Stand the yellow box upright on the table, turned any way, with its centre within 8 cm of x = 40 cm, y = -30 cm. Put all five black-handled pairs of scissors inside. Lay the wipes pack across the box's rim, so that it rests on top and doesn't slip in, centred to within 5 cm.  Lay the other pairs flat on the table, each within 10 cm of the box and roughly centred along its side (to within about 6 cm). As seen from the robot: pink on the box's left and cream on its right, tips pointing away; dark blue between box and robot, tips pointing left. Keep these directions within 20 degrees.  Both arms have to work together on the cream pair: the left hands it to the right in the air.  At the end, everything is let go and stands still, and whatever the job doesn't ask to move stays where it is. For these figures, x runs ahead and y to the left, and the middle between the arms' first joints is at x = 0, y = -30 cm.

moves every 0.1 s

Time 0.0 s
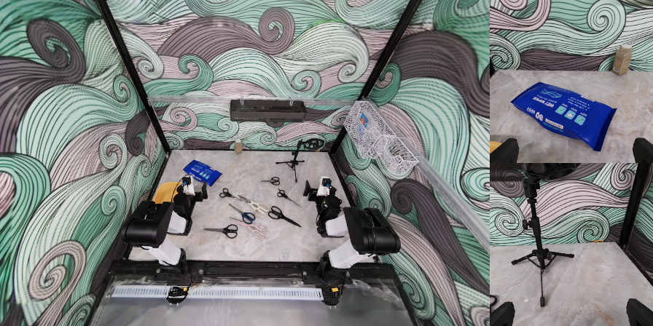C547 R590679387507506600600497493089 L437681386506513599600495495090

R496500502495500500460 L513503497495499498460
R491501504489499500460 L526506493491497495460
R488499506485499500474 L537508490486496493472
R484501507482498501494 L537509490484492492492
R485511505478499501500 L529513491483489493500
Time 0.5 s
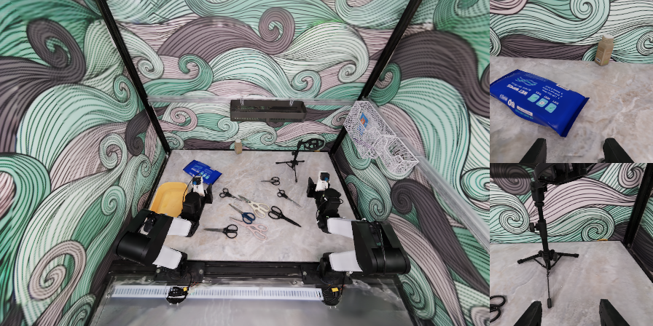C547 R587675389505514599600497495045 L452682383509523597599488493044

R486520503475499501500 L527517490481487493500
R486521501474499501500 L525520488480486494500
R487517500476499501500 L525517488481486494500
R486512500477499501500 L526514488482485494500
R486509500477499501500 L526514487482484494500
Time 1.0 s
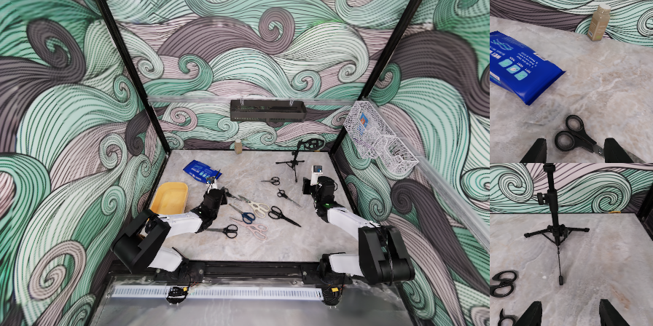C547 R581678391502540592600497499045 L468686379504542591598479505044

R486508499478499501500 L525517486482485495500
R486509499478499501500 L525521484481484497500
R486515497476498500500 L525521483480484498500
R486515497476498500500 L525519483482484498500
R485512497477498501500 L525517482483484498500
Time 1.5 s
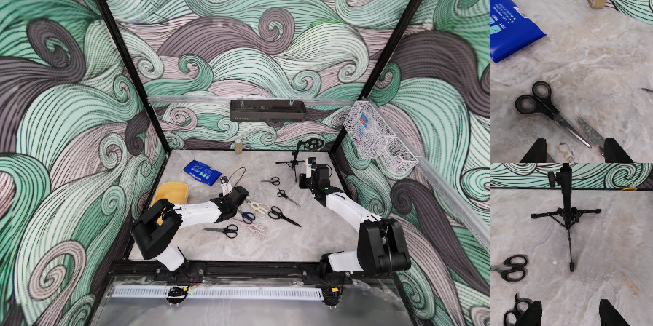C547 R576678393500560580600498502045 L485690376498560580594473522044

R483510496477497501500 L524517481482483499500
R483510495478497502500 L523517481483484500500
R483510495477497502500 L524515481483483501500
R482510494477497502500 L524516479483483502500
R482509494477496502500 L524516479483484502500
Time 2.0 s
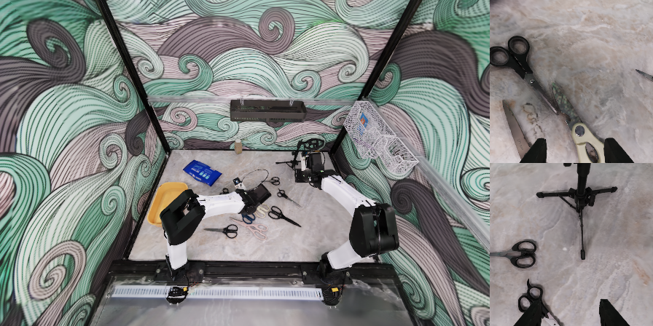C547 R571679396498577564600499505045 L501693372490574567587474542044

R482508492477496503500 L524517476482485503500
R482508491476496503500 L523517475482484504500
R482508491477496503500 L522516475482485504500
R482508490478496503500 L520516475482485505500
R483509488479496503500 L514515475483486506500
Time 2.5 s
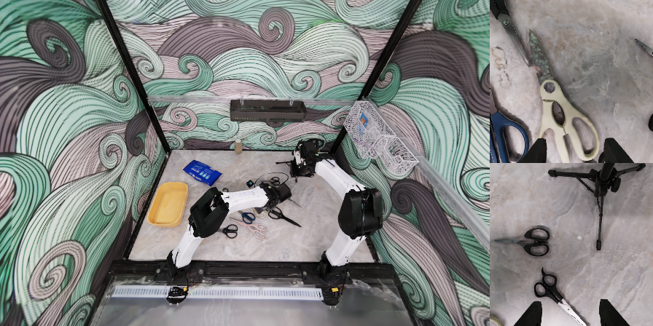C547 R565679398493588546600504508045 L518697368485584552578477559044

R485508487480496502500 L510513476485487507500
R487506487483496502500 L504512477486489508500
R489506487485497502500 L499511478488492509500
R490505487487497502500 L496509481489493509500
R491504489489498501500 L494509482491495509500
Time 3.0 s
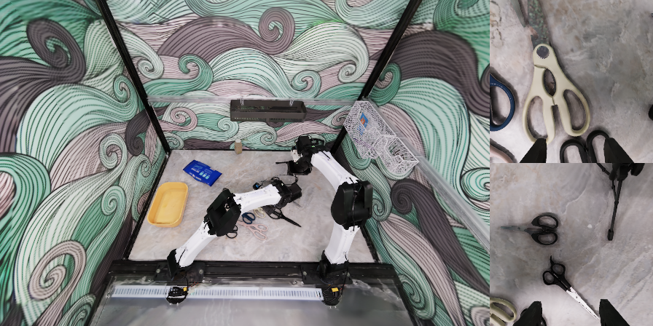C547 R563680398490594533599507510045 L526699365481589541570484569044

R491504490490498501500 L495508484492495509500
R492504490491498501500 L495508484492496509500
R492503491491498501500 L496507485492497509500
R492503492491498501500 L494508485493497509500
R492503493492498501500 L492507485493497509500
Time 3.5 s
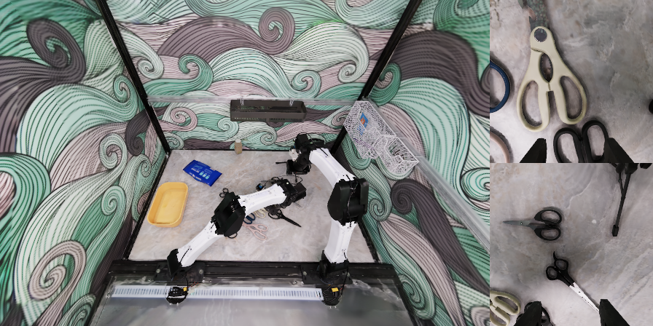C547 R561680398489596527599508510045 L530700364479591536567487573044

R493503491493498501500 L490507486494498509500
R494504490494498501500 L488506487494499509500
R494503491495498501500 L487506488495499509500
R494502493496498501500 L487506489496500508500
R495502493496499501500 L488506490496500508500
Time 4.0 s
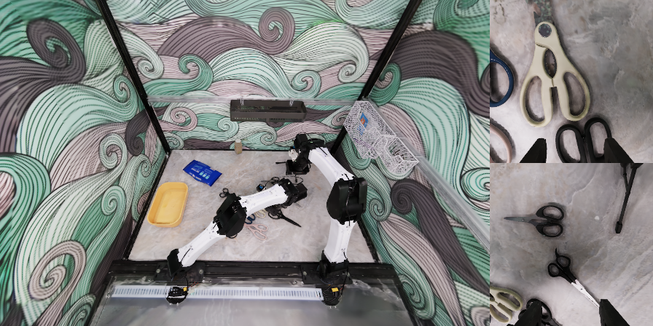C547 R560680397488596524599509511045 L530700363477591534566489574044

R495502494496499501500 L488506490496500508500
R497502496 L489506491497500507500
R499501498 L492504494498500505500
L495501497499500503500
L496500499
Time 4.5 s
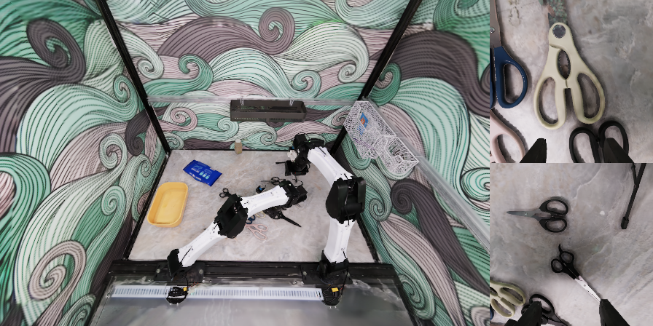C547 R559680396487597522599511511045 L528701361472591531567495574044

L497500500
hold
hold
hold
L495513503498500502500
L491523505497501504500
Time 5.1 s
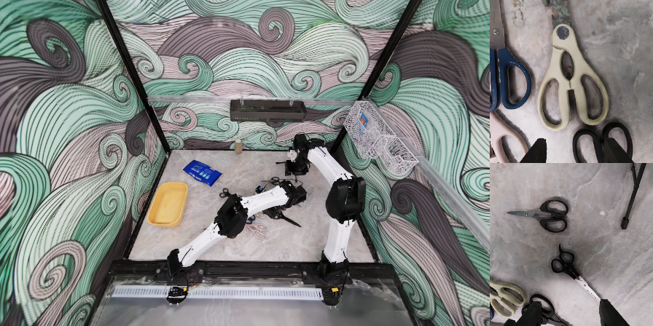C547 R559680396487597522599511511045 L527701360471591531567496574044

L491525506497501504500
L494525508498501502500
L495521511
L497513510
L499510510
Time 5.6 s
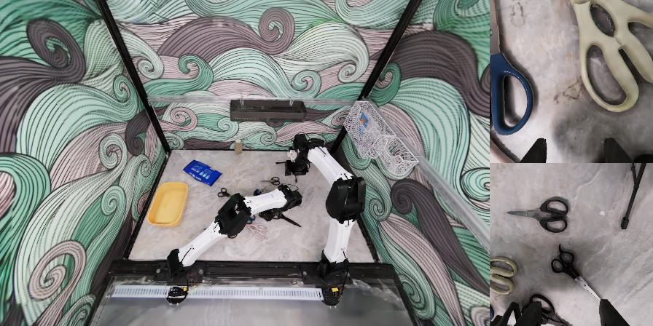C547 R559680396487597522599511511045 L523711360465590527567504574044

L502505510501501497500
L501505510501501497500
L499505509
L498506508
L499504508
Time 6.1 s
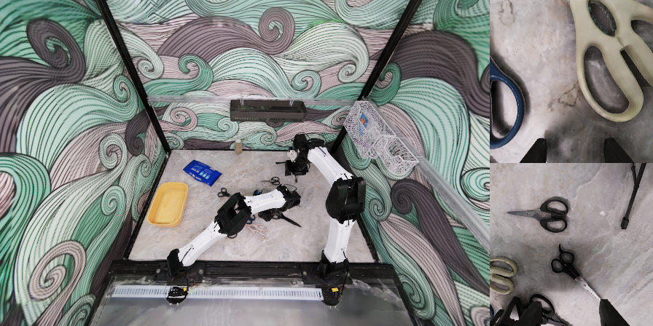C547 R559680396487597522599511511045 L523714361466590527568503574044

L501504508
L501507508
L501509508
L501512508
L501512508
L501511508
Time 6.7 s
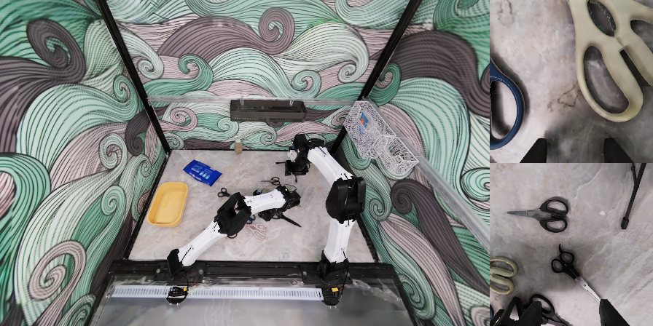C547 R559680396487597522599511511045 L523714361466590528568503573044

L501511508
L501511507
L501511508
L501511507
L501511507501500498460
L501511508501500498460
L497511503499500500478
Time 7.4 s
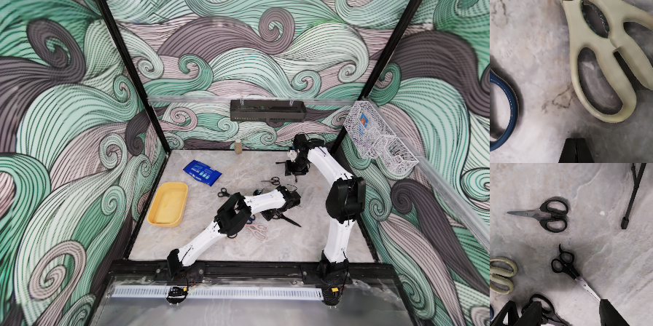C547 R559680396487597522599511511045 L523714362467590530568501573000

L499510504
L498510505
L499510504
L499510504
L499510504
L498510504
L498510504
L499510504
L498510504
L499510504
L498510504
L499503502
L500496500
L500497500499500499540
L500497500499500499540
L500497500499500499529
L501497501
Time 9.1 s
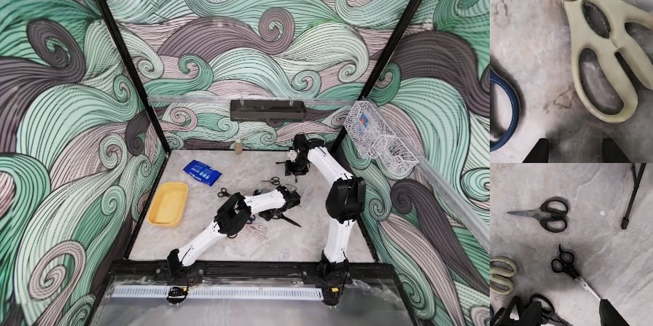C547 R559680396487597522599511511045 L523714362467590529568501573042

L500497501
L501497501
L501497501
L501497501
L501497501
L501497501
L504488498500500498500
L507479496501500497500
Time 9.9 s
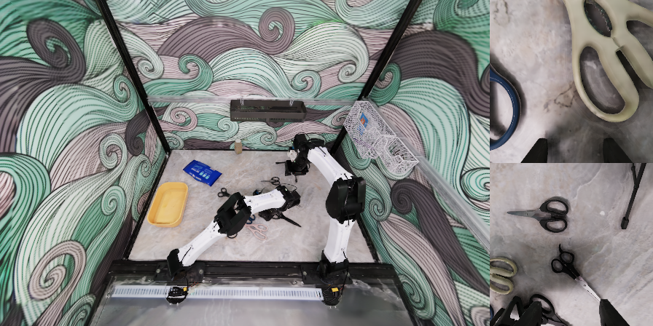C547 R559680396487597522599511511045 L523714362468590528568502573043

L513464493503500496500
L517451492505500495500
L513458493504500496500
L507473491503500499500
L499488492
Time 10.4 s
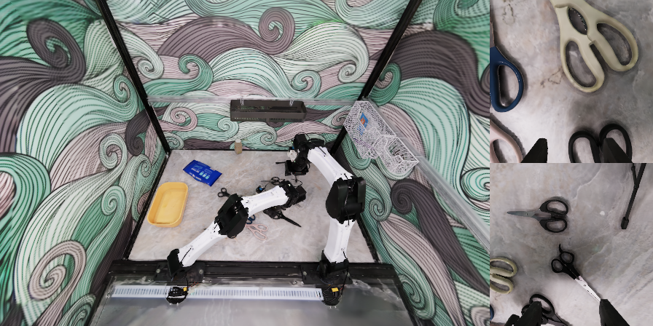C547 R559680396487597522599511511045 L528703361472591530568497573043

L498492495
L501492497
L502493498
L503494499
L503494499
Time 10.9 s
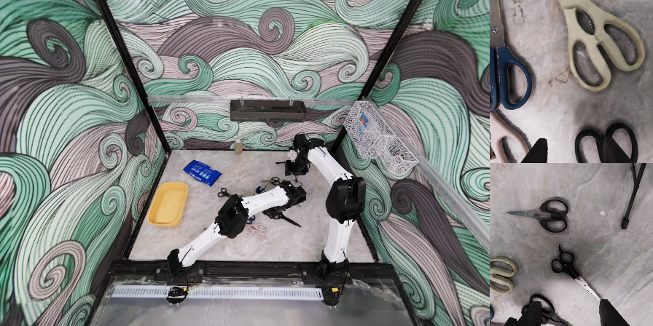C547 R559680396487597522599511511045 L527703360471591529567498574043

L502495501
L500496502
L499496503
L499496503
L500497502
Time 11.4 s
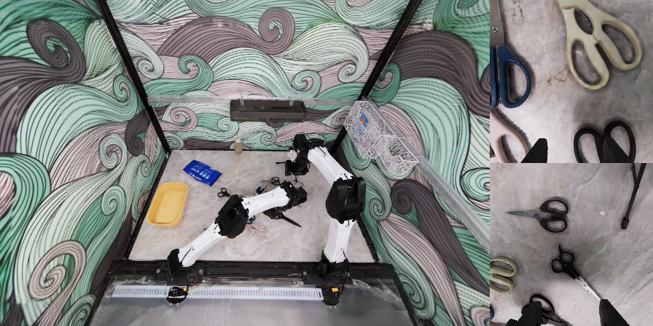C547 R559680396487597522599511511045 L528702360471591531567497574043

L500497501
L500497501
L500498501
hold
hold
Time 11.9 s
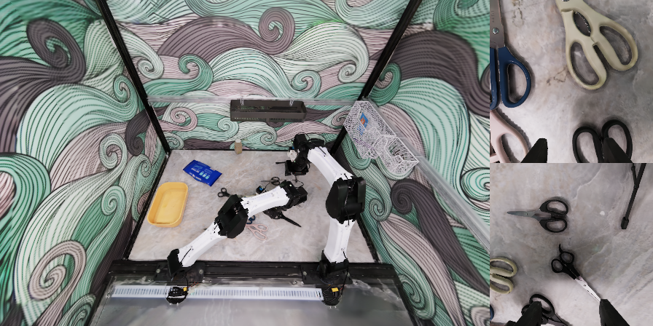C547 R559680396487597522599511511045 L528701360471591531567496574043

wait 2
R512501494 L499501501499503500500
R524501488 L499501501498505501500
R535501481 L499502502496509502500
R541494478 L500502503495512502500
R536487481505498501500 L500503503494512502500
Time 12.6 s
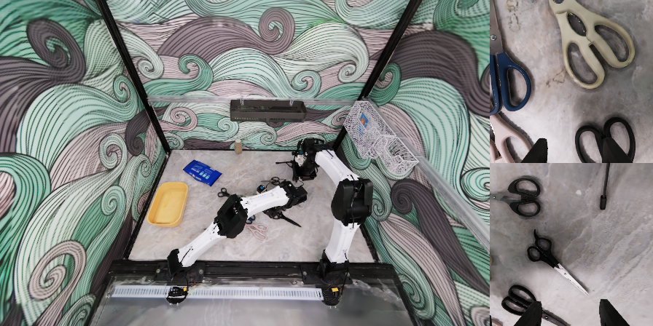C547 R571683390489598517599510508045 L528701360472591532573499568043

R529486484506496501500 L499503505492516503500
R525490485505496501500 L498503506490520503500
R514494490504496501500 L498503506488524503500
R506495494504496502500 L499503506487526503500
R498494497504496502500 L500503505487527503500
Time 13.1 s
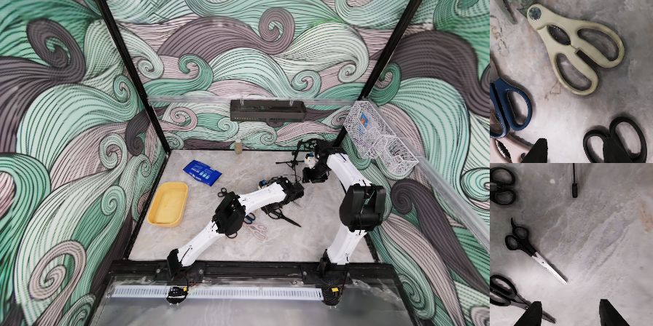C547 R580682386490598519599509509045 L526700363474592528587510548043

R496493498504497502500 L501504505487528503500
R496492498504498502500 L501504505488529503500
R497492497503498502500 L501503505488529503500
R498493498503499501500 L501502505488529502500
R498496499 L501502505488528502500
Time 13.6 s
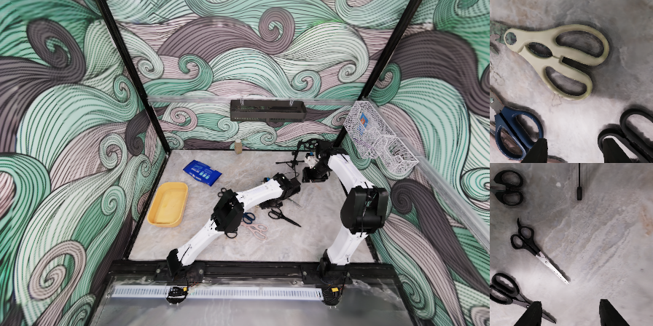C547 R580680386488597521599510511045 L525701366476594524596519519043

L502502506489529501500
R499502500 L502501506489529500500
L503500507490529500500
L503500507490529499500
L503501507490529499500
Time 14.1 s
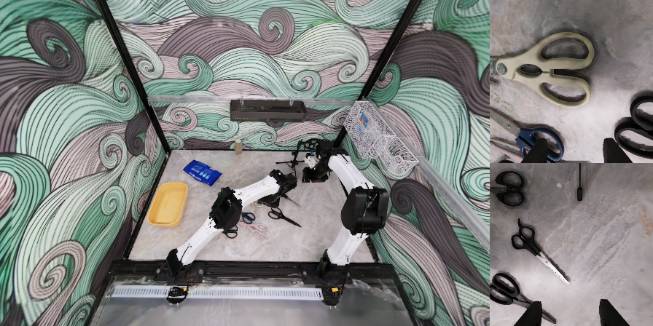C547 R579680385488597522599510511045 L524701369479596519596524484043

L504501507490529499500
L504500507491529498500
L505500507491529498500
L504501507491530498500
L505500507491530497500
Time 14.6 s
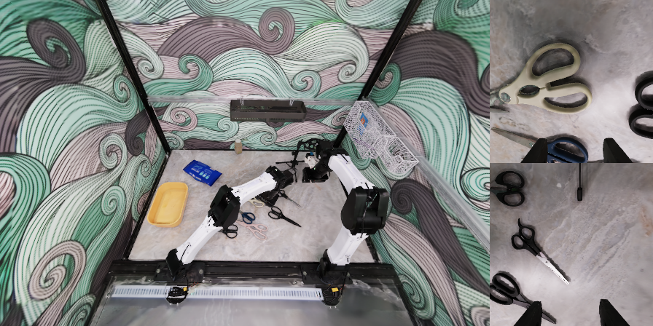C547 R579680385488597522599510511045 L523701372483597515582522448043

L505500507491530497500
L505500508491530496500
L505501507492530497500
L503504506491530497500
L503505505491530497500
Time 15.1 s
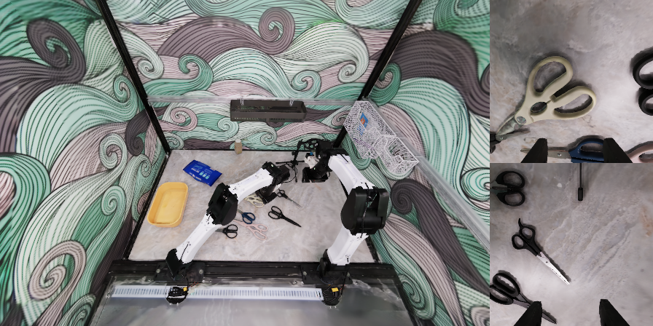C547 R579680385488597522599510511045 L523699375488599511559516421043

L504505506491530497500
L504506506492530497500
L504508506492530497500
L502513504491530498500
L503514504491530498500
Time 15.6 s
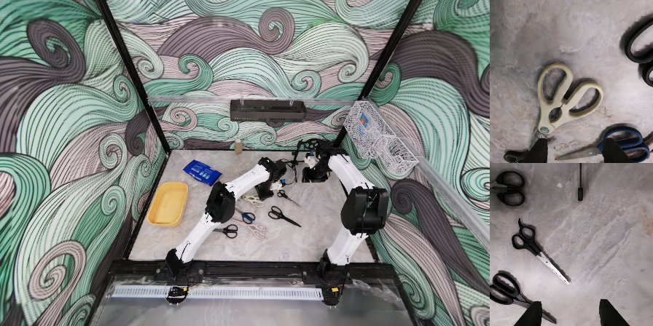C547 R579680385488597522599510511045 L522696378493599509529511405043

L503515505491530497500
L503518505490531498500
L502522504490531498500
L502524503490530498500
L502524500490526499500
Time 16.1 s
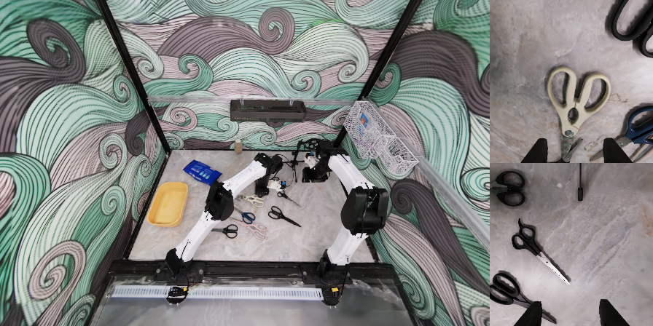C547 R579680385488597522599510511045 L522695381497600506495506400043

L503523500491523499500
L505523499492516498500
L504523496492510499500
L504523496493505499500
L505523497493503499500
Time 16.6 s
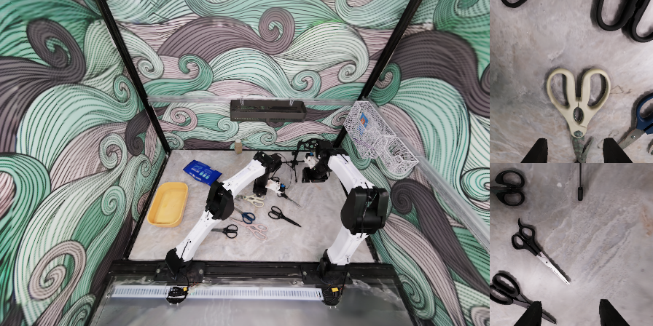C547 R579680385488597522599510511045 L522695381498600504479504402043

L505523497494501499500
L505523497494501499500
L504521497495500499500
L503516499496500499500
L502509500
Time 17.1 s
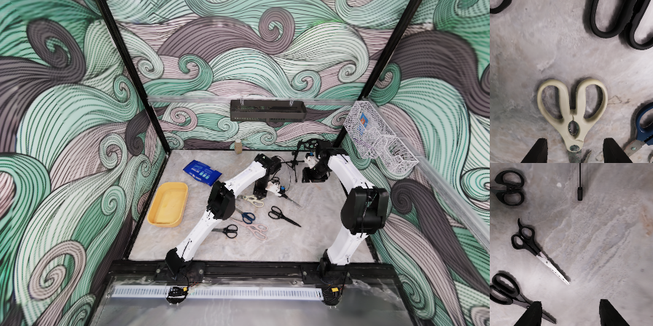C547 R579680385488597522599510511045 L522701380498600498479498402043

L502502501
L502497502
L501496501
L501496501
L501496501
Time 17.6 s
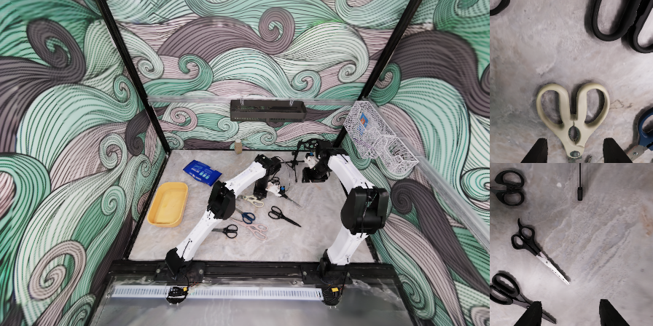C547 R579680385488597522599510511045 L523702380499600498479498402043

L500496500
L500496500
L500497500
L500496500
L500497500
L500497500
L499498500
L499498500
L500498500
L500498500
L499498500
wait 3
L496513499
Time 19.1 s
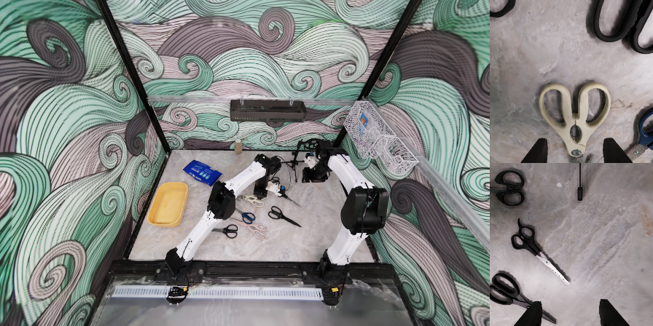C547 R579680385488597522599510511045 L523701380499600498479498402043

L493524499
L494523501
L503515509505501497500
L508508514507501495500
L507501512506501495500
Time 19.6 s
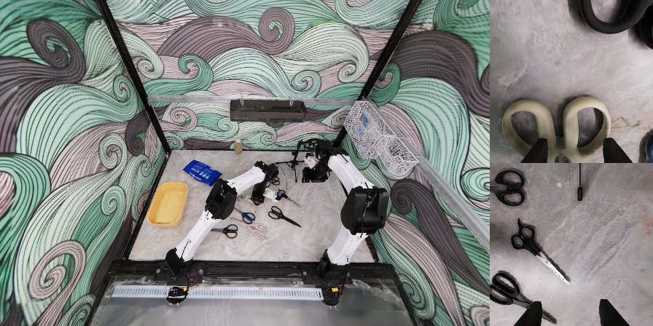C547 R579680385488597522599510511045 L520712378495600495478494403043

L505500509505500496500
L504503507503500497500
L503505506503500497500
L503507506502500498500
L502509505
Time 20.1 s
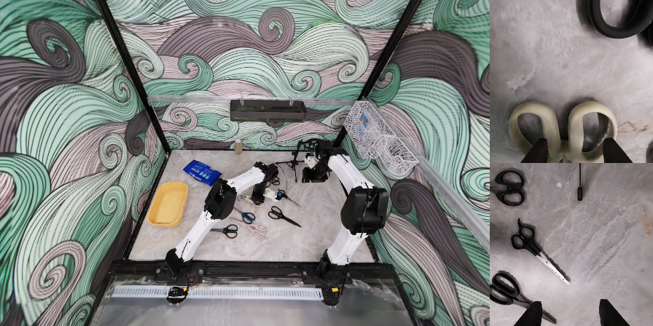C547 R579680385488597522599510511045 L520712379497600497478497403043

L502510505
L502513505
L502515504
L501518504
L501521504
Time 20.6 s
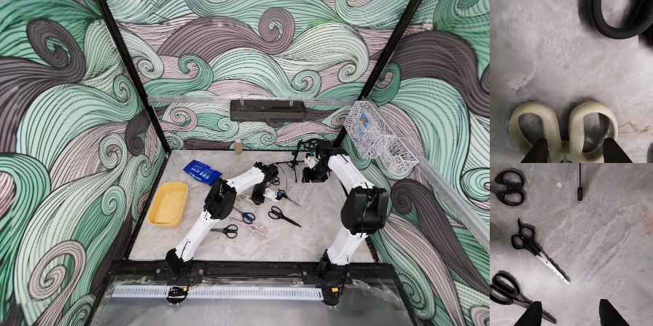C547 R579680385488597522599510511045 L520713379497600498478497403043

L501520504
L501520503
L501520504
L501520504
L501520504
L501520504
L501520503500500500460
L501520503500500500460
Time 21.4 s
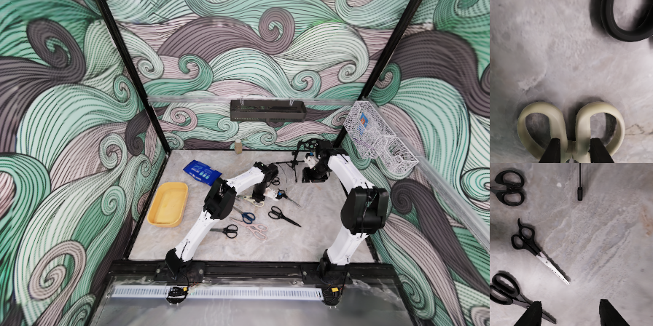C547 R579680385488597522599510511045 L521712381499600501478501402011

L499521499498500500479
L497520496497500502500
L497520496497500502500
L497520496497500502500
L497520496497500502500
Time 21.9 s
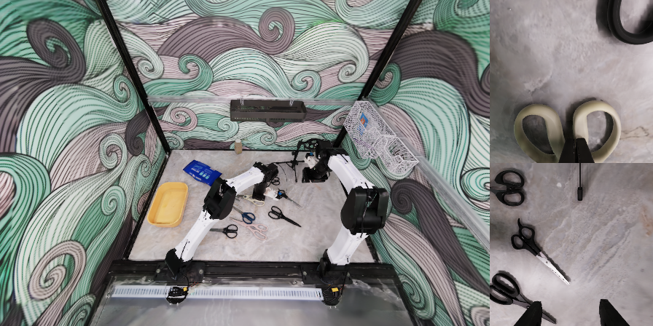C547 R579680385488597522599510511045 L522712381500600502478502402000

L497520496497500502500
L497520496497500502500
L496520496496500502500
L496520496496500502500
L497520496496500502500
L497520496497500502500
L497520496497500502500
L497519496497500502500
L497517496496500502500
L496517496496500502540
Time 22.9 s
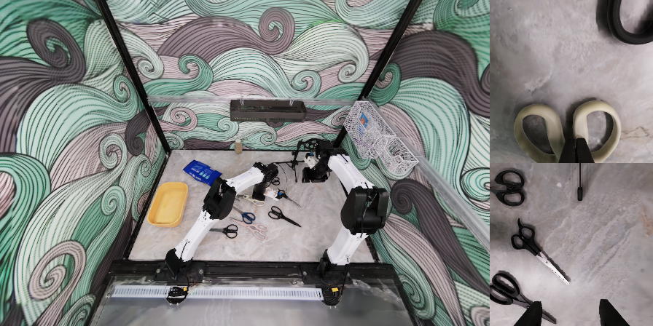C547 R579680385488597522599510511045 L522712381500600502478502402007

L497517496497500502540
L497517496497500502529
L497516497497500502505
L498516497497500502500
L498516498497500502500
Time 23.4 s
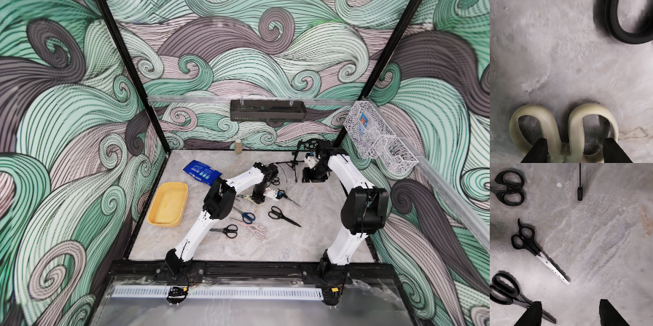C547 R579680385488597522599510511045 L521713381500600501478501403043

L498516498497500502500
L498515498497500502500
L498515498497500502500
L498516498497500502500
L498508498497500502500
L498501497496500502500
L497486496495500503500
L497471495494500503500
L496472495495500502500
L495477494496500502500
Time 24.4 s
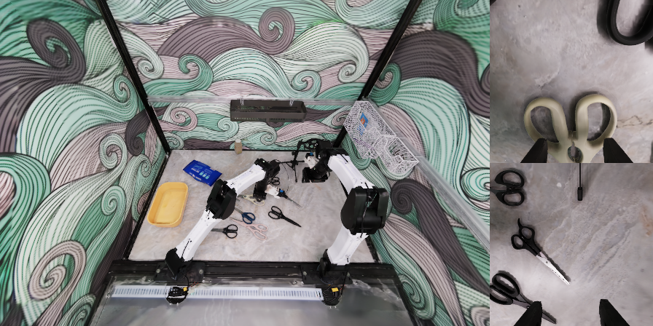C547 R579680385488597522599510511045 L522708382499600499478499403043

L492488491496500502500
L495491493497500501500
L497493496
L498492497
L499492498
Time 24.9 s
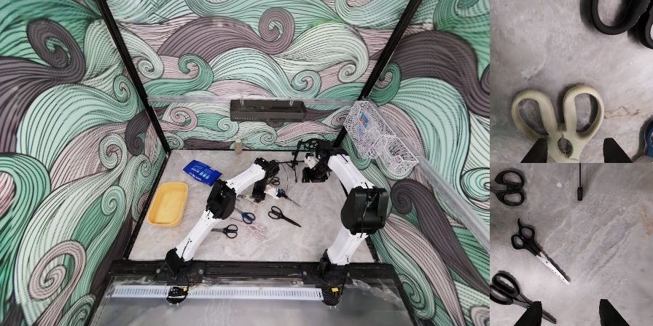C547 R579680385488597522599510511045 L521707380496600495478495403043

L500492500
L502493501
L502494502
L502495502
L502495502
L502495502
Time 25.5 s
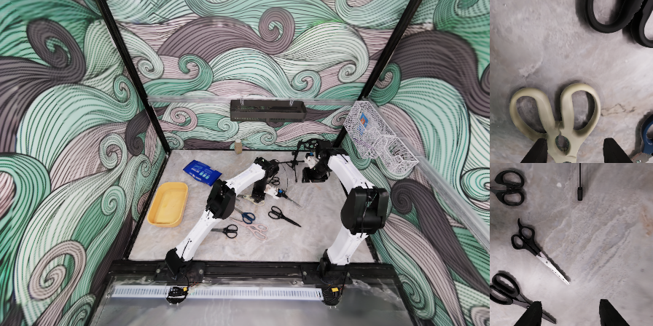C547 R579680385488597522599510511045 L521707379497600495478494403043

L501496501
L500497501
L500498500
L500498500
L500498500
L500498500
L500498500
L501498501
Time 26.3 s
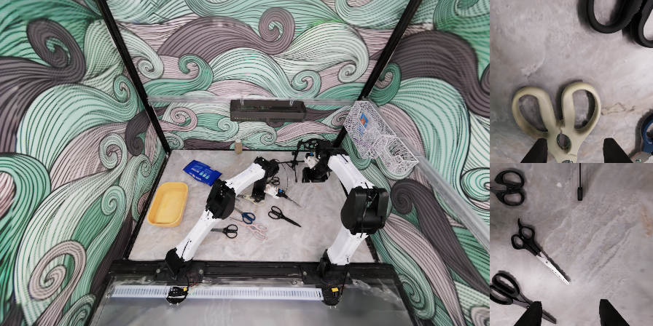C547 R579680385488597522599510511045 L521706380497600495478495403043

hold
hold
hold
L504503507502496499500
L507507513504493498500
L506515512503493499500
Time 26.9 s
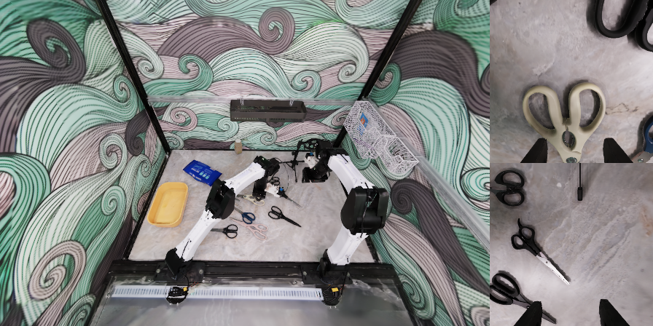C547 R579680385488597522599510511045 L522704381500600498480498402043

L503525508502495500500
L499527504500497502500
L498529501499498503500
L499523502500498502500
L498523502500498502500
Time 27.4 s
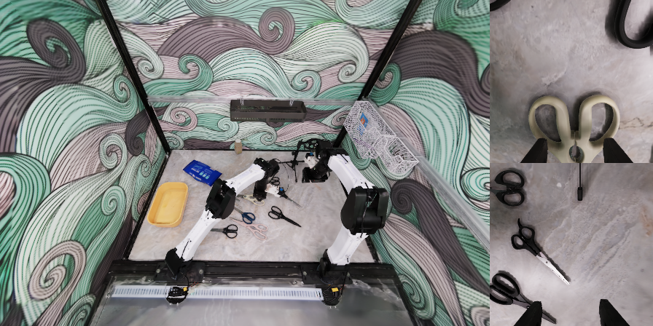C547 R579680385488597522599510511045 L523708383501600500482500402043

L497523500499498503500
L498520501499498503500
L498518501
L497521501499498503500
L497524500499498503500
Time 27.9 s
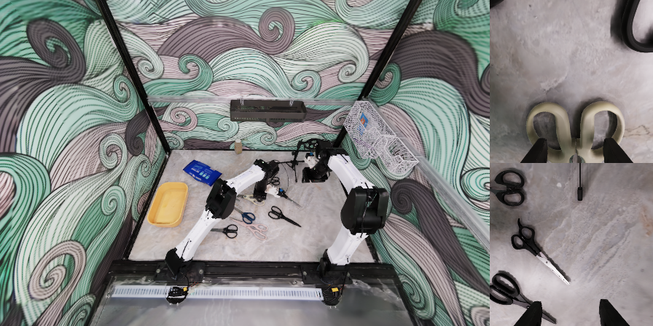C547 R579680385488597522599510511045 L523711383502600500482500402043

L496526499499498503500
L495528498498499503500
L496522500499499503500
L498516501
L497515501
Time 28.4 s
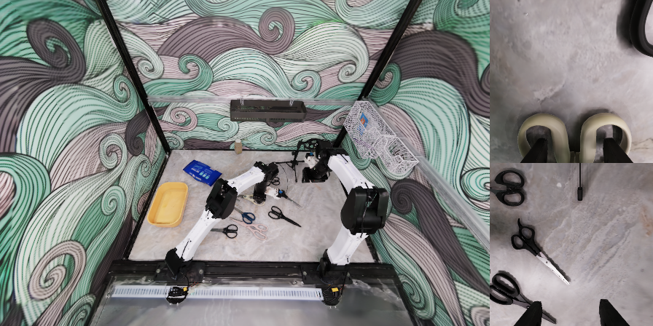C547 R579680386488597522599510511045 L523714383501600500482500402043

L497514500499499503500
L496515499499499503500
L496515499499499503500
L496514499499499503460
L496513498498499503460
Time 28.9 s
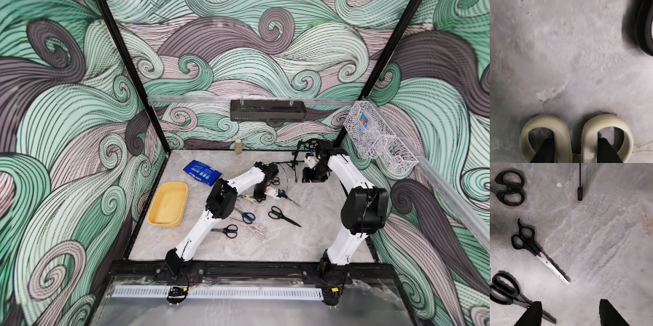C547 R579680386488597522599510511045 L523714383501600500482501402032

L496512498498499503469
L497512498498499503470
L497512498498499503470
L497511498
L497511498
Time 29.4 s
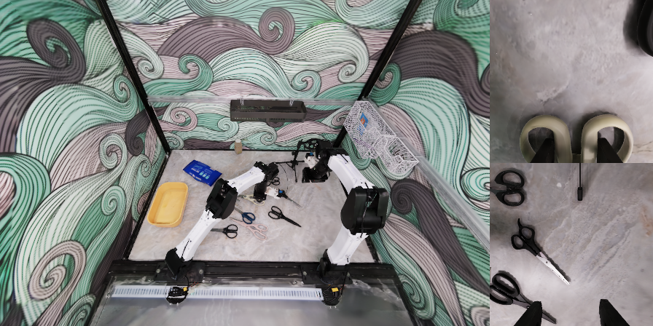C547 R579680386488597522599510511045 L523714383501600500483500401032

L497511497
L497512497
L497511497
L497512497
L497511497
L497511497
L498504498
L498497498499500501490
L499482499
L500468500500500500490
L500466501
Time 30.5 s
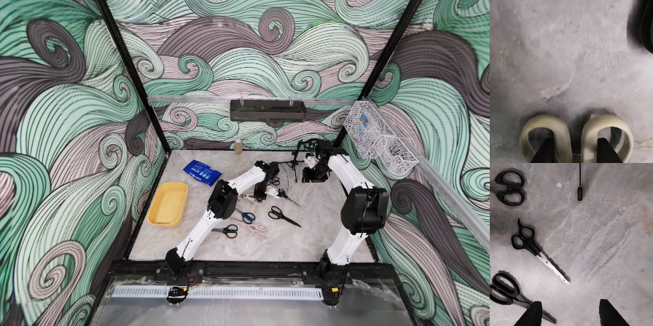C547 R579680386488597522599510511045 L523713384499600500484500401032

L500463499503506499490
L498466496505513499490
L497472492506519499490
L501467491509524496490
L509456493514527492490
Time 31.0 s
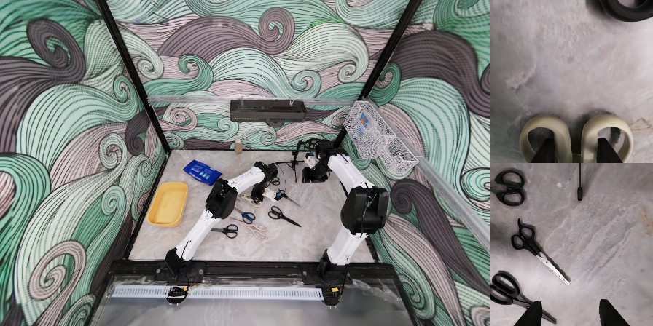C547 R579680386488597522599510511045 L519714380494600498470497405032

L514455490516529491490
L519456485517530491490
L520459481517530491490
L519460476516530492490
L517461472516529492490
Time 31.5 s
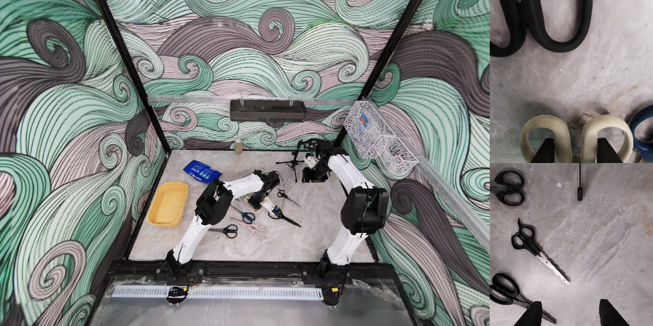C547 R579680386488597522599510511045 L519710368496600509441505420032

R491500493 L517461469516528493490
R481500486501500498500 L517461467516527493490
R480500484 L517463476514521492490
R476498478502502497500 L516465476513519493490
R475494478504504496500 L514466475512517493490
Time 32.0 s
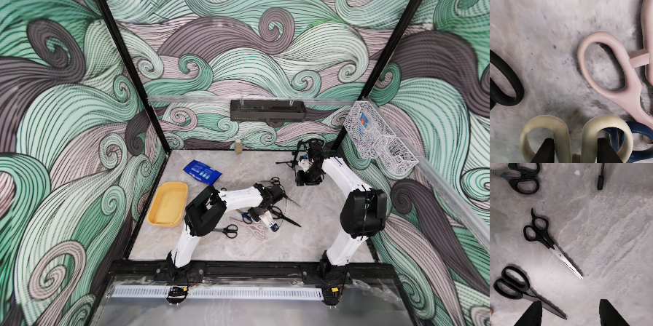C547 R571682380489597520599508513045 L520707353500598518421511440032

R471495475504504495500 L511467470512518495490
R468495475504504495500 L512467463512518495490
R471497476504506495500 L513466461512518494490
R472498476504507495500 L511468460511517494490
R485498483504507496500 L510469475509512494490
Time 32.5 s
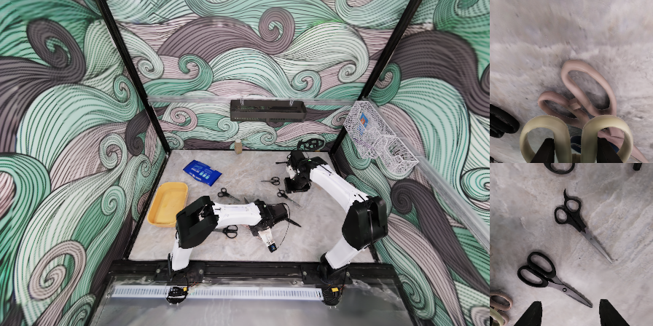C547 R555681370495597522599502515045 L521705336503597525410513459032

R484497483504507496500 L510471480509512494490
R482497481504507496500 L509472482509513495490
R476498476504506495500 L506473477510515496490
R472498472503506495500 L508472473510517497490
R475498472504507494500 L509472473510517496490
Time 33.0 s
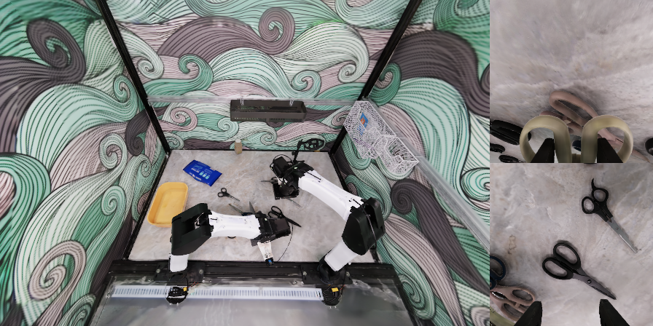C547 R544680364498597526599498514045 L521704327504595530404512473032

R477498473503508494500 L508472477510517497490
R476498474504508494500 L506474482509514496490
R476497476504508493500 L506474485508512496490
R475498478504508493500 L505474488507510496490
R475501479503508493500 L506475492506508495490
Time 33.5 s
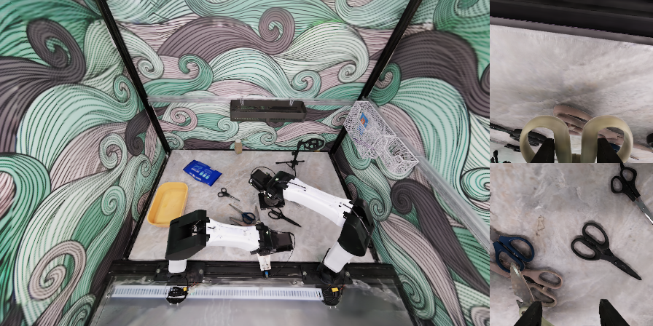C547 R527680351505596529599492512045 L522703318506593536401510491032

R476502479503508493500 L505476496505506494490
R478502480503508492500 L504476499504504494490
R488501486503507493500 L505476500503503494490
R499509495503506494500 L506476499503503493490
R508515502503506495500 L506476499503503493490
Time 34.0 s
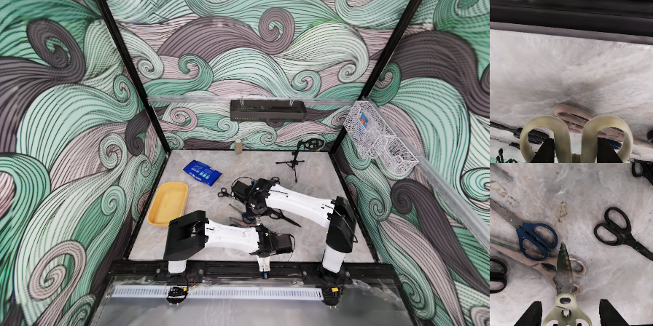C547 R516681344509595530599488508045 L522702318508592538401511494032

R508519505503504495500 L506478499502502494490
R507522505502503495500 L504485499501501496490
R505519505502503496500 L502493500
R505516506503502497500 L501498500
R507514506503502497500 L502498500
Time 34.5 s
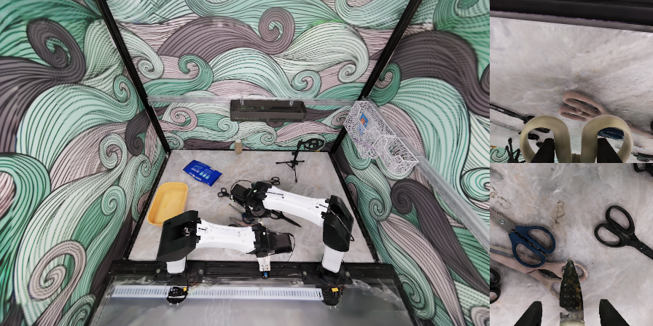C547 R517687345512595530599486506045 L522698318512591539401515495032

R508514506502501497500 L502498500
R508513507502501497500 L502498500
R508514507502501497500 L502498500
R509512506502501496500
R509510505502501496500
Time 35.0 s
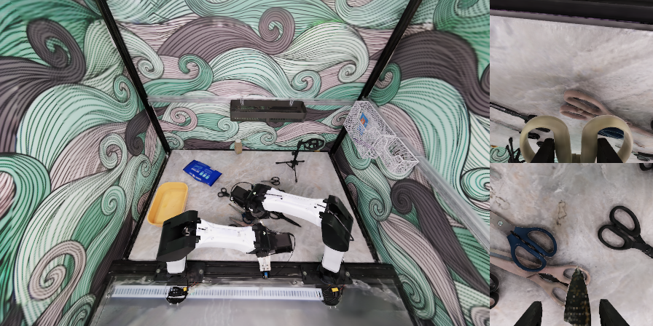C547 R516689345511595530599486506045 L523697318512591539401515495032

R509507505502501496500
R510506505502501496500
R510506505501501496500
R510506504501501496460
R509505504501501496460
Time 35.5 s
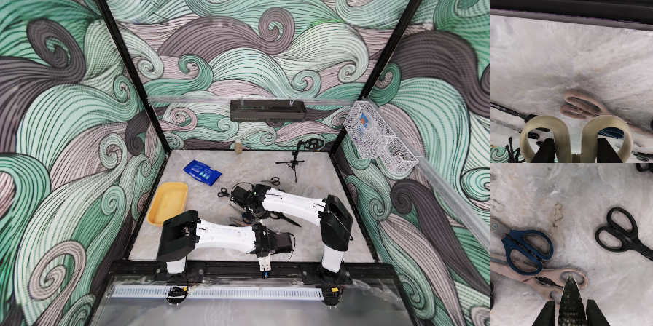C547 R518691346513594531599484505021 L522697318512591539401514495032

R506503503501500498476
R503503502501501499481
R503502502501501499482
R502501503501501499482
R502501503
R501501503
R501501503
R501501503
R501501503
R501501503
R501500502
R501500502
R501500502
R501501502
R501501502 L501500501501499499514
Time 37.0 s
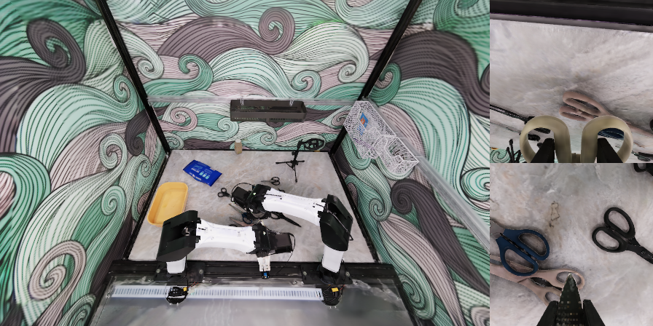C547 R518691346515594531598483506019 L522697317511592539401514496032

R501501502 L501500501501500499514
L500500500501500499513
R498498497 L498502497498502502500
R495495495499499503490 L496504495497503503500
R496495495499499503490 L496504495497504503500
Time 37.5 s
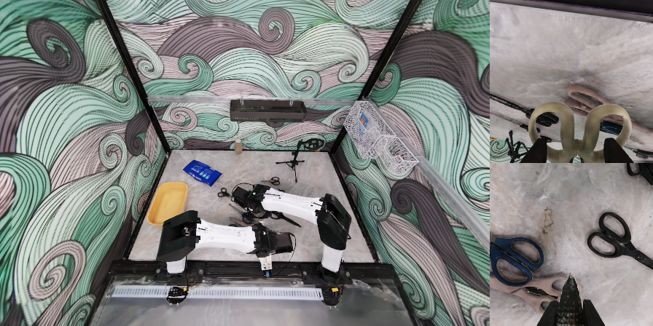C547 R520693348517593532598480504019 L523696319513590542402518493044

R496495496 L497504495497504503500
R497495496 L497503496498503502500
R497495496 L496490493498502502500
R497495496 L494476490
R511496501497500503490 L494462488
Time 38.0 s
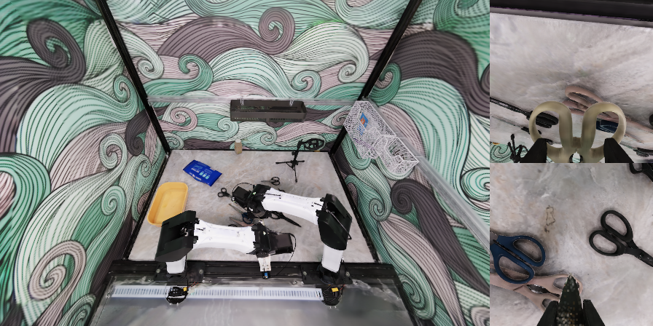C547 R519692347516594532598482504018 L523693317513591540401515496044

R525497505496501503490 L495454487
R527499506496501502490 L493465491
R534501510495502502490 L491476495499497502500
R534503511494501503490 L491484499498495503500
R540505510492500503490 L494483500498495502500
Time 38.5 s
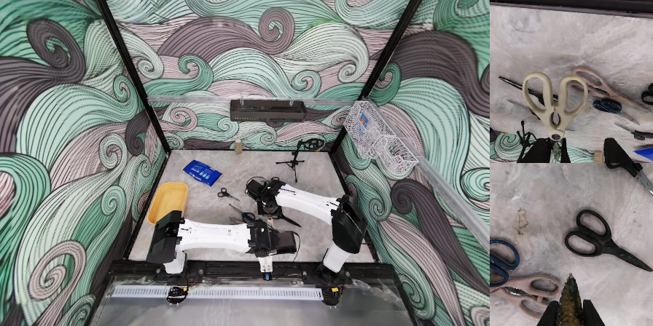C547 R530691349513596526599486500018 L522681314515591539402517497044

R531504509494499502490 L497486501498495501500
R529503509494498503490 L500497509497492500540
R530504509493498503490 L503507516494488499540
R538505510492499504490 L507512523493486498527
R532504508493499503490 L508514520494487499507
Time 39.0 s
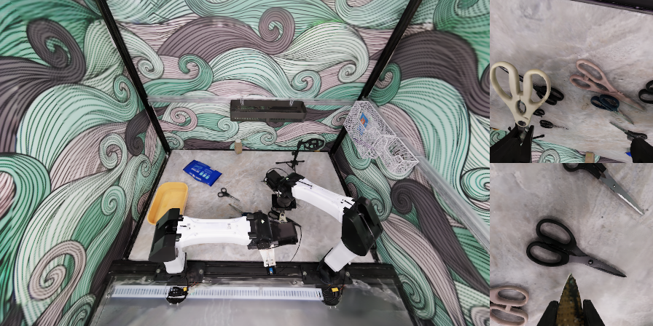C547 R547691354510598517599491495018 L523677318514592536403520486088

R530504506493498503490 L511517519493488499500
R531504507492497503490 L513518519493487498500
R539505507491498503490 L515519524492485497500
R533505505492498502490 L512517521494487498500
R532505502492497502490 L513517520493487498500
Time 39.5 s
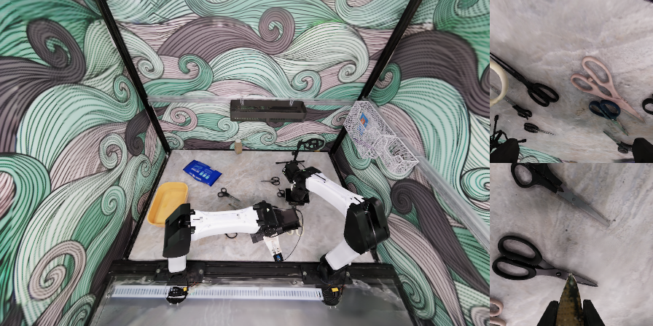C547 R560691359506599511599495492018 L526681325511594531406520471089

R533505501491497503490 L514517520493487498500
R540505504490498503490 L515519524492485497500
R533504503491499502490 L510518521493487499500
R530504504490497502490 L510519520493487499500
R531504507490497503490 L512519521492486499500
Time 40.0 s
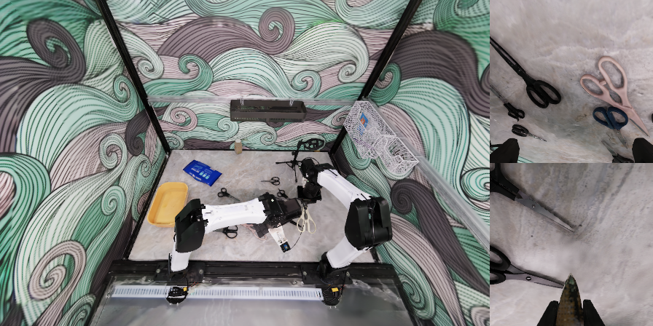C547 R574691362503600504599497489018 L531684333510596526412521457089

R538505509489498504490 L514521525491484498500
R531505505490499503490 L509520520493487500500
R527505503490497503490 L508524523491484501500
R525505501490497504490 L511525527489481500500
R518505501491497504490 L511523523491484500500
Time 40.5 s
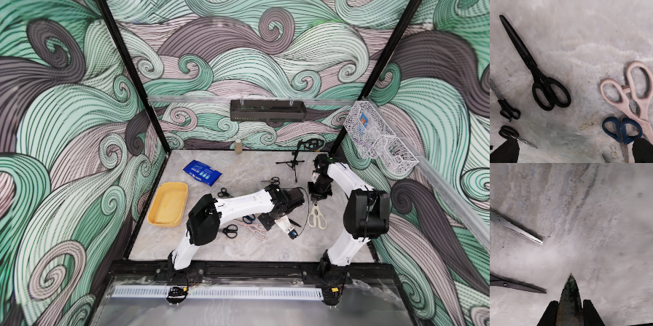C547 R587691366501600497599499487018 L537687343510598520422520441089

R512506498493498502490 L508527527490481501500
R502505495494497502490 L507527525489481502500
R498505495494497502490 L508523521490484502500
R498505496495498502490 L505525520490484503500
R498505496495498502490 L500525516490485504500
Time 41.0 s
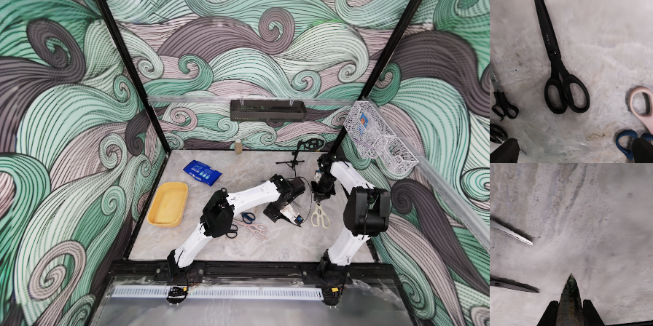C547 R590691366500600494599499488018 L542692353509599514435516426089

R499504497496499501490 L501524515490486504500
R499503498497499501490 L499524512491488504500
L497523509492490504500
L496522507493491505500
L497520506493492504500
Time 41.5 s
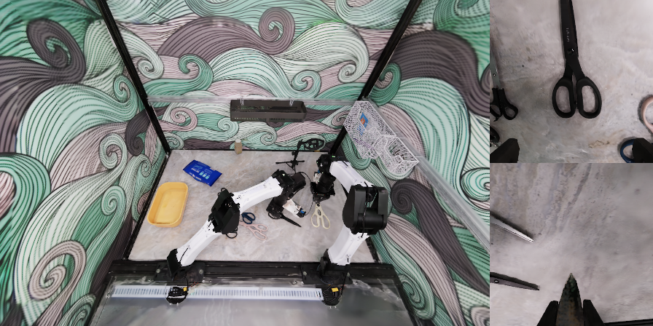C547 R589692365499600491599500489018 L545694358509599509443513419089

L497521507493492504500
L495522507493492505500
L495523508493492505500
L494522505494493505500
L491522501494495505500
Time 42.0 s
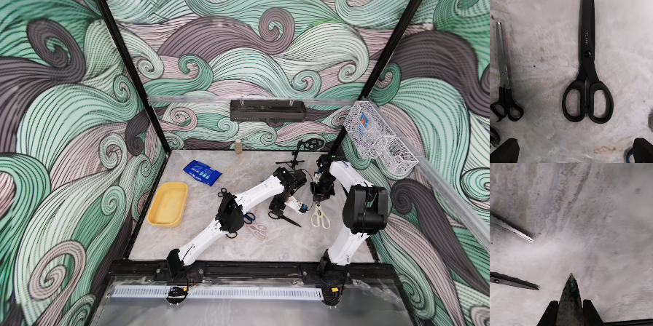C547 R589692365499600491599500489018 L547695361509599507448511415089

L490520499495496506500
L492519500495497504500
L494517501496497504500
L495517502496497503500
L495516502497497503500
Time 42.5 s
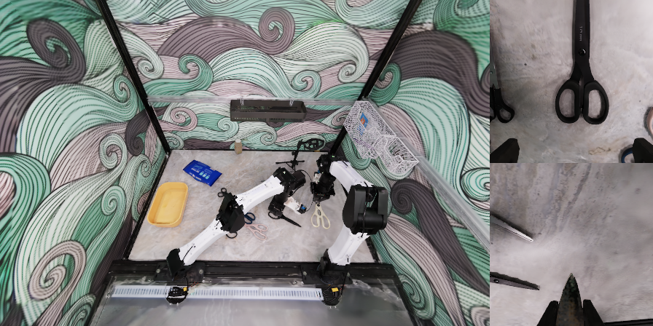C547 R589692365499600491599500489018 L545697361506600505450507414089

L495512501498498503500
L498506500
L501502499
hold
hold
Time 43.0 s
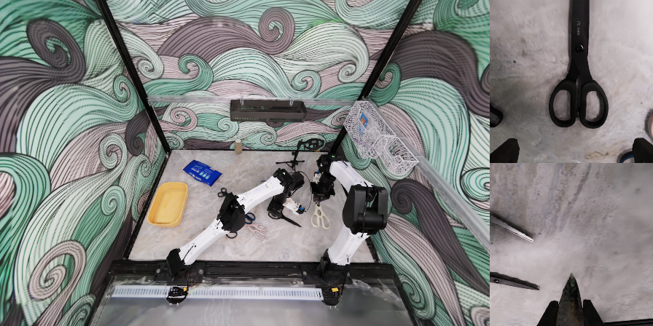C547 R589692365499600491599500489018 L544700362503600503451504413089

L501497499
L501497500
L501498500
L501498500
L501498500
L500498501
L500498501
L500498501
L501496501
L501495501
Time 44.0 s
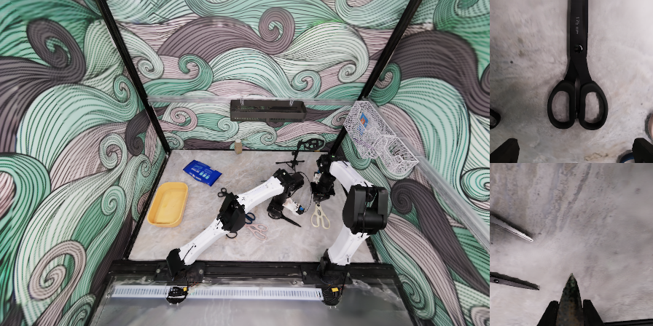C547 R589692365499600491599500489018 L544701361503600502451504413089

L501495501
L501495501
L501495501
L501495501
L499509500499498501500
L497521500497497503500
L496525499497496504500
L497529498497497504500
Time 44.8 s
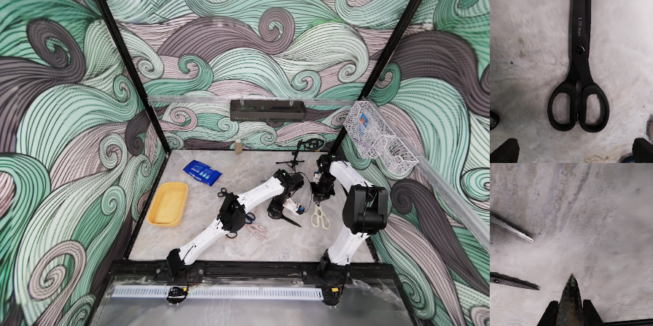C547 R589692365499600491599500489018 L544703362503600502452503412089

L497534498497498505500
L498534498497499504500
L499531499498499503500
L497533498497499504500
L498530498498499503500
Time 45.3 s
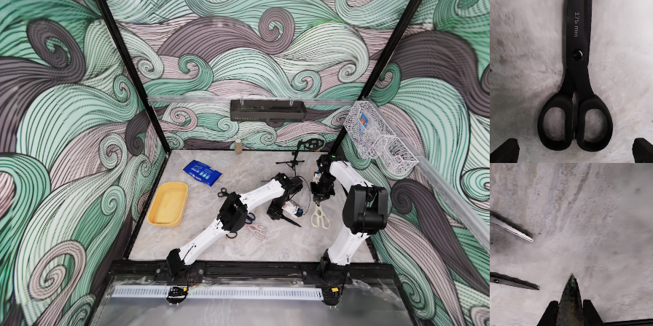C547 R589692365499600491599500489018 L544709361501600501453501412089

L499526499498499502500
L497527498498499503500
L498523499
L498522498498499502500
L497519498498499502500
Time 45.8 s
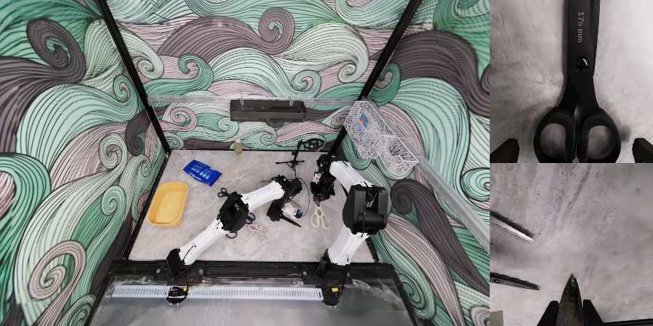C547 R589692365499600491599500489018 L544713362500600501453501412089

L497517498498499503500
L497514497498499503500
L497513498498499502500
L496514497498499503500
L496514497498499503500
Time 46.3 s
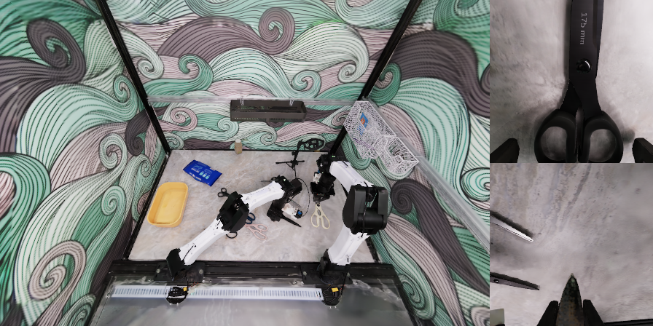C547 R589692365499600491599500489018 L544714362501600501453501412089

L496514497498499503500
L496513497498500503500
L496513497498500503460
L497509498499500502460
L498507499499500501460
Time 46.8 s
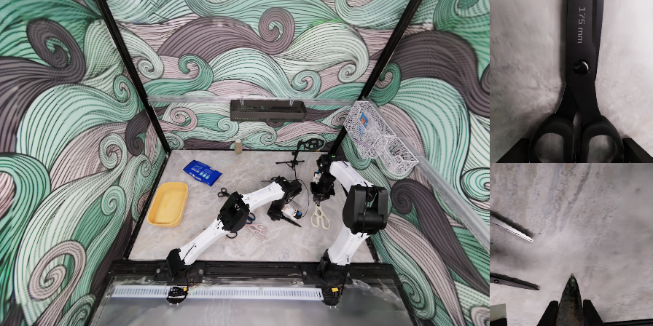C547 R589692365499600491599500489018 L544715361499600500454500411070

L498507499499500501460
L498507499499500501460
L499506499499500501460
L499506499
L499506499
L499506499
L499506499
L499507499
L499507499
L499506499
L499506499
R501486500 L499498499500500500490
R500472500 L500490500501500499490
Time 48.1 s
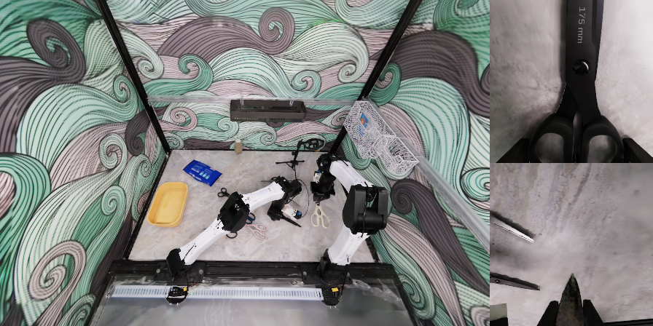C547 R589690366499600492599500489018 L544715361499600500454500411070

R500463498 L500472501503496496490
R500462492 L501454501504493494490
R500475487495500500490 L501440502505490493490
R499487485495500500490 L504426503506488490490
R499496486495500500490 L506430505507491490490
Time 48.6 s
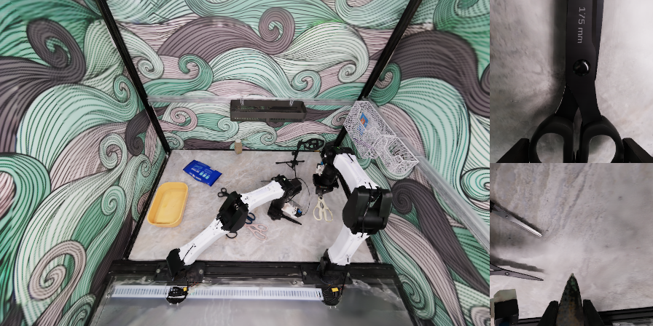C547 R589680368499600494599501489018 L543710361500600500462500408070

R500498488496500500490 L505424504507490489490
R500498490497500500490 L504433503506492490490
R500498491 L497432502505487491490
R500499493 L491428500504483492490
R500499494 L490433500504484492490
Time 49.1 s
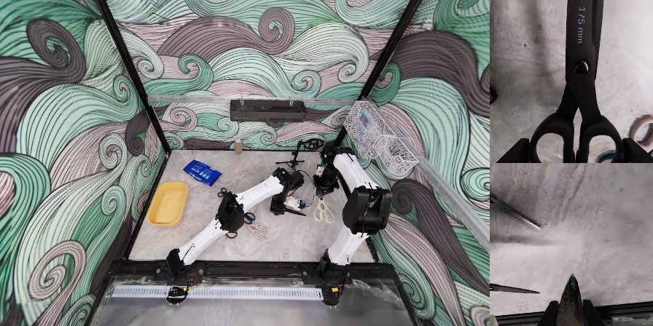C547 R589680366499600492599500489018 L543699361504600503473504404070

R500499496 L481434501504482492490
R500499497 L468443500502481494490
R500499498 L465446502502481494490
L467446506505482491490
L467451506506483491490
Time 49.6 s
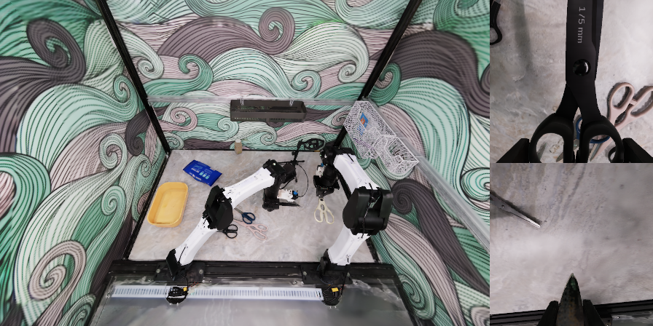C547 R589680365499600491599500489018 L530685361503600503497503400070

L463457503505484492490
L474462505505487492490
L473465506506488492490
L470468505506489492490
L461470501505489494490
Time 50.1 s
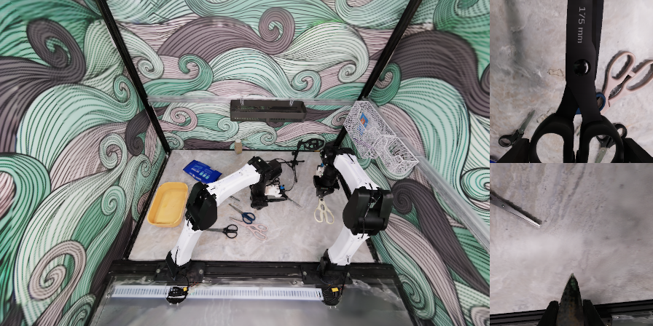C547 R589679365499600491599500489018 L515681360501600502514502401070

L470468503506491493490
L471468504507492492490
L468472503507492493490
L460475501505491495490
L468475503506492494490
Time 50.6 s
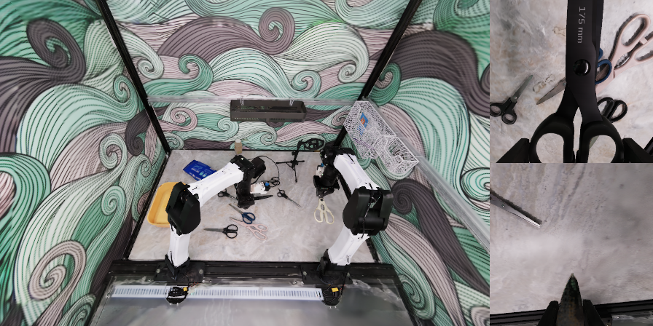C547 R589679365499600491599500489018 L499679360501600502526502403070

L469475504506492494490
L467478502506492495490
L460480501506490495490
L467479501506492495490
L468478501506492495490
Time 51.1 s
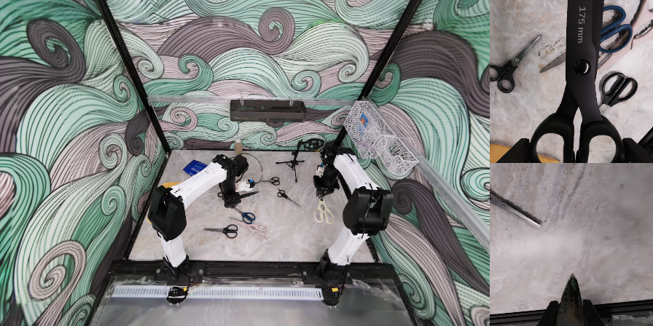C547 R589679365499600491599500489018 L484677360501600502538502408071

L467479502506492496490
L460483499505490497490
L466483500505492497490
L467482499506493497490
L465482499506493497490
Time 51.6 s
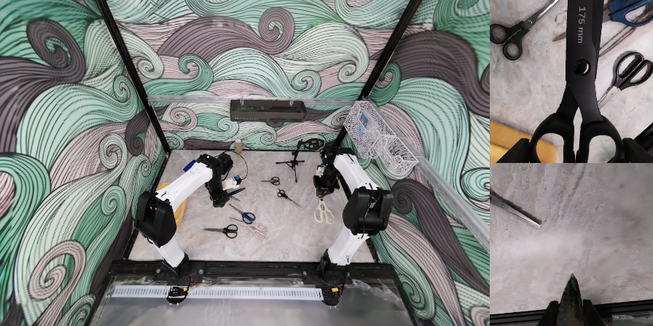C547 R589679365499600491599500489018 L470677360501600502551501414071

L458484498505491498490
L466483500506493498490
L467484498505494498490
L464485497505495499490
L458486495504494499490
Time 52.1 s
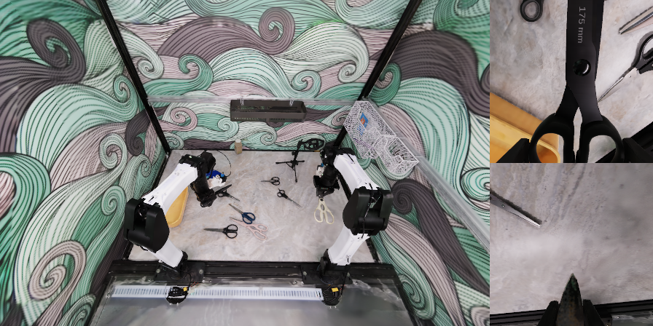C547 R589679365499600491599500489018 L454676360500600502563502422071

L465485496505495499490
L466486495505497500490
L465487495504497500490
L458488495504496500490
L465488496504497500490
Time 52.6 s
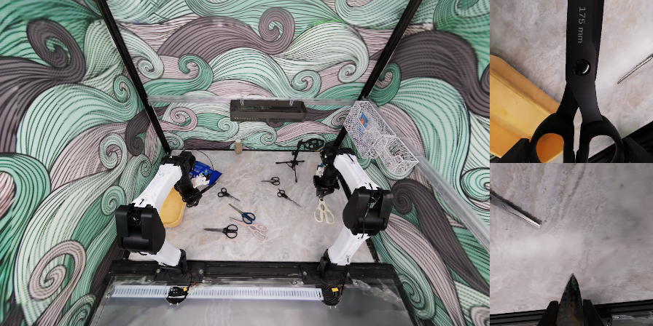C547 R589679365499600491599500489018 L437677360500600501572501431071

L467489495504497500490
L465490495504496501490
L460491495504494501490
L467490496505496501490
L468493497505495501490
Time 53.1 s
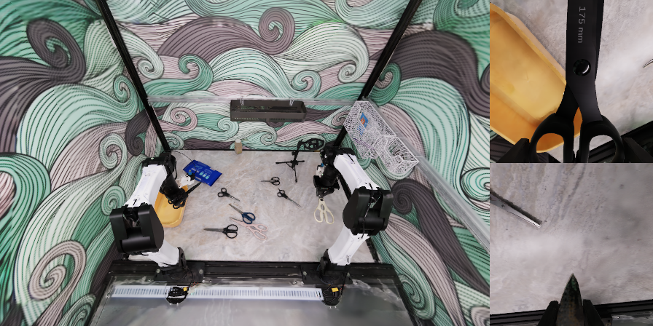C547 R589679365499600491599500489018 L423677358500600500579500439071

L465497498504494501490
L459500499504491501490
L467499500503493501490
L471506502503491501490
L470511502502488501490
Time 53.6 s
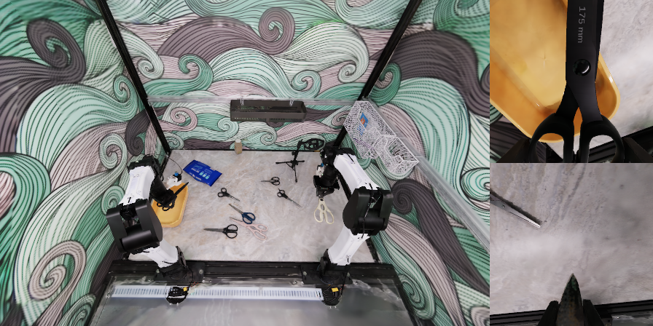C547 R589679365499600491599500489018 L409681357500600499587499451071

L474510502503489501490
L478516503503485501490
L485520504503484502490
L491527505503484502490
L493531506503486502490
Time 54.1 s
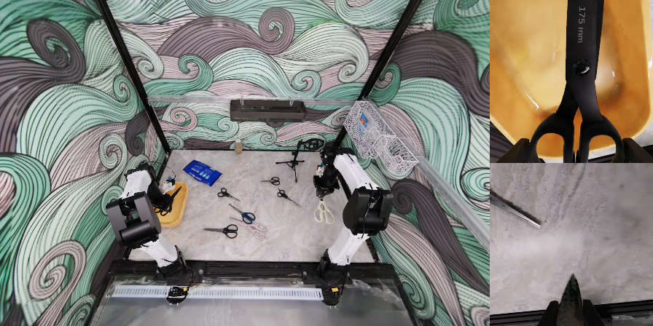C547 R589679365499600491599500489018 L403693355502600496595497468071

L493533507504487503490
L493530509505488503490
L492519510506491504490
L492514511506493504490
L492511511506495504490
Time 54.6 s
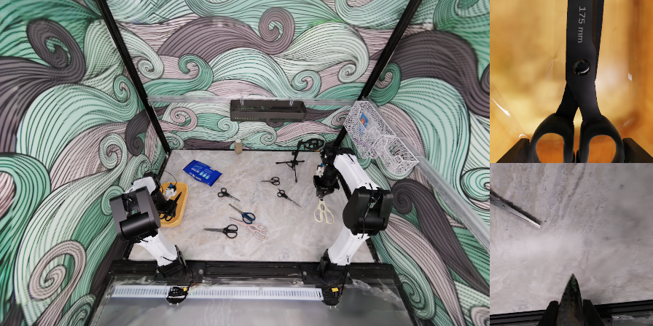C547 R589679365499600491599500489018 L403706355502600495598497479071

L493511509505496503490
L493510507504497502490
L493505507504498502490
L494502507504499502490
L495501507504499502490
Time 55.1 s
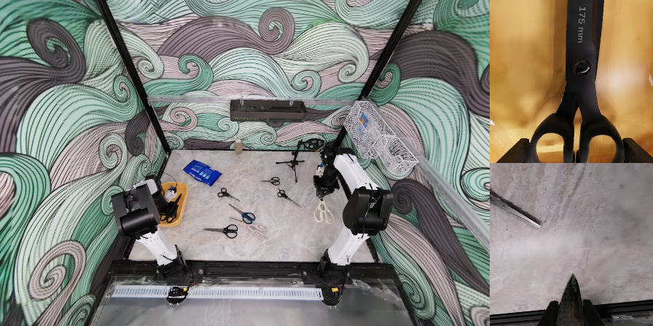C547 R589679365499600491599500489018 L402711355502600496598497482071

L496502505504499502490
L496503505503499502490
L496503505503500502490
L495501506503500502490
L496497505503500502490
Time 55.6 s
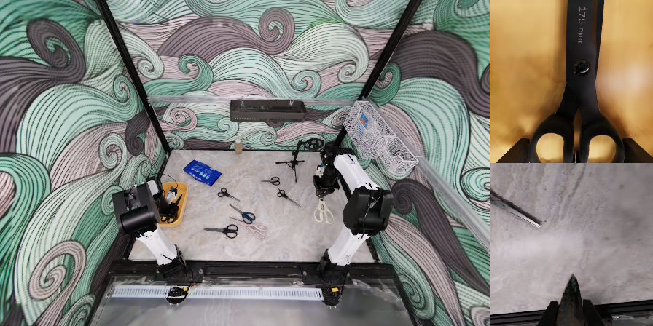C547 R589679365499600491599500489018 L402714356502600496598498482071

L496495504503500502490
L496495504502500502514
L496495504502500502514
L496495504502500502513
L497495503
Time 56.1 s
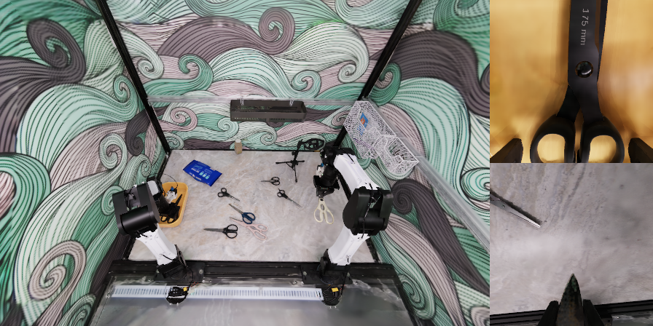C547 R589679365499600491599500489018 L402714356501600497598498482083

L497495503
L498495503
L498495503
L498495503
L498496503
L499496503
L499496503
L499496502
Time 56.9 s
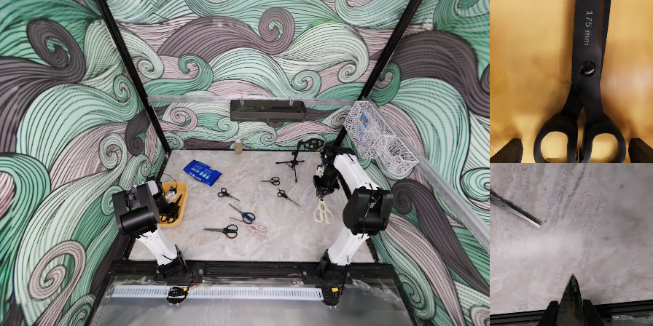C547 R589679365499600491599500489018 L402714356500600497598499482083

L499498502
hold
hold
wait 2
R490492503501500500490 L501488499500499500500
R480485506503500500490 L501474500500497500500
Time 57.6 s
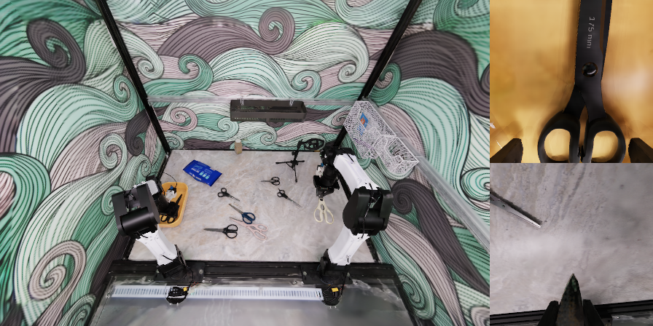C547 R588679365499600492599500489018 L401712357500600499598500482083

R467483510504500500490 L501466500500492500500
R458485512503501501490 L501466499500488500500
R456490511501502501490 L504472494498485499500
R456496510500504502490 L507482492496483497500
R456500511499504502490 L508488493496482497500
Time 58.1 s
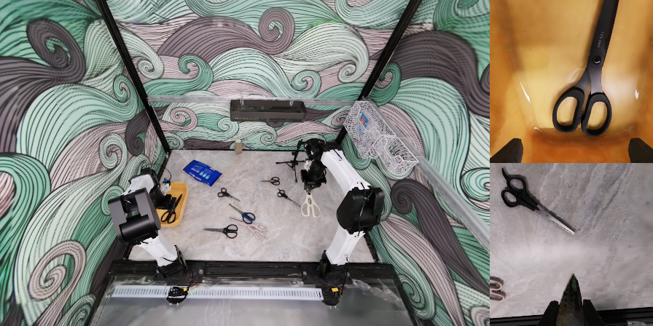C547 R573674371499600498600501493018 L400700358499600501600501498083

R455501511499504502490 L508492495497481498500
R455503513499504502490 L509493498498481498460
R455506512498505502490 L512492502499481499460
R456508511498505502490 L513491505500481499474
R458516510497504501490 L516492508500481499494
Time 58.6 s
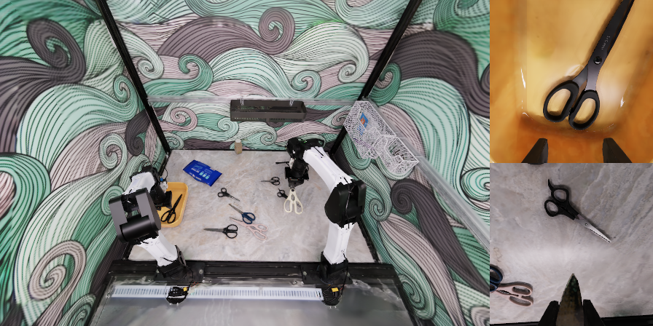C547 R555676376498600499600502492018 L402697358499600499598501521041

R461523509496504501490 L518492508500481499500
R463527510496504500490 L519493509500481499500
R471535510497504501490 L522494510500481499500
R477539510499503501490 L524495511499480499500
R483542508499503501490 L525495512499480499500
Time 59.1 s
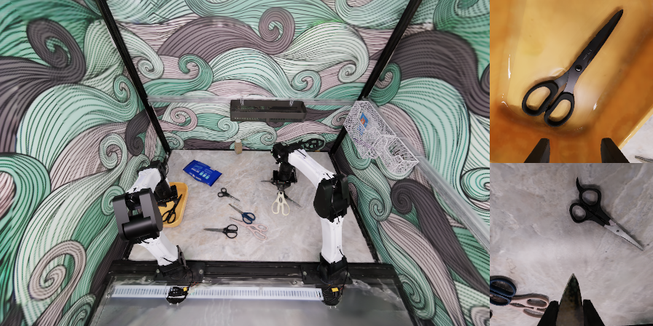C547 R545687378499600494600501491018 L409693363499600501591501541039

R488548506 L527497514499480498500
R490552505 L528499514498479498500
R492553504499501501490 L529502514497479498500
R492548505 L534504517496478498500
R491545507500501501490 L538504519496477498500
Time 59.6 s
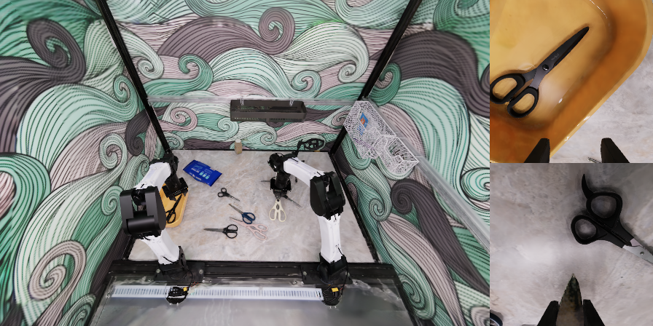C547 R545705377500600492599499490018 L420690370498600503580499561039

R492538506 L535505517496479498500
R492531504 L535505517496479498500
R493525502 L535505516495479498500
R494522501 L538505519495479498500
R494518500 L541506519495479499500
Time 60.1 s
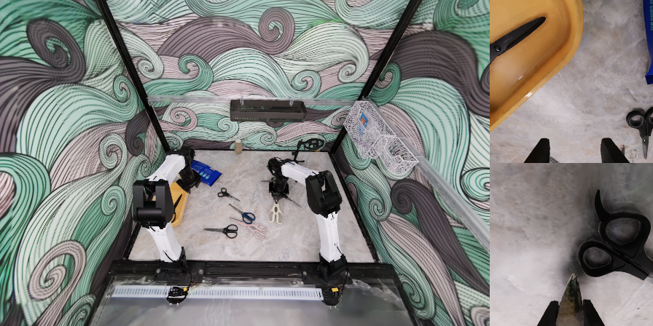C547 R544713379499600493599500490018 L434688380500600504564497577039

R495515498 L541508518495478499500
R495511498 L534509513495480499500
R496509497 L527509509494481499500
R496509497497500500490 L522509506494482500500
R496509496497500500518 L515510502494487500500
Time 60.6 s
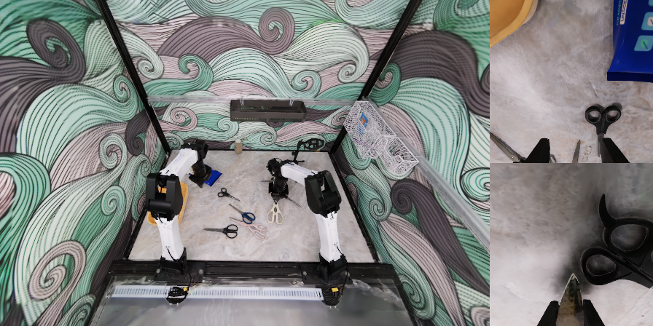C547 R544715379499600493599500490019 L446687387501600505546495589039

R496508497497500500518 L509512497494493500500
R497504498499501500516 L504512493494496501500
L502512493494498501500
L502512494494499501500
L502512494494500501500
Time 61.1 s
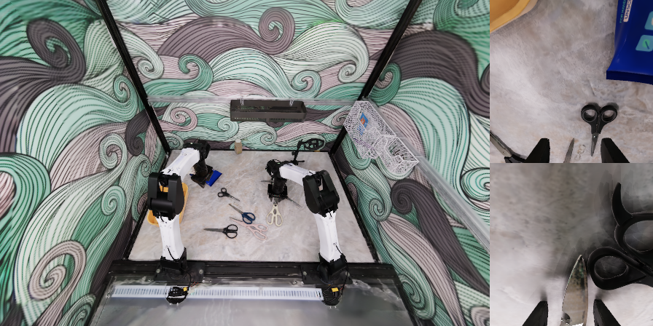C547 R543716378499600491599500489035 L447688387501600502541497591039

L502510495495501501500
L502506497
R501487502500499500500 L502502499
R501475503500498500500
R500469503501490500500
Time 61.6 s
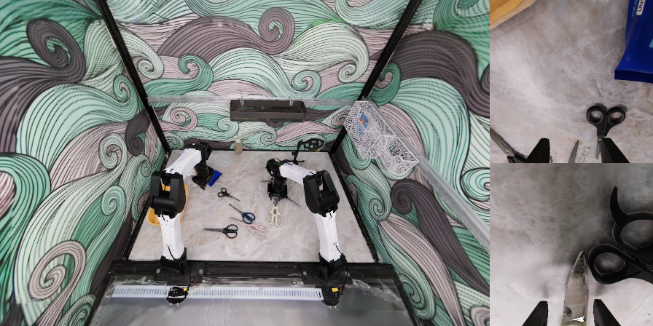C547 R542714379499600492599500489035 L448690386500600499542501591039

R500470501501483501500
R498476495501477501500
R494479492502474501500
R486479492503473502500
R480478492504472502500
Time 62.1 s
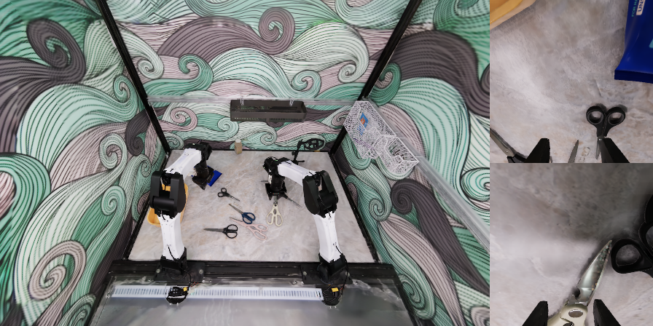C547 R539711377500599490599502514035 L448690386500600499542501591039

R474476491505472503500
R469475491506472503500
R465475490506473503500
R462475489506474502500
R472478493505480502500
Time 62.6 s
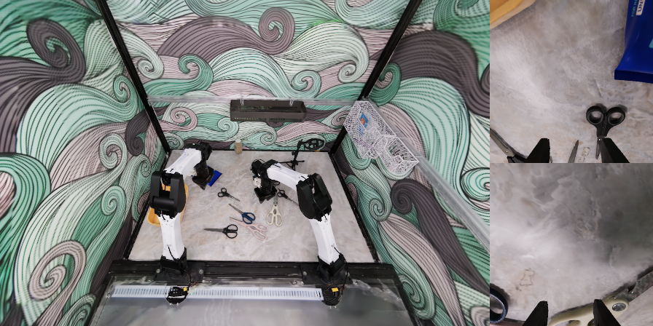C547 R525708372499600493589504546035 L448690386500600499542501591039

R473481492504482501500
R472486490503483500500
R471488490503484500500
R466493487502483499500
R467496485501484498500
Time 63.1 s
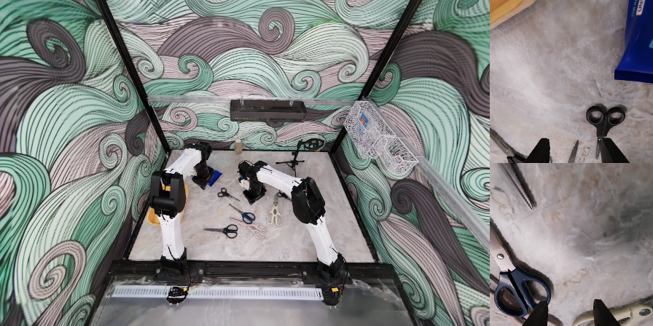C547 R511704368498600497577504563035 L448690386500600499542501591039

R470497487500486498500
R479496490500489498500
R484495492500490498500
R489496494501491498500
R489496495501492498500
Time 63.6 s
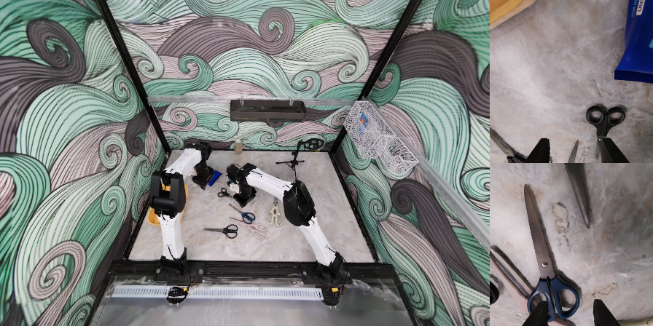C547 R501703364498600498568503573035 L448690386500600499542501591039

R491497495501493498500
R492497496501494498500
R494497497500494498500
R495497497500494498500
R495497498500495498500
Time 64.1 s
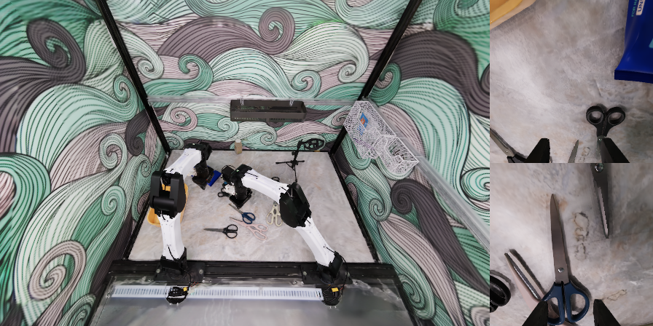C547 R497703363499600498564502577035 L448690386500600499542501591039

R496497496501495498500
R498497497501496498500
R500497498501496499500
R501497500
R502497502
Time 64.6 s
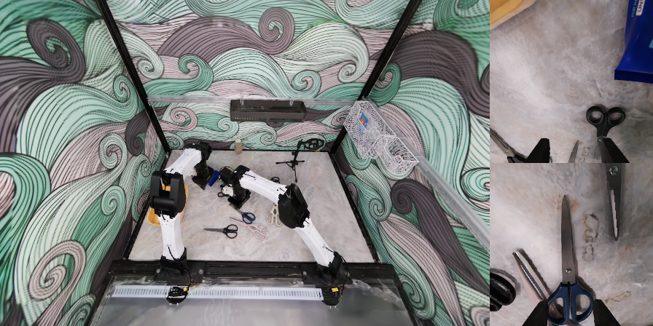C547 R495703362499600498562502579035 L448690386500600499542501591039

R502497502
R502497502
R502497502
R502498501
R501498501
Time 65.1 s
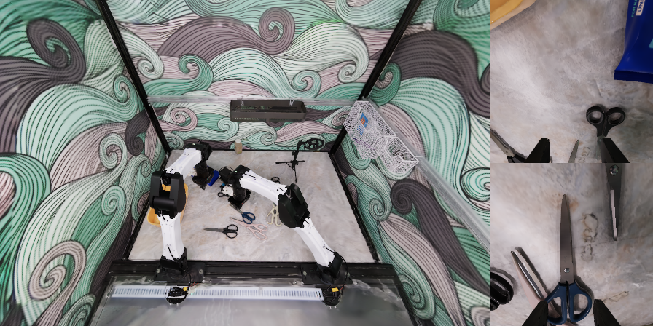C547 R496703362500600499560501580035 L448690386500600499542501591039

R501498501
R500498501
R500498501
R500498501
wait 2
R498512499500502500500
R497523499500504500500
R497526499499504500500
R498528499499503500500
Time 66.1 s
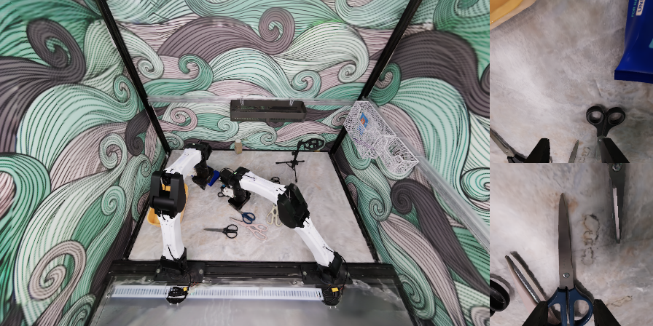C547 R496706362500600499561501579035 L448690386500600499542501591039

R497528500
R498525499
R498523499
R497522499
R498522499
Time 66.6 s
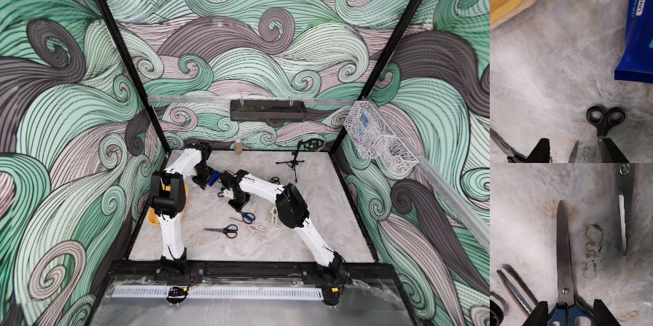C547 R495710362499600499561501579035 L448690386500600499542501591039

R500523498
R500522497
R500521497
R500521498
R500521497
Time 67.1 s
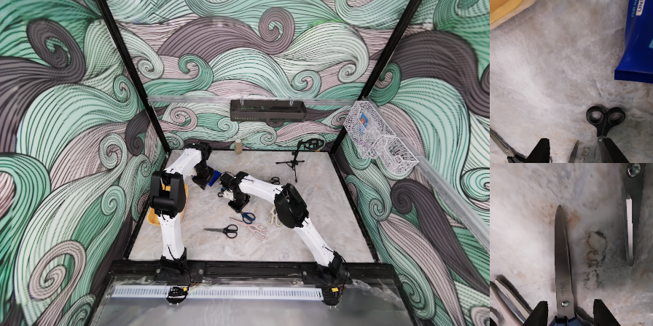C547 R495714363499600499561501579035 L448690386500600499542501591039

R500522497
R500522497
R500520497
R501517496
R501515496
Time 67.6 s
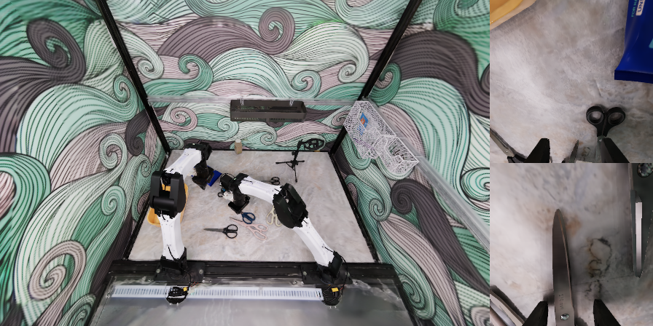C547 R495716363499600499561501579035 L448690386500600499542501591039

R501514496
R501513496
R501513496
R501511497499502499464
R501511497499501499464
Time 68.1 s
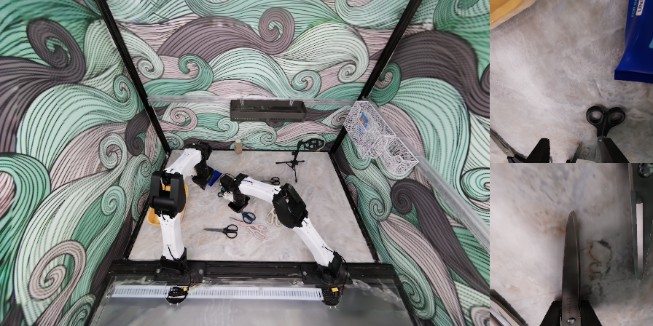C547 R495717363499600500562501578014 L448690386500600499542501591039

R502511497499501498485
R502508495498500498486
R502508495498500498486
R502508495498500498486
R502508496
R502508496
R502508496
R502508496
R502508496
R502507496
R502507497
R502507497
R503492499499500499490
R503478501500500500490
R503477501
R514472509500496500490
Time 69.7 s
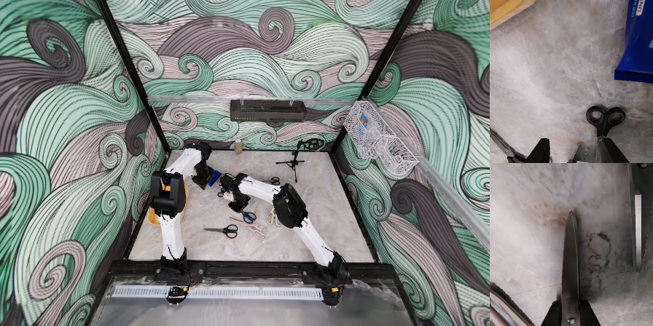C547 R496716362501600499562501578014 L448690386500600499542501591039

R525469516501491501490
R534465521501487502490
R530464520502488503490
R531458520503487504490
R530456519504485504490
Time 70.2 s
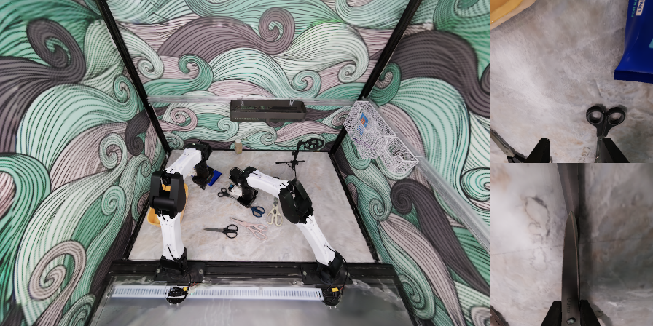C547 R507712368503600496554502584014 L448690386500600499542501591039

R535457518503482504490
R529461515503485503490
R532462517503485503490 L509502499
R534462517503484503490 L517505499
R538460517503482503490 L525507499
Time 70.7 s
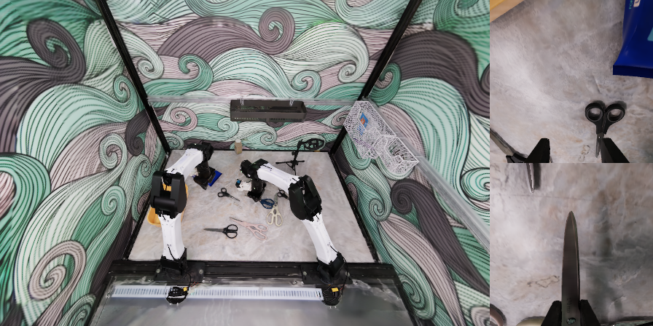C547 R519707375502600495539503592014 L451690386500600499543501590039

R532462514503485503490 L521508499
R533461515503485503490 L525510499
R535462514503484502490 L530511500501497500500
R538460516503482502490 L538513499501497500500
R530460515504485503490 L531511500500497499500
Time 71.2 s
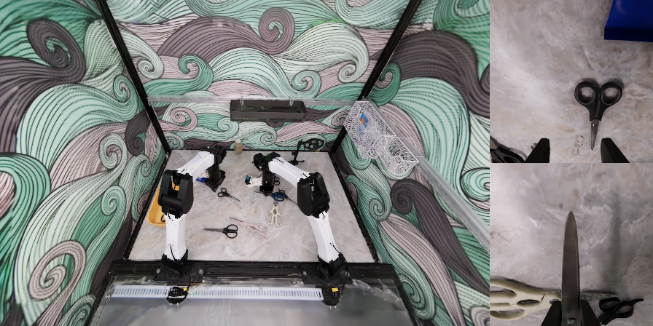C547 R531703380503600493526506596014 L462694385499600499545501589039

R525459514505487503490 L529510500500496499500
R519461511506489503490 L527508502501495499500
R516462508505490503490 L528508502501495499500
R515463507505491503490 L528508500500497499500
R513464508506493503490 L522507500500497499500
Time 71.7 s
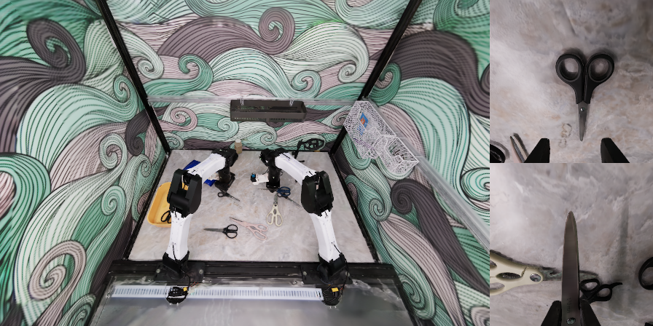C547 R539699385503600493515507599014 L475698385499600499545501589039

R510467506506495503490 L516506500500496499500
R507469503505497503490 L512504500500496499500
R504469503506498503490 L512503500500497499500
R504469503506498503490 L511503500
R503469503506499503490 L511504500
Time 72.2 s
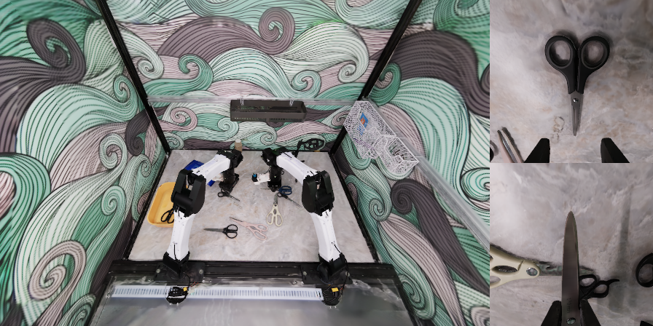C547 R541698385504600492512507599014 L480699384500600500543500590039

R503469503506499503490 L510504500
R503472503506499503490 L510504499
R502480502504500502490 L507503499
R501492501 L504502499
L502502500
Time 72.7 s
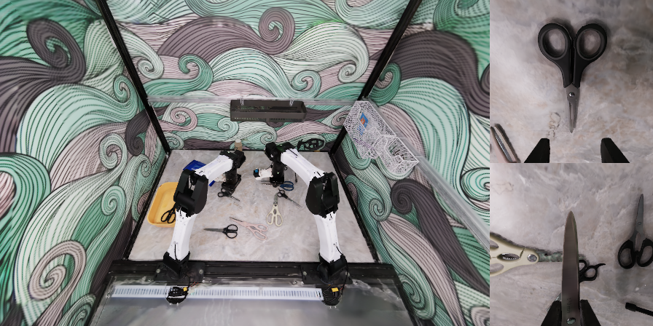C547 R541689386500600499511501599014 L482700384500600500543500590039

R500506499 L501501500
R500506499 L501502500
R500506500 L501502500
R500506500 L501502500
R500506500 L501501499
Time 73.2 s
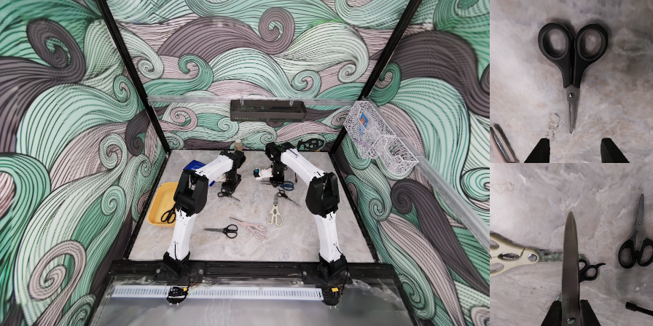C547 R541689386500600499511501599014 L482700384499600500542501591039

R500506500
R500506500
R500506500
R500505500
R500503500
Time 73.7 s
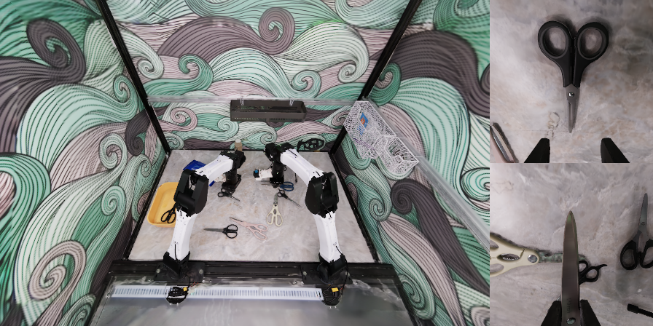C547 R541691386501600498511502599014 L482700384500600499542500591039

hold
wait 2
L495513500
L491523501500501501500
L489526500
L492526501
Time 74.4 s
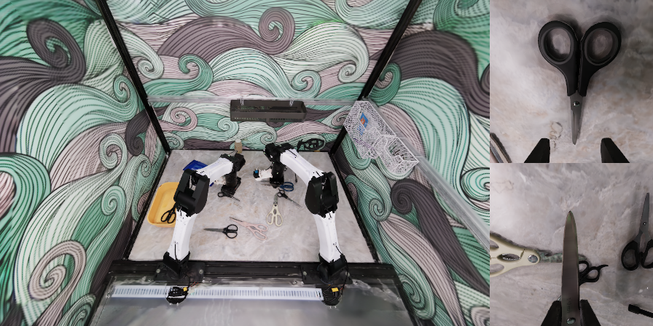C547 R542691386501600497511503599014 L482705383500600499542501591039

L494524504
L494524503
L494519502
L494517501
L494515502
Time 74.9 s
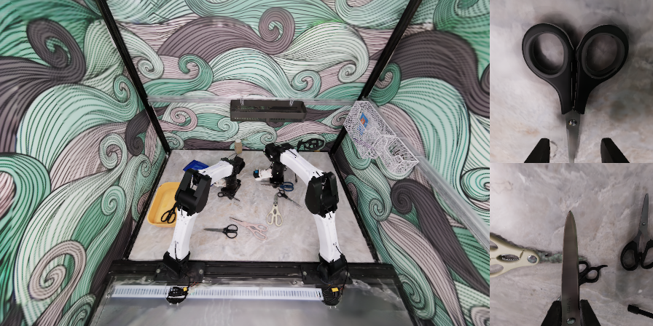C547 R541691386501600497511502599014 L482711384501600500542500591039

L494516501
L493517500
L492517499
L492516498
L493514499
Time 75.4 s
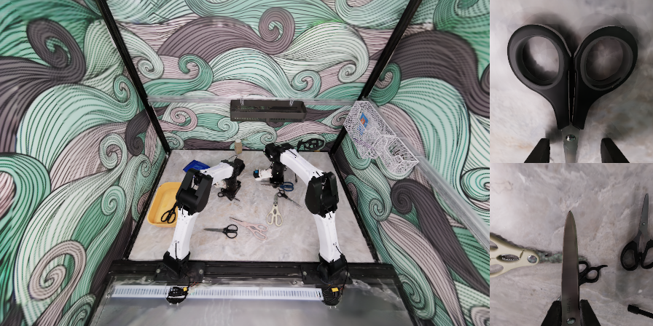C547 R541691386501600497511502599014 L482715384501600501542499591039

L493511499
L493509499
L493507498
L492508498
L492508498
L493508498
L493507498498500502462
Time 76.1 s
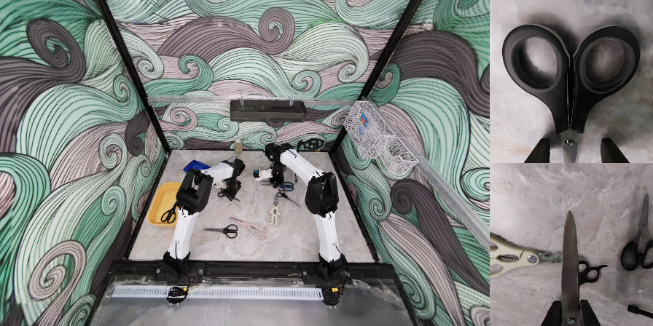C547 R541691386501600497511502599014 L482715384501600501543499590028

L493507498498500502462
L493507499499500501484
L493507498499500502491
L493507498499500502491
L493507498499500502491
L493507498
L493507498
L493507498
L493507498
L493507498
L493507498
L493507498
L493507498
L496492499499500501491
L499477499500500500491
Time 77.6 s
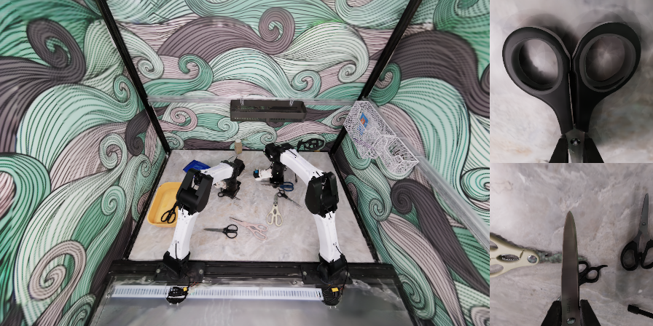C547 R541691386501600497511502599014 L482715384501600500543499590011

L500454500500505500491
L501432501501510500491
L495420500502517500491
L486419494501521500491
L470433486500521501491
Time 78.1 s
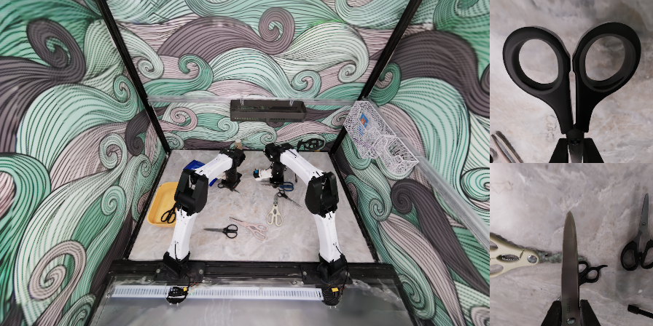C547 R541691386501600497511502599014 L482697387501600501556498583011

L459447484499520501491
L453458482499519501491
L466470485499515501491
L468476485500514501491
L466480486501513500491
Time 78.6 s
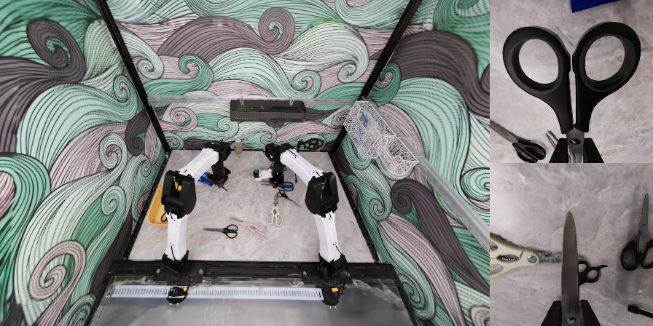C547 R541691386501600497511502599014 L467688384500600498569501572011

L459479485502514500491
L466478490503510499491
L466478492504510499491
L466481491504511499491
L461484488503512500491
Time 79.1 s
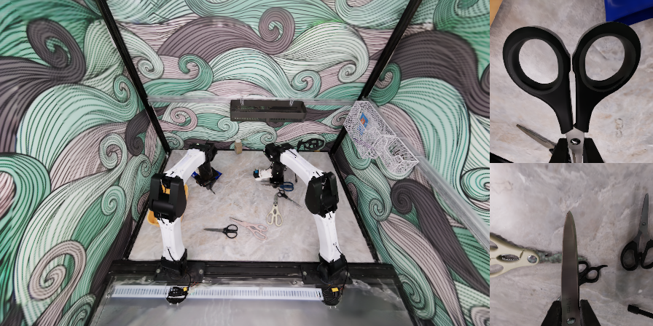C547 R541691386501600497511502599014 L452686380500600496576503565011

L468484492504509499491
L468484494505509499491
L467485493505510499491
L461486491505511500491
L469486494505508500491
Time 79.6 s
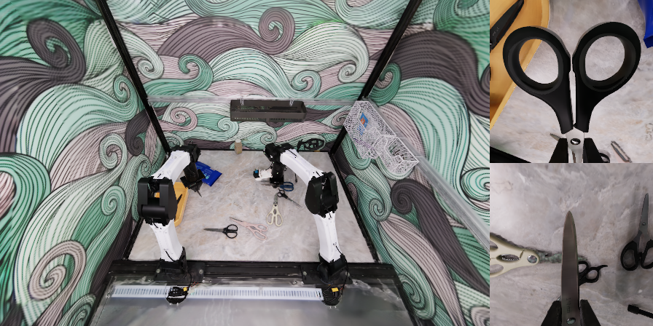C547 R541691386501600497511502599014 L437685376501600495580502559011

L468487495506509500491
L466488495506510500491
L460490492505512500491
L468488495505509500491
L469490495506511501491
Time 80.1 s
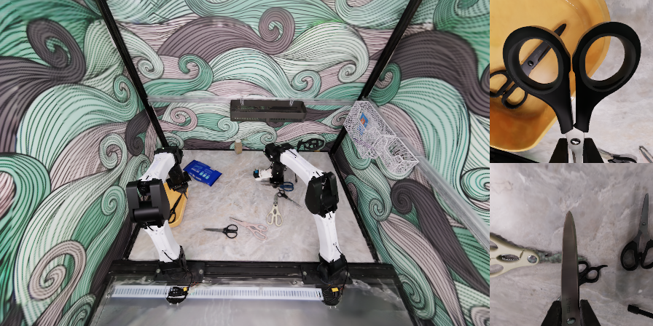C547 R541691386501600497511502599014 L422686374502600495584501554011

L468491495506513501491
L461493493505514501491
L467491496506511501491
L470497496506515502491
L471505496505519502491
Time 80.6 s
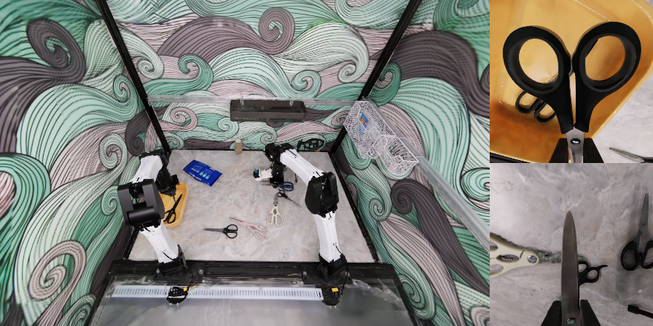C547 R541691386501600497511502599014 L409688371503600495590499543011

L469507496505520502491
L475516500505518502491
L485526503505518502491
L494533505504517502491
L497537507504514502491
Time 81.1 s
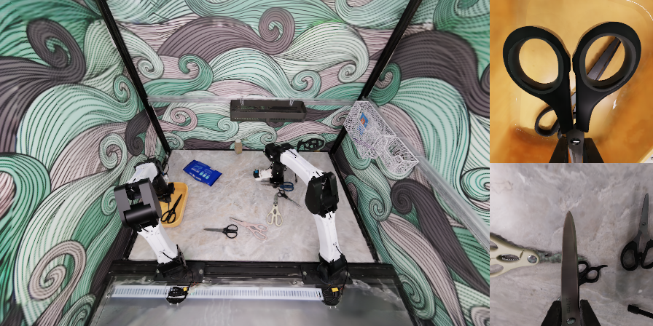C547 R541691386501600497511502599014 L403697368503600495596498526011

L496539510505510502491
L495529511505507502491
L495522512505505502491
L495517512506503503491
L497510510505502502491
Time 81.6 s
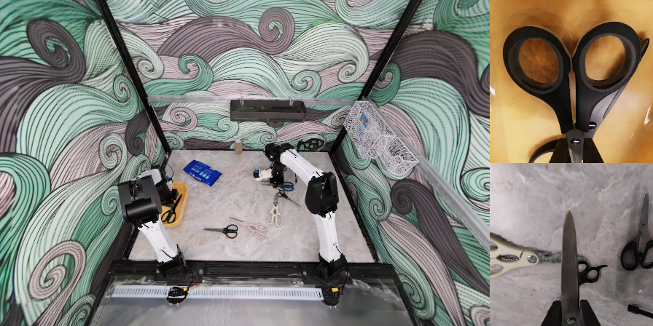C547 R542691386501600497511502599014 L403710369503600496598498518011

L498505507504501502491
L498500507503501502520
L498498506503501501520
L498498504502501501516
L499498503
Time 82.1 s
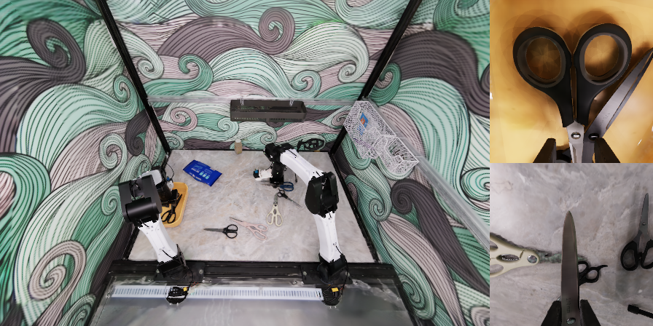C547 R542691386501600497511502599014 L402712370502600498598499518029

L500498503
L500498502
L499498501
L499498500
L500484500
L500469500500498500500
L501451500500493499500
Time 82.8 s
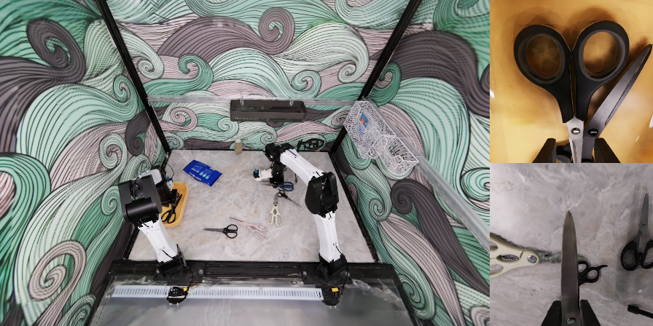C547 R542691386501600497511502599014 L402710370502600497598498517029

L501436502501487499500
L515442496500481498500
L530455488498478497500
L535472483496481496500
L542481484496483495519
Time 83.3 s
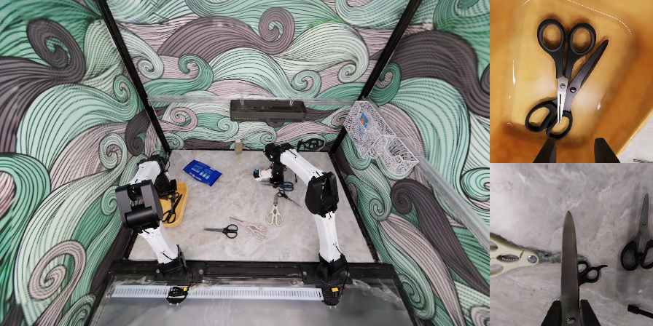C547 R542691386501600497511502599014 L407693370502600499594499534033

L543485484497483495519
L547487483497483496511
L536488486498487497500
L535490487499487497500
L537492486499487497500
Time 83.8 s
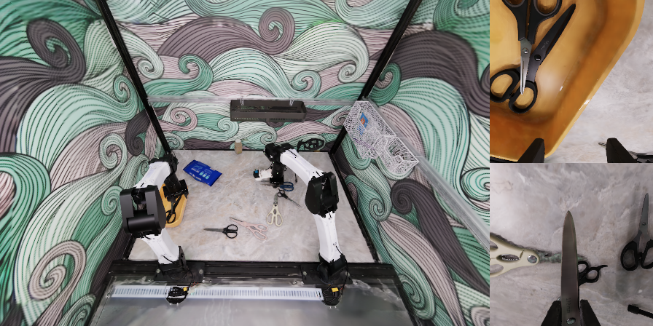C547 R542691386501600497511502599014 L421690366504600497589498546048

L545492484499487497500
L536492489499490497500
L534492489499489498500
L535494488499488498500
L543494484499488498500
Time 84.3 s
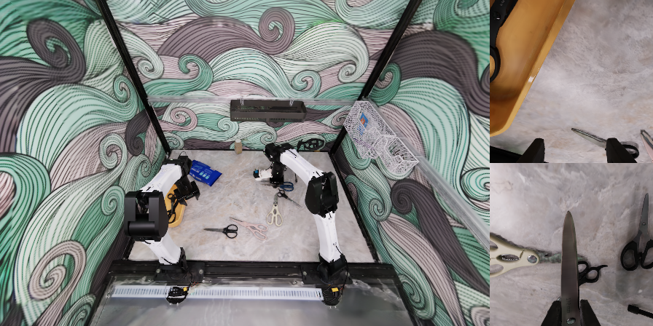C547 R542691386501600497511502599014 L436690362506600496584497554048

L533493487499491498500
L532493489500490498500
L534495488499489498500
L542496486499489499500
L533495489499491499500
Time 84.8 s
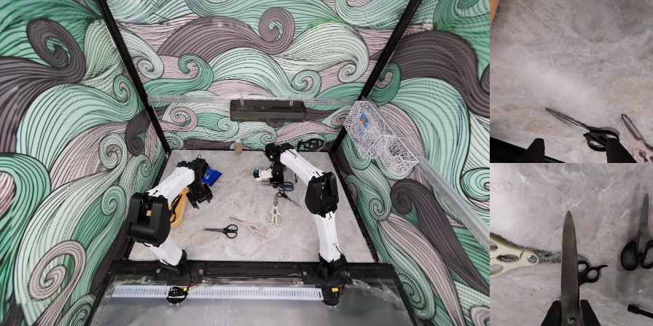C547 R542691386501600497511502599014 L449689358506600495581498558048

L531495490500489498500
L533496490500488498500
L541496488500488498500
L533496490500491498500
L532497491499489498500
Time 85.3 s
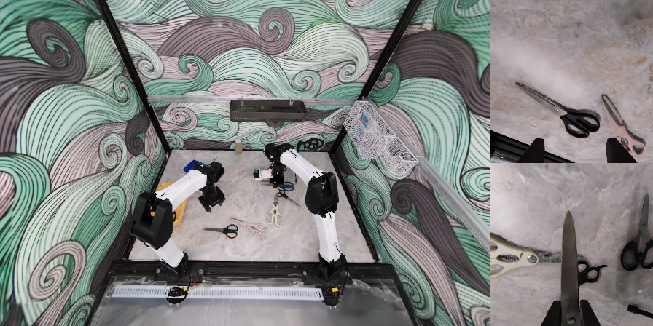C547 R542691386501600497511502599014 L465689354508600495577497564048

L534498491499488498500
L542499490499487498500
L534499493499490498500
L534501495498488498500
L536502495498486498500
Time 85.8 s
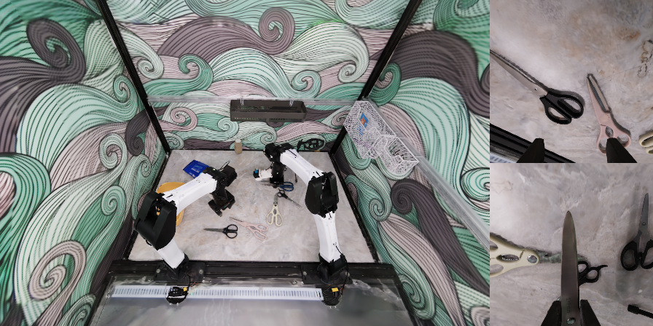C547 R542691386501600497511502599014 L477690350509599495570497571048

L544503493498486498500
L535502494498489498500
L533504495498486498500
L531507496497484498500
L534508495497484498500
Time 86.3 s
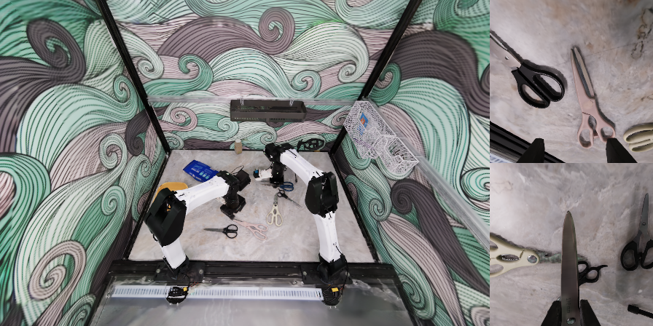C547 R542691386501600497511502599014 L490693347511599495561498579048

L533508494497486498500
L523504497498489498500
L517505499498489498500
L513507499498489498500
L512510498497490499500
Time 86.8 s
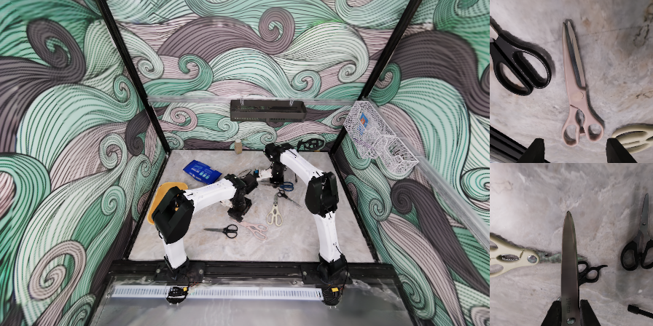C547 R542691386501600497511502599014 L496695346513599495552498586048

L510511496497492499500
L508512495496492500500
L506512494496493500500
L506512494496493500500
L506513493496493500500
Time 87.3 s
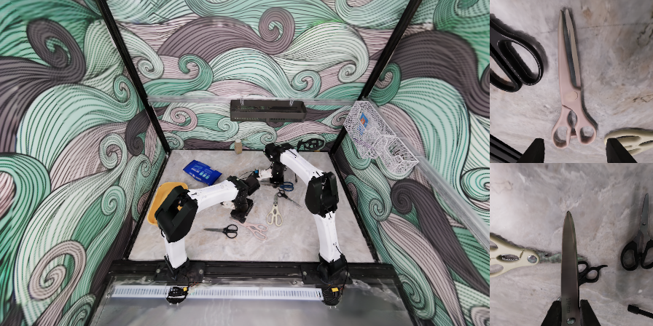C547 R542691386501600497511502599014 L499698346515599496545497590048

L504510493496495500500
L503508493496497501500
L502505493497498501500
L501505493497498501500
L501504494497499501500
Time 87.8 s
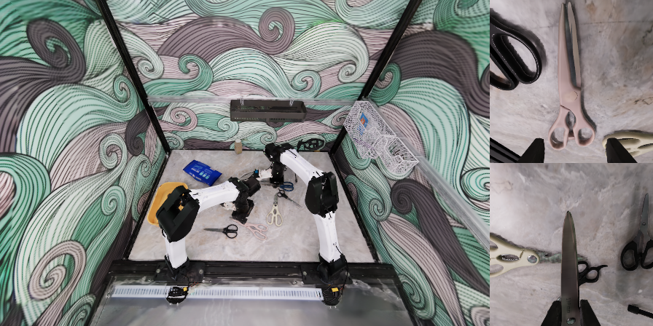C547 R542691386501600497511502599014 L500700346515599496541498591048

L500504494497499501500
L500504494497499501500
L499503495
L499502496
L498501498
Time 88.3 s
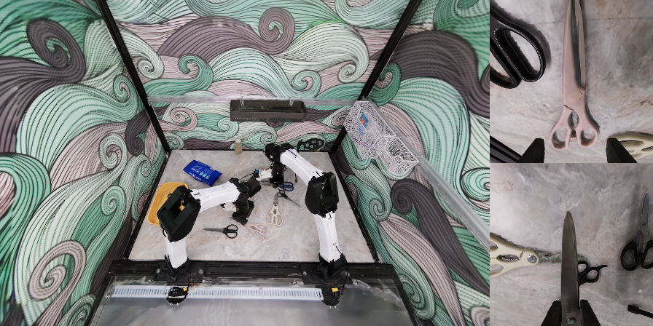C547 R542691386501600497511502599014 L501701345515599494540499592048

L498501499
L498500499
hold
hold
hold
hold
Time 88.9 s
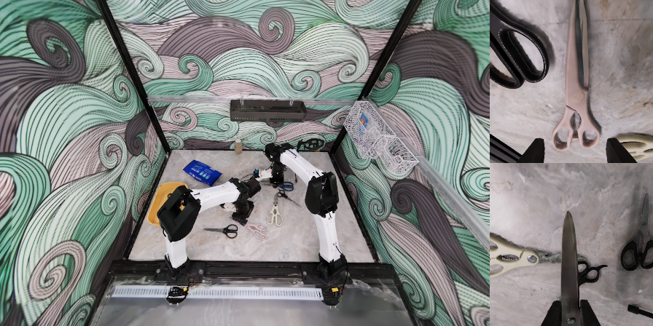C547 R542691386501600497511502599014 L500701344515599493540501592048

hold
L501513499
L502524498
L503526499
L507523502
L511517505503500497500
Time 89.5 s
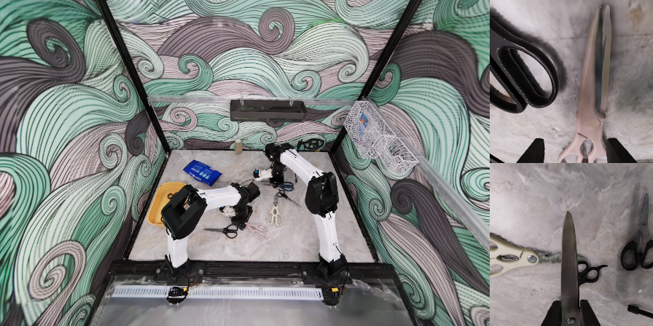C547 R542691386501600497511502599014 L499709342512599490541504591048

L511514505503500497500
L510511504503500497500
L508510504503500498500
L507508504503499498500
L507509504502499498500
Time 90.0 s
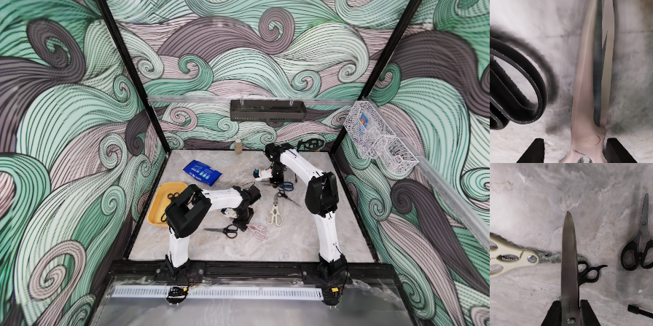C547 R542691386501600497511502599014 L500714342513599491541503591048

L506509504
L506510504
L506509504
L505507503
L505507503
L505507503
L505507503
L505507503
L505507503
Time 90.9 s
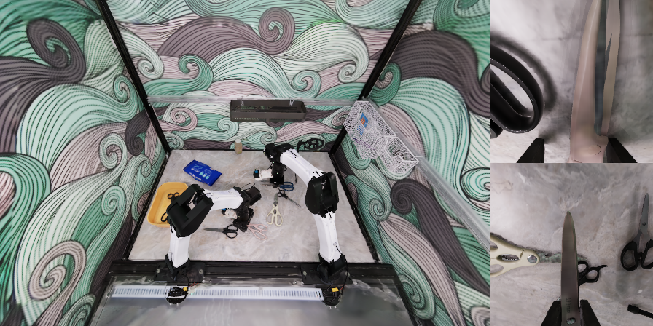C547 R542691386501600497511502599014 L500715342513599491540503592048

L505507503502500498460
L505507503502500498460
L503507501501500500472
L500507499500500501476
L500507499500500501476
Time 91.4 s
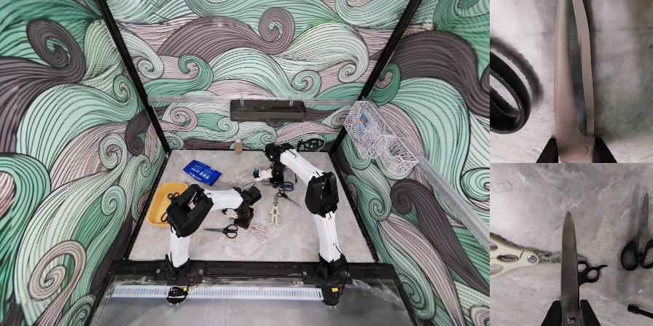C547 R542691386501600497511502599014 L502715343515599493540500592026

L500507499500501500476
L501506499
L500507499
L500507499
L500507499
L500507499
L500507499
L500507499
L500507499
L500492499
L500476500
L499469500501509501490
L499461502502517501490
L497462510504524499490
L493466515504527498490
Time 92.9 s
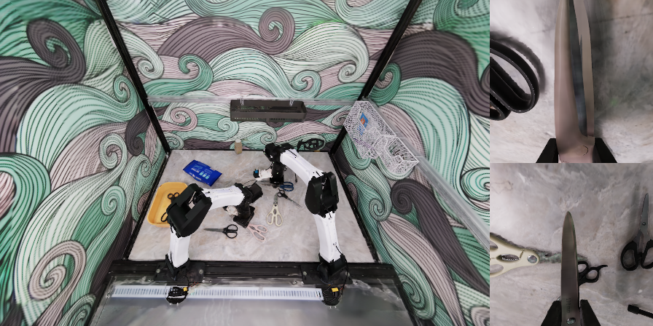C547 R542691386501600497511502599014 L501710343510599489553504585026

L483472523504529499490
L475476530503530499490
L470480536503528499490
L468485537503527499490
L469490533502525500490
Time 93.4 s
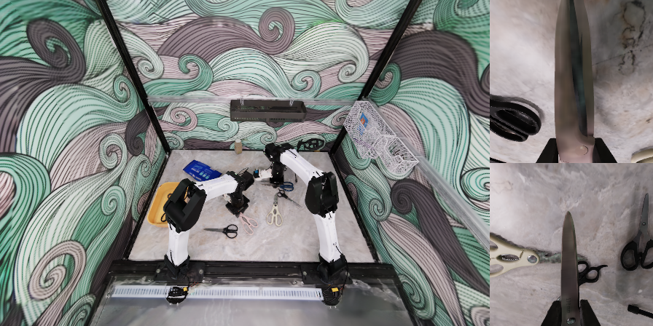C547 R542691386501600497511502599014 L491705355509599488575501566026

L469492533502524501490
L469491534502524501490
L468491537502523500490
L476491527502518500490
L475492527502520500490
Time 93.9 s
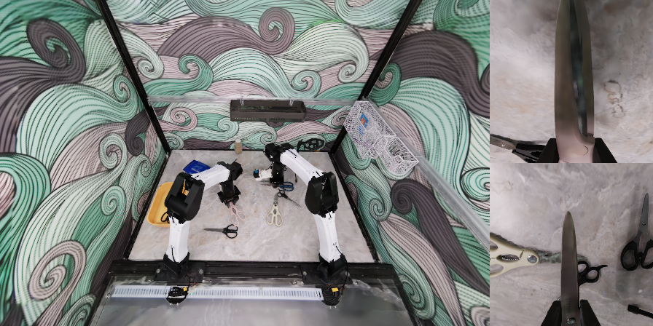C547 R542691386501600497511502599014 L480705367507599485588501548026

L473493528501523501490
L477493527502521500490
L475496527502523500490
L474497524501525501490
L479499522500529501490
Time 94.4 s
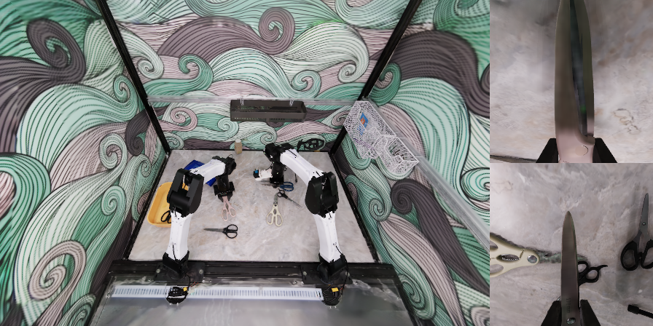C547 R542691386501600497511502599014 L473707376504599483597501524026

L482501520500530500490
L487507512500529500490
L491512507500527500490
L494514506501520500490
L495516507502514500490
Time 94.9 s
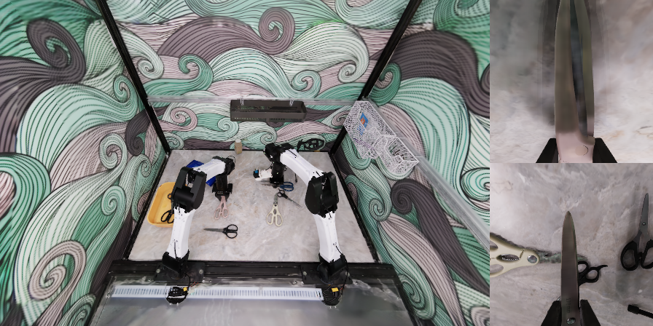C547 R542691386501600497511502599014 L470713379499598480600500495026

L496511507502508500490
L497504507503505500490
L497499507503503500490
L497499507503502500490
L497499506502501500517
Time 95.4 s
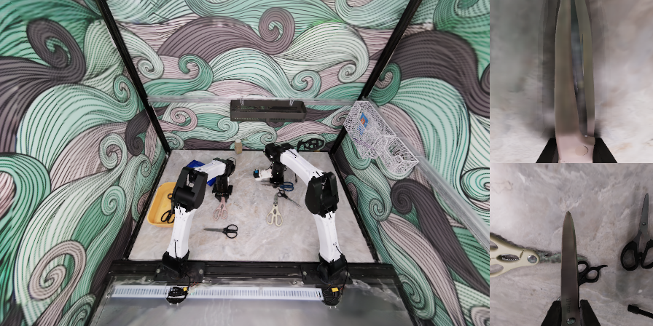C547 R542691386501600497511502599014 L470715380498598480600500490026

L498499506502501500517
L498498505502501500515
L497498504
L498498504
L498498503
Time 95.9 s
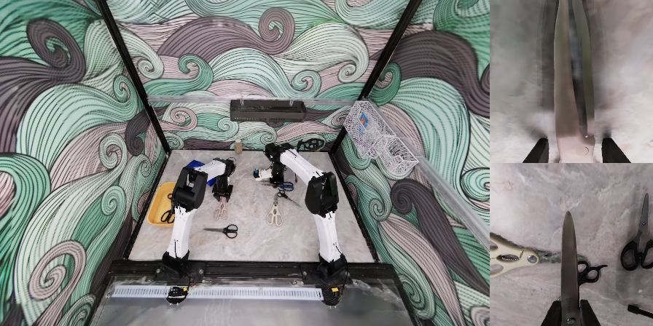C547 R542691386501600497511502599014 L470715380498598481599499489041

L498498503
L498498503
L499488502501501500500
L500478500501503500500
L502476492502511498500
L504476485502518496500
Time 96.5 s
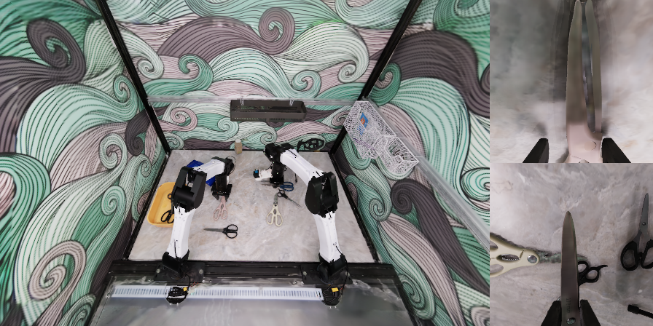C547 R542691386501600497511502599014 L468713380497598482599500485041

L505478477503524495500
L505480475503526494500
L508484474504528494500
L510486476505529494500
L511487476505530494500
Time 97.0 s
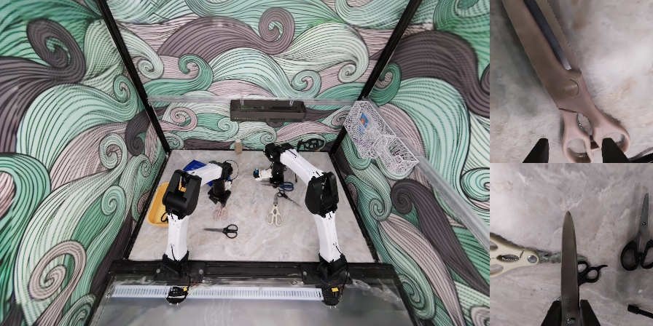C547 R542691386501600497511502599014 L468710370497599483590496456041

L511486478506530493500
L510486478506530493500
L510487478505529493500
L510488477505530494500
L510489477505530494500
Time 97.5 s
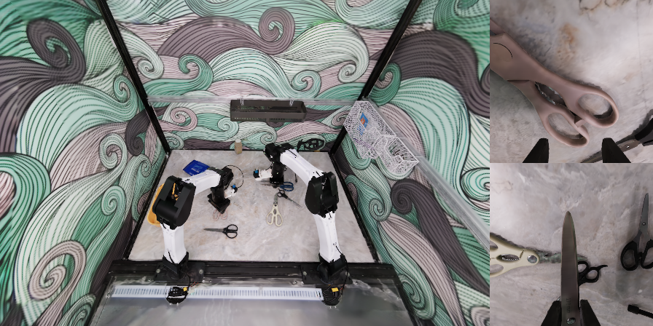C547 R542691386501600497511502599014 L469707362497599487572493431041

L509489476505530495500
L509488476505530495500
L509488477505529495500
L509489476504529495500
L508490475504529495500
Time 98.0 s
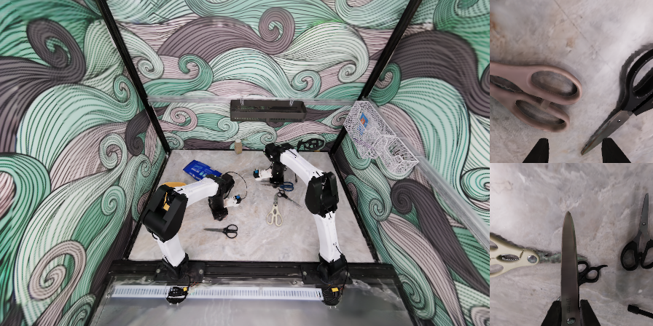C547 R542691386501600497511502599014 L470704352497600493541495409041

L508491474504529495500
L508492482503522496500
L508493484503520496500
L507494485502519497500
L506494482502518497500
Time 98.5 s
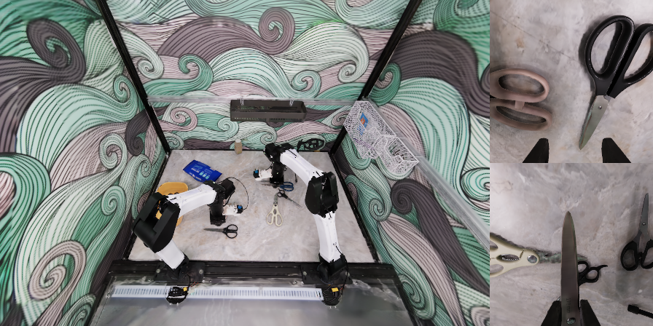C547 R542691386501600497511502599014 L470703345497600496516497401041

L507493486502514497500
L506494487502512497500
L506495487501511497500
L505495486501512497500
L506494486501512497500
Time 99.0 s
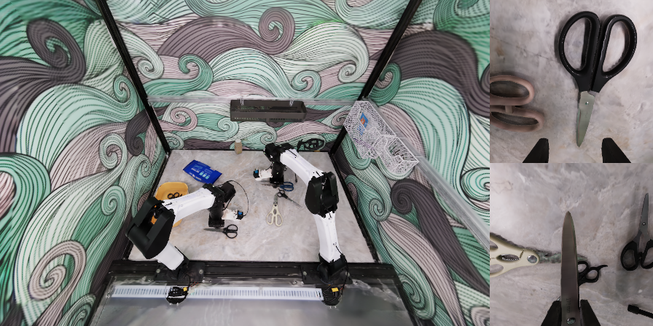C547 R542691386501600497511502599014 L471702342497600498502498400041

L506494486501512497500
L506495488501510497500
L505497490500507498500
L504497492500504498500
L504497493500503498500
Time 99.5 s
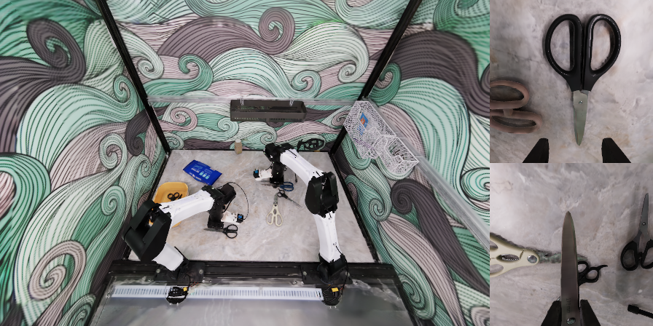C547 R542691386501600497511502599014 L471701340498600499495499400041

L504497493500503498500
L505497493500503498500
L504497494499502498500
L503498495
L502500496
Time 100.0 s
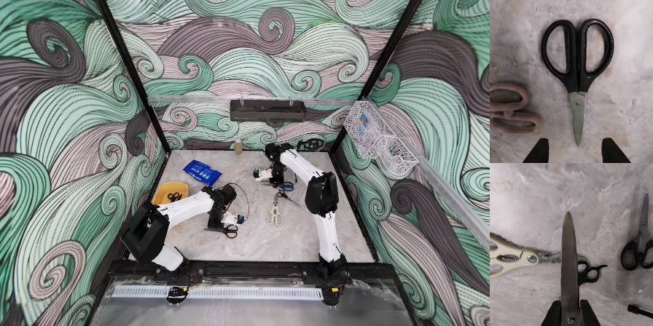C547 R542691386501600497511502599014 L472701339499600500492500400041

L501500497
L501500498
hold
hold
hold
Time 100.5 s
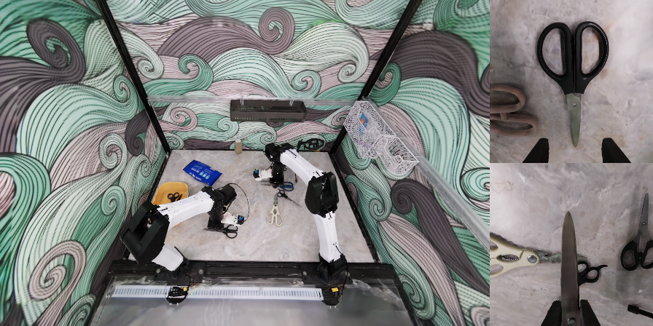C547 R542691386501600497511502599014 L472701338499600499492499400041

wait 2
L500513500501499500500
L500523499501498500500
L500526499
L503525503
L505522507502498499500
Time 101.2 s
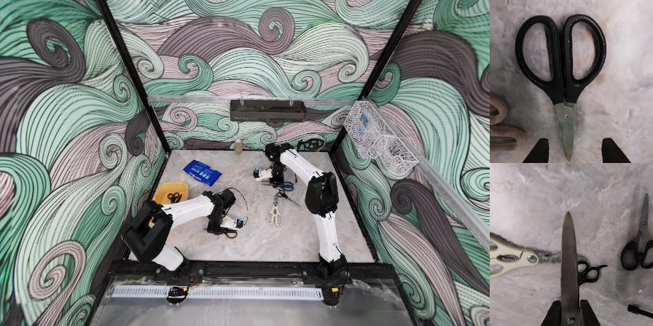C547 R542691386501600497511502599014 L471707337499600498492498400041

L505521507
L504518506
L503516505
L503514504
L502514504
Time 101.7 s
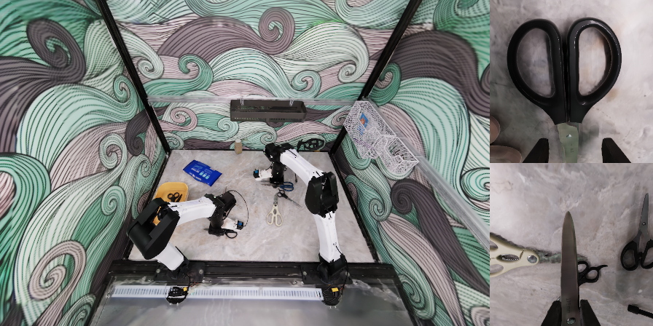C547 R542691386501600497511502599014 L472712337500600499493499400041

L502514504
L501515503
L501512502
L501509502
L501506503
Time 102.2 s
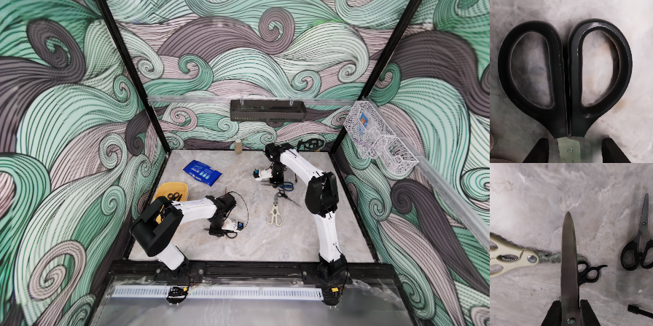C547 R542691386501600497511502599014 L472715338500600499493499400041

L501505502
L500505502
L500505501
L500504501500499500460
L500504501500499500460
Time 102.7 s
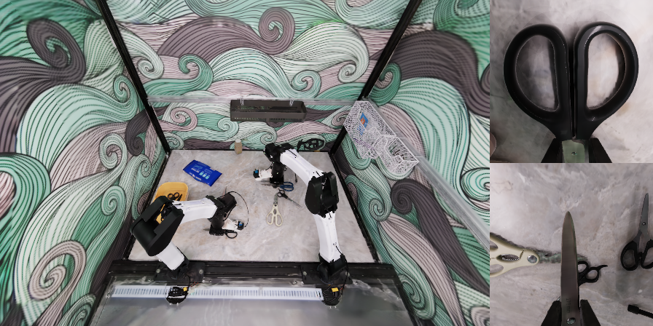C547 R542691386501600497511502599014 L472715338500600500493500400018

L499504501500499501481
L499504500500499501485
L499504500500499501485
L499504500500499501485
L499504500
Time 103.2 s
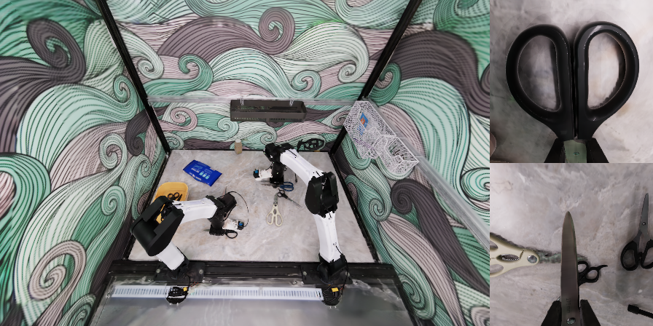C547 R542691386501600497511502599014 L472715338500600500494500400016

L499504500
L499504500
L499504500
L499504500
L499504500
L499504500
L499504500
L499489500
L499474500500498500490
L499473500
L501461502501494499490
L501455502501490499490
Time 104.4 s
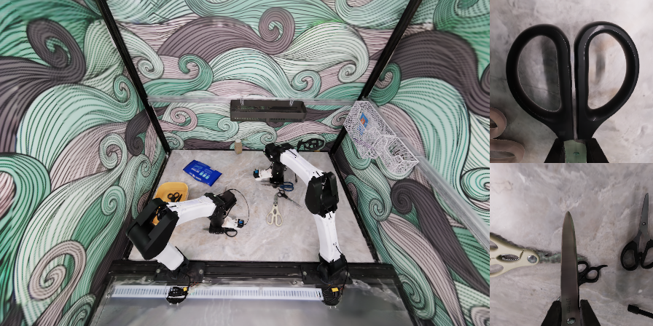C547 R542691386501600497511502599014 L472709338500600499497499400016

L500448501500487500490
L499457499500489500490
L492459499499484500490
L485460498498479501490
L476459504499476501490
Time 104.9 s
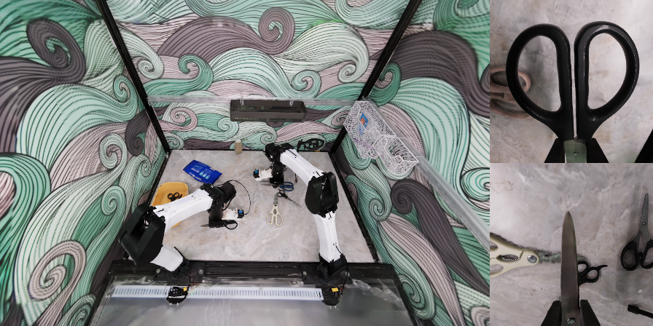C547 R542691386501600497511502599014 L471695340500600499515499401016

L468461511500475500490
L468469509500479500490
L465476509500482500490
L464480510500485500490
L459480515501485500490
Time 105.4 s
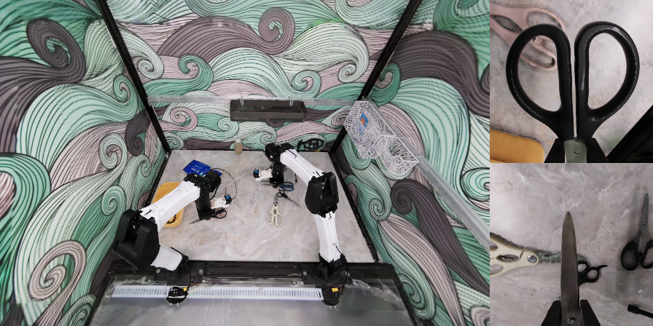C547 R542691386501600497511502599014 L458687345499600497542497409016

L470482513502490499490
R494502493 L470484513503493499490
R489504485 L467486514502494500490
R485505479 L460486517502493500490
R484499483 L469488515502495500490
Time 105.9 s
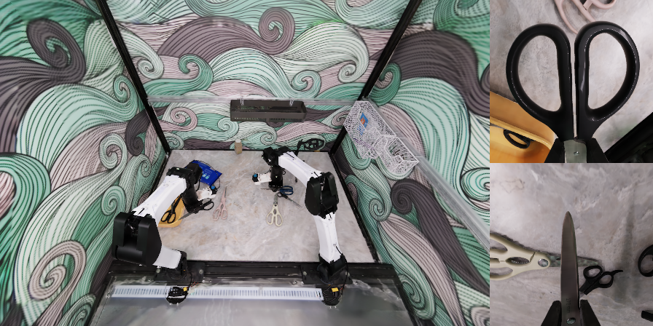C547 R540694381503600494511506599014 L443684351501600498557498418016

R478496482504500503490 L469492514501497500490
R476497478505501503490 L466494515500496500490
R472501471504501502490 L459493518501494500490
R475500477503501502490 L468493516502496501490
R474501479504502503490 L469493515502497501490
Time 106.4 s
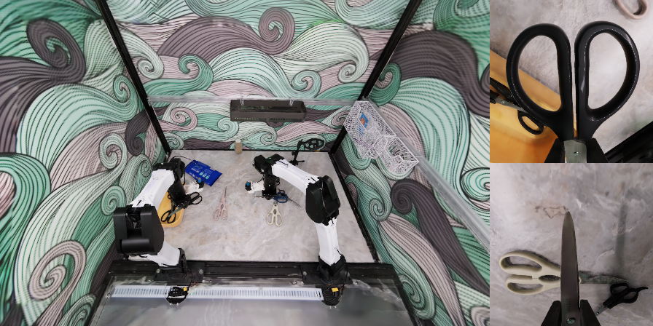C547 R531696370503600495509505600014 L430684356501600497565497424016

R475502477503503503490 L467494517502496501490
R474503471503503503490 L458495521502494501490
R476500477503502503490 L466495516502495501490
R475500477503502503490 L467496517502495501490
R474501476503503503490 L465497518502493501490
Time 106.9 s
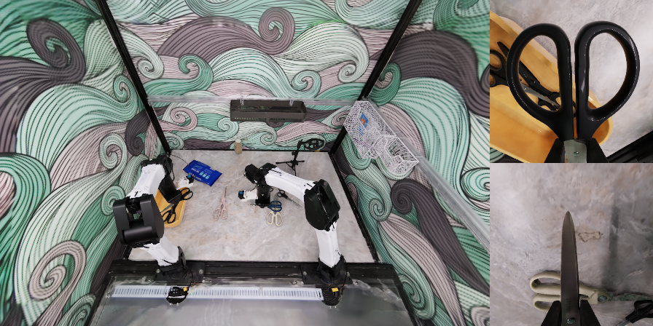C547 R524698360504600496509504599014 L418684362502600497572497430016

R472504470502503503490 L458499521502490501490
R476502475502502503490 L465499515502491501490
R476502475502502503490 L470501514502491502490
R475503475503503504490 L473502513502489502490
R472505470502503504490 L470504516502486502490
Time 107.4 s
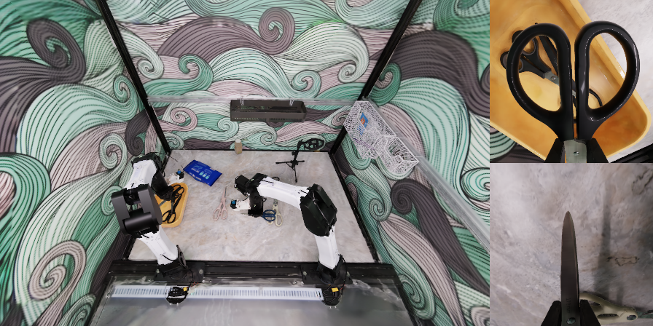C547 R515702349504600497509503600014 L406687367502600497580496441016

R476502475502502503490 L474503512502488502490
R475503476502502503490 L480505509502488502490
R475507475502503503490 L487506507502488502490
R473511470501503503490 L488509507502487502490
R478511474501502502490 L489508505501489502490
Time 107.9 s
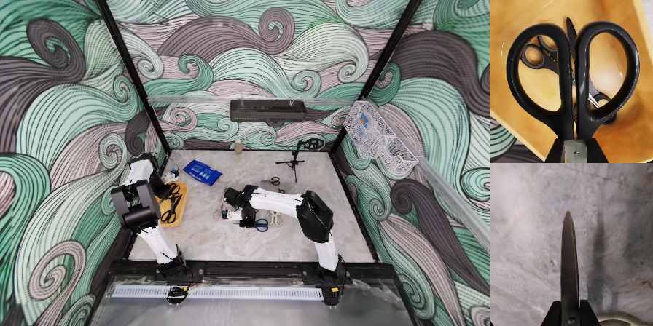C547 R505703337502600499508501600014 L401691370502600498588497453016

R482521480 L491519502501489502490
R485533485500503501490 L493530500500488501490
R490532489 L494526499500491501490
R492532493 L493527502501492502490
R493528497 L492529505502494503490
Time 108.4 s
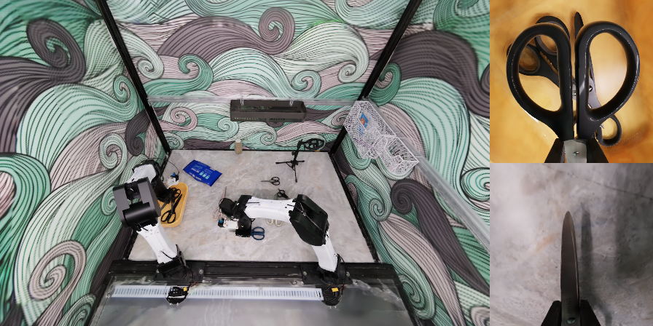C547 R502711332502600499510501600014 L401701369503600497592497462016

R494521499 L492530504502495502490
R496516499 L492529503501497502490
R496511498 L492517504502498502490
R497509498 L492506505503498503490
R498509498499500500516 L492500504502498502516
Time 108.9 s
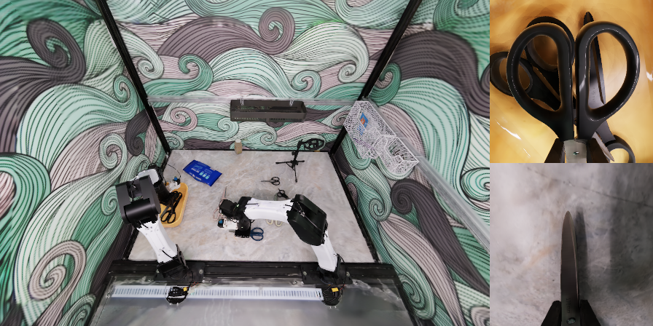C547 R501714333500600500511500599014 L400709370502600498593497464017

R498509497499500499515 L493499501501498502516
R499508497499500499513 L494499499500498502514
R499506497 L494499499
R499503498 L495499499
L496499499
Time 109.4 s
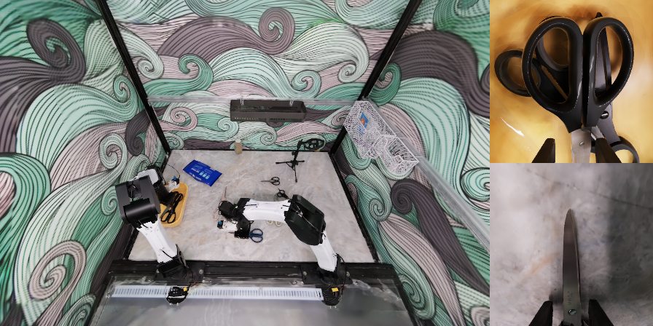C547 R501716332501600499511501599028 L399709370501600498594498465030

L497499500
L499499500
R501485500500501500500
R501470500
R501470500
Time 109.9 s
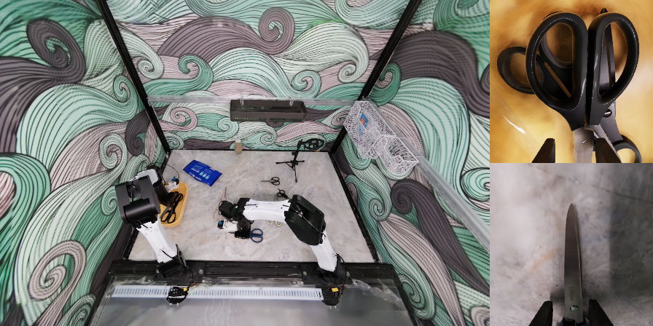C547 R501715332502600498511501599028 L399709370500600498594499465030

R509466509500509501500
R520465517501516502500
R530467524501517502508
R538472531502516502508
R542479530501513501500
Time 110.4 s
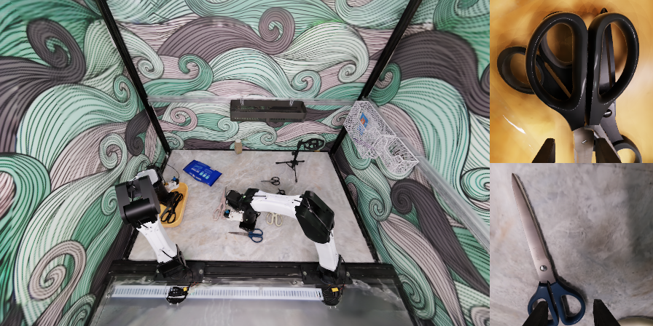C547 R509707339501600498527501596035 L399709370500600498594499465030

R531485520501508500500
R529486519501506500500
R530485522501504501500
R537485526502504501500
R530484523502504502500
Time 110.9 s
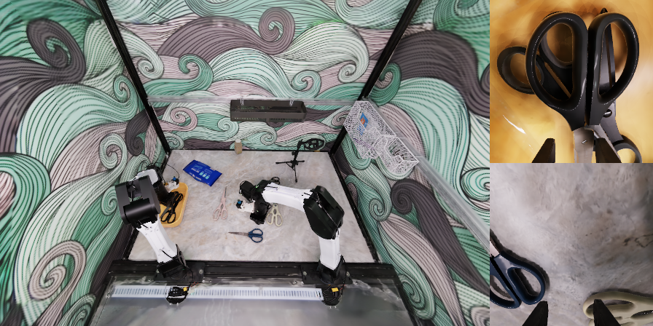C547 R520707346502600497537502593035 L399709370500600498594499465030

R530485522502503502500 L500491501
R530485523502501502500 L500483501
R535486526502502501500 L500475501501499500500
R529486522503501501500 L500478499
R530486521503501501500 L503475498504496501510
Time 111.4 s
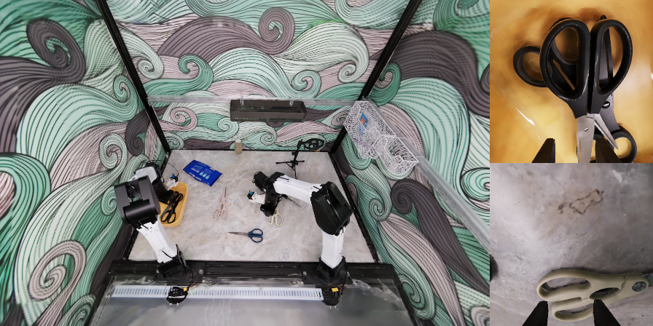C547 R533706356501600496545503589035 L398705371500600498594499466033

R532486521503501501500 L505472497506492502510
R536486526503502501500 L506469498508489503506
R531486522503502501500 L505476497506491503500
R530486522503502501500 L515484494505490502500
R530486523503503500500 L525491492505490502500
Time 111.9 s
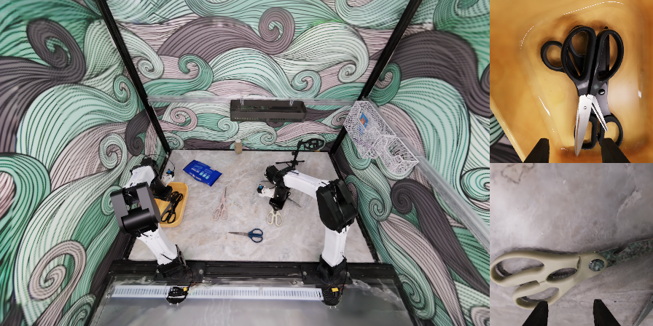C547 R544706363500600496550503586035 L400696370496600507597505478040

R535486527503505500500 L532491492507489502500
R529486524503504500500 L523490497507490503500
R529487524502504500500 L522490500508490503500
R528489522501503499500 L523493500508490503500
R528491522500503499500 L527496497507491502500
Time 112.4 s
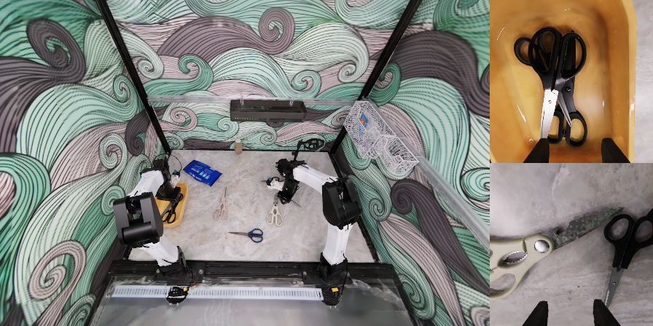C547 R555703372499600498557502582035 L411693367494599512599508487040

R528493520500503499500 L525495497506492502500
R522493514500502499500 L517495500506492502500
R518493511 L513497500505493502500
R515493510500501499500 L510498499504494502500
R514493510 L509498499504496502500
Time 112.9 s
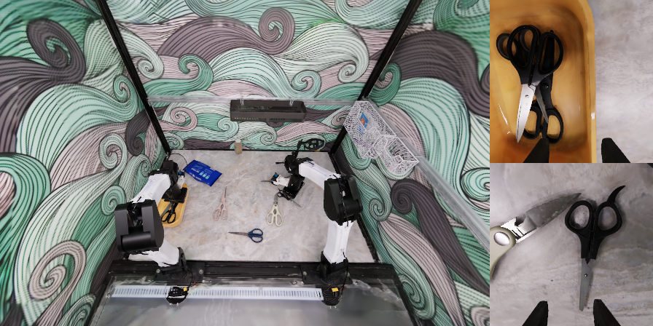C547 R562703377499600498561502579035 L418692366492599515599509495040

R513493508 L508498500504497502500
R513493507500501499500 L507498500504497502500
R512493507 L507498500504497502500
R513493508 L508498499504498502500
R511493507500501499500 L506498500503498502500
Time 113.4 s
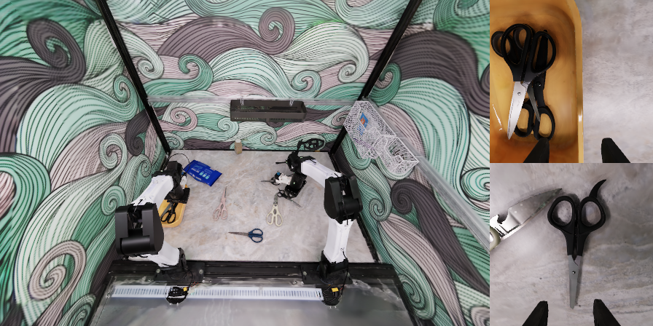C547 R565703379499600498563502578035 L422691366491598517600510498040

R509493505 L503498500503499502500
R506494503 L500499501503499501500
R506494502
R506494503
R505495502
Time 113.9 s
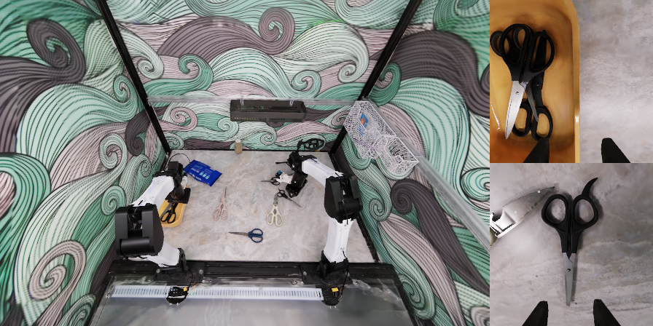C547 R566702380499600498563502578035 L422691365490598518599510499040

R504497501
R502499499
hold
hold
hold
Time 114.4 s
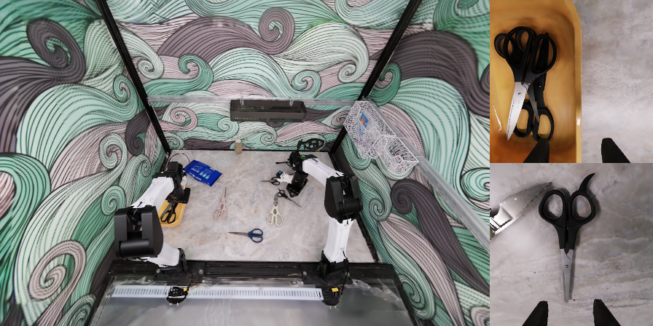C547 R567702380500600498563502578035 L422691366490597520599511499040

hold
R497509500501503500500
R494518500501506500500
R494530499501506500500 L500510501
R496538499500504500500 L500518502499499501500
R495533499 L500519503
R494525502 L499521506
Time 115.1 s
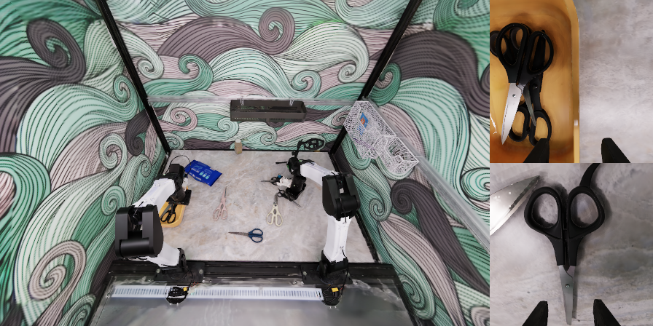C547 R567710379500600496566503575035 L422694365489597520599511499040

R494518503503501500500 L498522507
R495516502 L497523506
R495514500 L498517505
R496513499 L498514505
R496512498 L497513504
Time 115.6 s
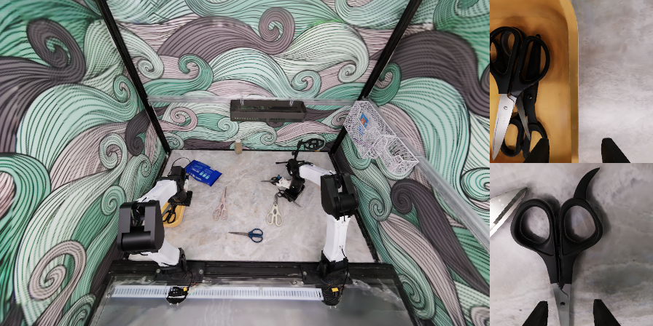C547 R567714381500600499566501575035 L422699367489597521599512500040

R496512497 L497515503
R496513496 L497517502
R496513496 L497516502
R496512497 L496516502
R496510497 L497512501
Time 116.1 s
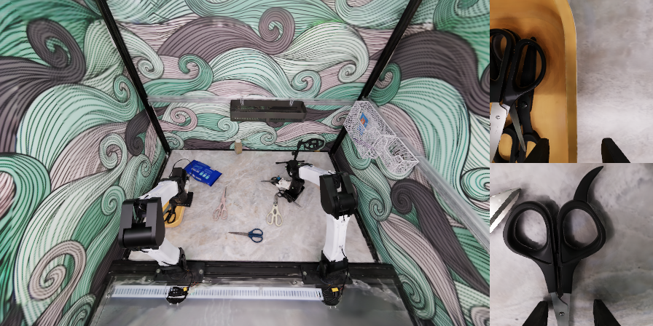C547 R567716381500600499566501575035 L422703368489597521599512500040

R496509497 L497510500
R496508496 L497508500498500500460
R496507496 L497507499498499500460
R496507495 L498507499498500500482
R496507495 L498508498
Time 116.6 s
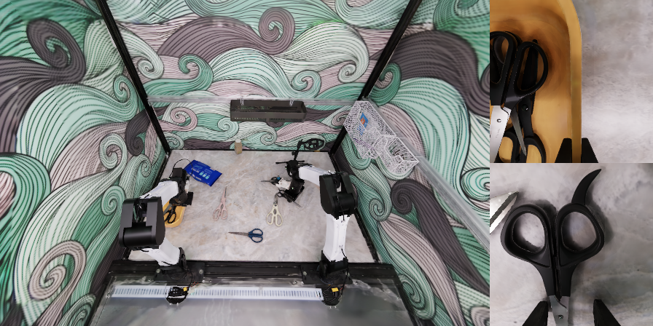C547 R567717381500600499567501575035 L422703369488597521599512500004

R496507495 L499507498
R496507495 L499507498
R496507495 L499507498
R496507495 L499507498
R496507495 L499507498
R496507495 L499507498
R496507495499500500464 L499507498
R496507495499500500464 L499507498
R497507496499500500485 L499507498
R499507496499501500488 L499507498
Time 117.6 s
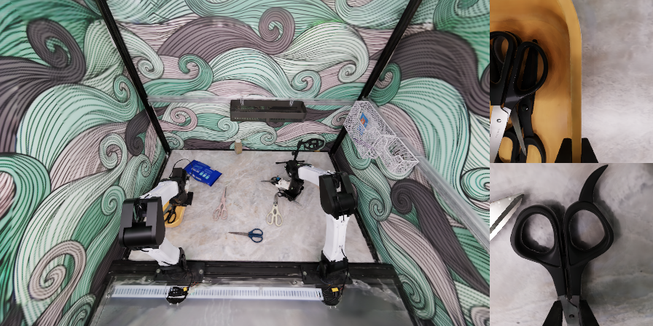C547 R566717381500600499566501575012 L422703369488597521599512500005

R498507496499501500488 L499507498
R498507496500501500488 L499507498
R498507496 L499507498
R498507496 L499507498
R498507496 L499507498
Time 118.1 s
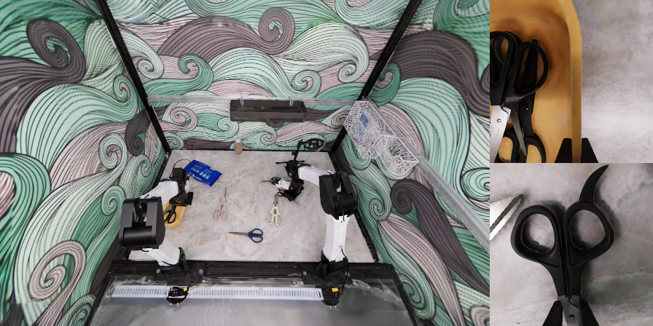C547 R566717381500600499567500574012 L422703369488597521599512500005

R498507496 L499507498
R499507496 L499507498
R498507496 L499507498
R498507496 L499507498
R498507496 L499507498
R498507496 L499507498
R498507496 L499507498
R499507496 L499507498
R498507496 L499507498
R500492499 L499496499
R501477501500500500490 L500484500499500500497
R502473502500506500490 L500470500
R502471504501513500490 L500455501500501500497
R503474504502515500490 L499452504
R504475502502517500490 L511452505504503501497
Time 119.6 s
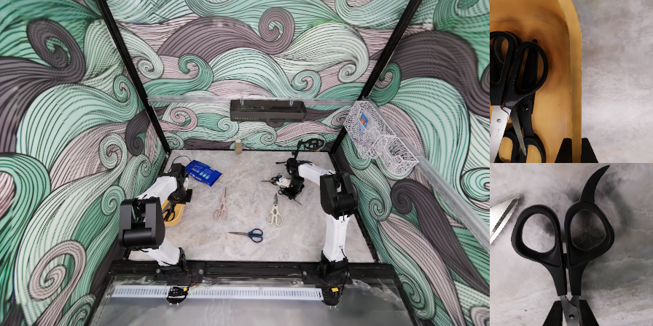C547 R566713381501600497573501568012 L422696368489598517599511499005

R504475503502518501490 L523455504504504501497
R504472505503519501490 L534457503504505501497
R503474506504515501490 L525464503504503501497
R504474506504515501490 L525469503505501502497
R504474505504516501490 L529473503505500502497
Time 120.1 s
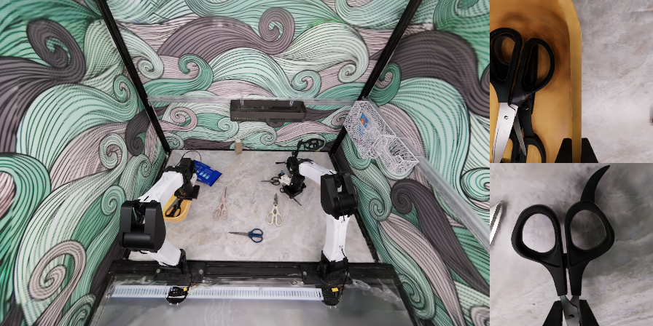C547 R566710381502600496584501554012 L434689368491598516599510492005

R504471506504518501490 L537473504505500502497
R504473507504515501490 L532474507506499501497
R504472507504515501490 L529478508506497502497
R505472506504516501490 L530483507504497503497
R505472505504518501490 L536485506503498503497
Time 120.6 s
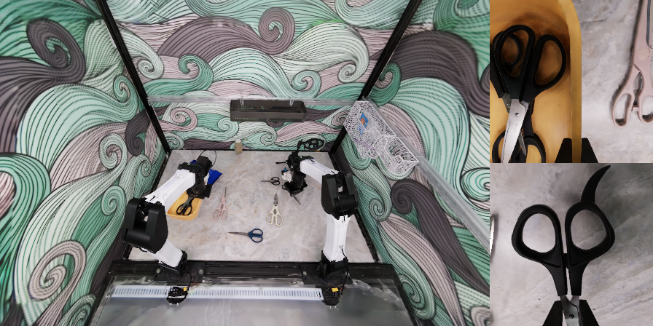C547 R566707382502600496592500540012 L447685369492598518599510489005

R505474505504515501490 L530485506504498502497
R505473505504515501490 L529484507505497502497
R504472505504516501490 L530484507505496502497
R505470506504518501490 L537485508504497503497
R504473505504515501490 L531486507504498502497
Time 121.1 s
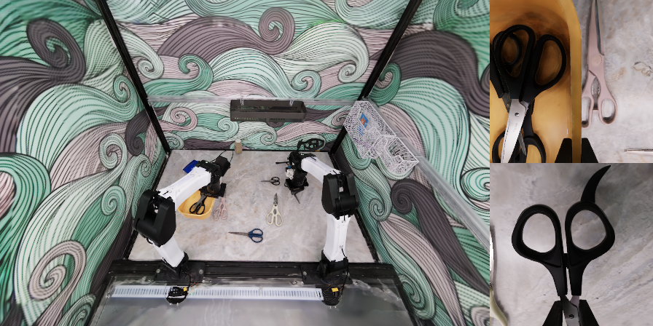C547 R567703383502600496598499522012 L465685370493598518599510487005

R505473504504516501490 L530486506504498502497
R505474503504516501490 L530486505504497503497
R505472504504518501490 L536486506504498503497
R504473505504515501490 L531487505504499502497
R504472505504515501490 L529488504504498502497
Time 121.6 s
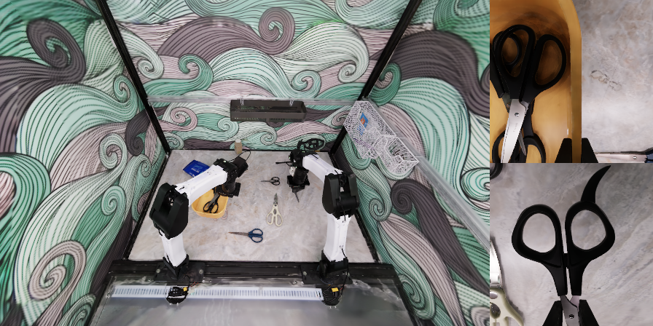C547 R568700384502600496600498505012 L481685371493598519598510485005

R505473504504516501490 L529487504503497503497
R505473503504518501490 L536487505503498503497
R505476503503515501490 L530488503504499502497
R504476503503513501490 L529490501503499502497
R504477503504511501490 L528489502503498503497
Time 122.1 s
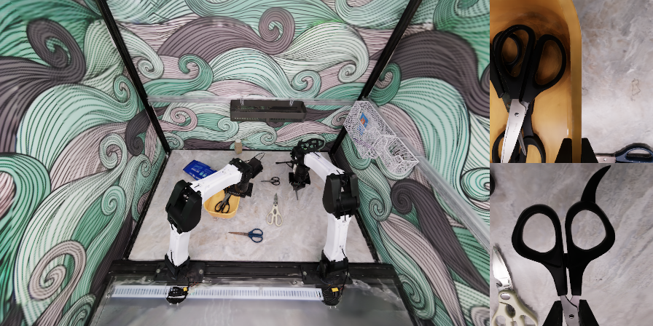C547 R568697385502600497599498489012 L495685371493598519598510485005

R504479502503511501490 L536489505503499503497
R504481501503509501490 L529490503503500503497
R503481502503507502490 L527492500503500503497
R503483502504505502490 L526493499502500504497
R502483502504503502490 L533494502502500503497
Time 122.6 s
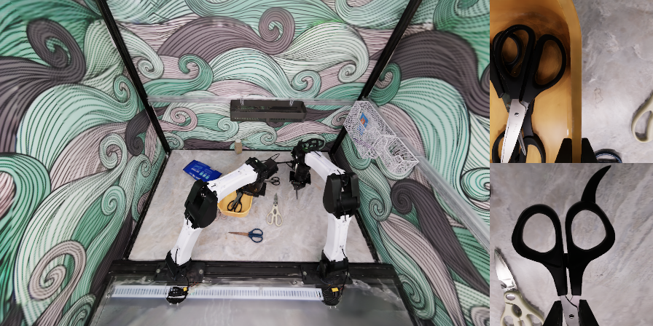C547 R569696384502600496598498482012 L509686373494598519598509484005

R502483503504502501490 L526494501503501503497
R502484503504502501490 L523500499502501504497
R502484503504502501490 L521503498502502504497
R501487502503501501490 L515508501502502504497
R500492501 L507513499502502504497
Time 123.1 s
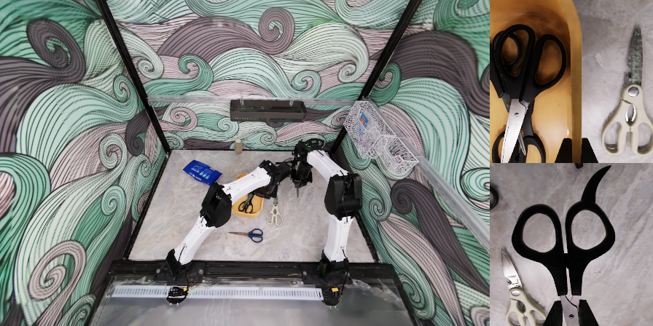C547 R569691385501600500598499479012 L523692373494598519598509480005

L498515499502501504497
R500502499 L496516501503501502497
R500503499 L497509503504501502497
R500503500 L499504504505501500497
R500503500 L502498506506501499497
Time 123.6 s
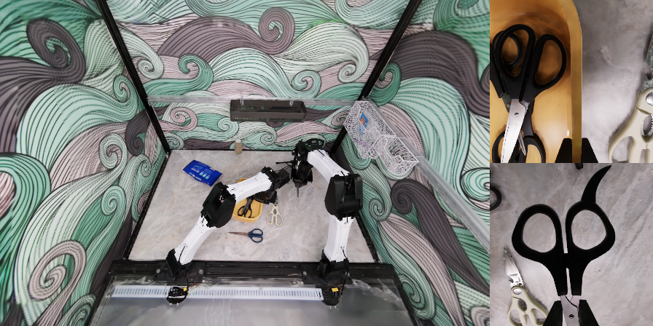C547 R569691385500600500598500479012 L522702372492598518597512480005

R500503500 L500500505505501500497
R500503500 L499495504504501500497
R500503500 L498496501
R500503500 L497498499
R500503500 L497500498
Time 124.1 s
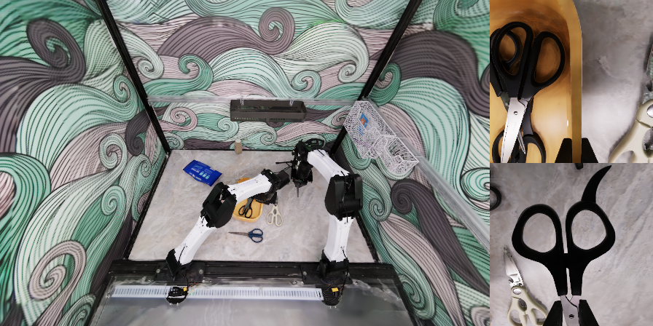C547 R569691385500600500598500479012 L523704373493597521597512480004

R500503500 L497503498
R500502500 L497506498
R500502500 L496506498
R500502500 L496506497
R500502500 L496506497
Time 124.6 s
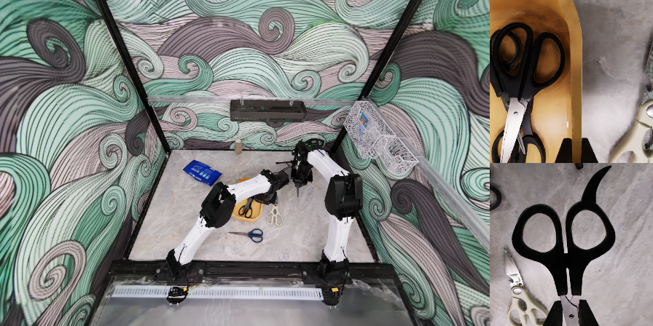C547 R569691385500600500598500479012 L523703373494597522597511480004

R500502500 L496506497
R500502500 L496506497
R500502500 L496506497
R500502500 L496506497
R500502500 L496506497499501503537
R500502500 L496506497499501503537
L496505498500501502525
L498502499
hold
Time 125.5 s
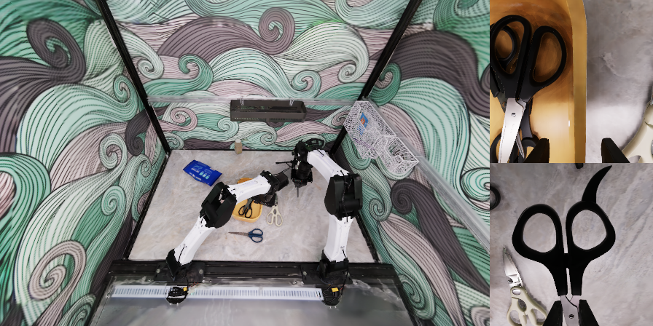C547 R569691385500600499598499479012 L522706373492597521597512479040

L500497501
L501497501
L501497500
L501497500
L501497500
L501497500
L501497500
L501497500
L501497500
L501498500
L501498500
L501498500
L501498500
L500498500
L500498501
L500498501
L500498501
L500498500
L500498500
L500498500
L500498501
L500498500
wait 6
L501484497
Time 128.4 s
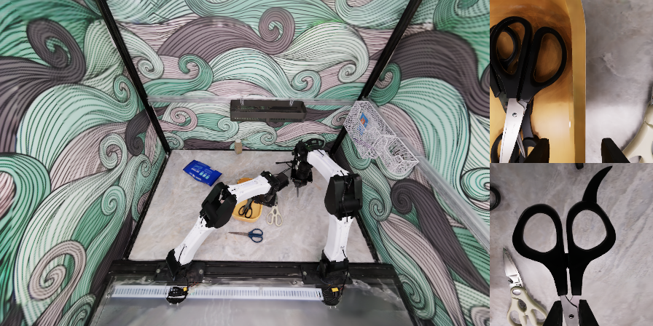C547 R569691385500600499598499479012 L522705373492597522597513479040

L502469494
L503469494
L502462494504503502500
L497460494507505505500
L494463496508506507500
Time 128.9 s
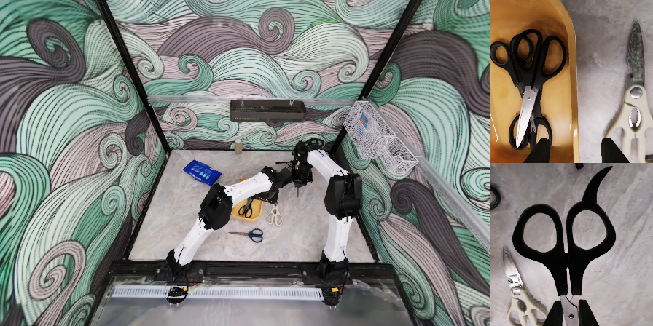C547 R569691385500600499598499479012 L524694372493596526597513477040

L481467502512508509500
L469471509516511510500
L470482510513509509500
L470488516513508507487
L470494521512507506487
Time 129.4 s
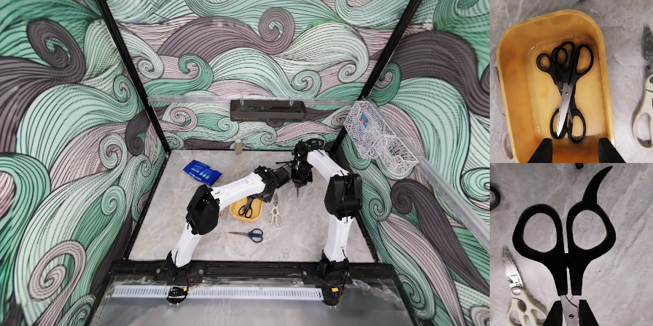C547 R569691385500600499598499479012 L515682371490590542591525468032

L460499523512507508492
L467497522510505506500
R492500498 L470494524511505504500
R483499497 L470495523510505503500
R477499496 L462499522510505505500
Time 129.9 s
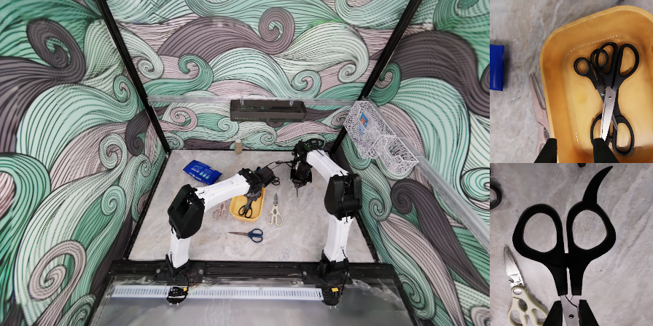C547 R567691385500600499598499480012 L500681376486585551587535465028

R478499496 L469499521508504504500
R473498496 L470498522508504504500
R468498495 L469499522508505503500
R461497494 L462501521508505504500
R466495496502503501490 L469499519507504503500
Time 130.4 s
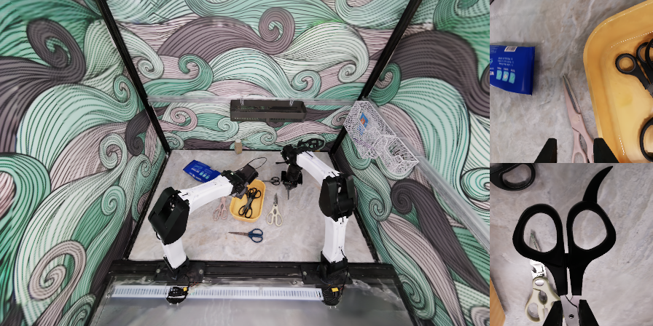C547 R555692382500600498598499482012 L484681381484581557584542464028

R467493497502503501490 L472497521508504503500
R467492497502504501490 L470499522508505503500
R461492497502504501490 L463502521508505504500
R466493496501503500490 L469501520507504503500
R467494495500503500490 L473500521507505503500
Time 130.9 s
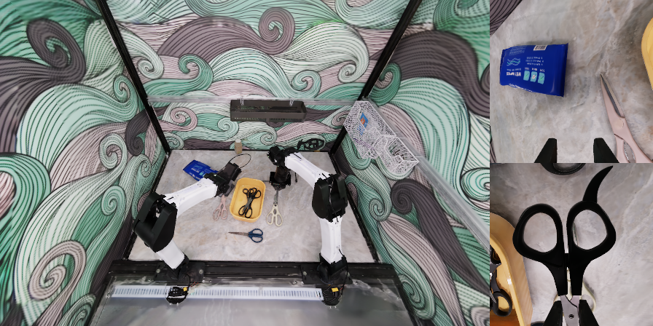C547 R541692381500600500598501482012 L469680386482575563580549465028

R467494494500504500490 L473500522508506503500
R463494493500504500490 L467503521508507504500
R469494493500503500490 L473502519507506503500
R468494492500503500490 L475501520509507503500
R468494492500504500490 L475501522511508503500
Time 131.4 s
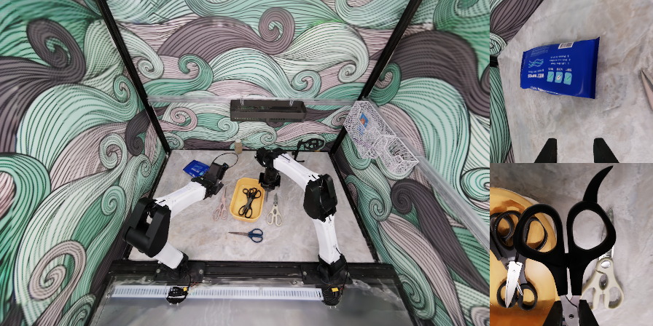C547 R528692379499600501598501482012 L456682390480570569575556465028

R463494492500504500490 L469504522511509504500
R469495492 L475501522510507503500
R468496491499503499490 L480500523513509505500
R466497490499503499490 L483502523515510507500
R460497491499503499490 L479506521516510508500
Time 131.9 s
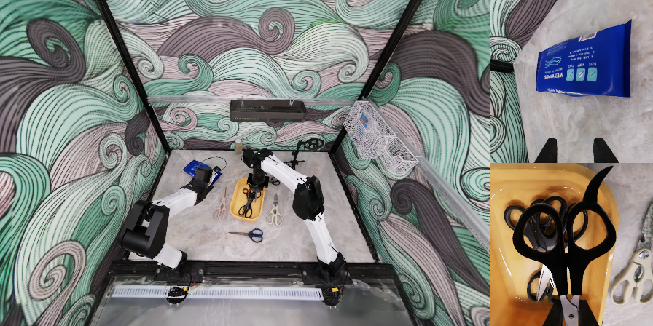C547 R513692377498600502598502481012 L443686394479562576568565466028

R460506488 L483505520516509508500
R464514487499503499490 L493504520516509507500
R476516488498503498490 L502504517514508506500
R487524493498504498490 L504503514510506503500
R494530498499503499490 L504499512507504501500
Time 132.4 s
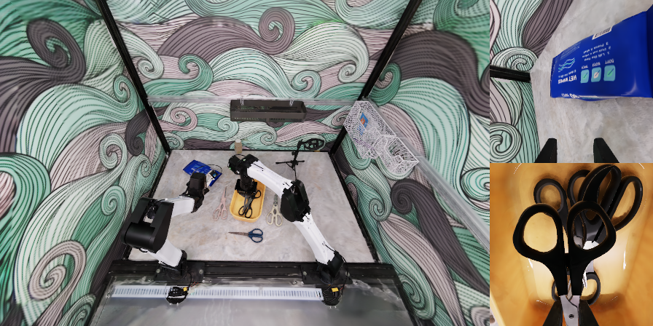C547 R502700374500600499598500481012 L439688396479550584559575471028

R498522500500503500490 L504498511506503499500
R497520501 L503502508503502499500
R494513505503502502490 L503504506502502499500
R494508504503502502490 L502506505
R495503503502502501490 L502506504
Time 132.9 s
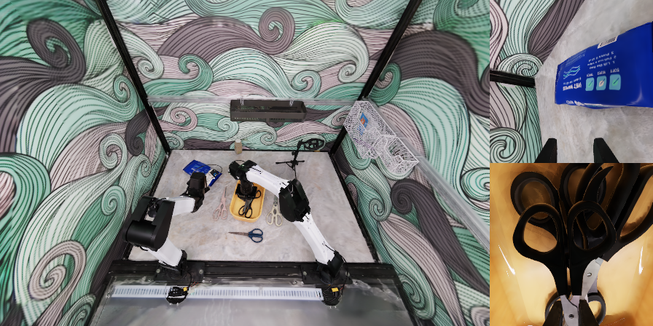C547 R502708373501600498598498480012 L440687398480547586559576472028

R496499503502502501516 L501504503
R497498502502501501516 L500502501
R497498501502501501513
R498498501
R499497500 L499501499
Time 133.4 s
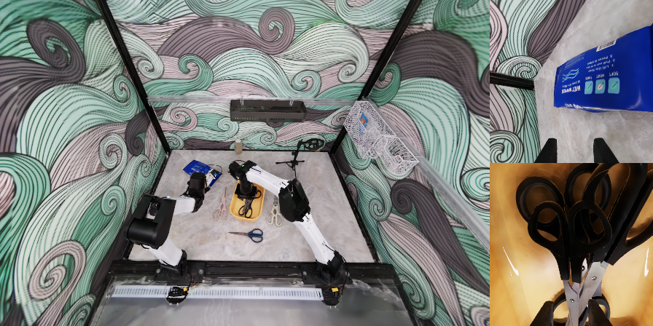C547 R502708374500600499598499479026 L440688399481546587559576473028

R499496500
R499497500
R499497500
R499483500501501500500
R500469500501503500500
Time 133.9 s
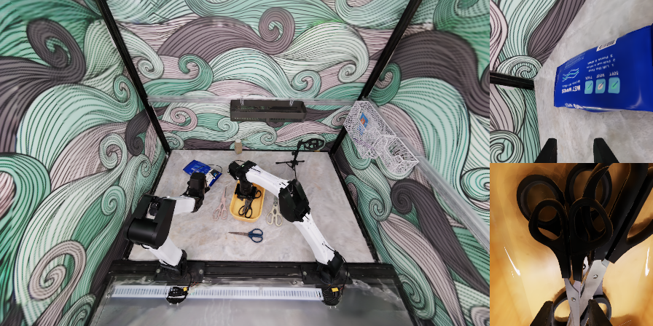C547 R501708373500600499598499479026 L440688398481546587559576473028

R501463502501511502500
R504466501500518502500
R512478502498523502500
R517480507498527503500
R522480516499528505509
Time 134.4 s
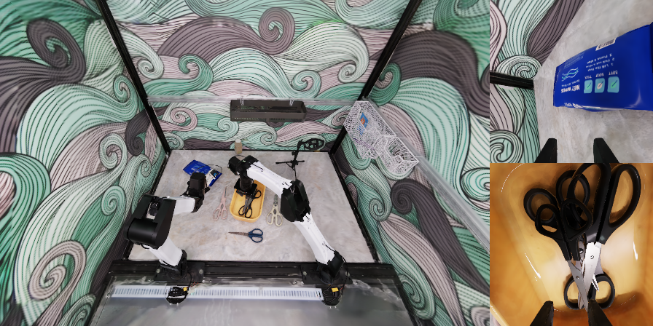C547 R500700375498600501592502462026 L440688398481546587559576472028

R528479524500530505509
R533482529500528506505
R534485531500526506500
R527487526500520505500
R526488527500519506500
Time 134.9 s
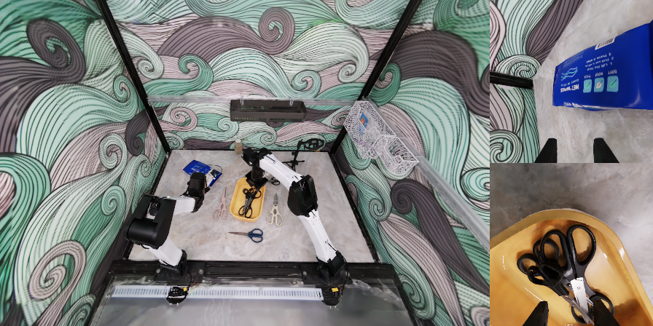C547 R514697387495600502572505431035 L440688398481547586559576472028

R526487529500518506500
R524488528500517506500
R527492530499520506500
R531501528496523505500
R533509528494524504500 L512501503
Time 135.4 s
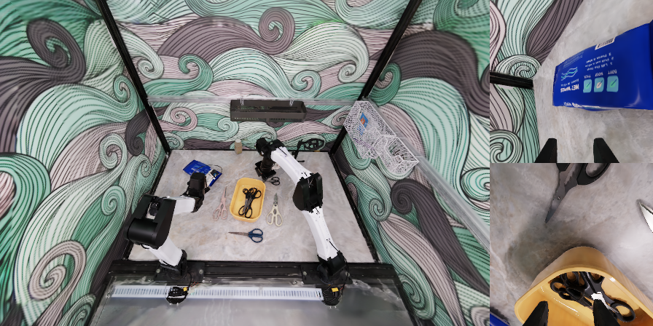C547 R522692399489599508555513417035 L440688398481547586559576472028

R534512529493524504500 L524503505
R526511520494519504500 L525503506
R521511513494517504500 L532505509
R518512508493516503500 L534505510
R515514509493517504500 L538507511502497499500
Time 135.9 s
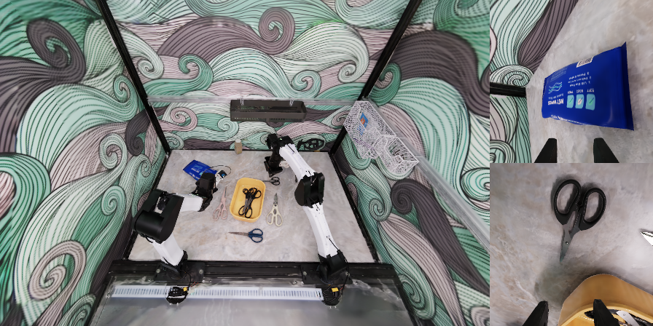C547 R533694410486599509529513405035 L451691400483548586558576470028

R513517509493517504500 L530515509502497499500
R513518505493516503500 L516520506502496499500
R512516504494515503500 L506521505502496499500
R508514503495513503500 L505516505503497499500
R506513503496510503500 L507509505504498498500
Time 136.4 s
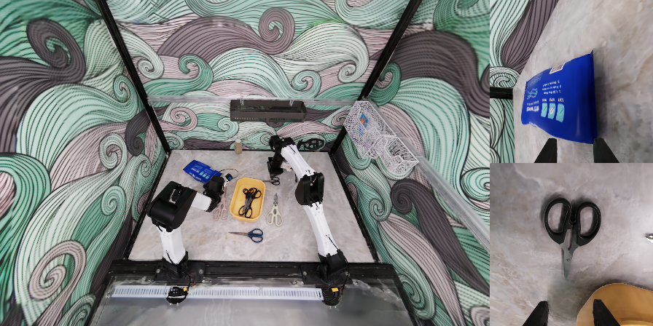C547 R536699412485599506512508401035 L457700401481550585558575469028

R504508504498508503500 L507507504505499498500
R504507504498507503500 L506506503504499499500
R504506503498506502500 L505507502504499499500
R504505503498506502500 L504508501
R504506503498506502500 L504509500
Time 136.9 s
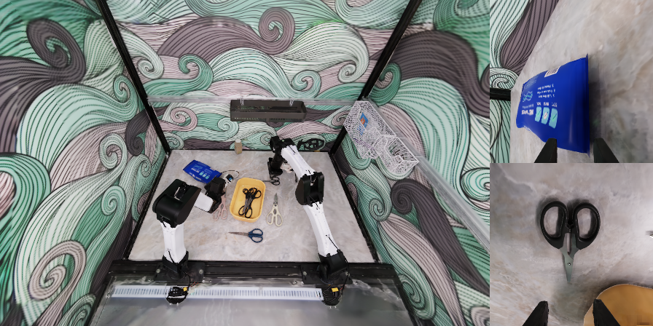C547 R536700413484599506505506400035 L457703402481547586559575471028

R504507502497506502500 L503510499
R505507502497505502500 L503508498
R505507502498503501500 L503506498
R505507502498502501500 L503503499
R505508501 L503503499
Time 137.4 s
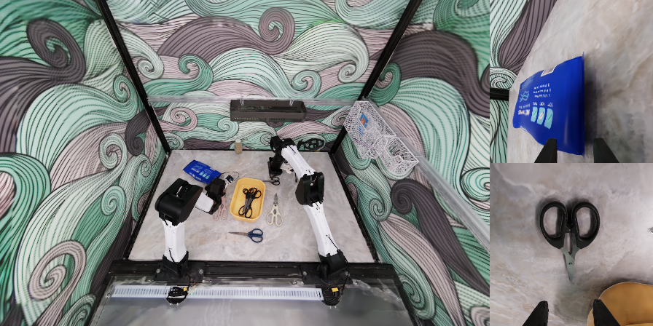C547 R537700413484598506501506400035 L457705402482547586559576472028

R504507501 L503504498
R504507501 L503504498
R503507500 L502504498
R501504500 L501502499
hold
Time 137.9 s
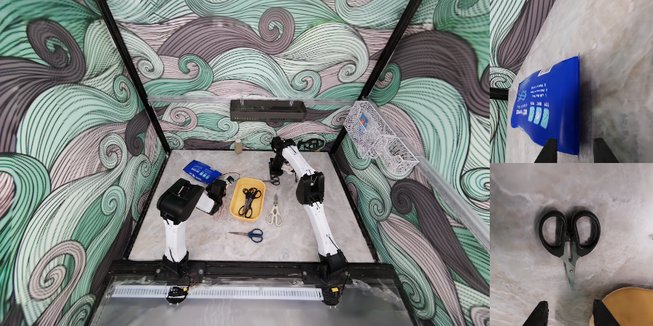C547 R538702414483598504500504400035 L458706402481546587559576473028

hold
hold
R499498500
R499498500
hold
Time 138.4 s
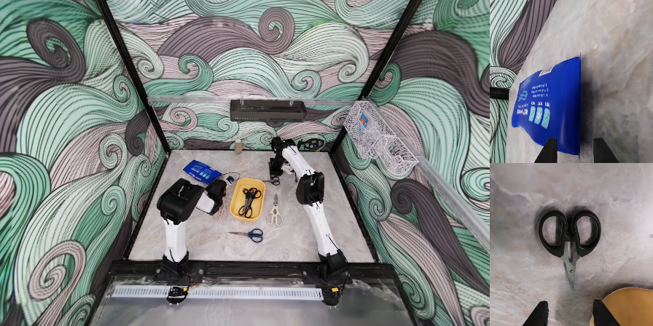C547 R538702414483598504500504400035 L458705402481546587559576473028

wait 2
L500505504
L501509508
R496508499500502499500 L500511513
R491516498500505498500 L499506519
R490529499500505498500 L498499524
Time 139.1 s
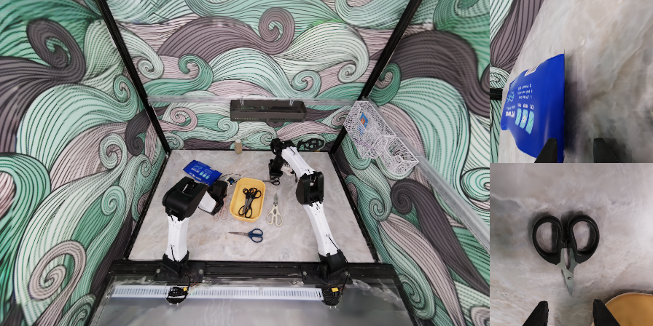C547 R538707413484599502498501400035 L459710404481547586559576472027

R487532502502503499500 L496500524
R488523507505502500500 L491502522
R491515510506501501500 L488502519
R494513510506501500500 L490502513
R496517507505501500500 L493502508
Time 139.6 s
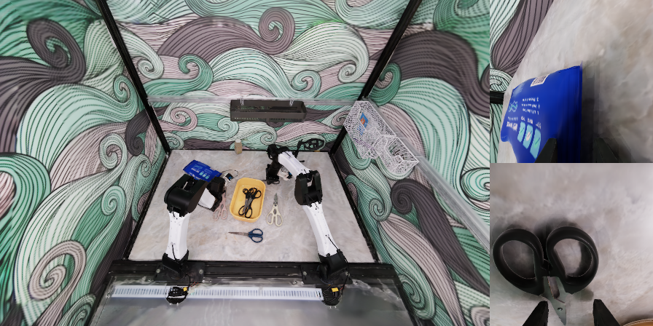C547 R535715413483599503496502400035 L456710410481545587560576474027

R497516504 L497502505498502501500
R498515502 L497502504
R498515501 L497502504498501501474
R499515499 L498502502498500501474
R500515497 L498505499497500501489
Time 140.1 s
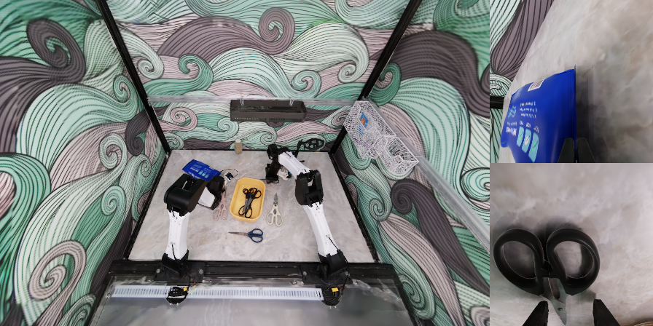C547 R534715415482598506495506400035 L456710412482545587559576472001

R500515497 L497503498
R500515496 L497503498
R500515496498500498500 L498502498
R500515496498500498500 L498502498
R500515496498500498500 L498502498
R500515496498500497500 L498501498
R500514496498500498500 L498501498
R500514496498500498465 L498493498501499501500
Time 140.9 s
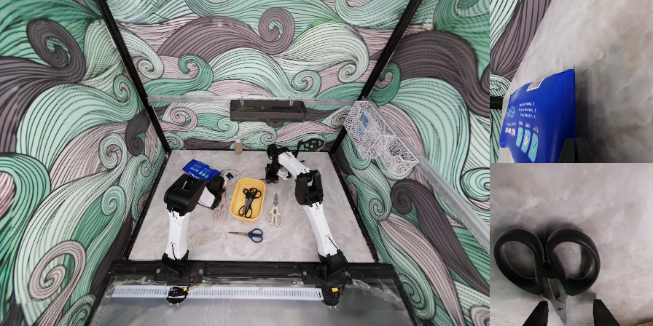C547 R534715416482598508495508400025 L456711412482546587559576472000

R500514496498500498465 L498485497502499503500
R501515490496500498485 L499473496503499505500
R502515488495500497500 L499464495504499506500
R502515489495499497500 L500458495505499507500
R502515489494499497500 L502455498508499506500
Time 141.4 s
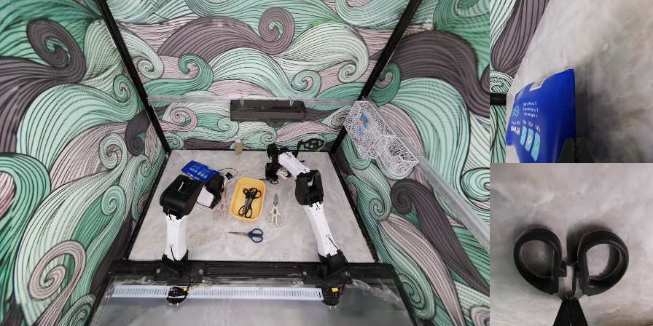C547 R534715417482598511495510401000 L455708409480549585556577469000

R502514489494499497500 L503456500509499506500
R502514489494499497500 L505454503511500505500
R503514489494499497500 L506452505512500504500
R503514489495499497500 L507450506514500503500
R502514489495499497500 L508449508515500503500
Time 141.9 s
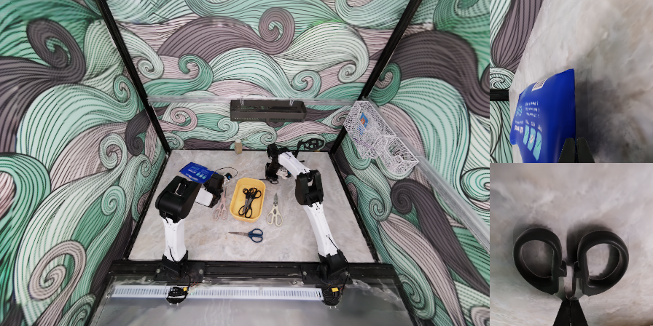C547 R534715417482598510495510401000 L454706407478552582554577466000

R502514489495499497500 L508447509516500503500
R502515488494499497500 L509445510517500503500
R502514488494499497500 L508444511517500502500
R502514489495499497500 L508445512518500502500
R502514489495499497500 L508445513519500501500
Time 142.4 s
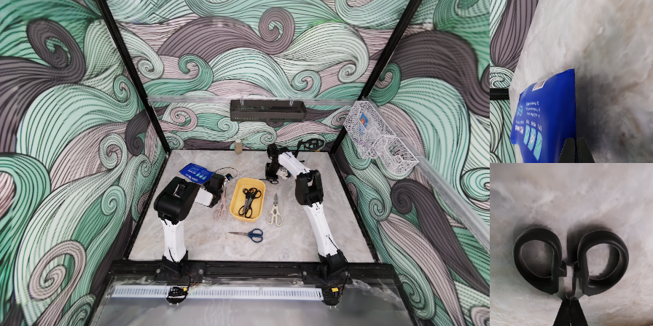C547 R534715417482598510495510401000 L454706406477554581552577463000

R503515488494499497500 L508446514519500501500
R503515489494499497500 L509446514519500501500
R502515489495499497500 L509446515519500501500
R502515488494499497500 L508448515519500500500
R503514489494499497500 L505455515518499499500
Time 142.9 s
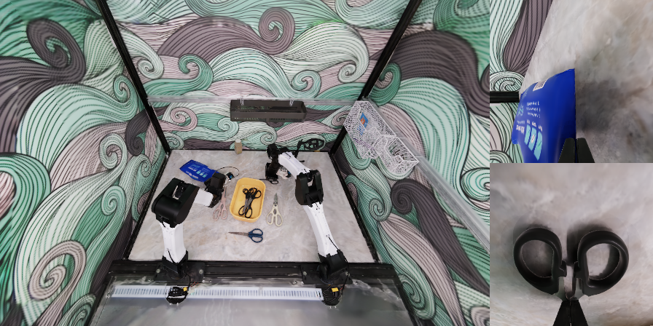C547 R534715417482598510495510401000 L456700406477549584549580467000

R502514488495499497500 L502465514515499498500
R502514489495499497500 L502476512512499497500
R502515488494499497500 L503484509509500497500
R503514489494499497500 L504488508507501496500
R502514489495499497500 L504491506505501497500
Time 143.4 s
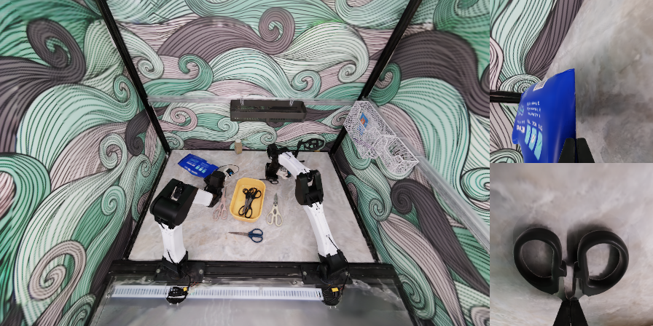C547 R534715417482598510495510401000 L455693408475541588550583475000

R502514489495499497500 L503495504503501498500
R503514488494499497500 L502498503
R503514489494499497500 L502500502
R502514489495499497500 L502501501
R502514489495499497500 L501502501
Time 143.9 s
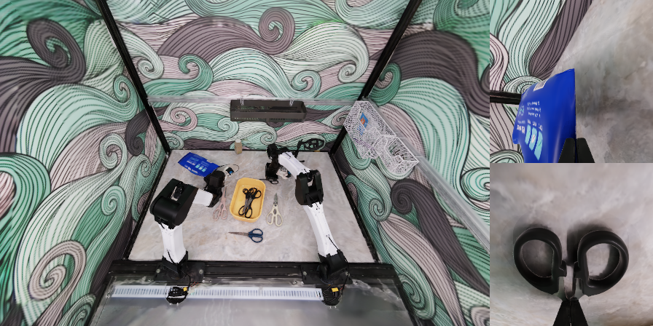C547 R534715417482598510495510401000 L456692409476539589551583478000

R502514488494499497500 L501502501
R503514488494499497500 L501502501
R503514489495499497500 L501502501
R502514489495499497500 L501502500
R502515488494499497500
R502514488494499497500
R503514489495499497500
R502514489495499497500
R501506494494499497500
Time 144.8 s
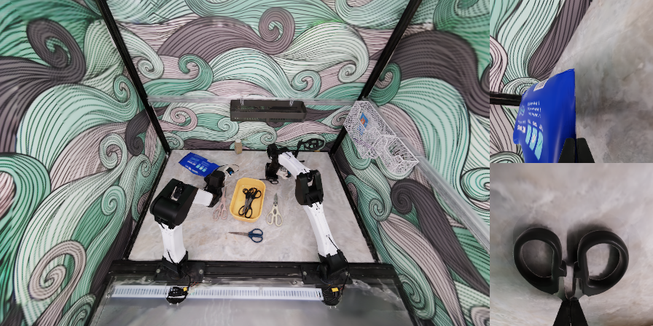C547 R534715417482598510495509401000 L456692409477539589551583477000

R500497499494499497500
R500497499495499497536
R502498495496499498536
R504498490496500498524
R504497494
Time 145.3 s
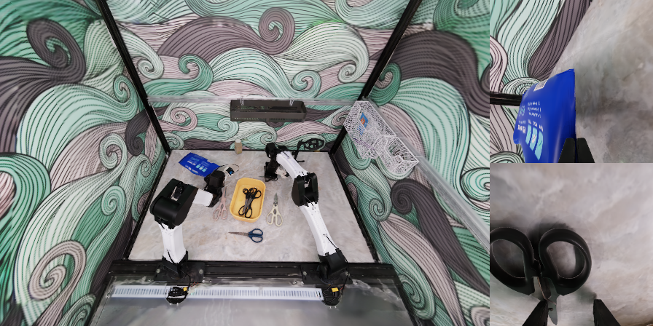C547 R532715418483598507495506400035 L456692409477539589551583477000

R504497495
R504497495
R504497495
R504497495
R504497495
R504493494
R505489494
R507481492
R509472491
R511461488
R512449489
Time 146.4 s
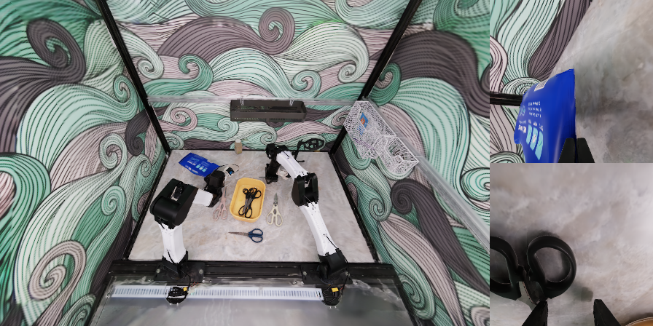C547 R534715413486599500495499400036 L456692409477539589551583477000

R507450497505500501500
R504452504507499503500
R502461508508499503500
R501469509507499503500
R501472510508500503500
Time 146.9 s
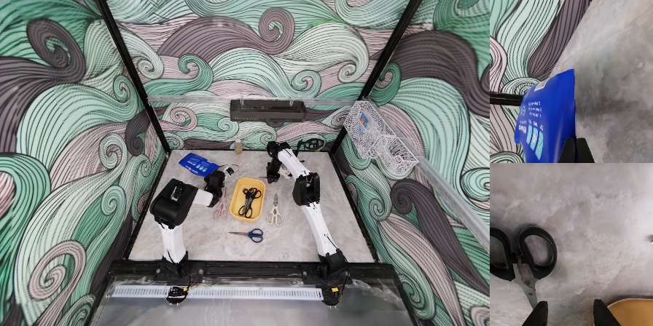C547 R536709410487599498496498400036 L456692409477539589551583477000

R500473512508500503500
R500477511507500503500
R499480509507500503500
R499488504504500502500
R499494501
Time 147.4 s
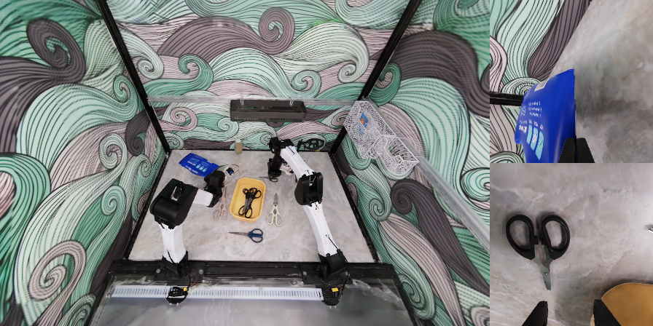C547 R536701413485599504496504400036 L456692409477539589551583477000

R498501503
R498506502
R499507501
R499506499
R499506499
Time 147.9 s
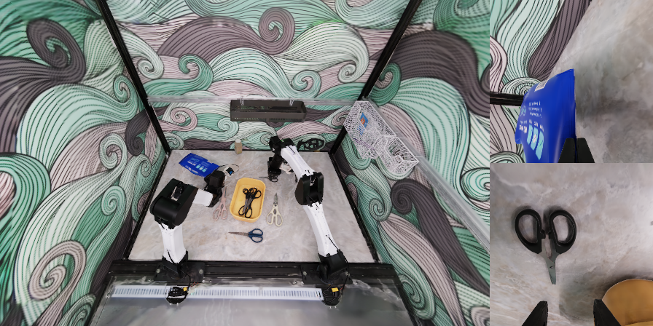C547 R536700414484598507496506400036 L456692409477539589551583477000

R499506498
R500506498
R500506498
R500505499
R500502500
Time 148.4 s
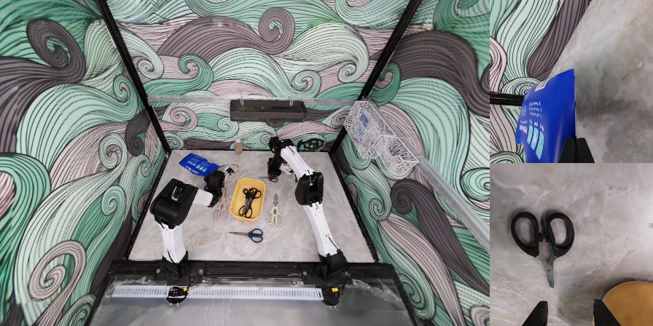C547 R536701413484599506496505400036 L456692409477539589551583477000

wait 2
R495510511506503499500 L497498488500499499500
R491519521511506498500 L495497476500497499500
R491527521510506499500 L491496461500496500500
R490518521511504500500 L489490452501495500500
R488509520511503501500 L488484454503494500500
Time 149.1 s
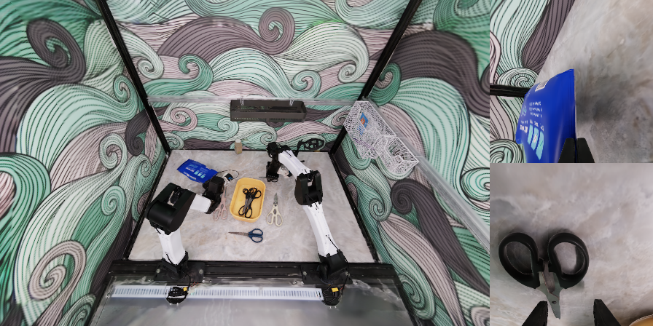C547 R535713417486598510492509401036 L455694399476542587551582475000

R491506515508502500500 L487481458504493499500
R493504510506501500500 L486486462503493500500
R495505507504501499500 L486492464501493500500
R496507504 L487497468500494501500
R497507502 L488500472499494502500
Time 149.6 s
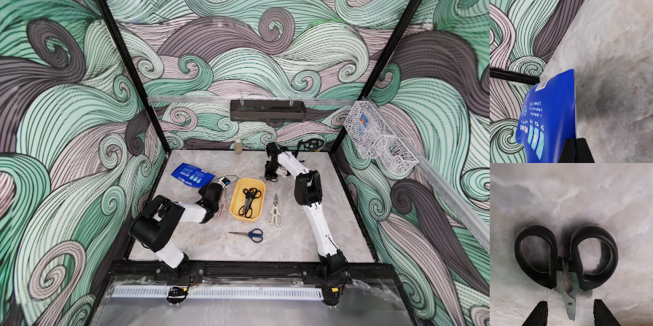C547 R534714421485598516491514402036 L453689388473539588554582480000

R497510500 L489501475499495502500
R497512499 L489500478499495502500
R498514498 L489500479499496502500
R498515498 L489500480499496503500
R498514499 L489501480499496503500
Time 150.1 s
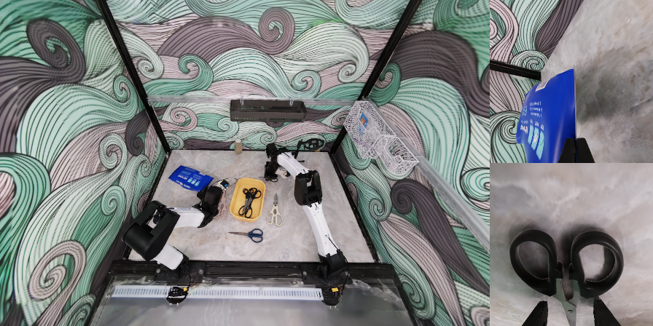C547 R533715421485597516490515402036 L452688383471539588555582482000

R498513499 L489502480499496503500
R498514498 L490503481498496503500
R498514498 L490503484498496503500
R498514497 L491503487499497503500
R498514497 L490504489499497503500
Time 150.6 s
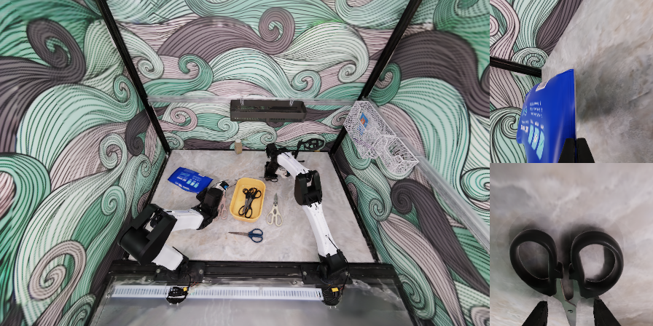C547 R533715421485597516490515402036 L451688381471539587555581482000

R498514497 L491504489499497503500
R498514497 L491502490499497503500
R498514497 L491502490499497503500
R498514497 L492501491499497503500
R498514497 L495501494499498502500
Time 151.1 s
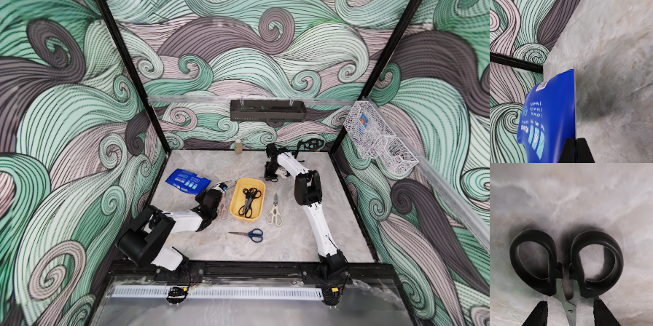C547 R533715421485597516490515402036 L450688379468539587554582483000

R498514497499500498464 L497502497
R498514497499500498464 L499502498
R498513498499500498483 L500502499
R499513496498500498483
R499513496498500498483
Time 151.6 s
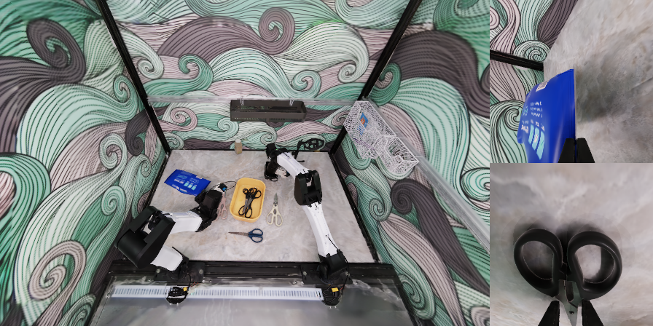C547 R533715421485597518490516402017 L449688378467539586553583483000

R499513496
R499513496
R499513496
R499513496
R499513496
R499513496
R499513496
R499513496
R499513496
R499513496
R499513496
R499513496
R499504497
R499496498499500499490
R499478499500500500490
R500460500502500501490
R497439498506500502490
R496426493508500502490
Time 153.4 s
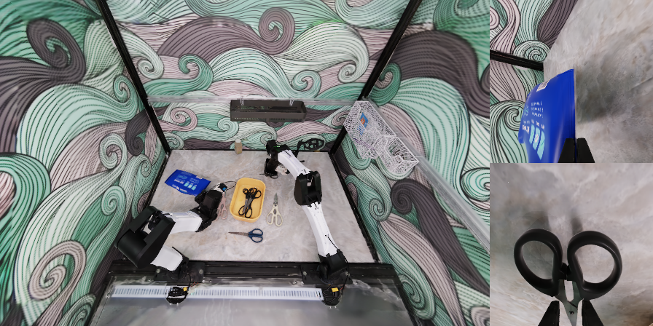C547 R533709422484597519490518402017 L449688378467539586553583483001

R492431483506493500490
R486434479505486498490
R481447473504479497490
R480461467501475495490
R481475460498473493490
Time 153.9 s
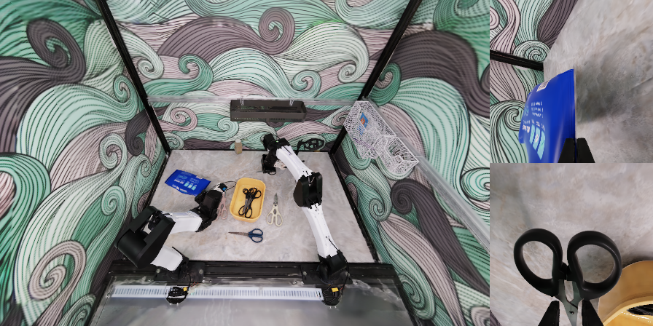C547 R526695415483597518509520402017 L449688378467539586553583483001

R480478458498471494490
R479477460499471495490
R479476460500470497490
R478475460500470498490
R478476460499470499490
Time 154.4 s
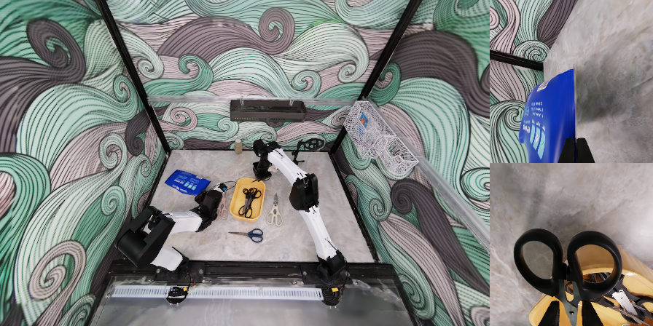C547 R517695400485599507544512411017 L449688378467539586553583483001

R477476459499471500490
R476478457499472500490
R483477465500479501490
R482478466500478502490
R482479466499476502490
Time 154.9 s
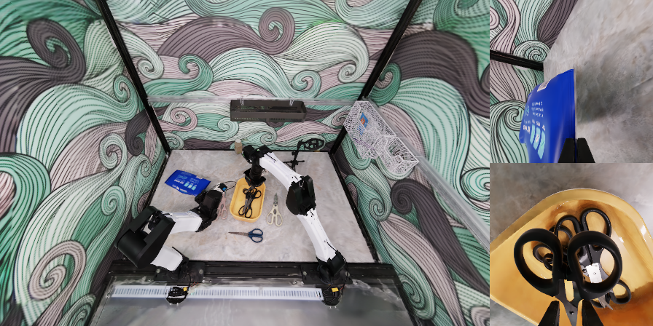C547 R508695387486599498569508428017 L449688378467539586553583483001

R484486468498475502490
R486491470496475501490
R492501480495482500490
R498508488495489499490
R501515493495494498490
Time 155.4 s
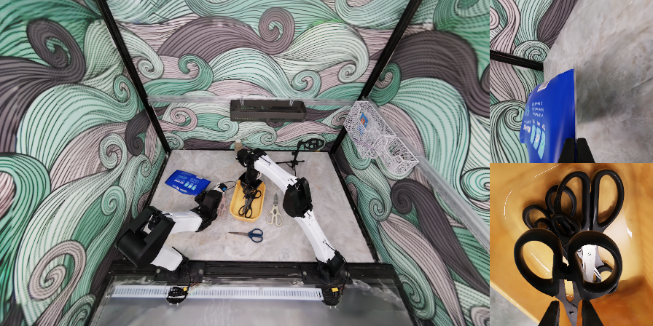C547 R503696379487599492583506445017 L449688378467539586553583483001

R502517494495497497490
R502514495496498497490
R502511495497498498490
R501508495497498498490
R501507496497499499490
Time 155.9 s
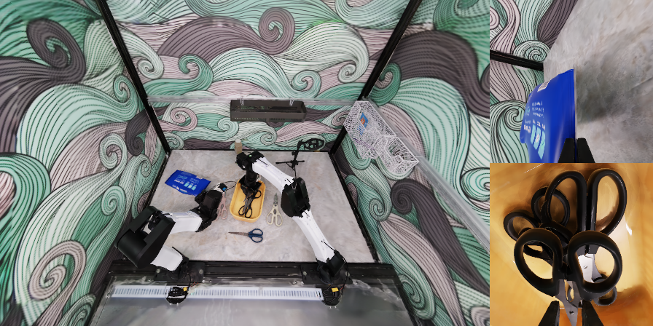C547 R504702378490599488584501446017 L449688378467539586553583483001

R500508497
R500508497498499499490
R499505497
R500504497498499499514
R500502497498499500509
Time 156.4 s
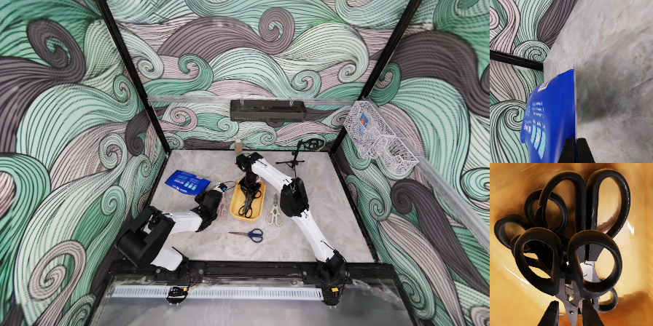C547 R504705378492599486584500446022 L449688378467539586553583483001

R499500497499499500508
R499498497
R499497497
R499497497
R499497498
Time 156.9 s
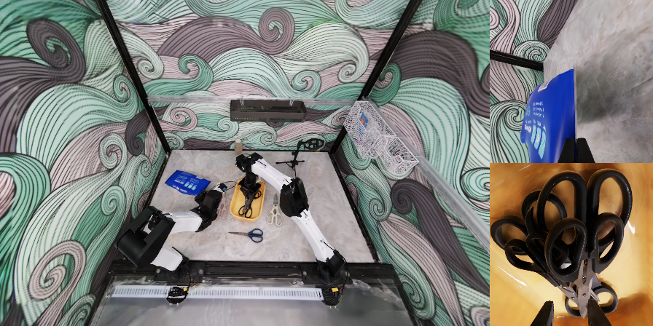C547 R504705378492599486584499446026 L449688378467539586553583483001

R500497498
R500497498
R500498498
R500498499
R501498499
R501498500
R501498500
R501498500
R501498500
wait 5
R500498501
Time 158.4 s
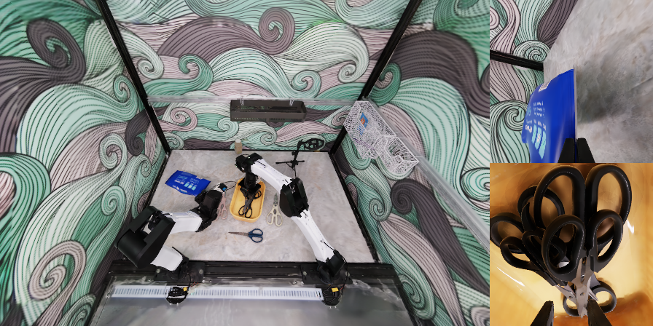C547 R504706377492599485585498447026 L449688378467539586553583483001

R500498501
R499497501
R499497501
R499497501
R499498501
R500498501
R500498501
R499498501
R499498501
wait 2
R500491502502500501500
R501483503503500503500
R508472503504496503500
R516465502505493502500
R530473500503491500500 L508498498
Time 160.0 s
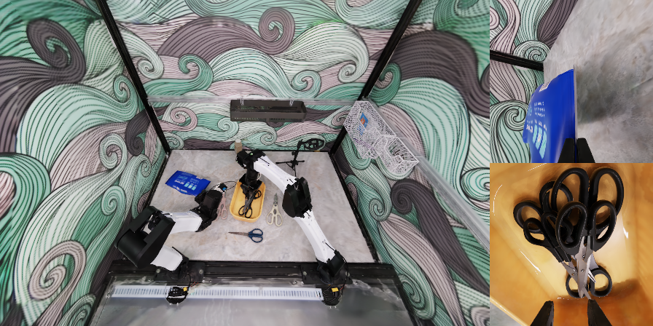C547 R504696378488599490587506450026 L449688378467539586554583483001

R543485499501492498500 L516496496
R551496499500493497500 L522494495
R538503503501494497500 L513497494499498502500
R534502506502494499500 L514501491499495504500
R534501507503493499500 L517506488498494505500
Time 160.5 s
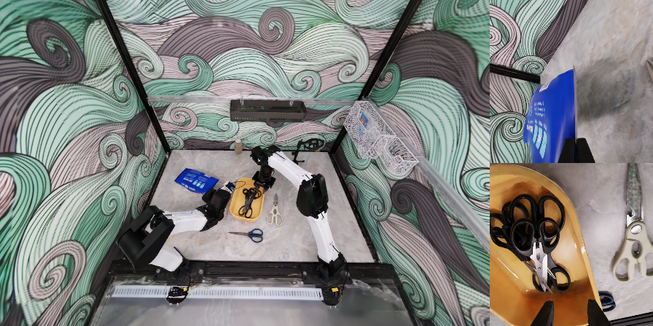C547 R521690376490599488589503455026 L461684378474538589556581482001

R541501503502493499500 L525507486497494506500
R534500505503495499500 L517507488497494505500
R536500506503495499500 L513507487497493506500
R537501505503495499500 L511509486498491508500
R542502502502494498500 L517510485497492510500
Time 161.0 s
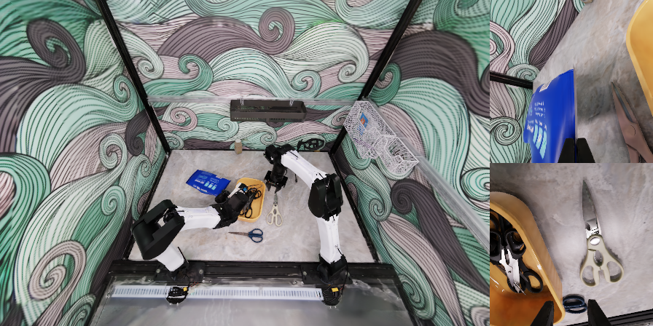C547 R536688375491599489591504460026 L477684376476539589559579481001

R535502503502495498500 L511509486498493510500
R536501504502495498500 L509508485498493510500
R538502503501495499500 L507507485499492512500
R543503501501494498500 L512507485499492513500
R536503502501495498500 L506507486499493514500
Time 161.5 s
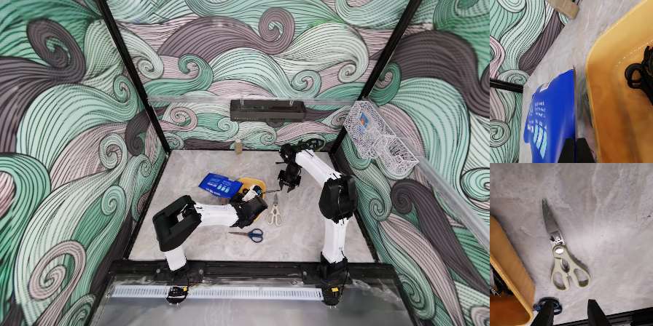C547 R551685375492599490593504462026 L494685372478542588562576480001

R537502502501494498500 L505506486500493514500
R538502502501493498500 L503505486500492516500
R543502499500493498500 L509505486501493517500
R536503499500494498500 L502504487501494517500
R530503498499494498500 L500503486501495518500
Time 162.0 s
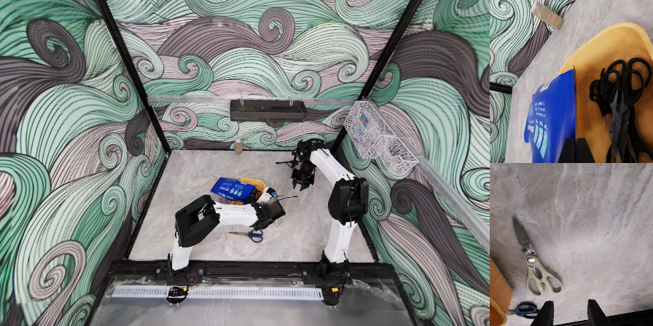C547 R565683376492599492594505466026 L508686369478544587566573479001

R525504497498494498500 L501502487502494520500
R525505496498494498500 L508501488502495521500
R521505496497496498500 L500501488503496521500
R514505496498497498500 L500503486501497520500
R506506496497497499500 L503505486501497519500
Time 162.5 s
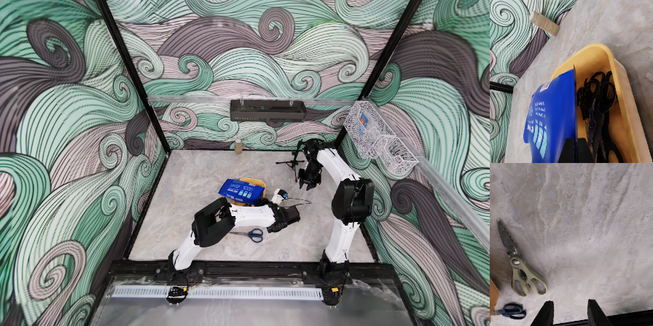C547 R573682376493600493595504470026 L521685366475543587565574482001

R503506496498498499500 L513506487501497519500
R503506496 L504507488501498519500
R503506497 L501514487500498518500
R502506498 L499521488500498518500
R502504499 L494527492500498517500
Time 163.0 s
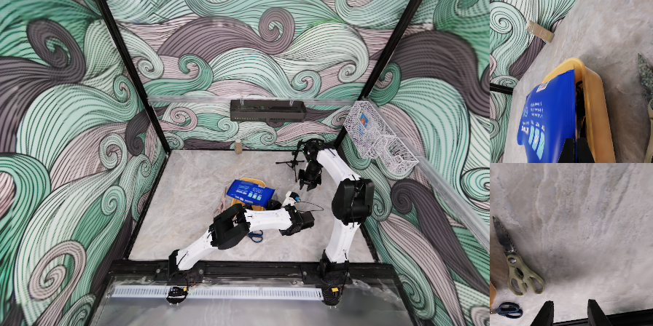C547 R573683375494599491596504472026 L533687364474541587564575484001

R501504500 L486532493499499517500
R501502501 L478525494499498517500
R500502501 L476518496499498516500
R500502501 L476517497499498516500
R500502501 L476517497499498516500
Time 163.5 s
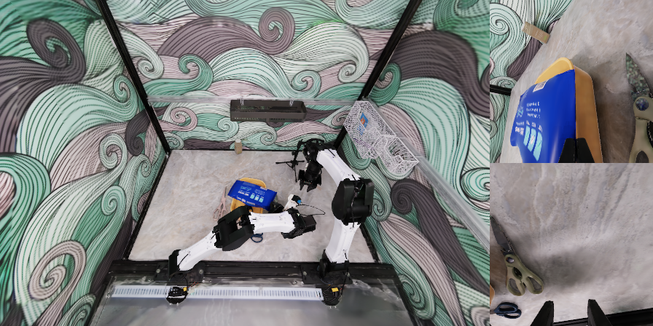C547 R573683375494599491596503472026 L535689363474541588564575484000

R500502501 L476517497499498516500
R499502501 L475517497499498516500
R500501501 L476516497498498516522
L479512497497498515522
L485504497497499511516
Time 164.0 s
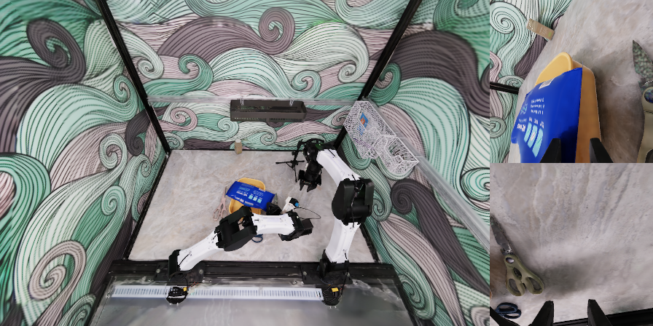C547 R573684375494599491596503472026 L532693362470537588559580487021

L489502496496499509500
L493502497496500506500
L495503497496500504500
L497503498496500503500
L498503498496500502500
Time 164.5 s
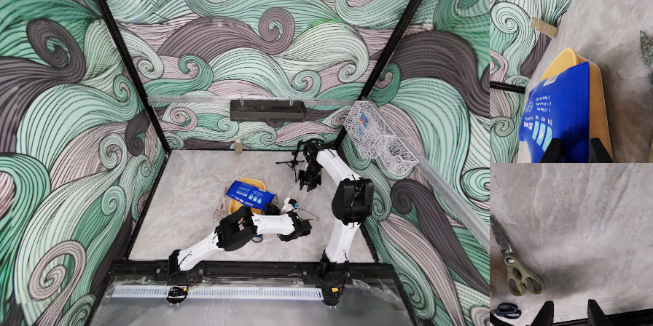C547 R573684375494599491596503472026 L530693362468535588554583486022

L502500489497500502500
L506495480
L509492476499499498500
L511491473501500496500
L508493479501500495500
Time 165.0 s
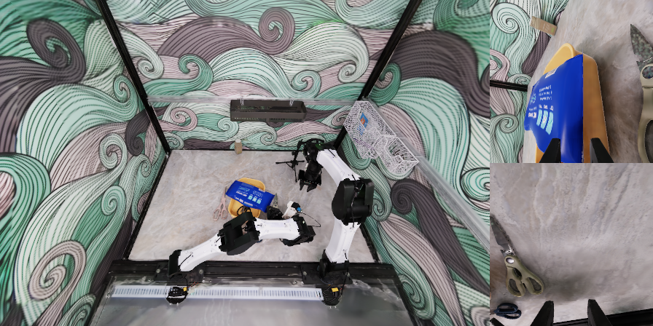C547 R573684375494599491596503472026 L532691355467536587551584484022

L505493484504499491500
L505495488506498487500
L506494489507498485500
L507494489507499485500
L507493489507500485500
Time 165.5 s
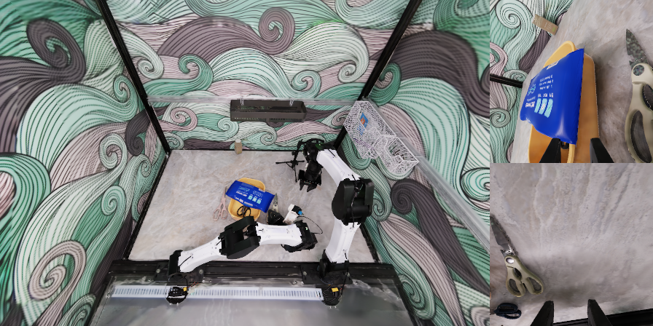C547 R573684375494599491596503472026 L532690351469535588559580489022

L507491491507500485500
L508488492508501484500
L510484493509501483500
L509483495508501485500
L510480498506501487500
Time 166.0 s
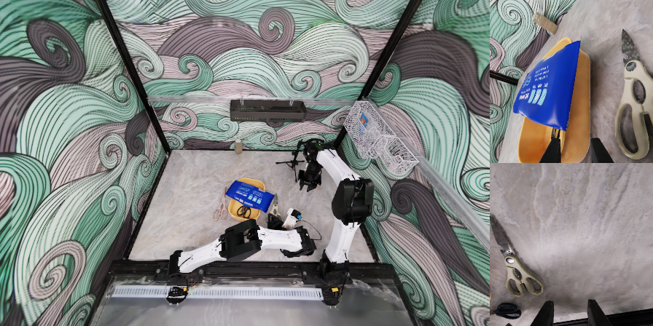C547 R573684375494599491596503472026 L532692348471534590565576492022

L508481500505501489500
L507481501504501490500
L507481501504501490500
L507481501504501491500
L506482500504501492500
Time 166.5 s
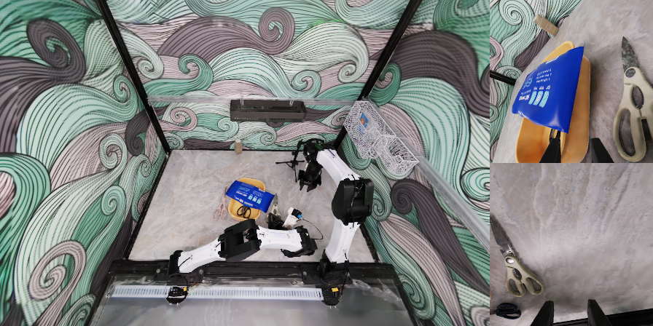C547 R573684375494599491596503472026 L533691348473533590568573494022

L505487500503501494500
L503494499502501497500
L502500499
L500503499
L499503500
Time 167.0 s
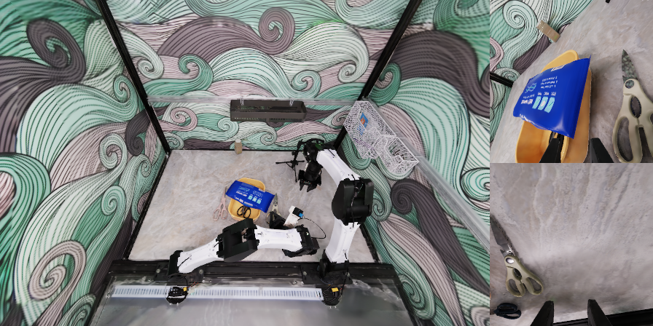C547 R573684375494599491596503472026 L534687348476532592572569495022

L499503500
L499502500
L500502500
L500502500
L500502500
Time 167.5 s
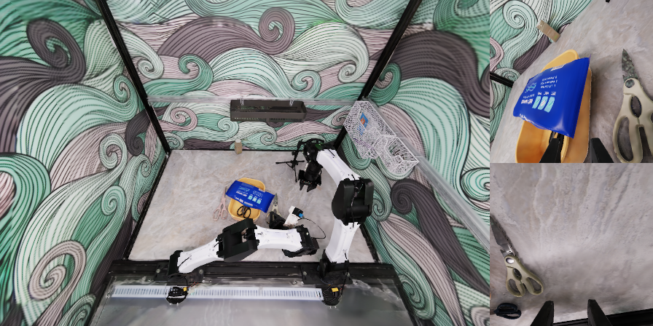C547 R573684375494599491596503472026 L534687348475532592572569495022

L500502500
hold
hold
hold
hold
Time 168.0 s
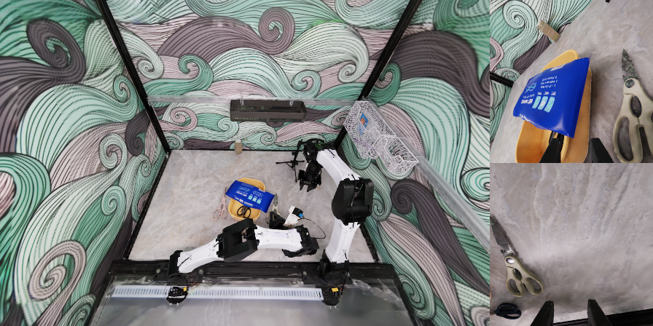C547 R573684375494599491596503472026 L534687348475532592572569495022

hold
hold
hold
hold
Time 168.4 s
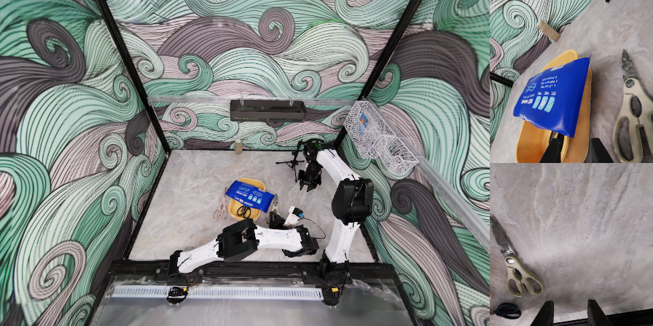C547 R573684375494599491596503472026 L534687348475532592572569495022

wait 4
L500502500
L500502500
L499502500
L499502500
done
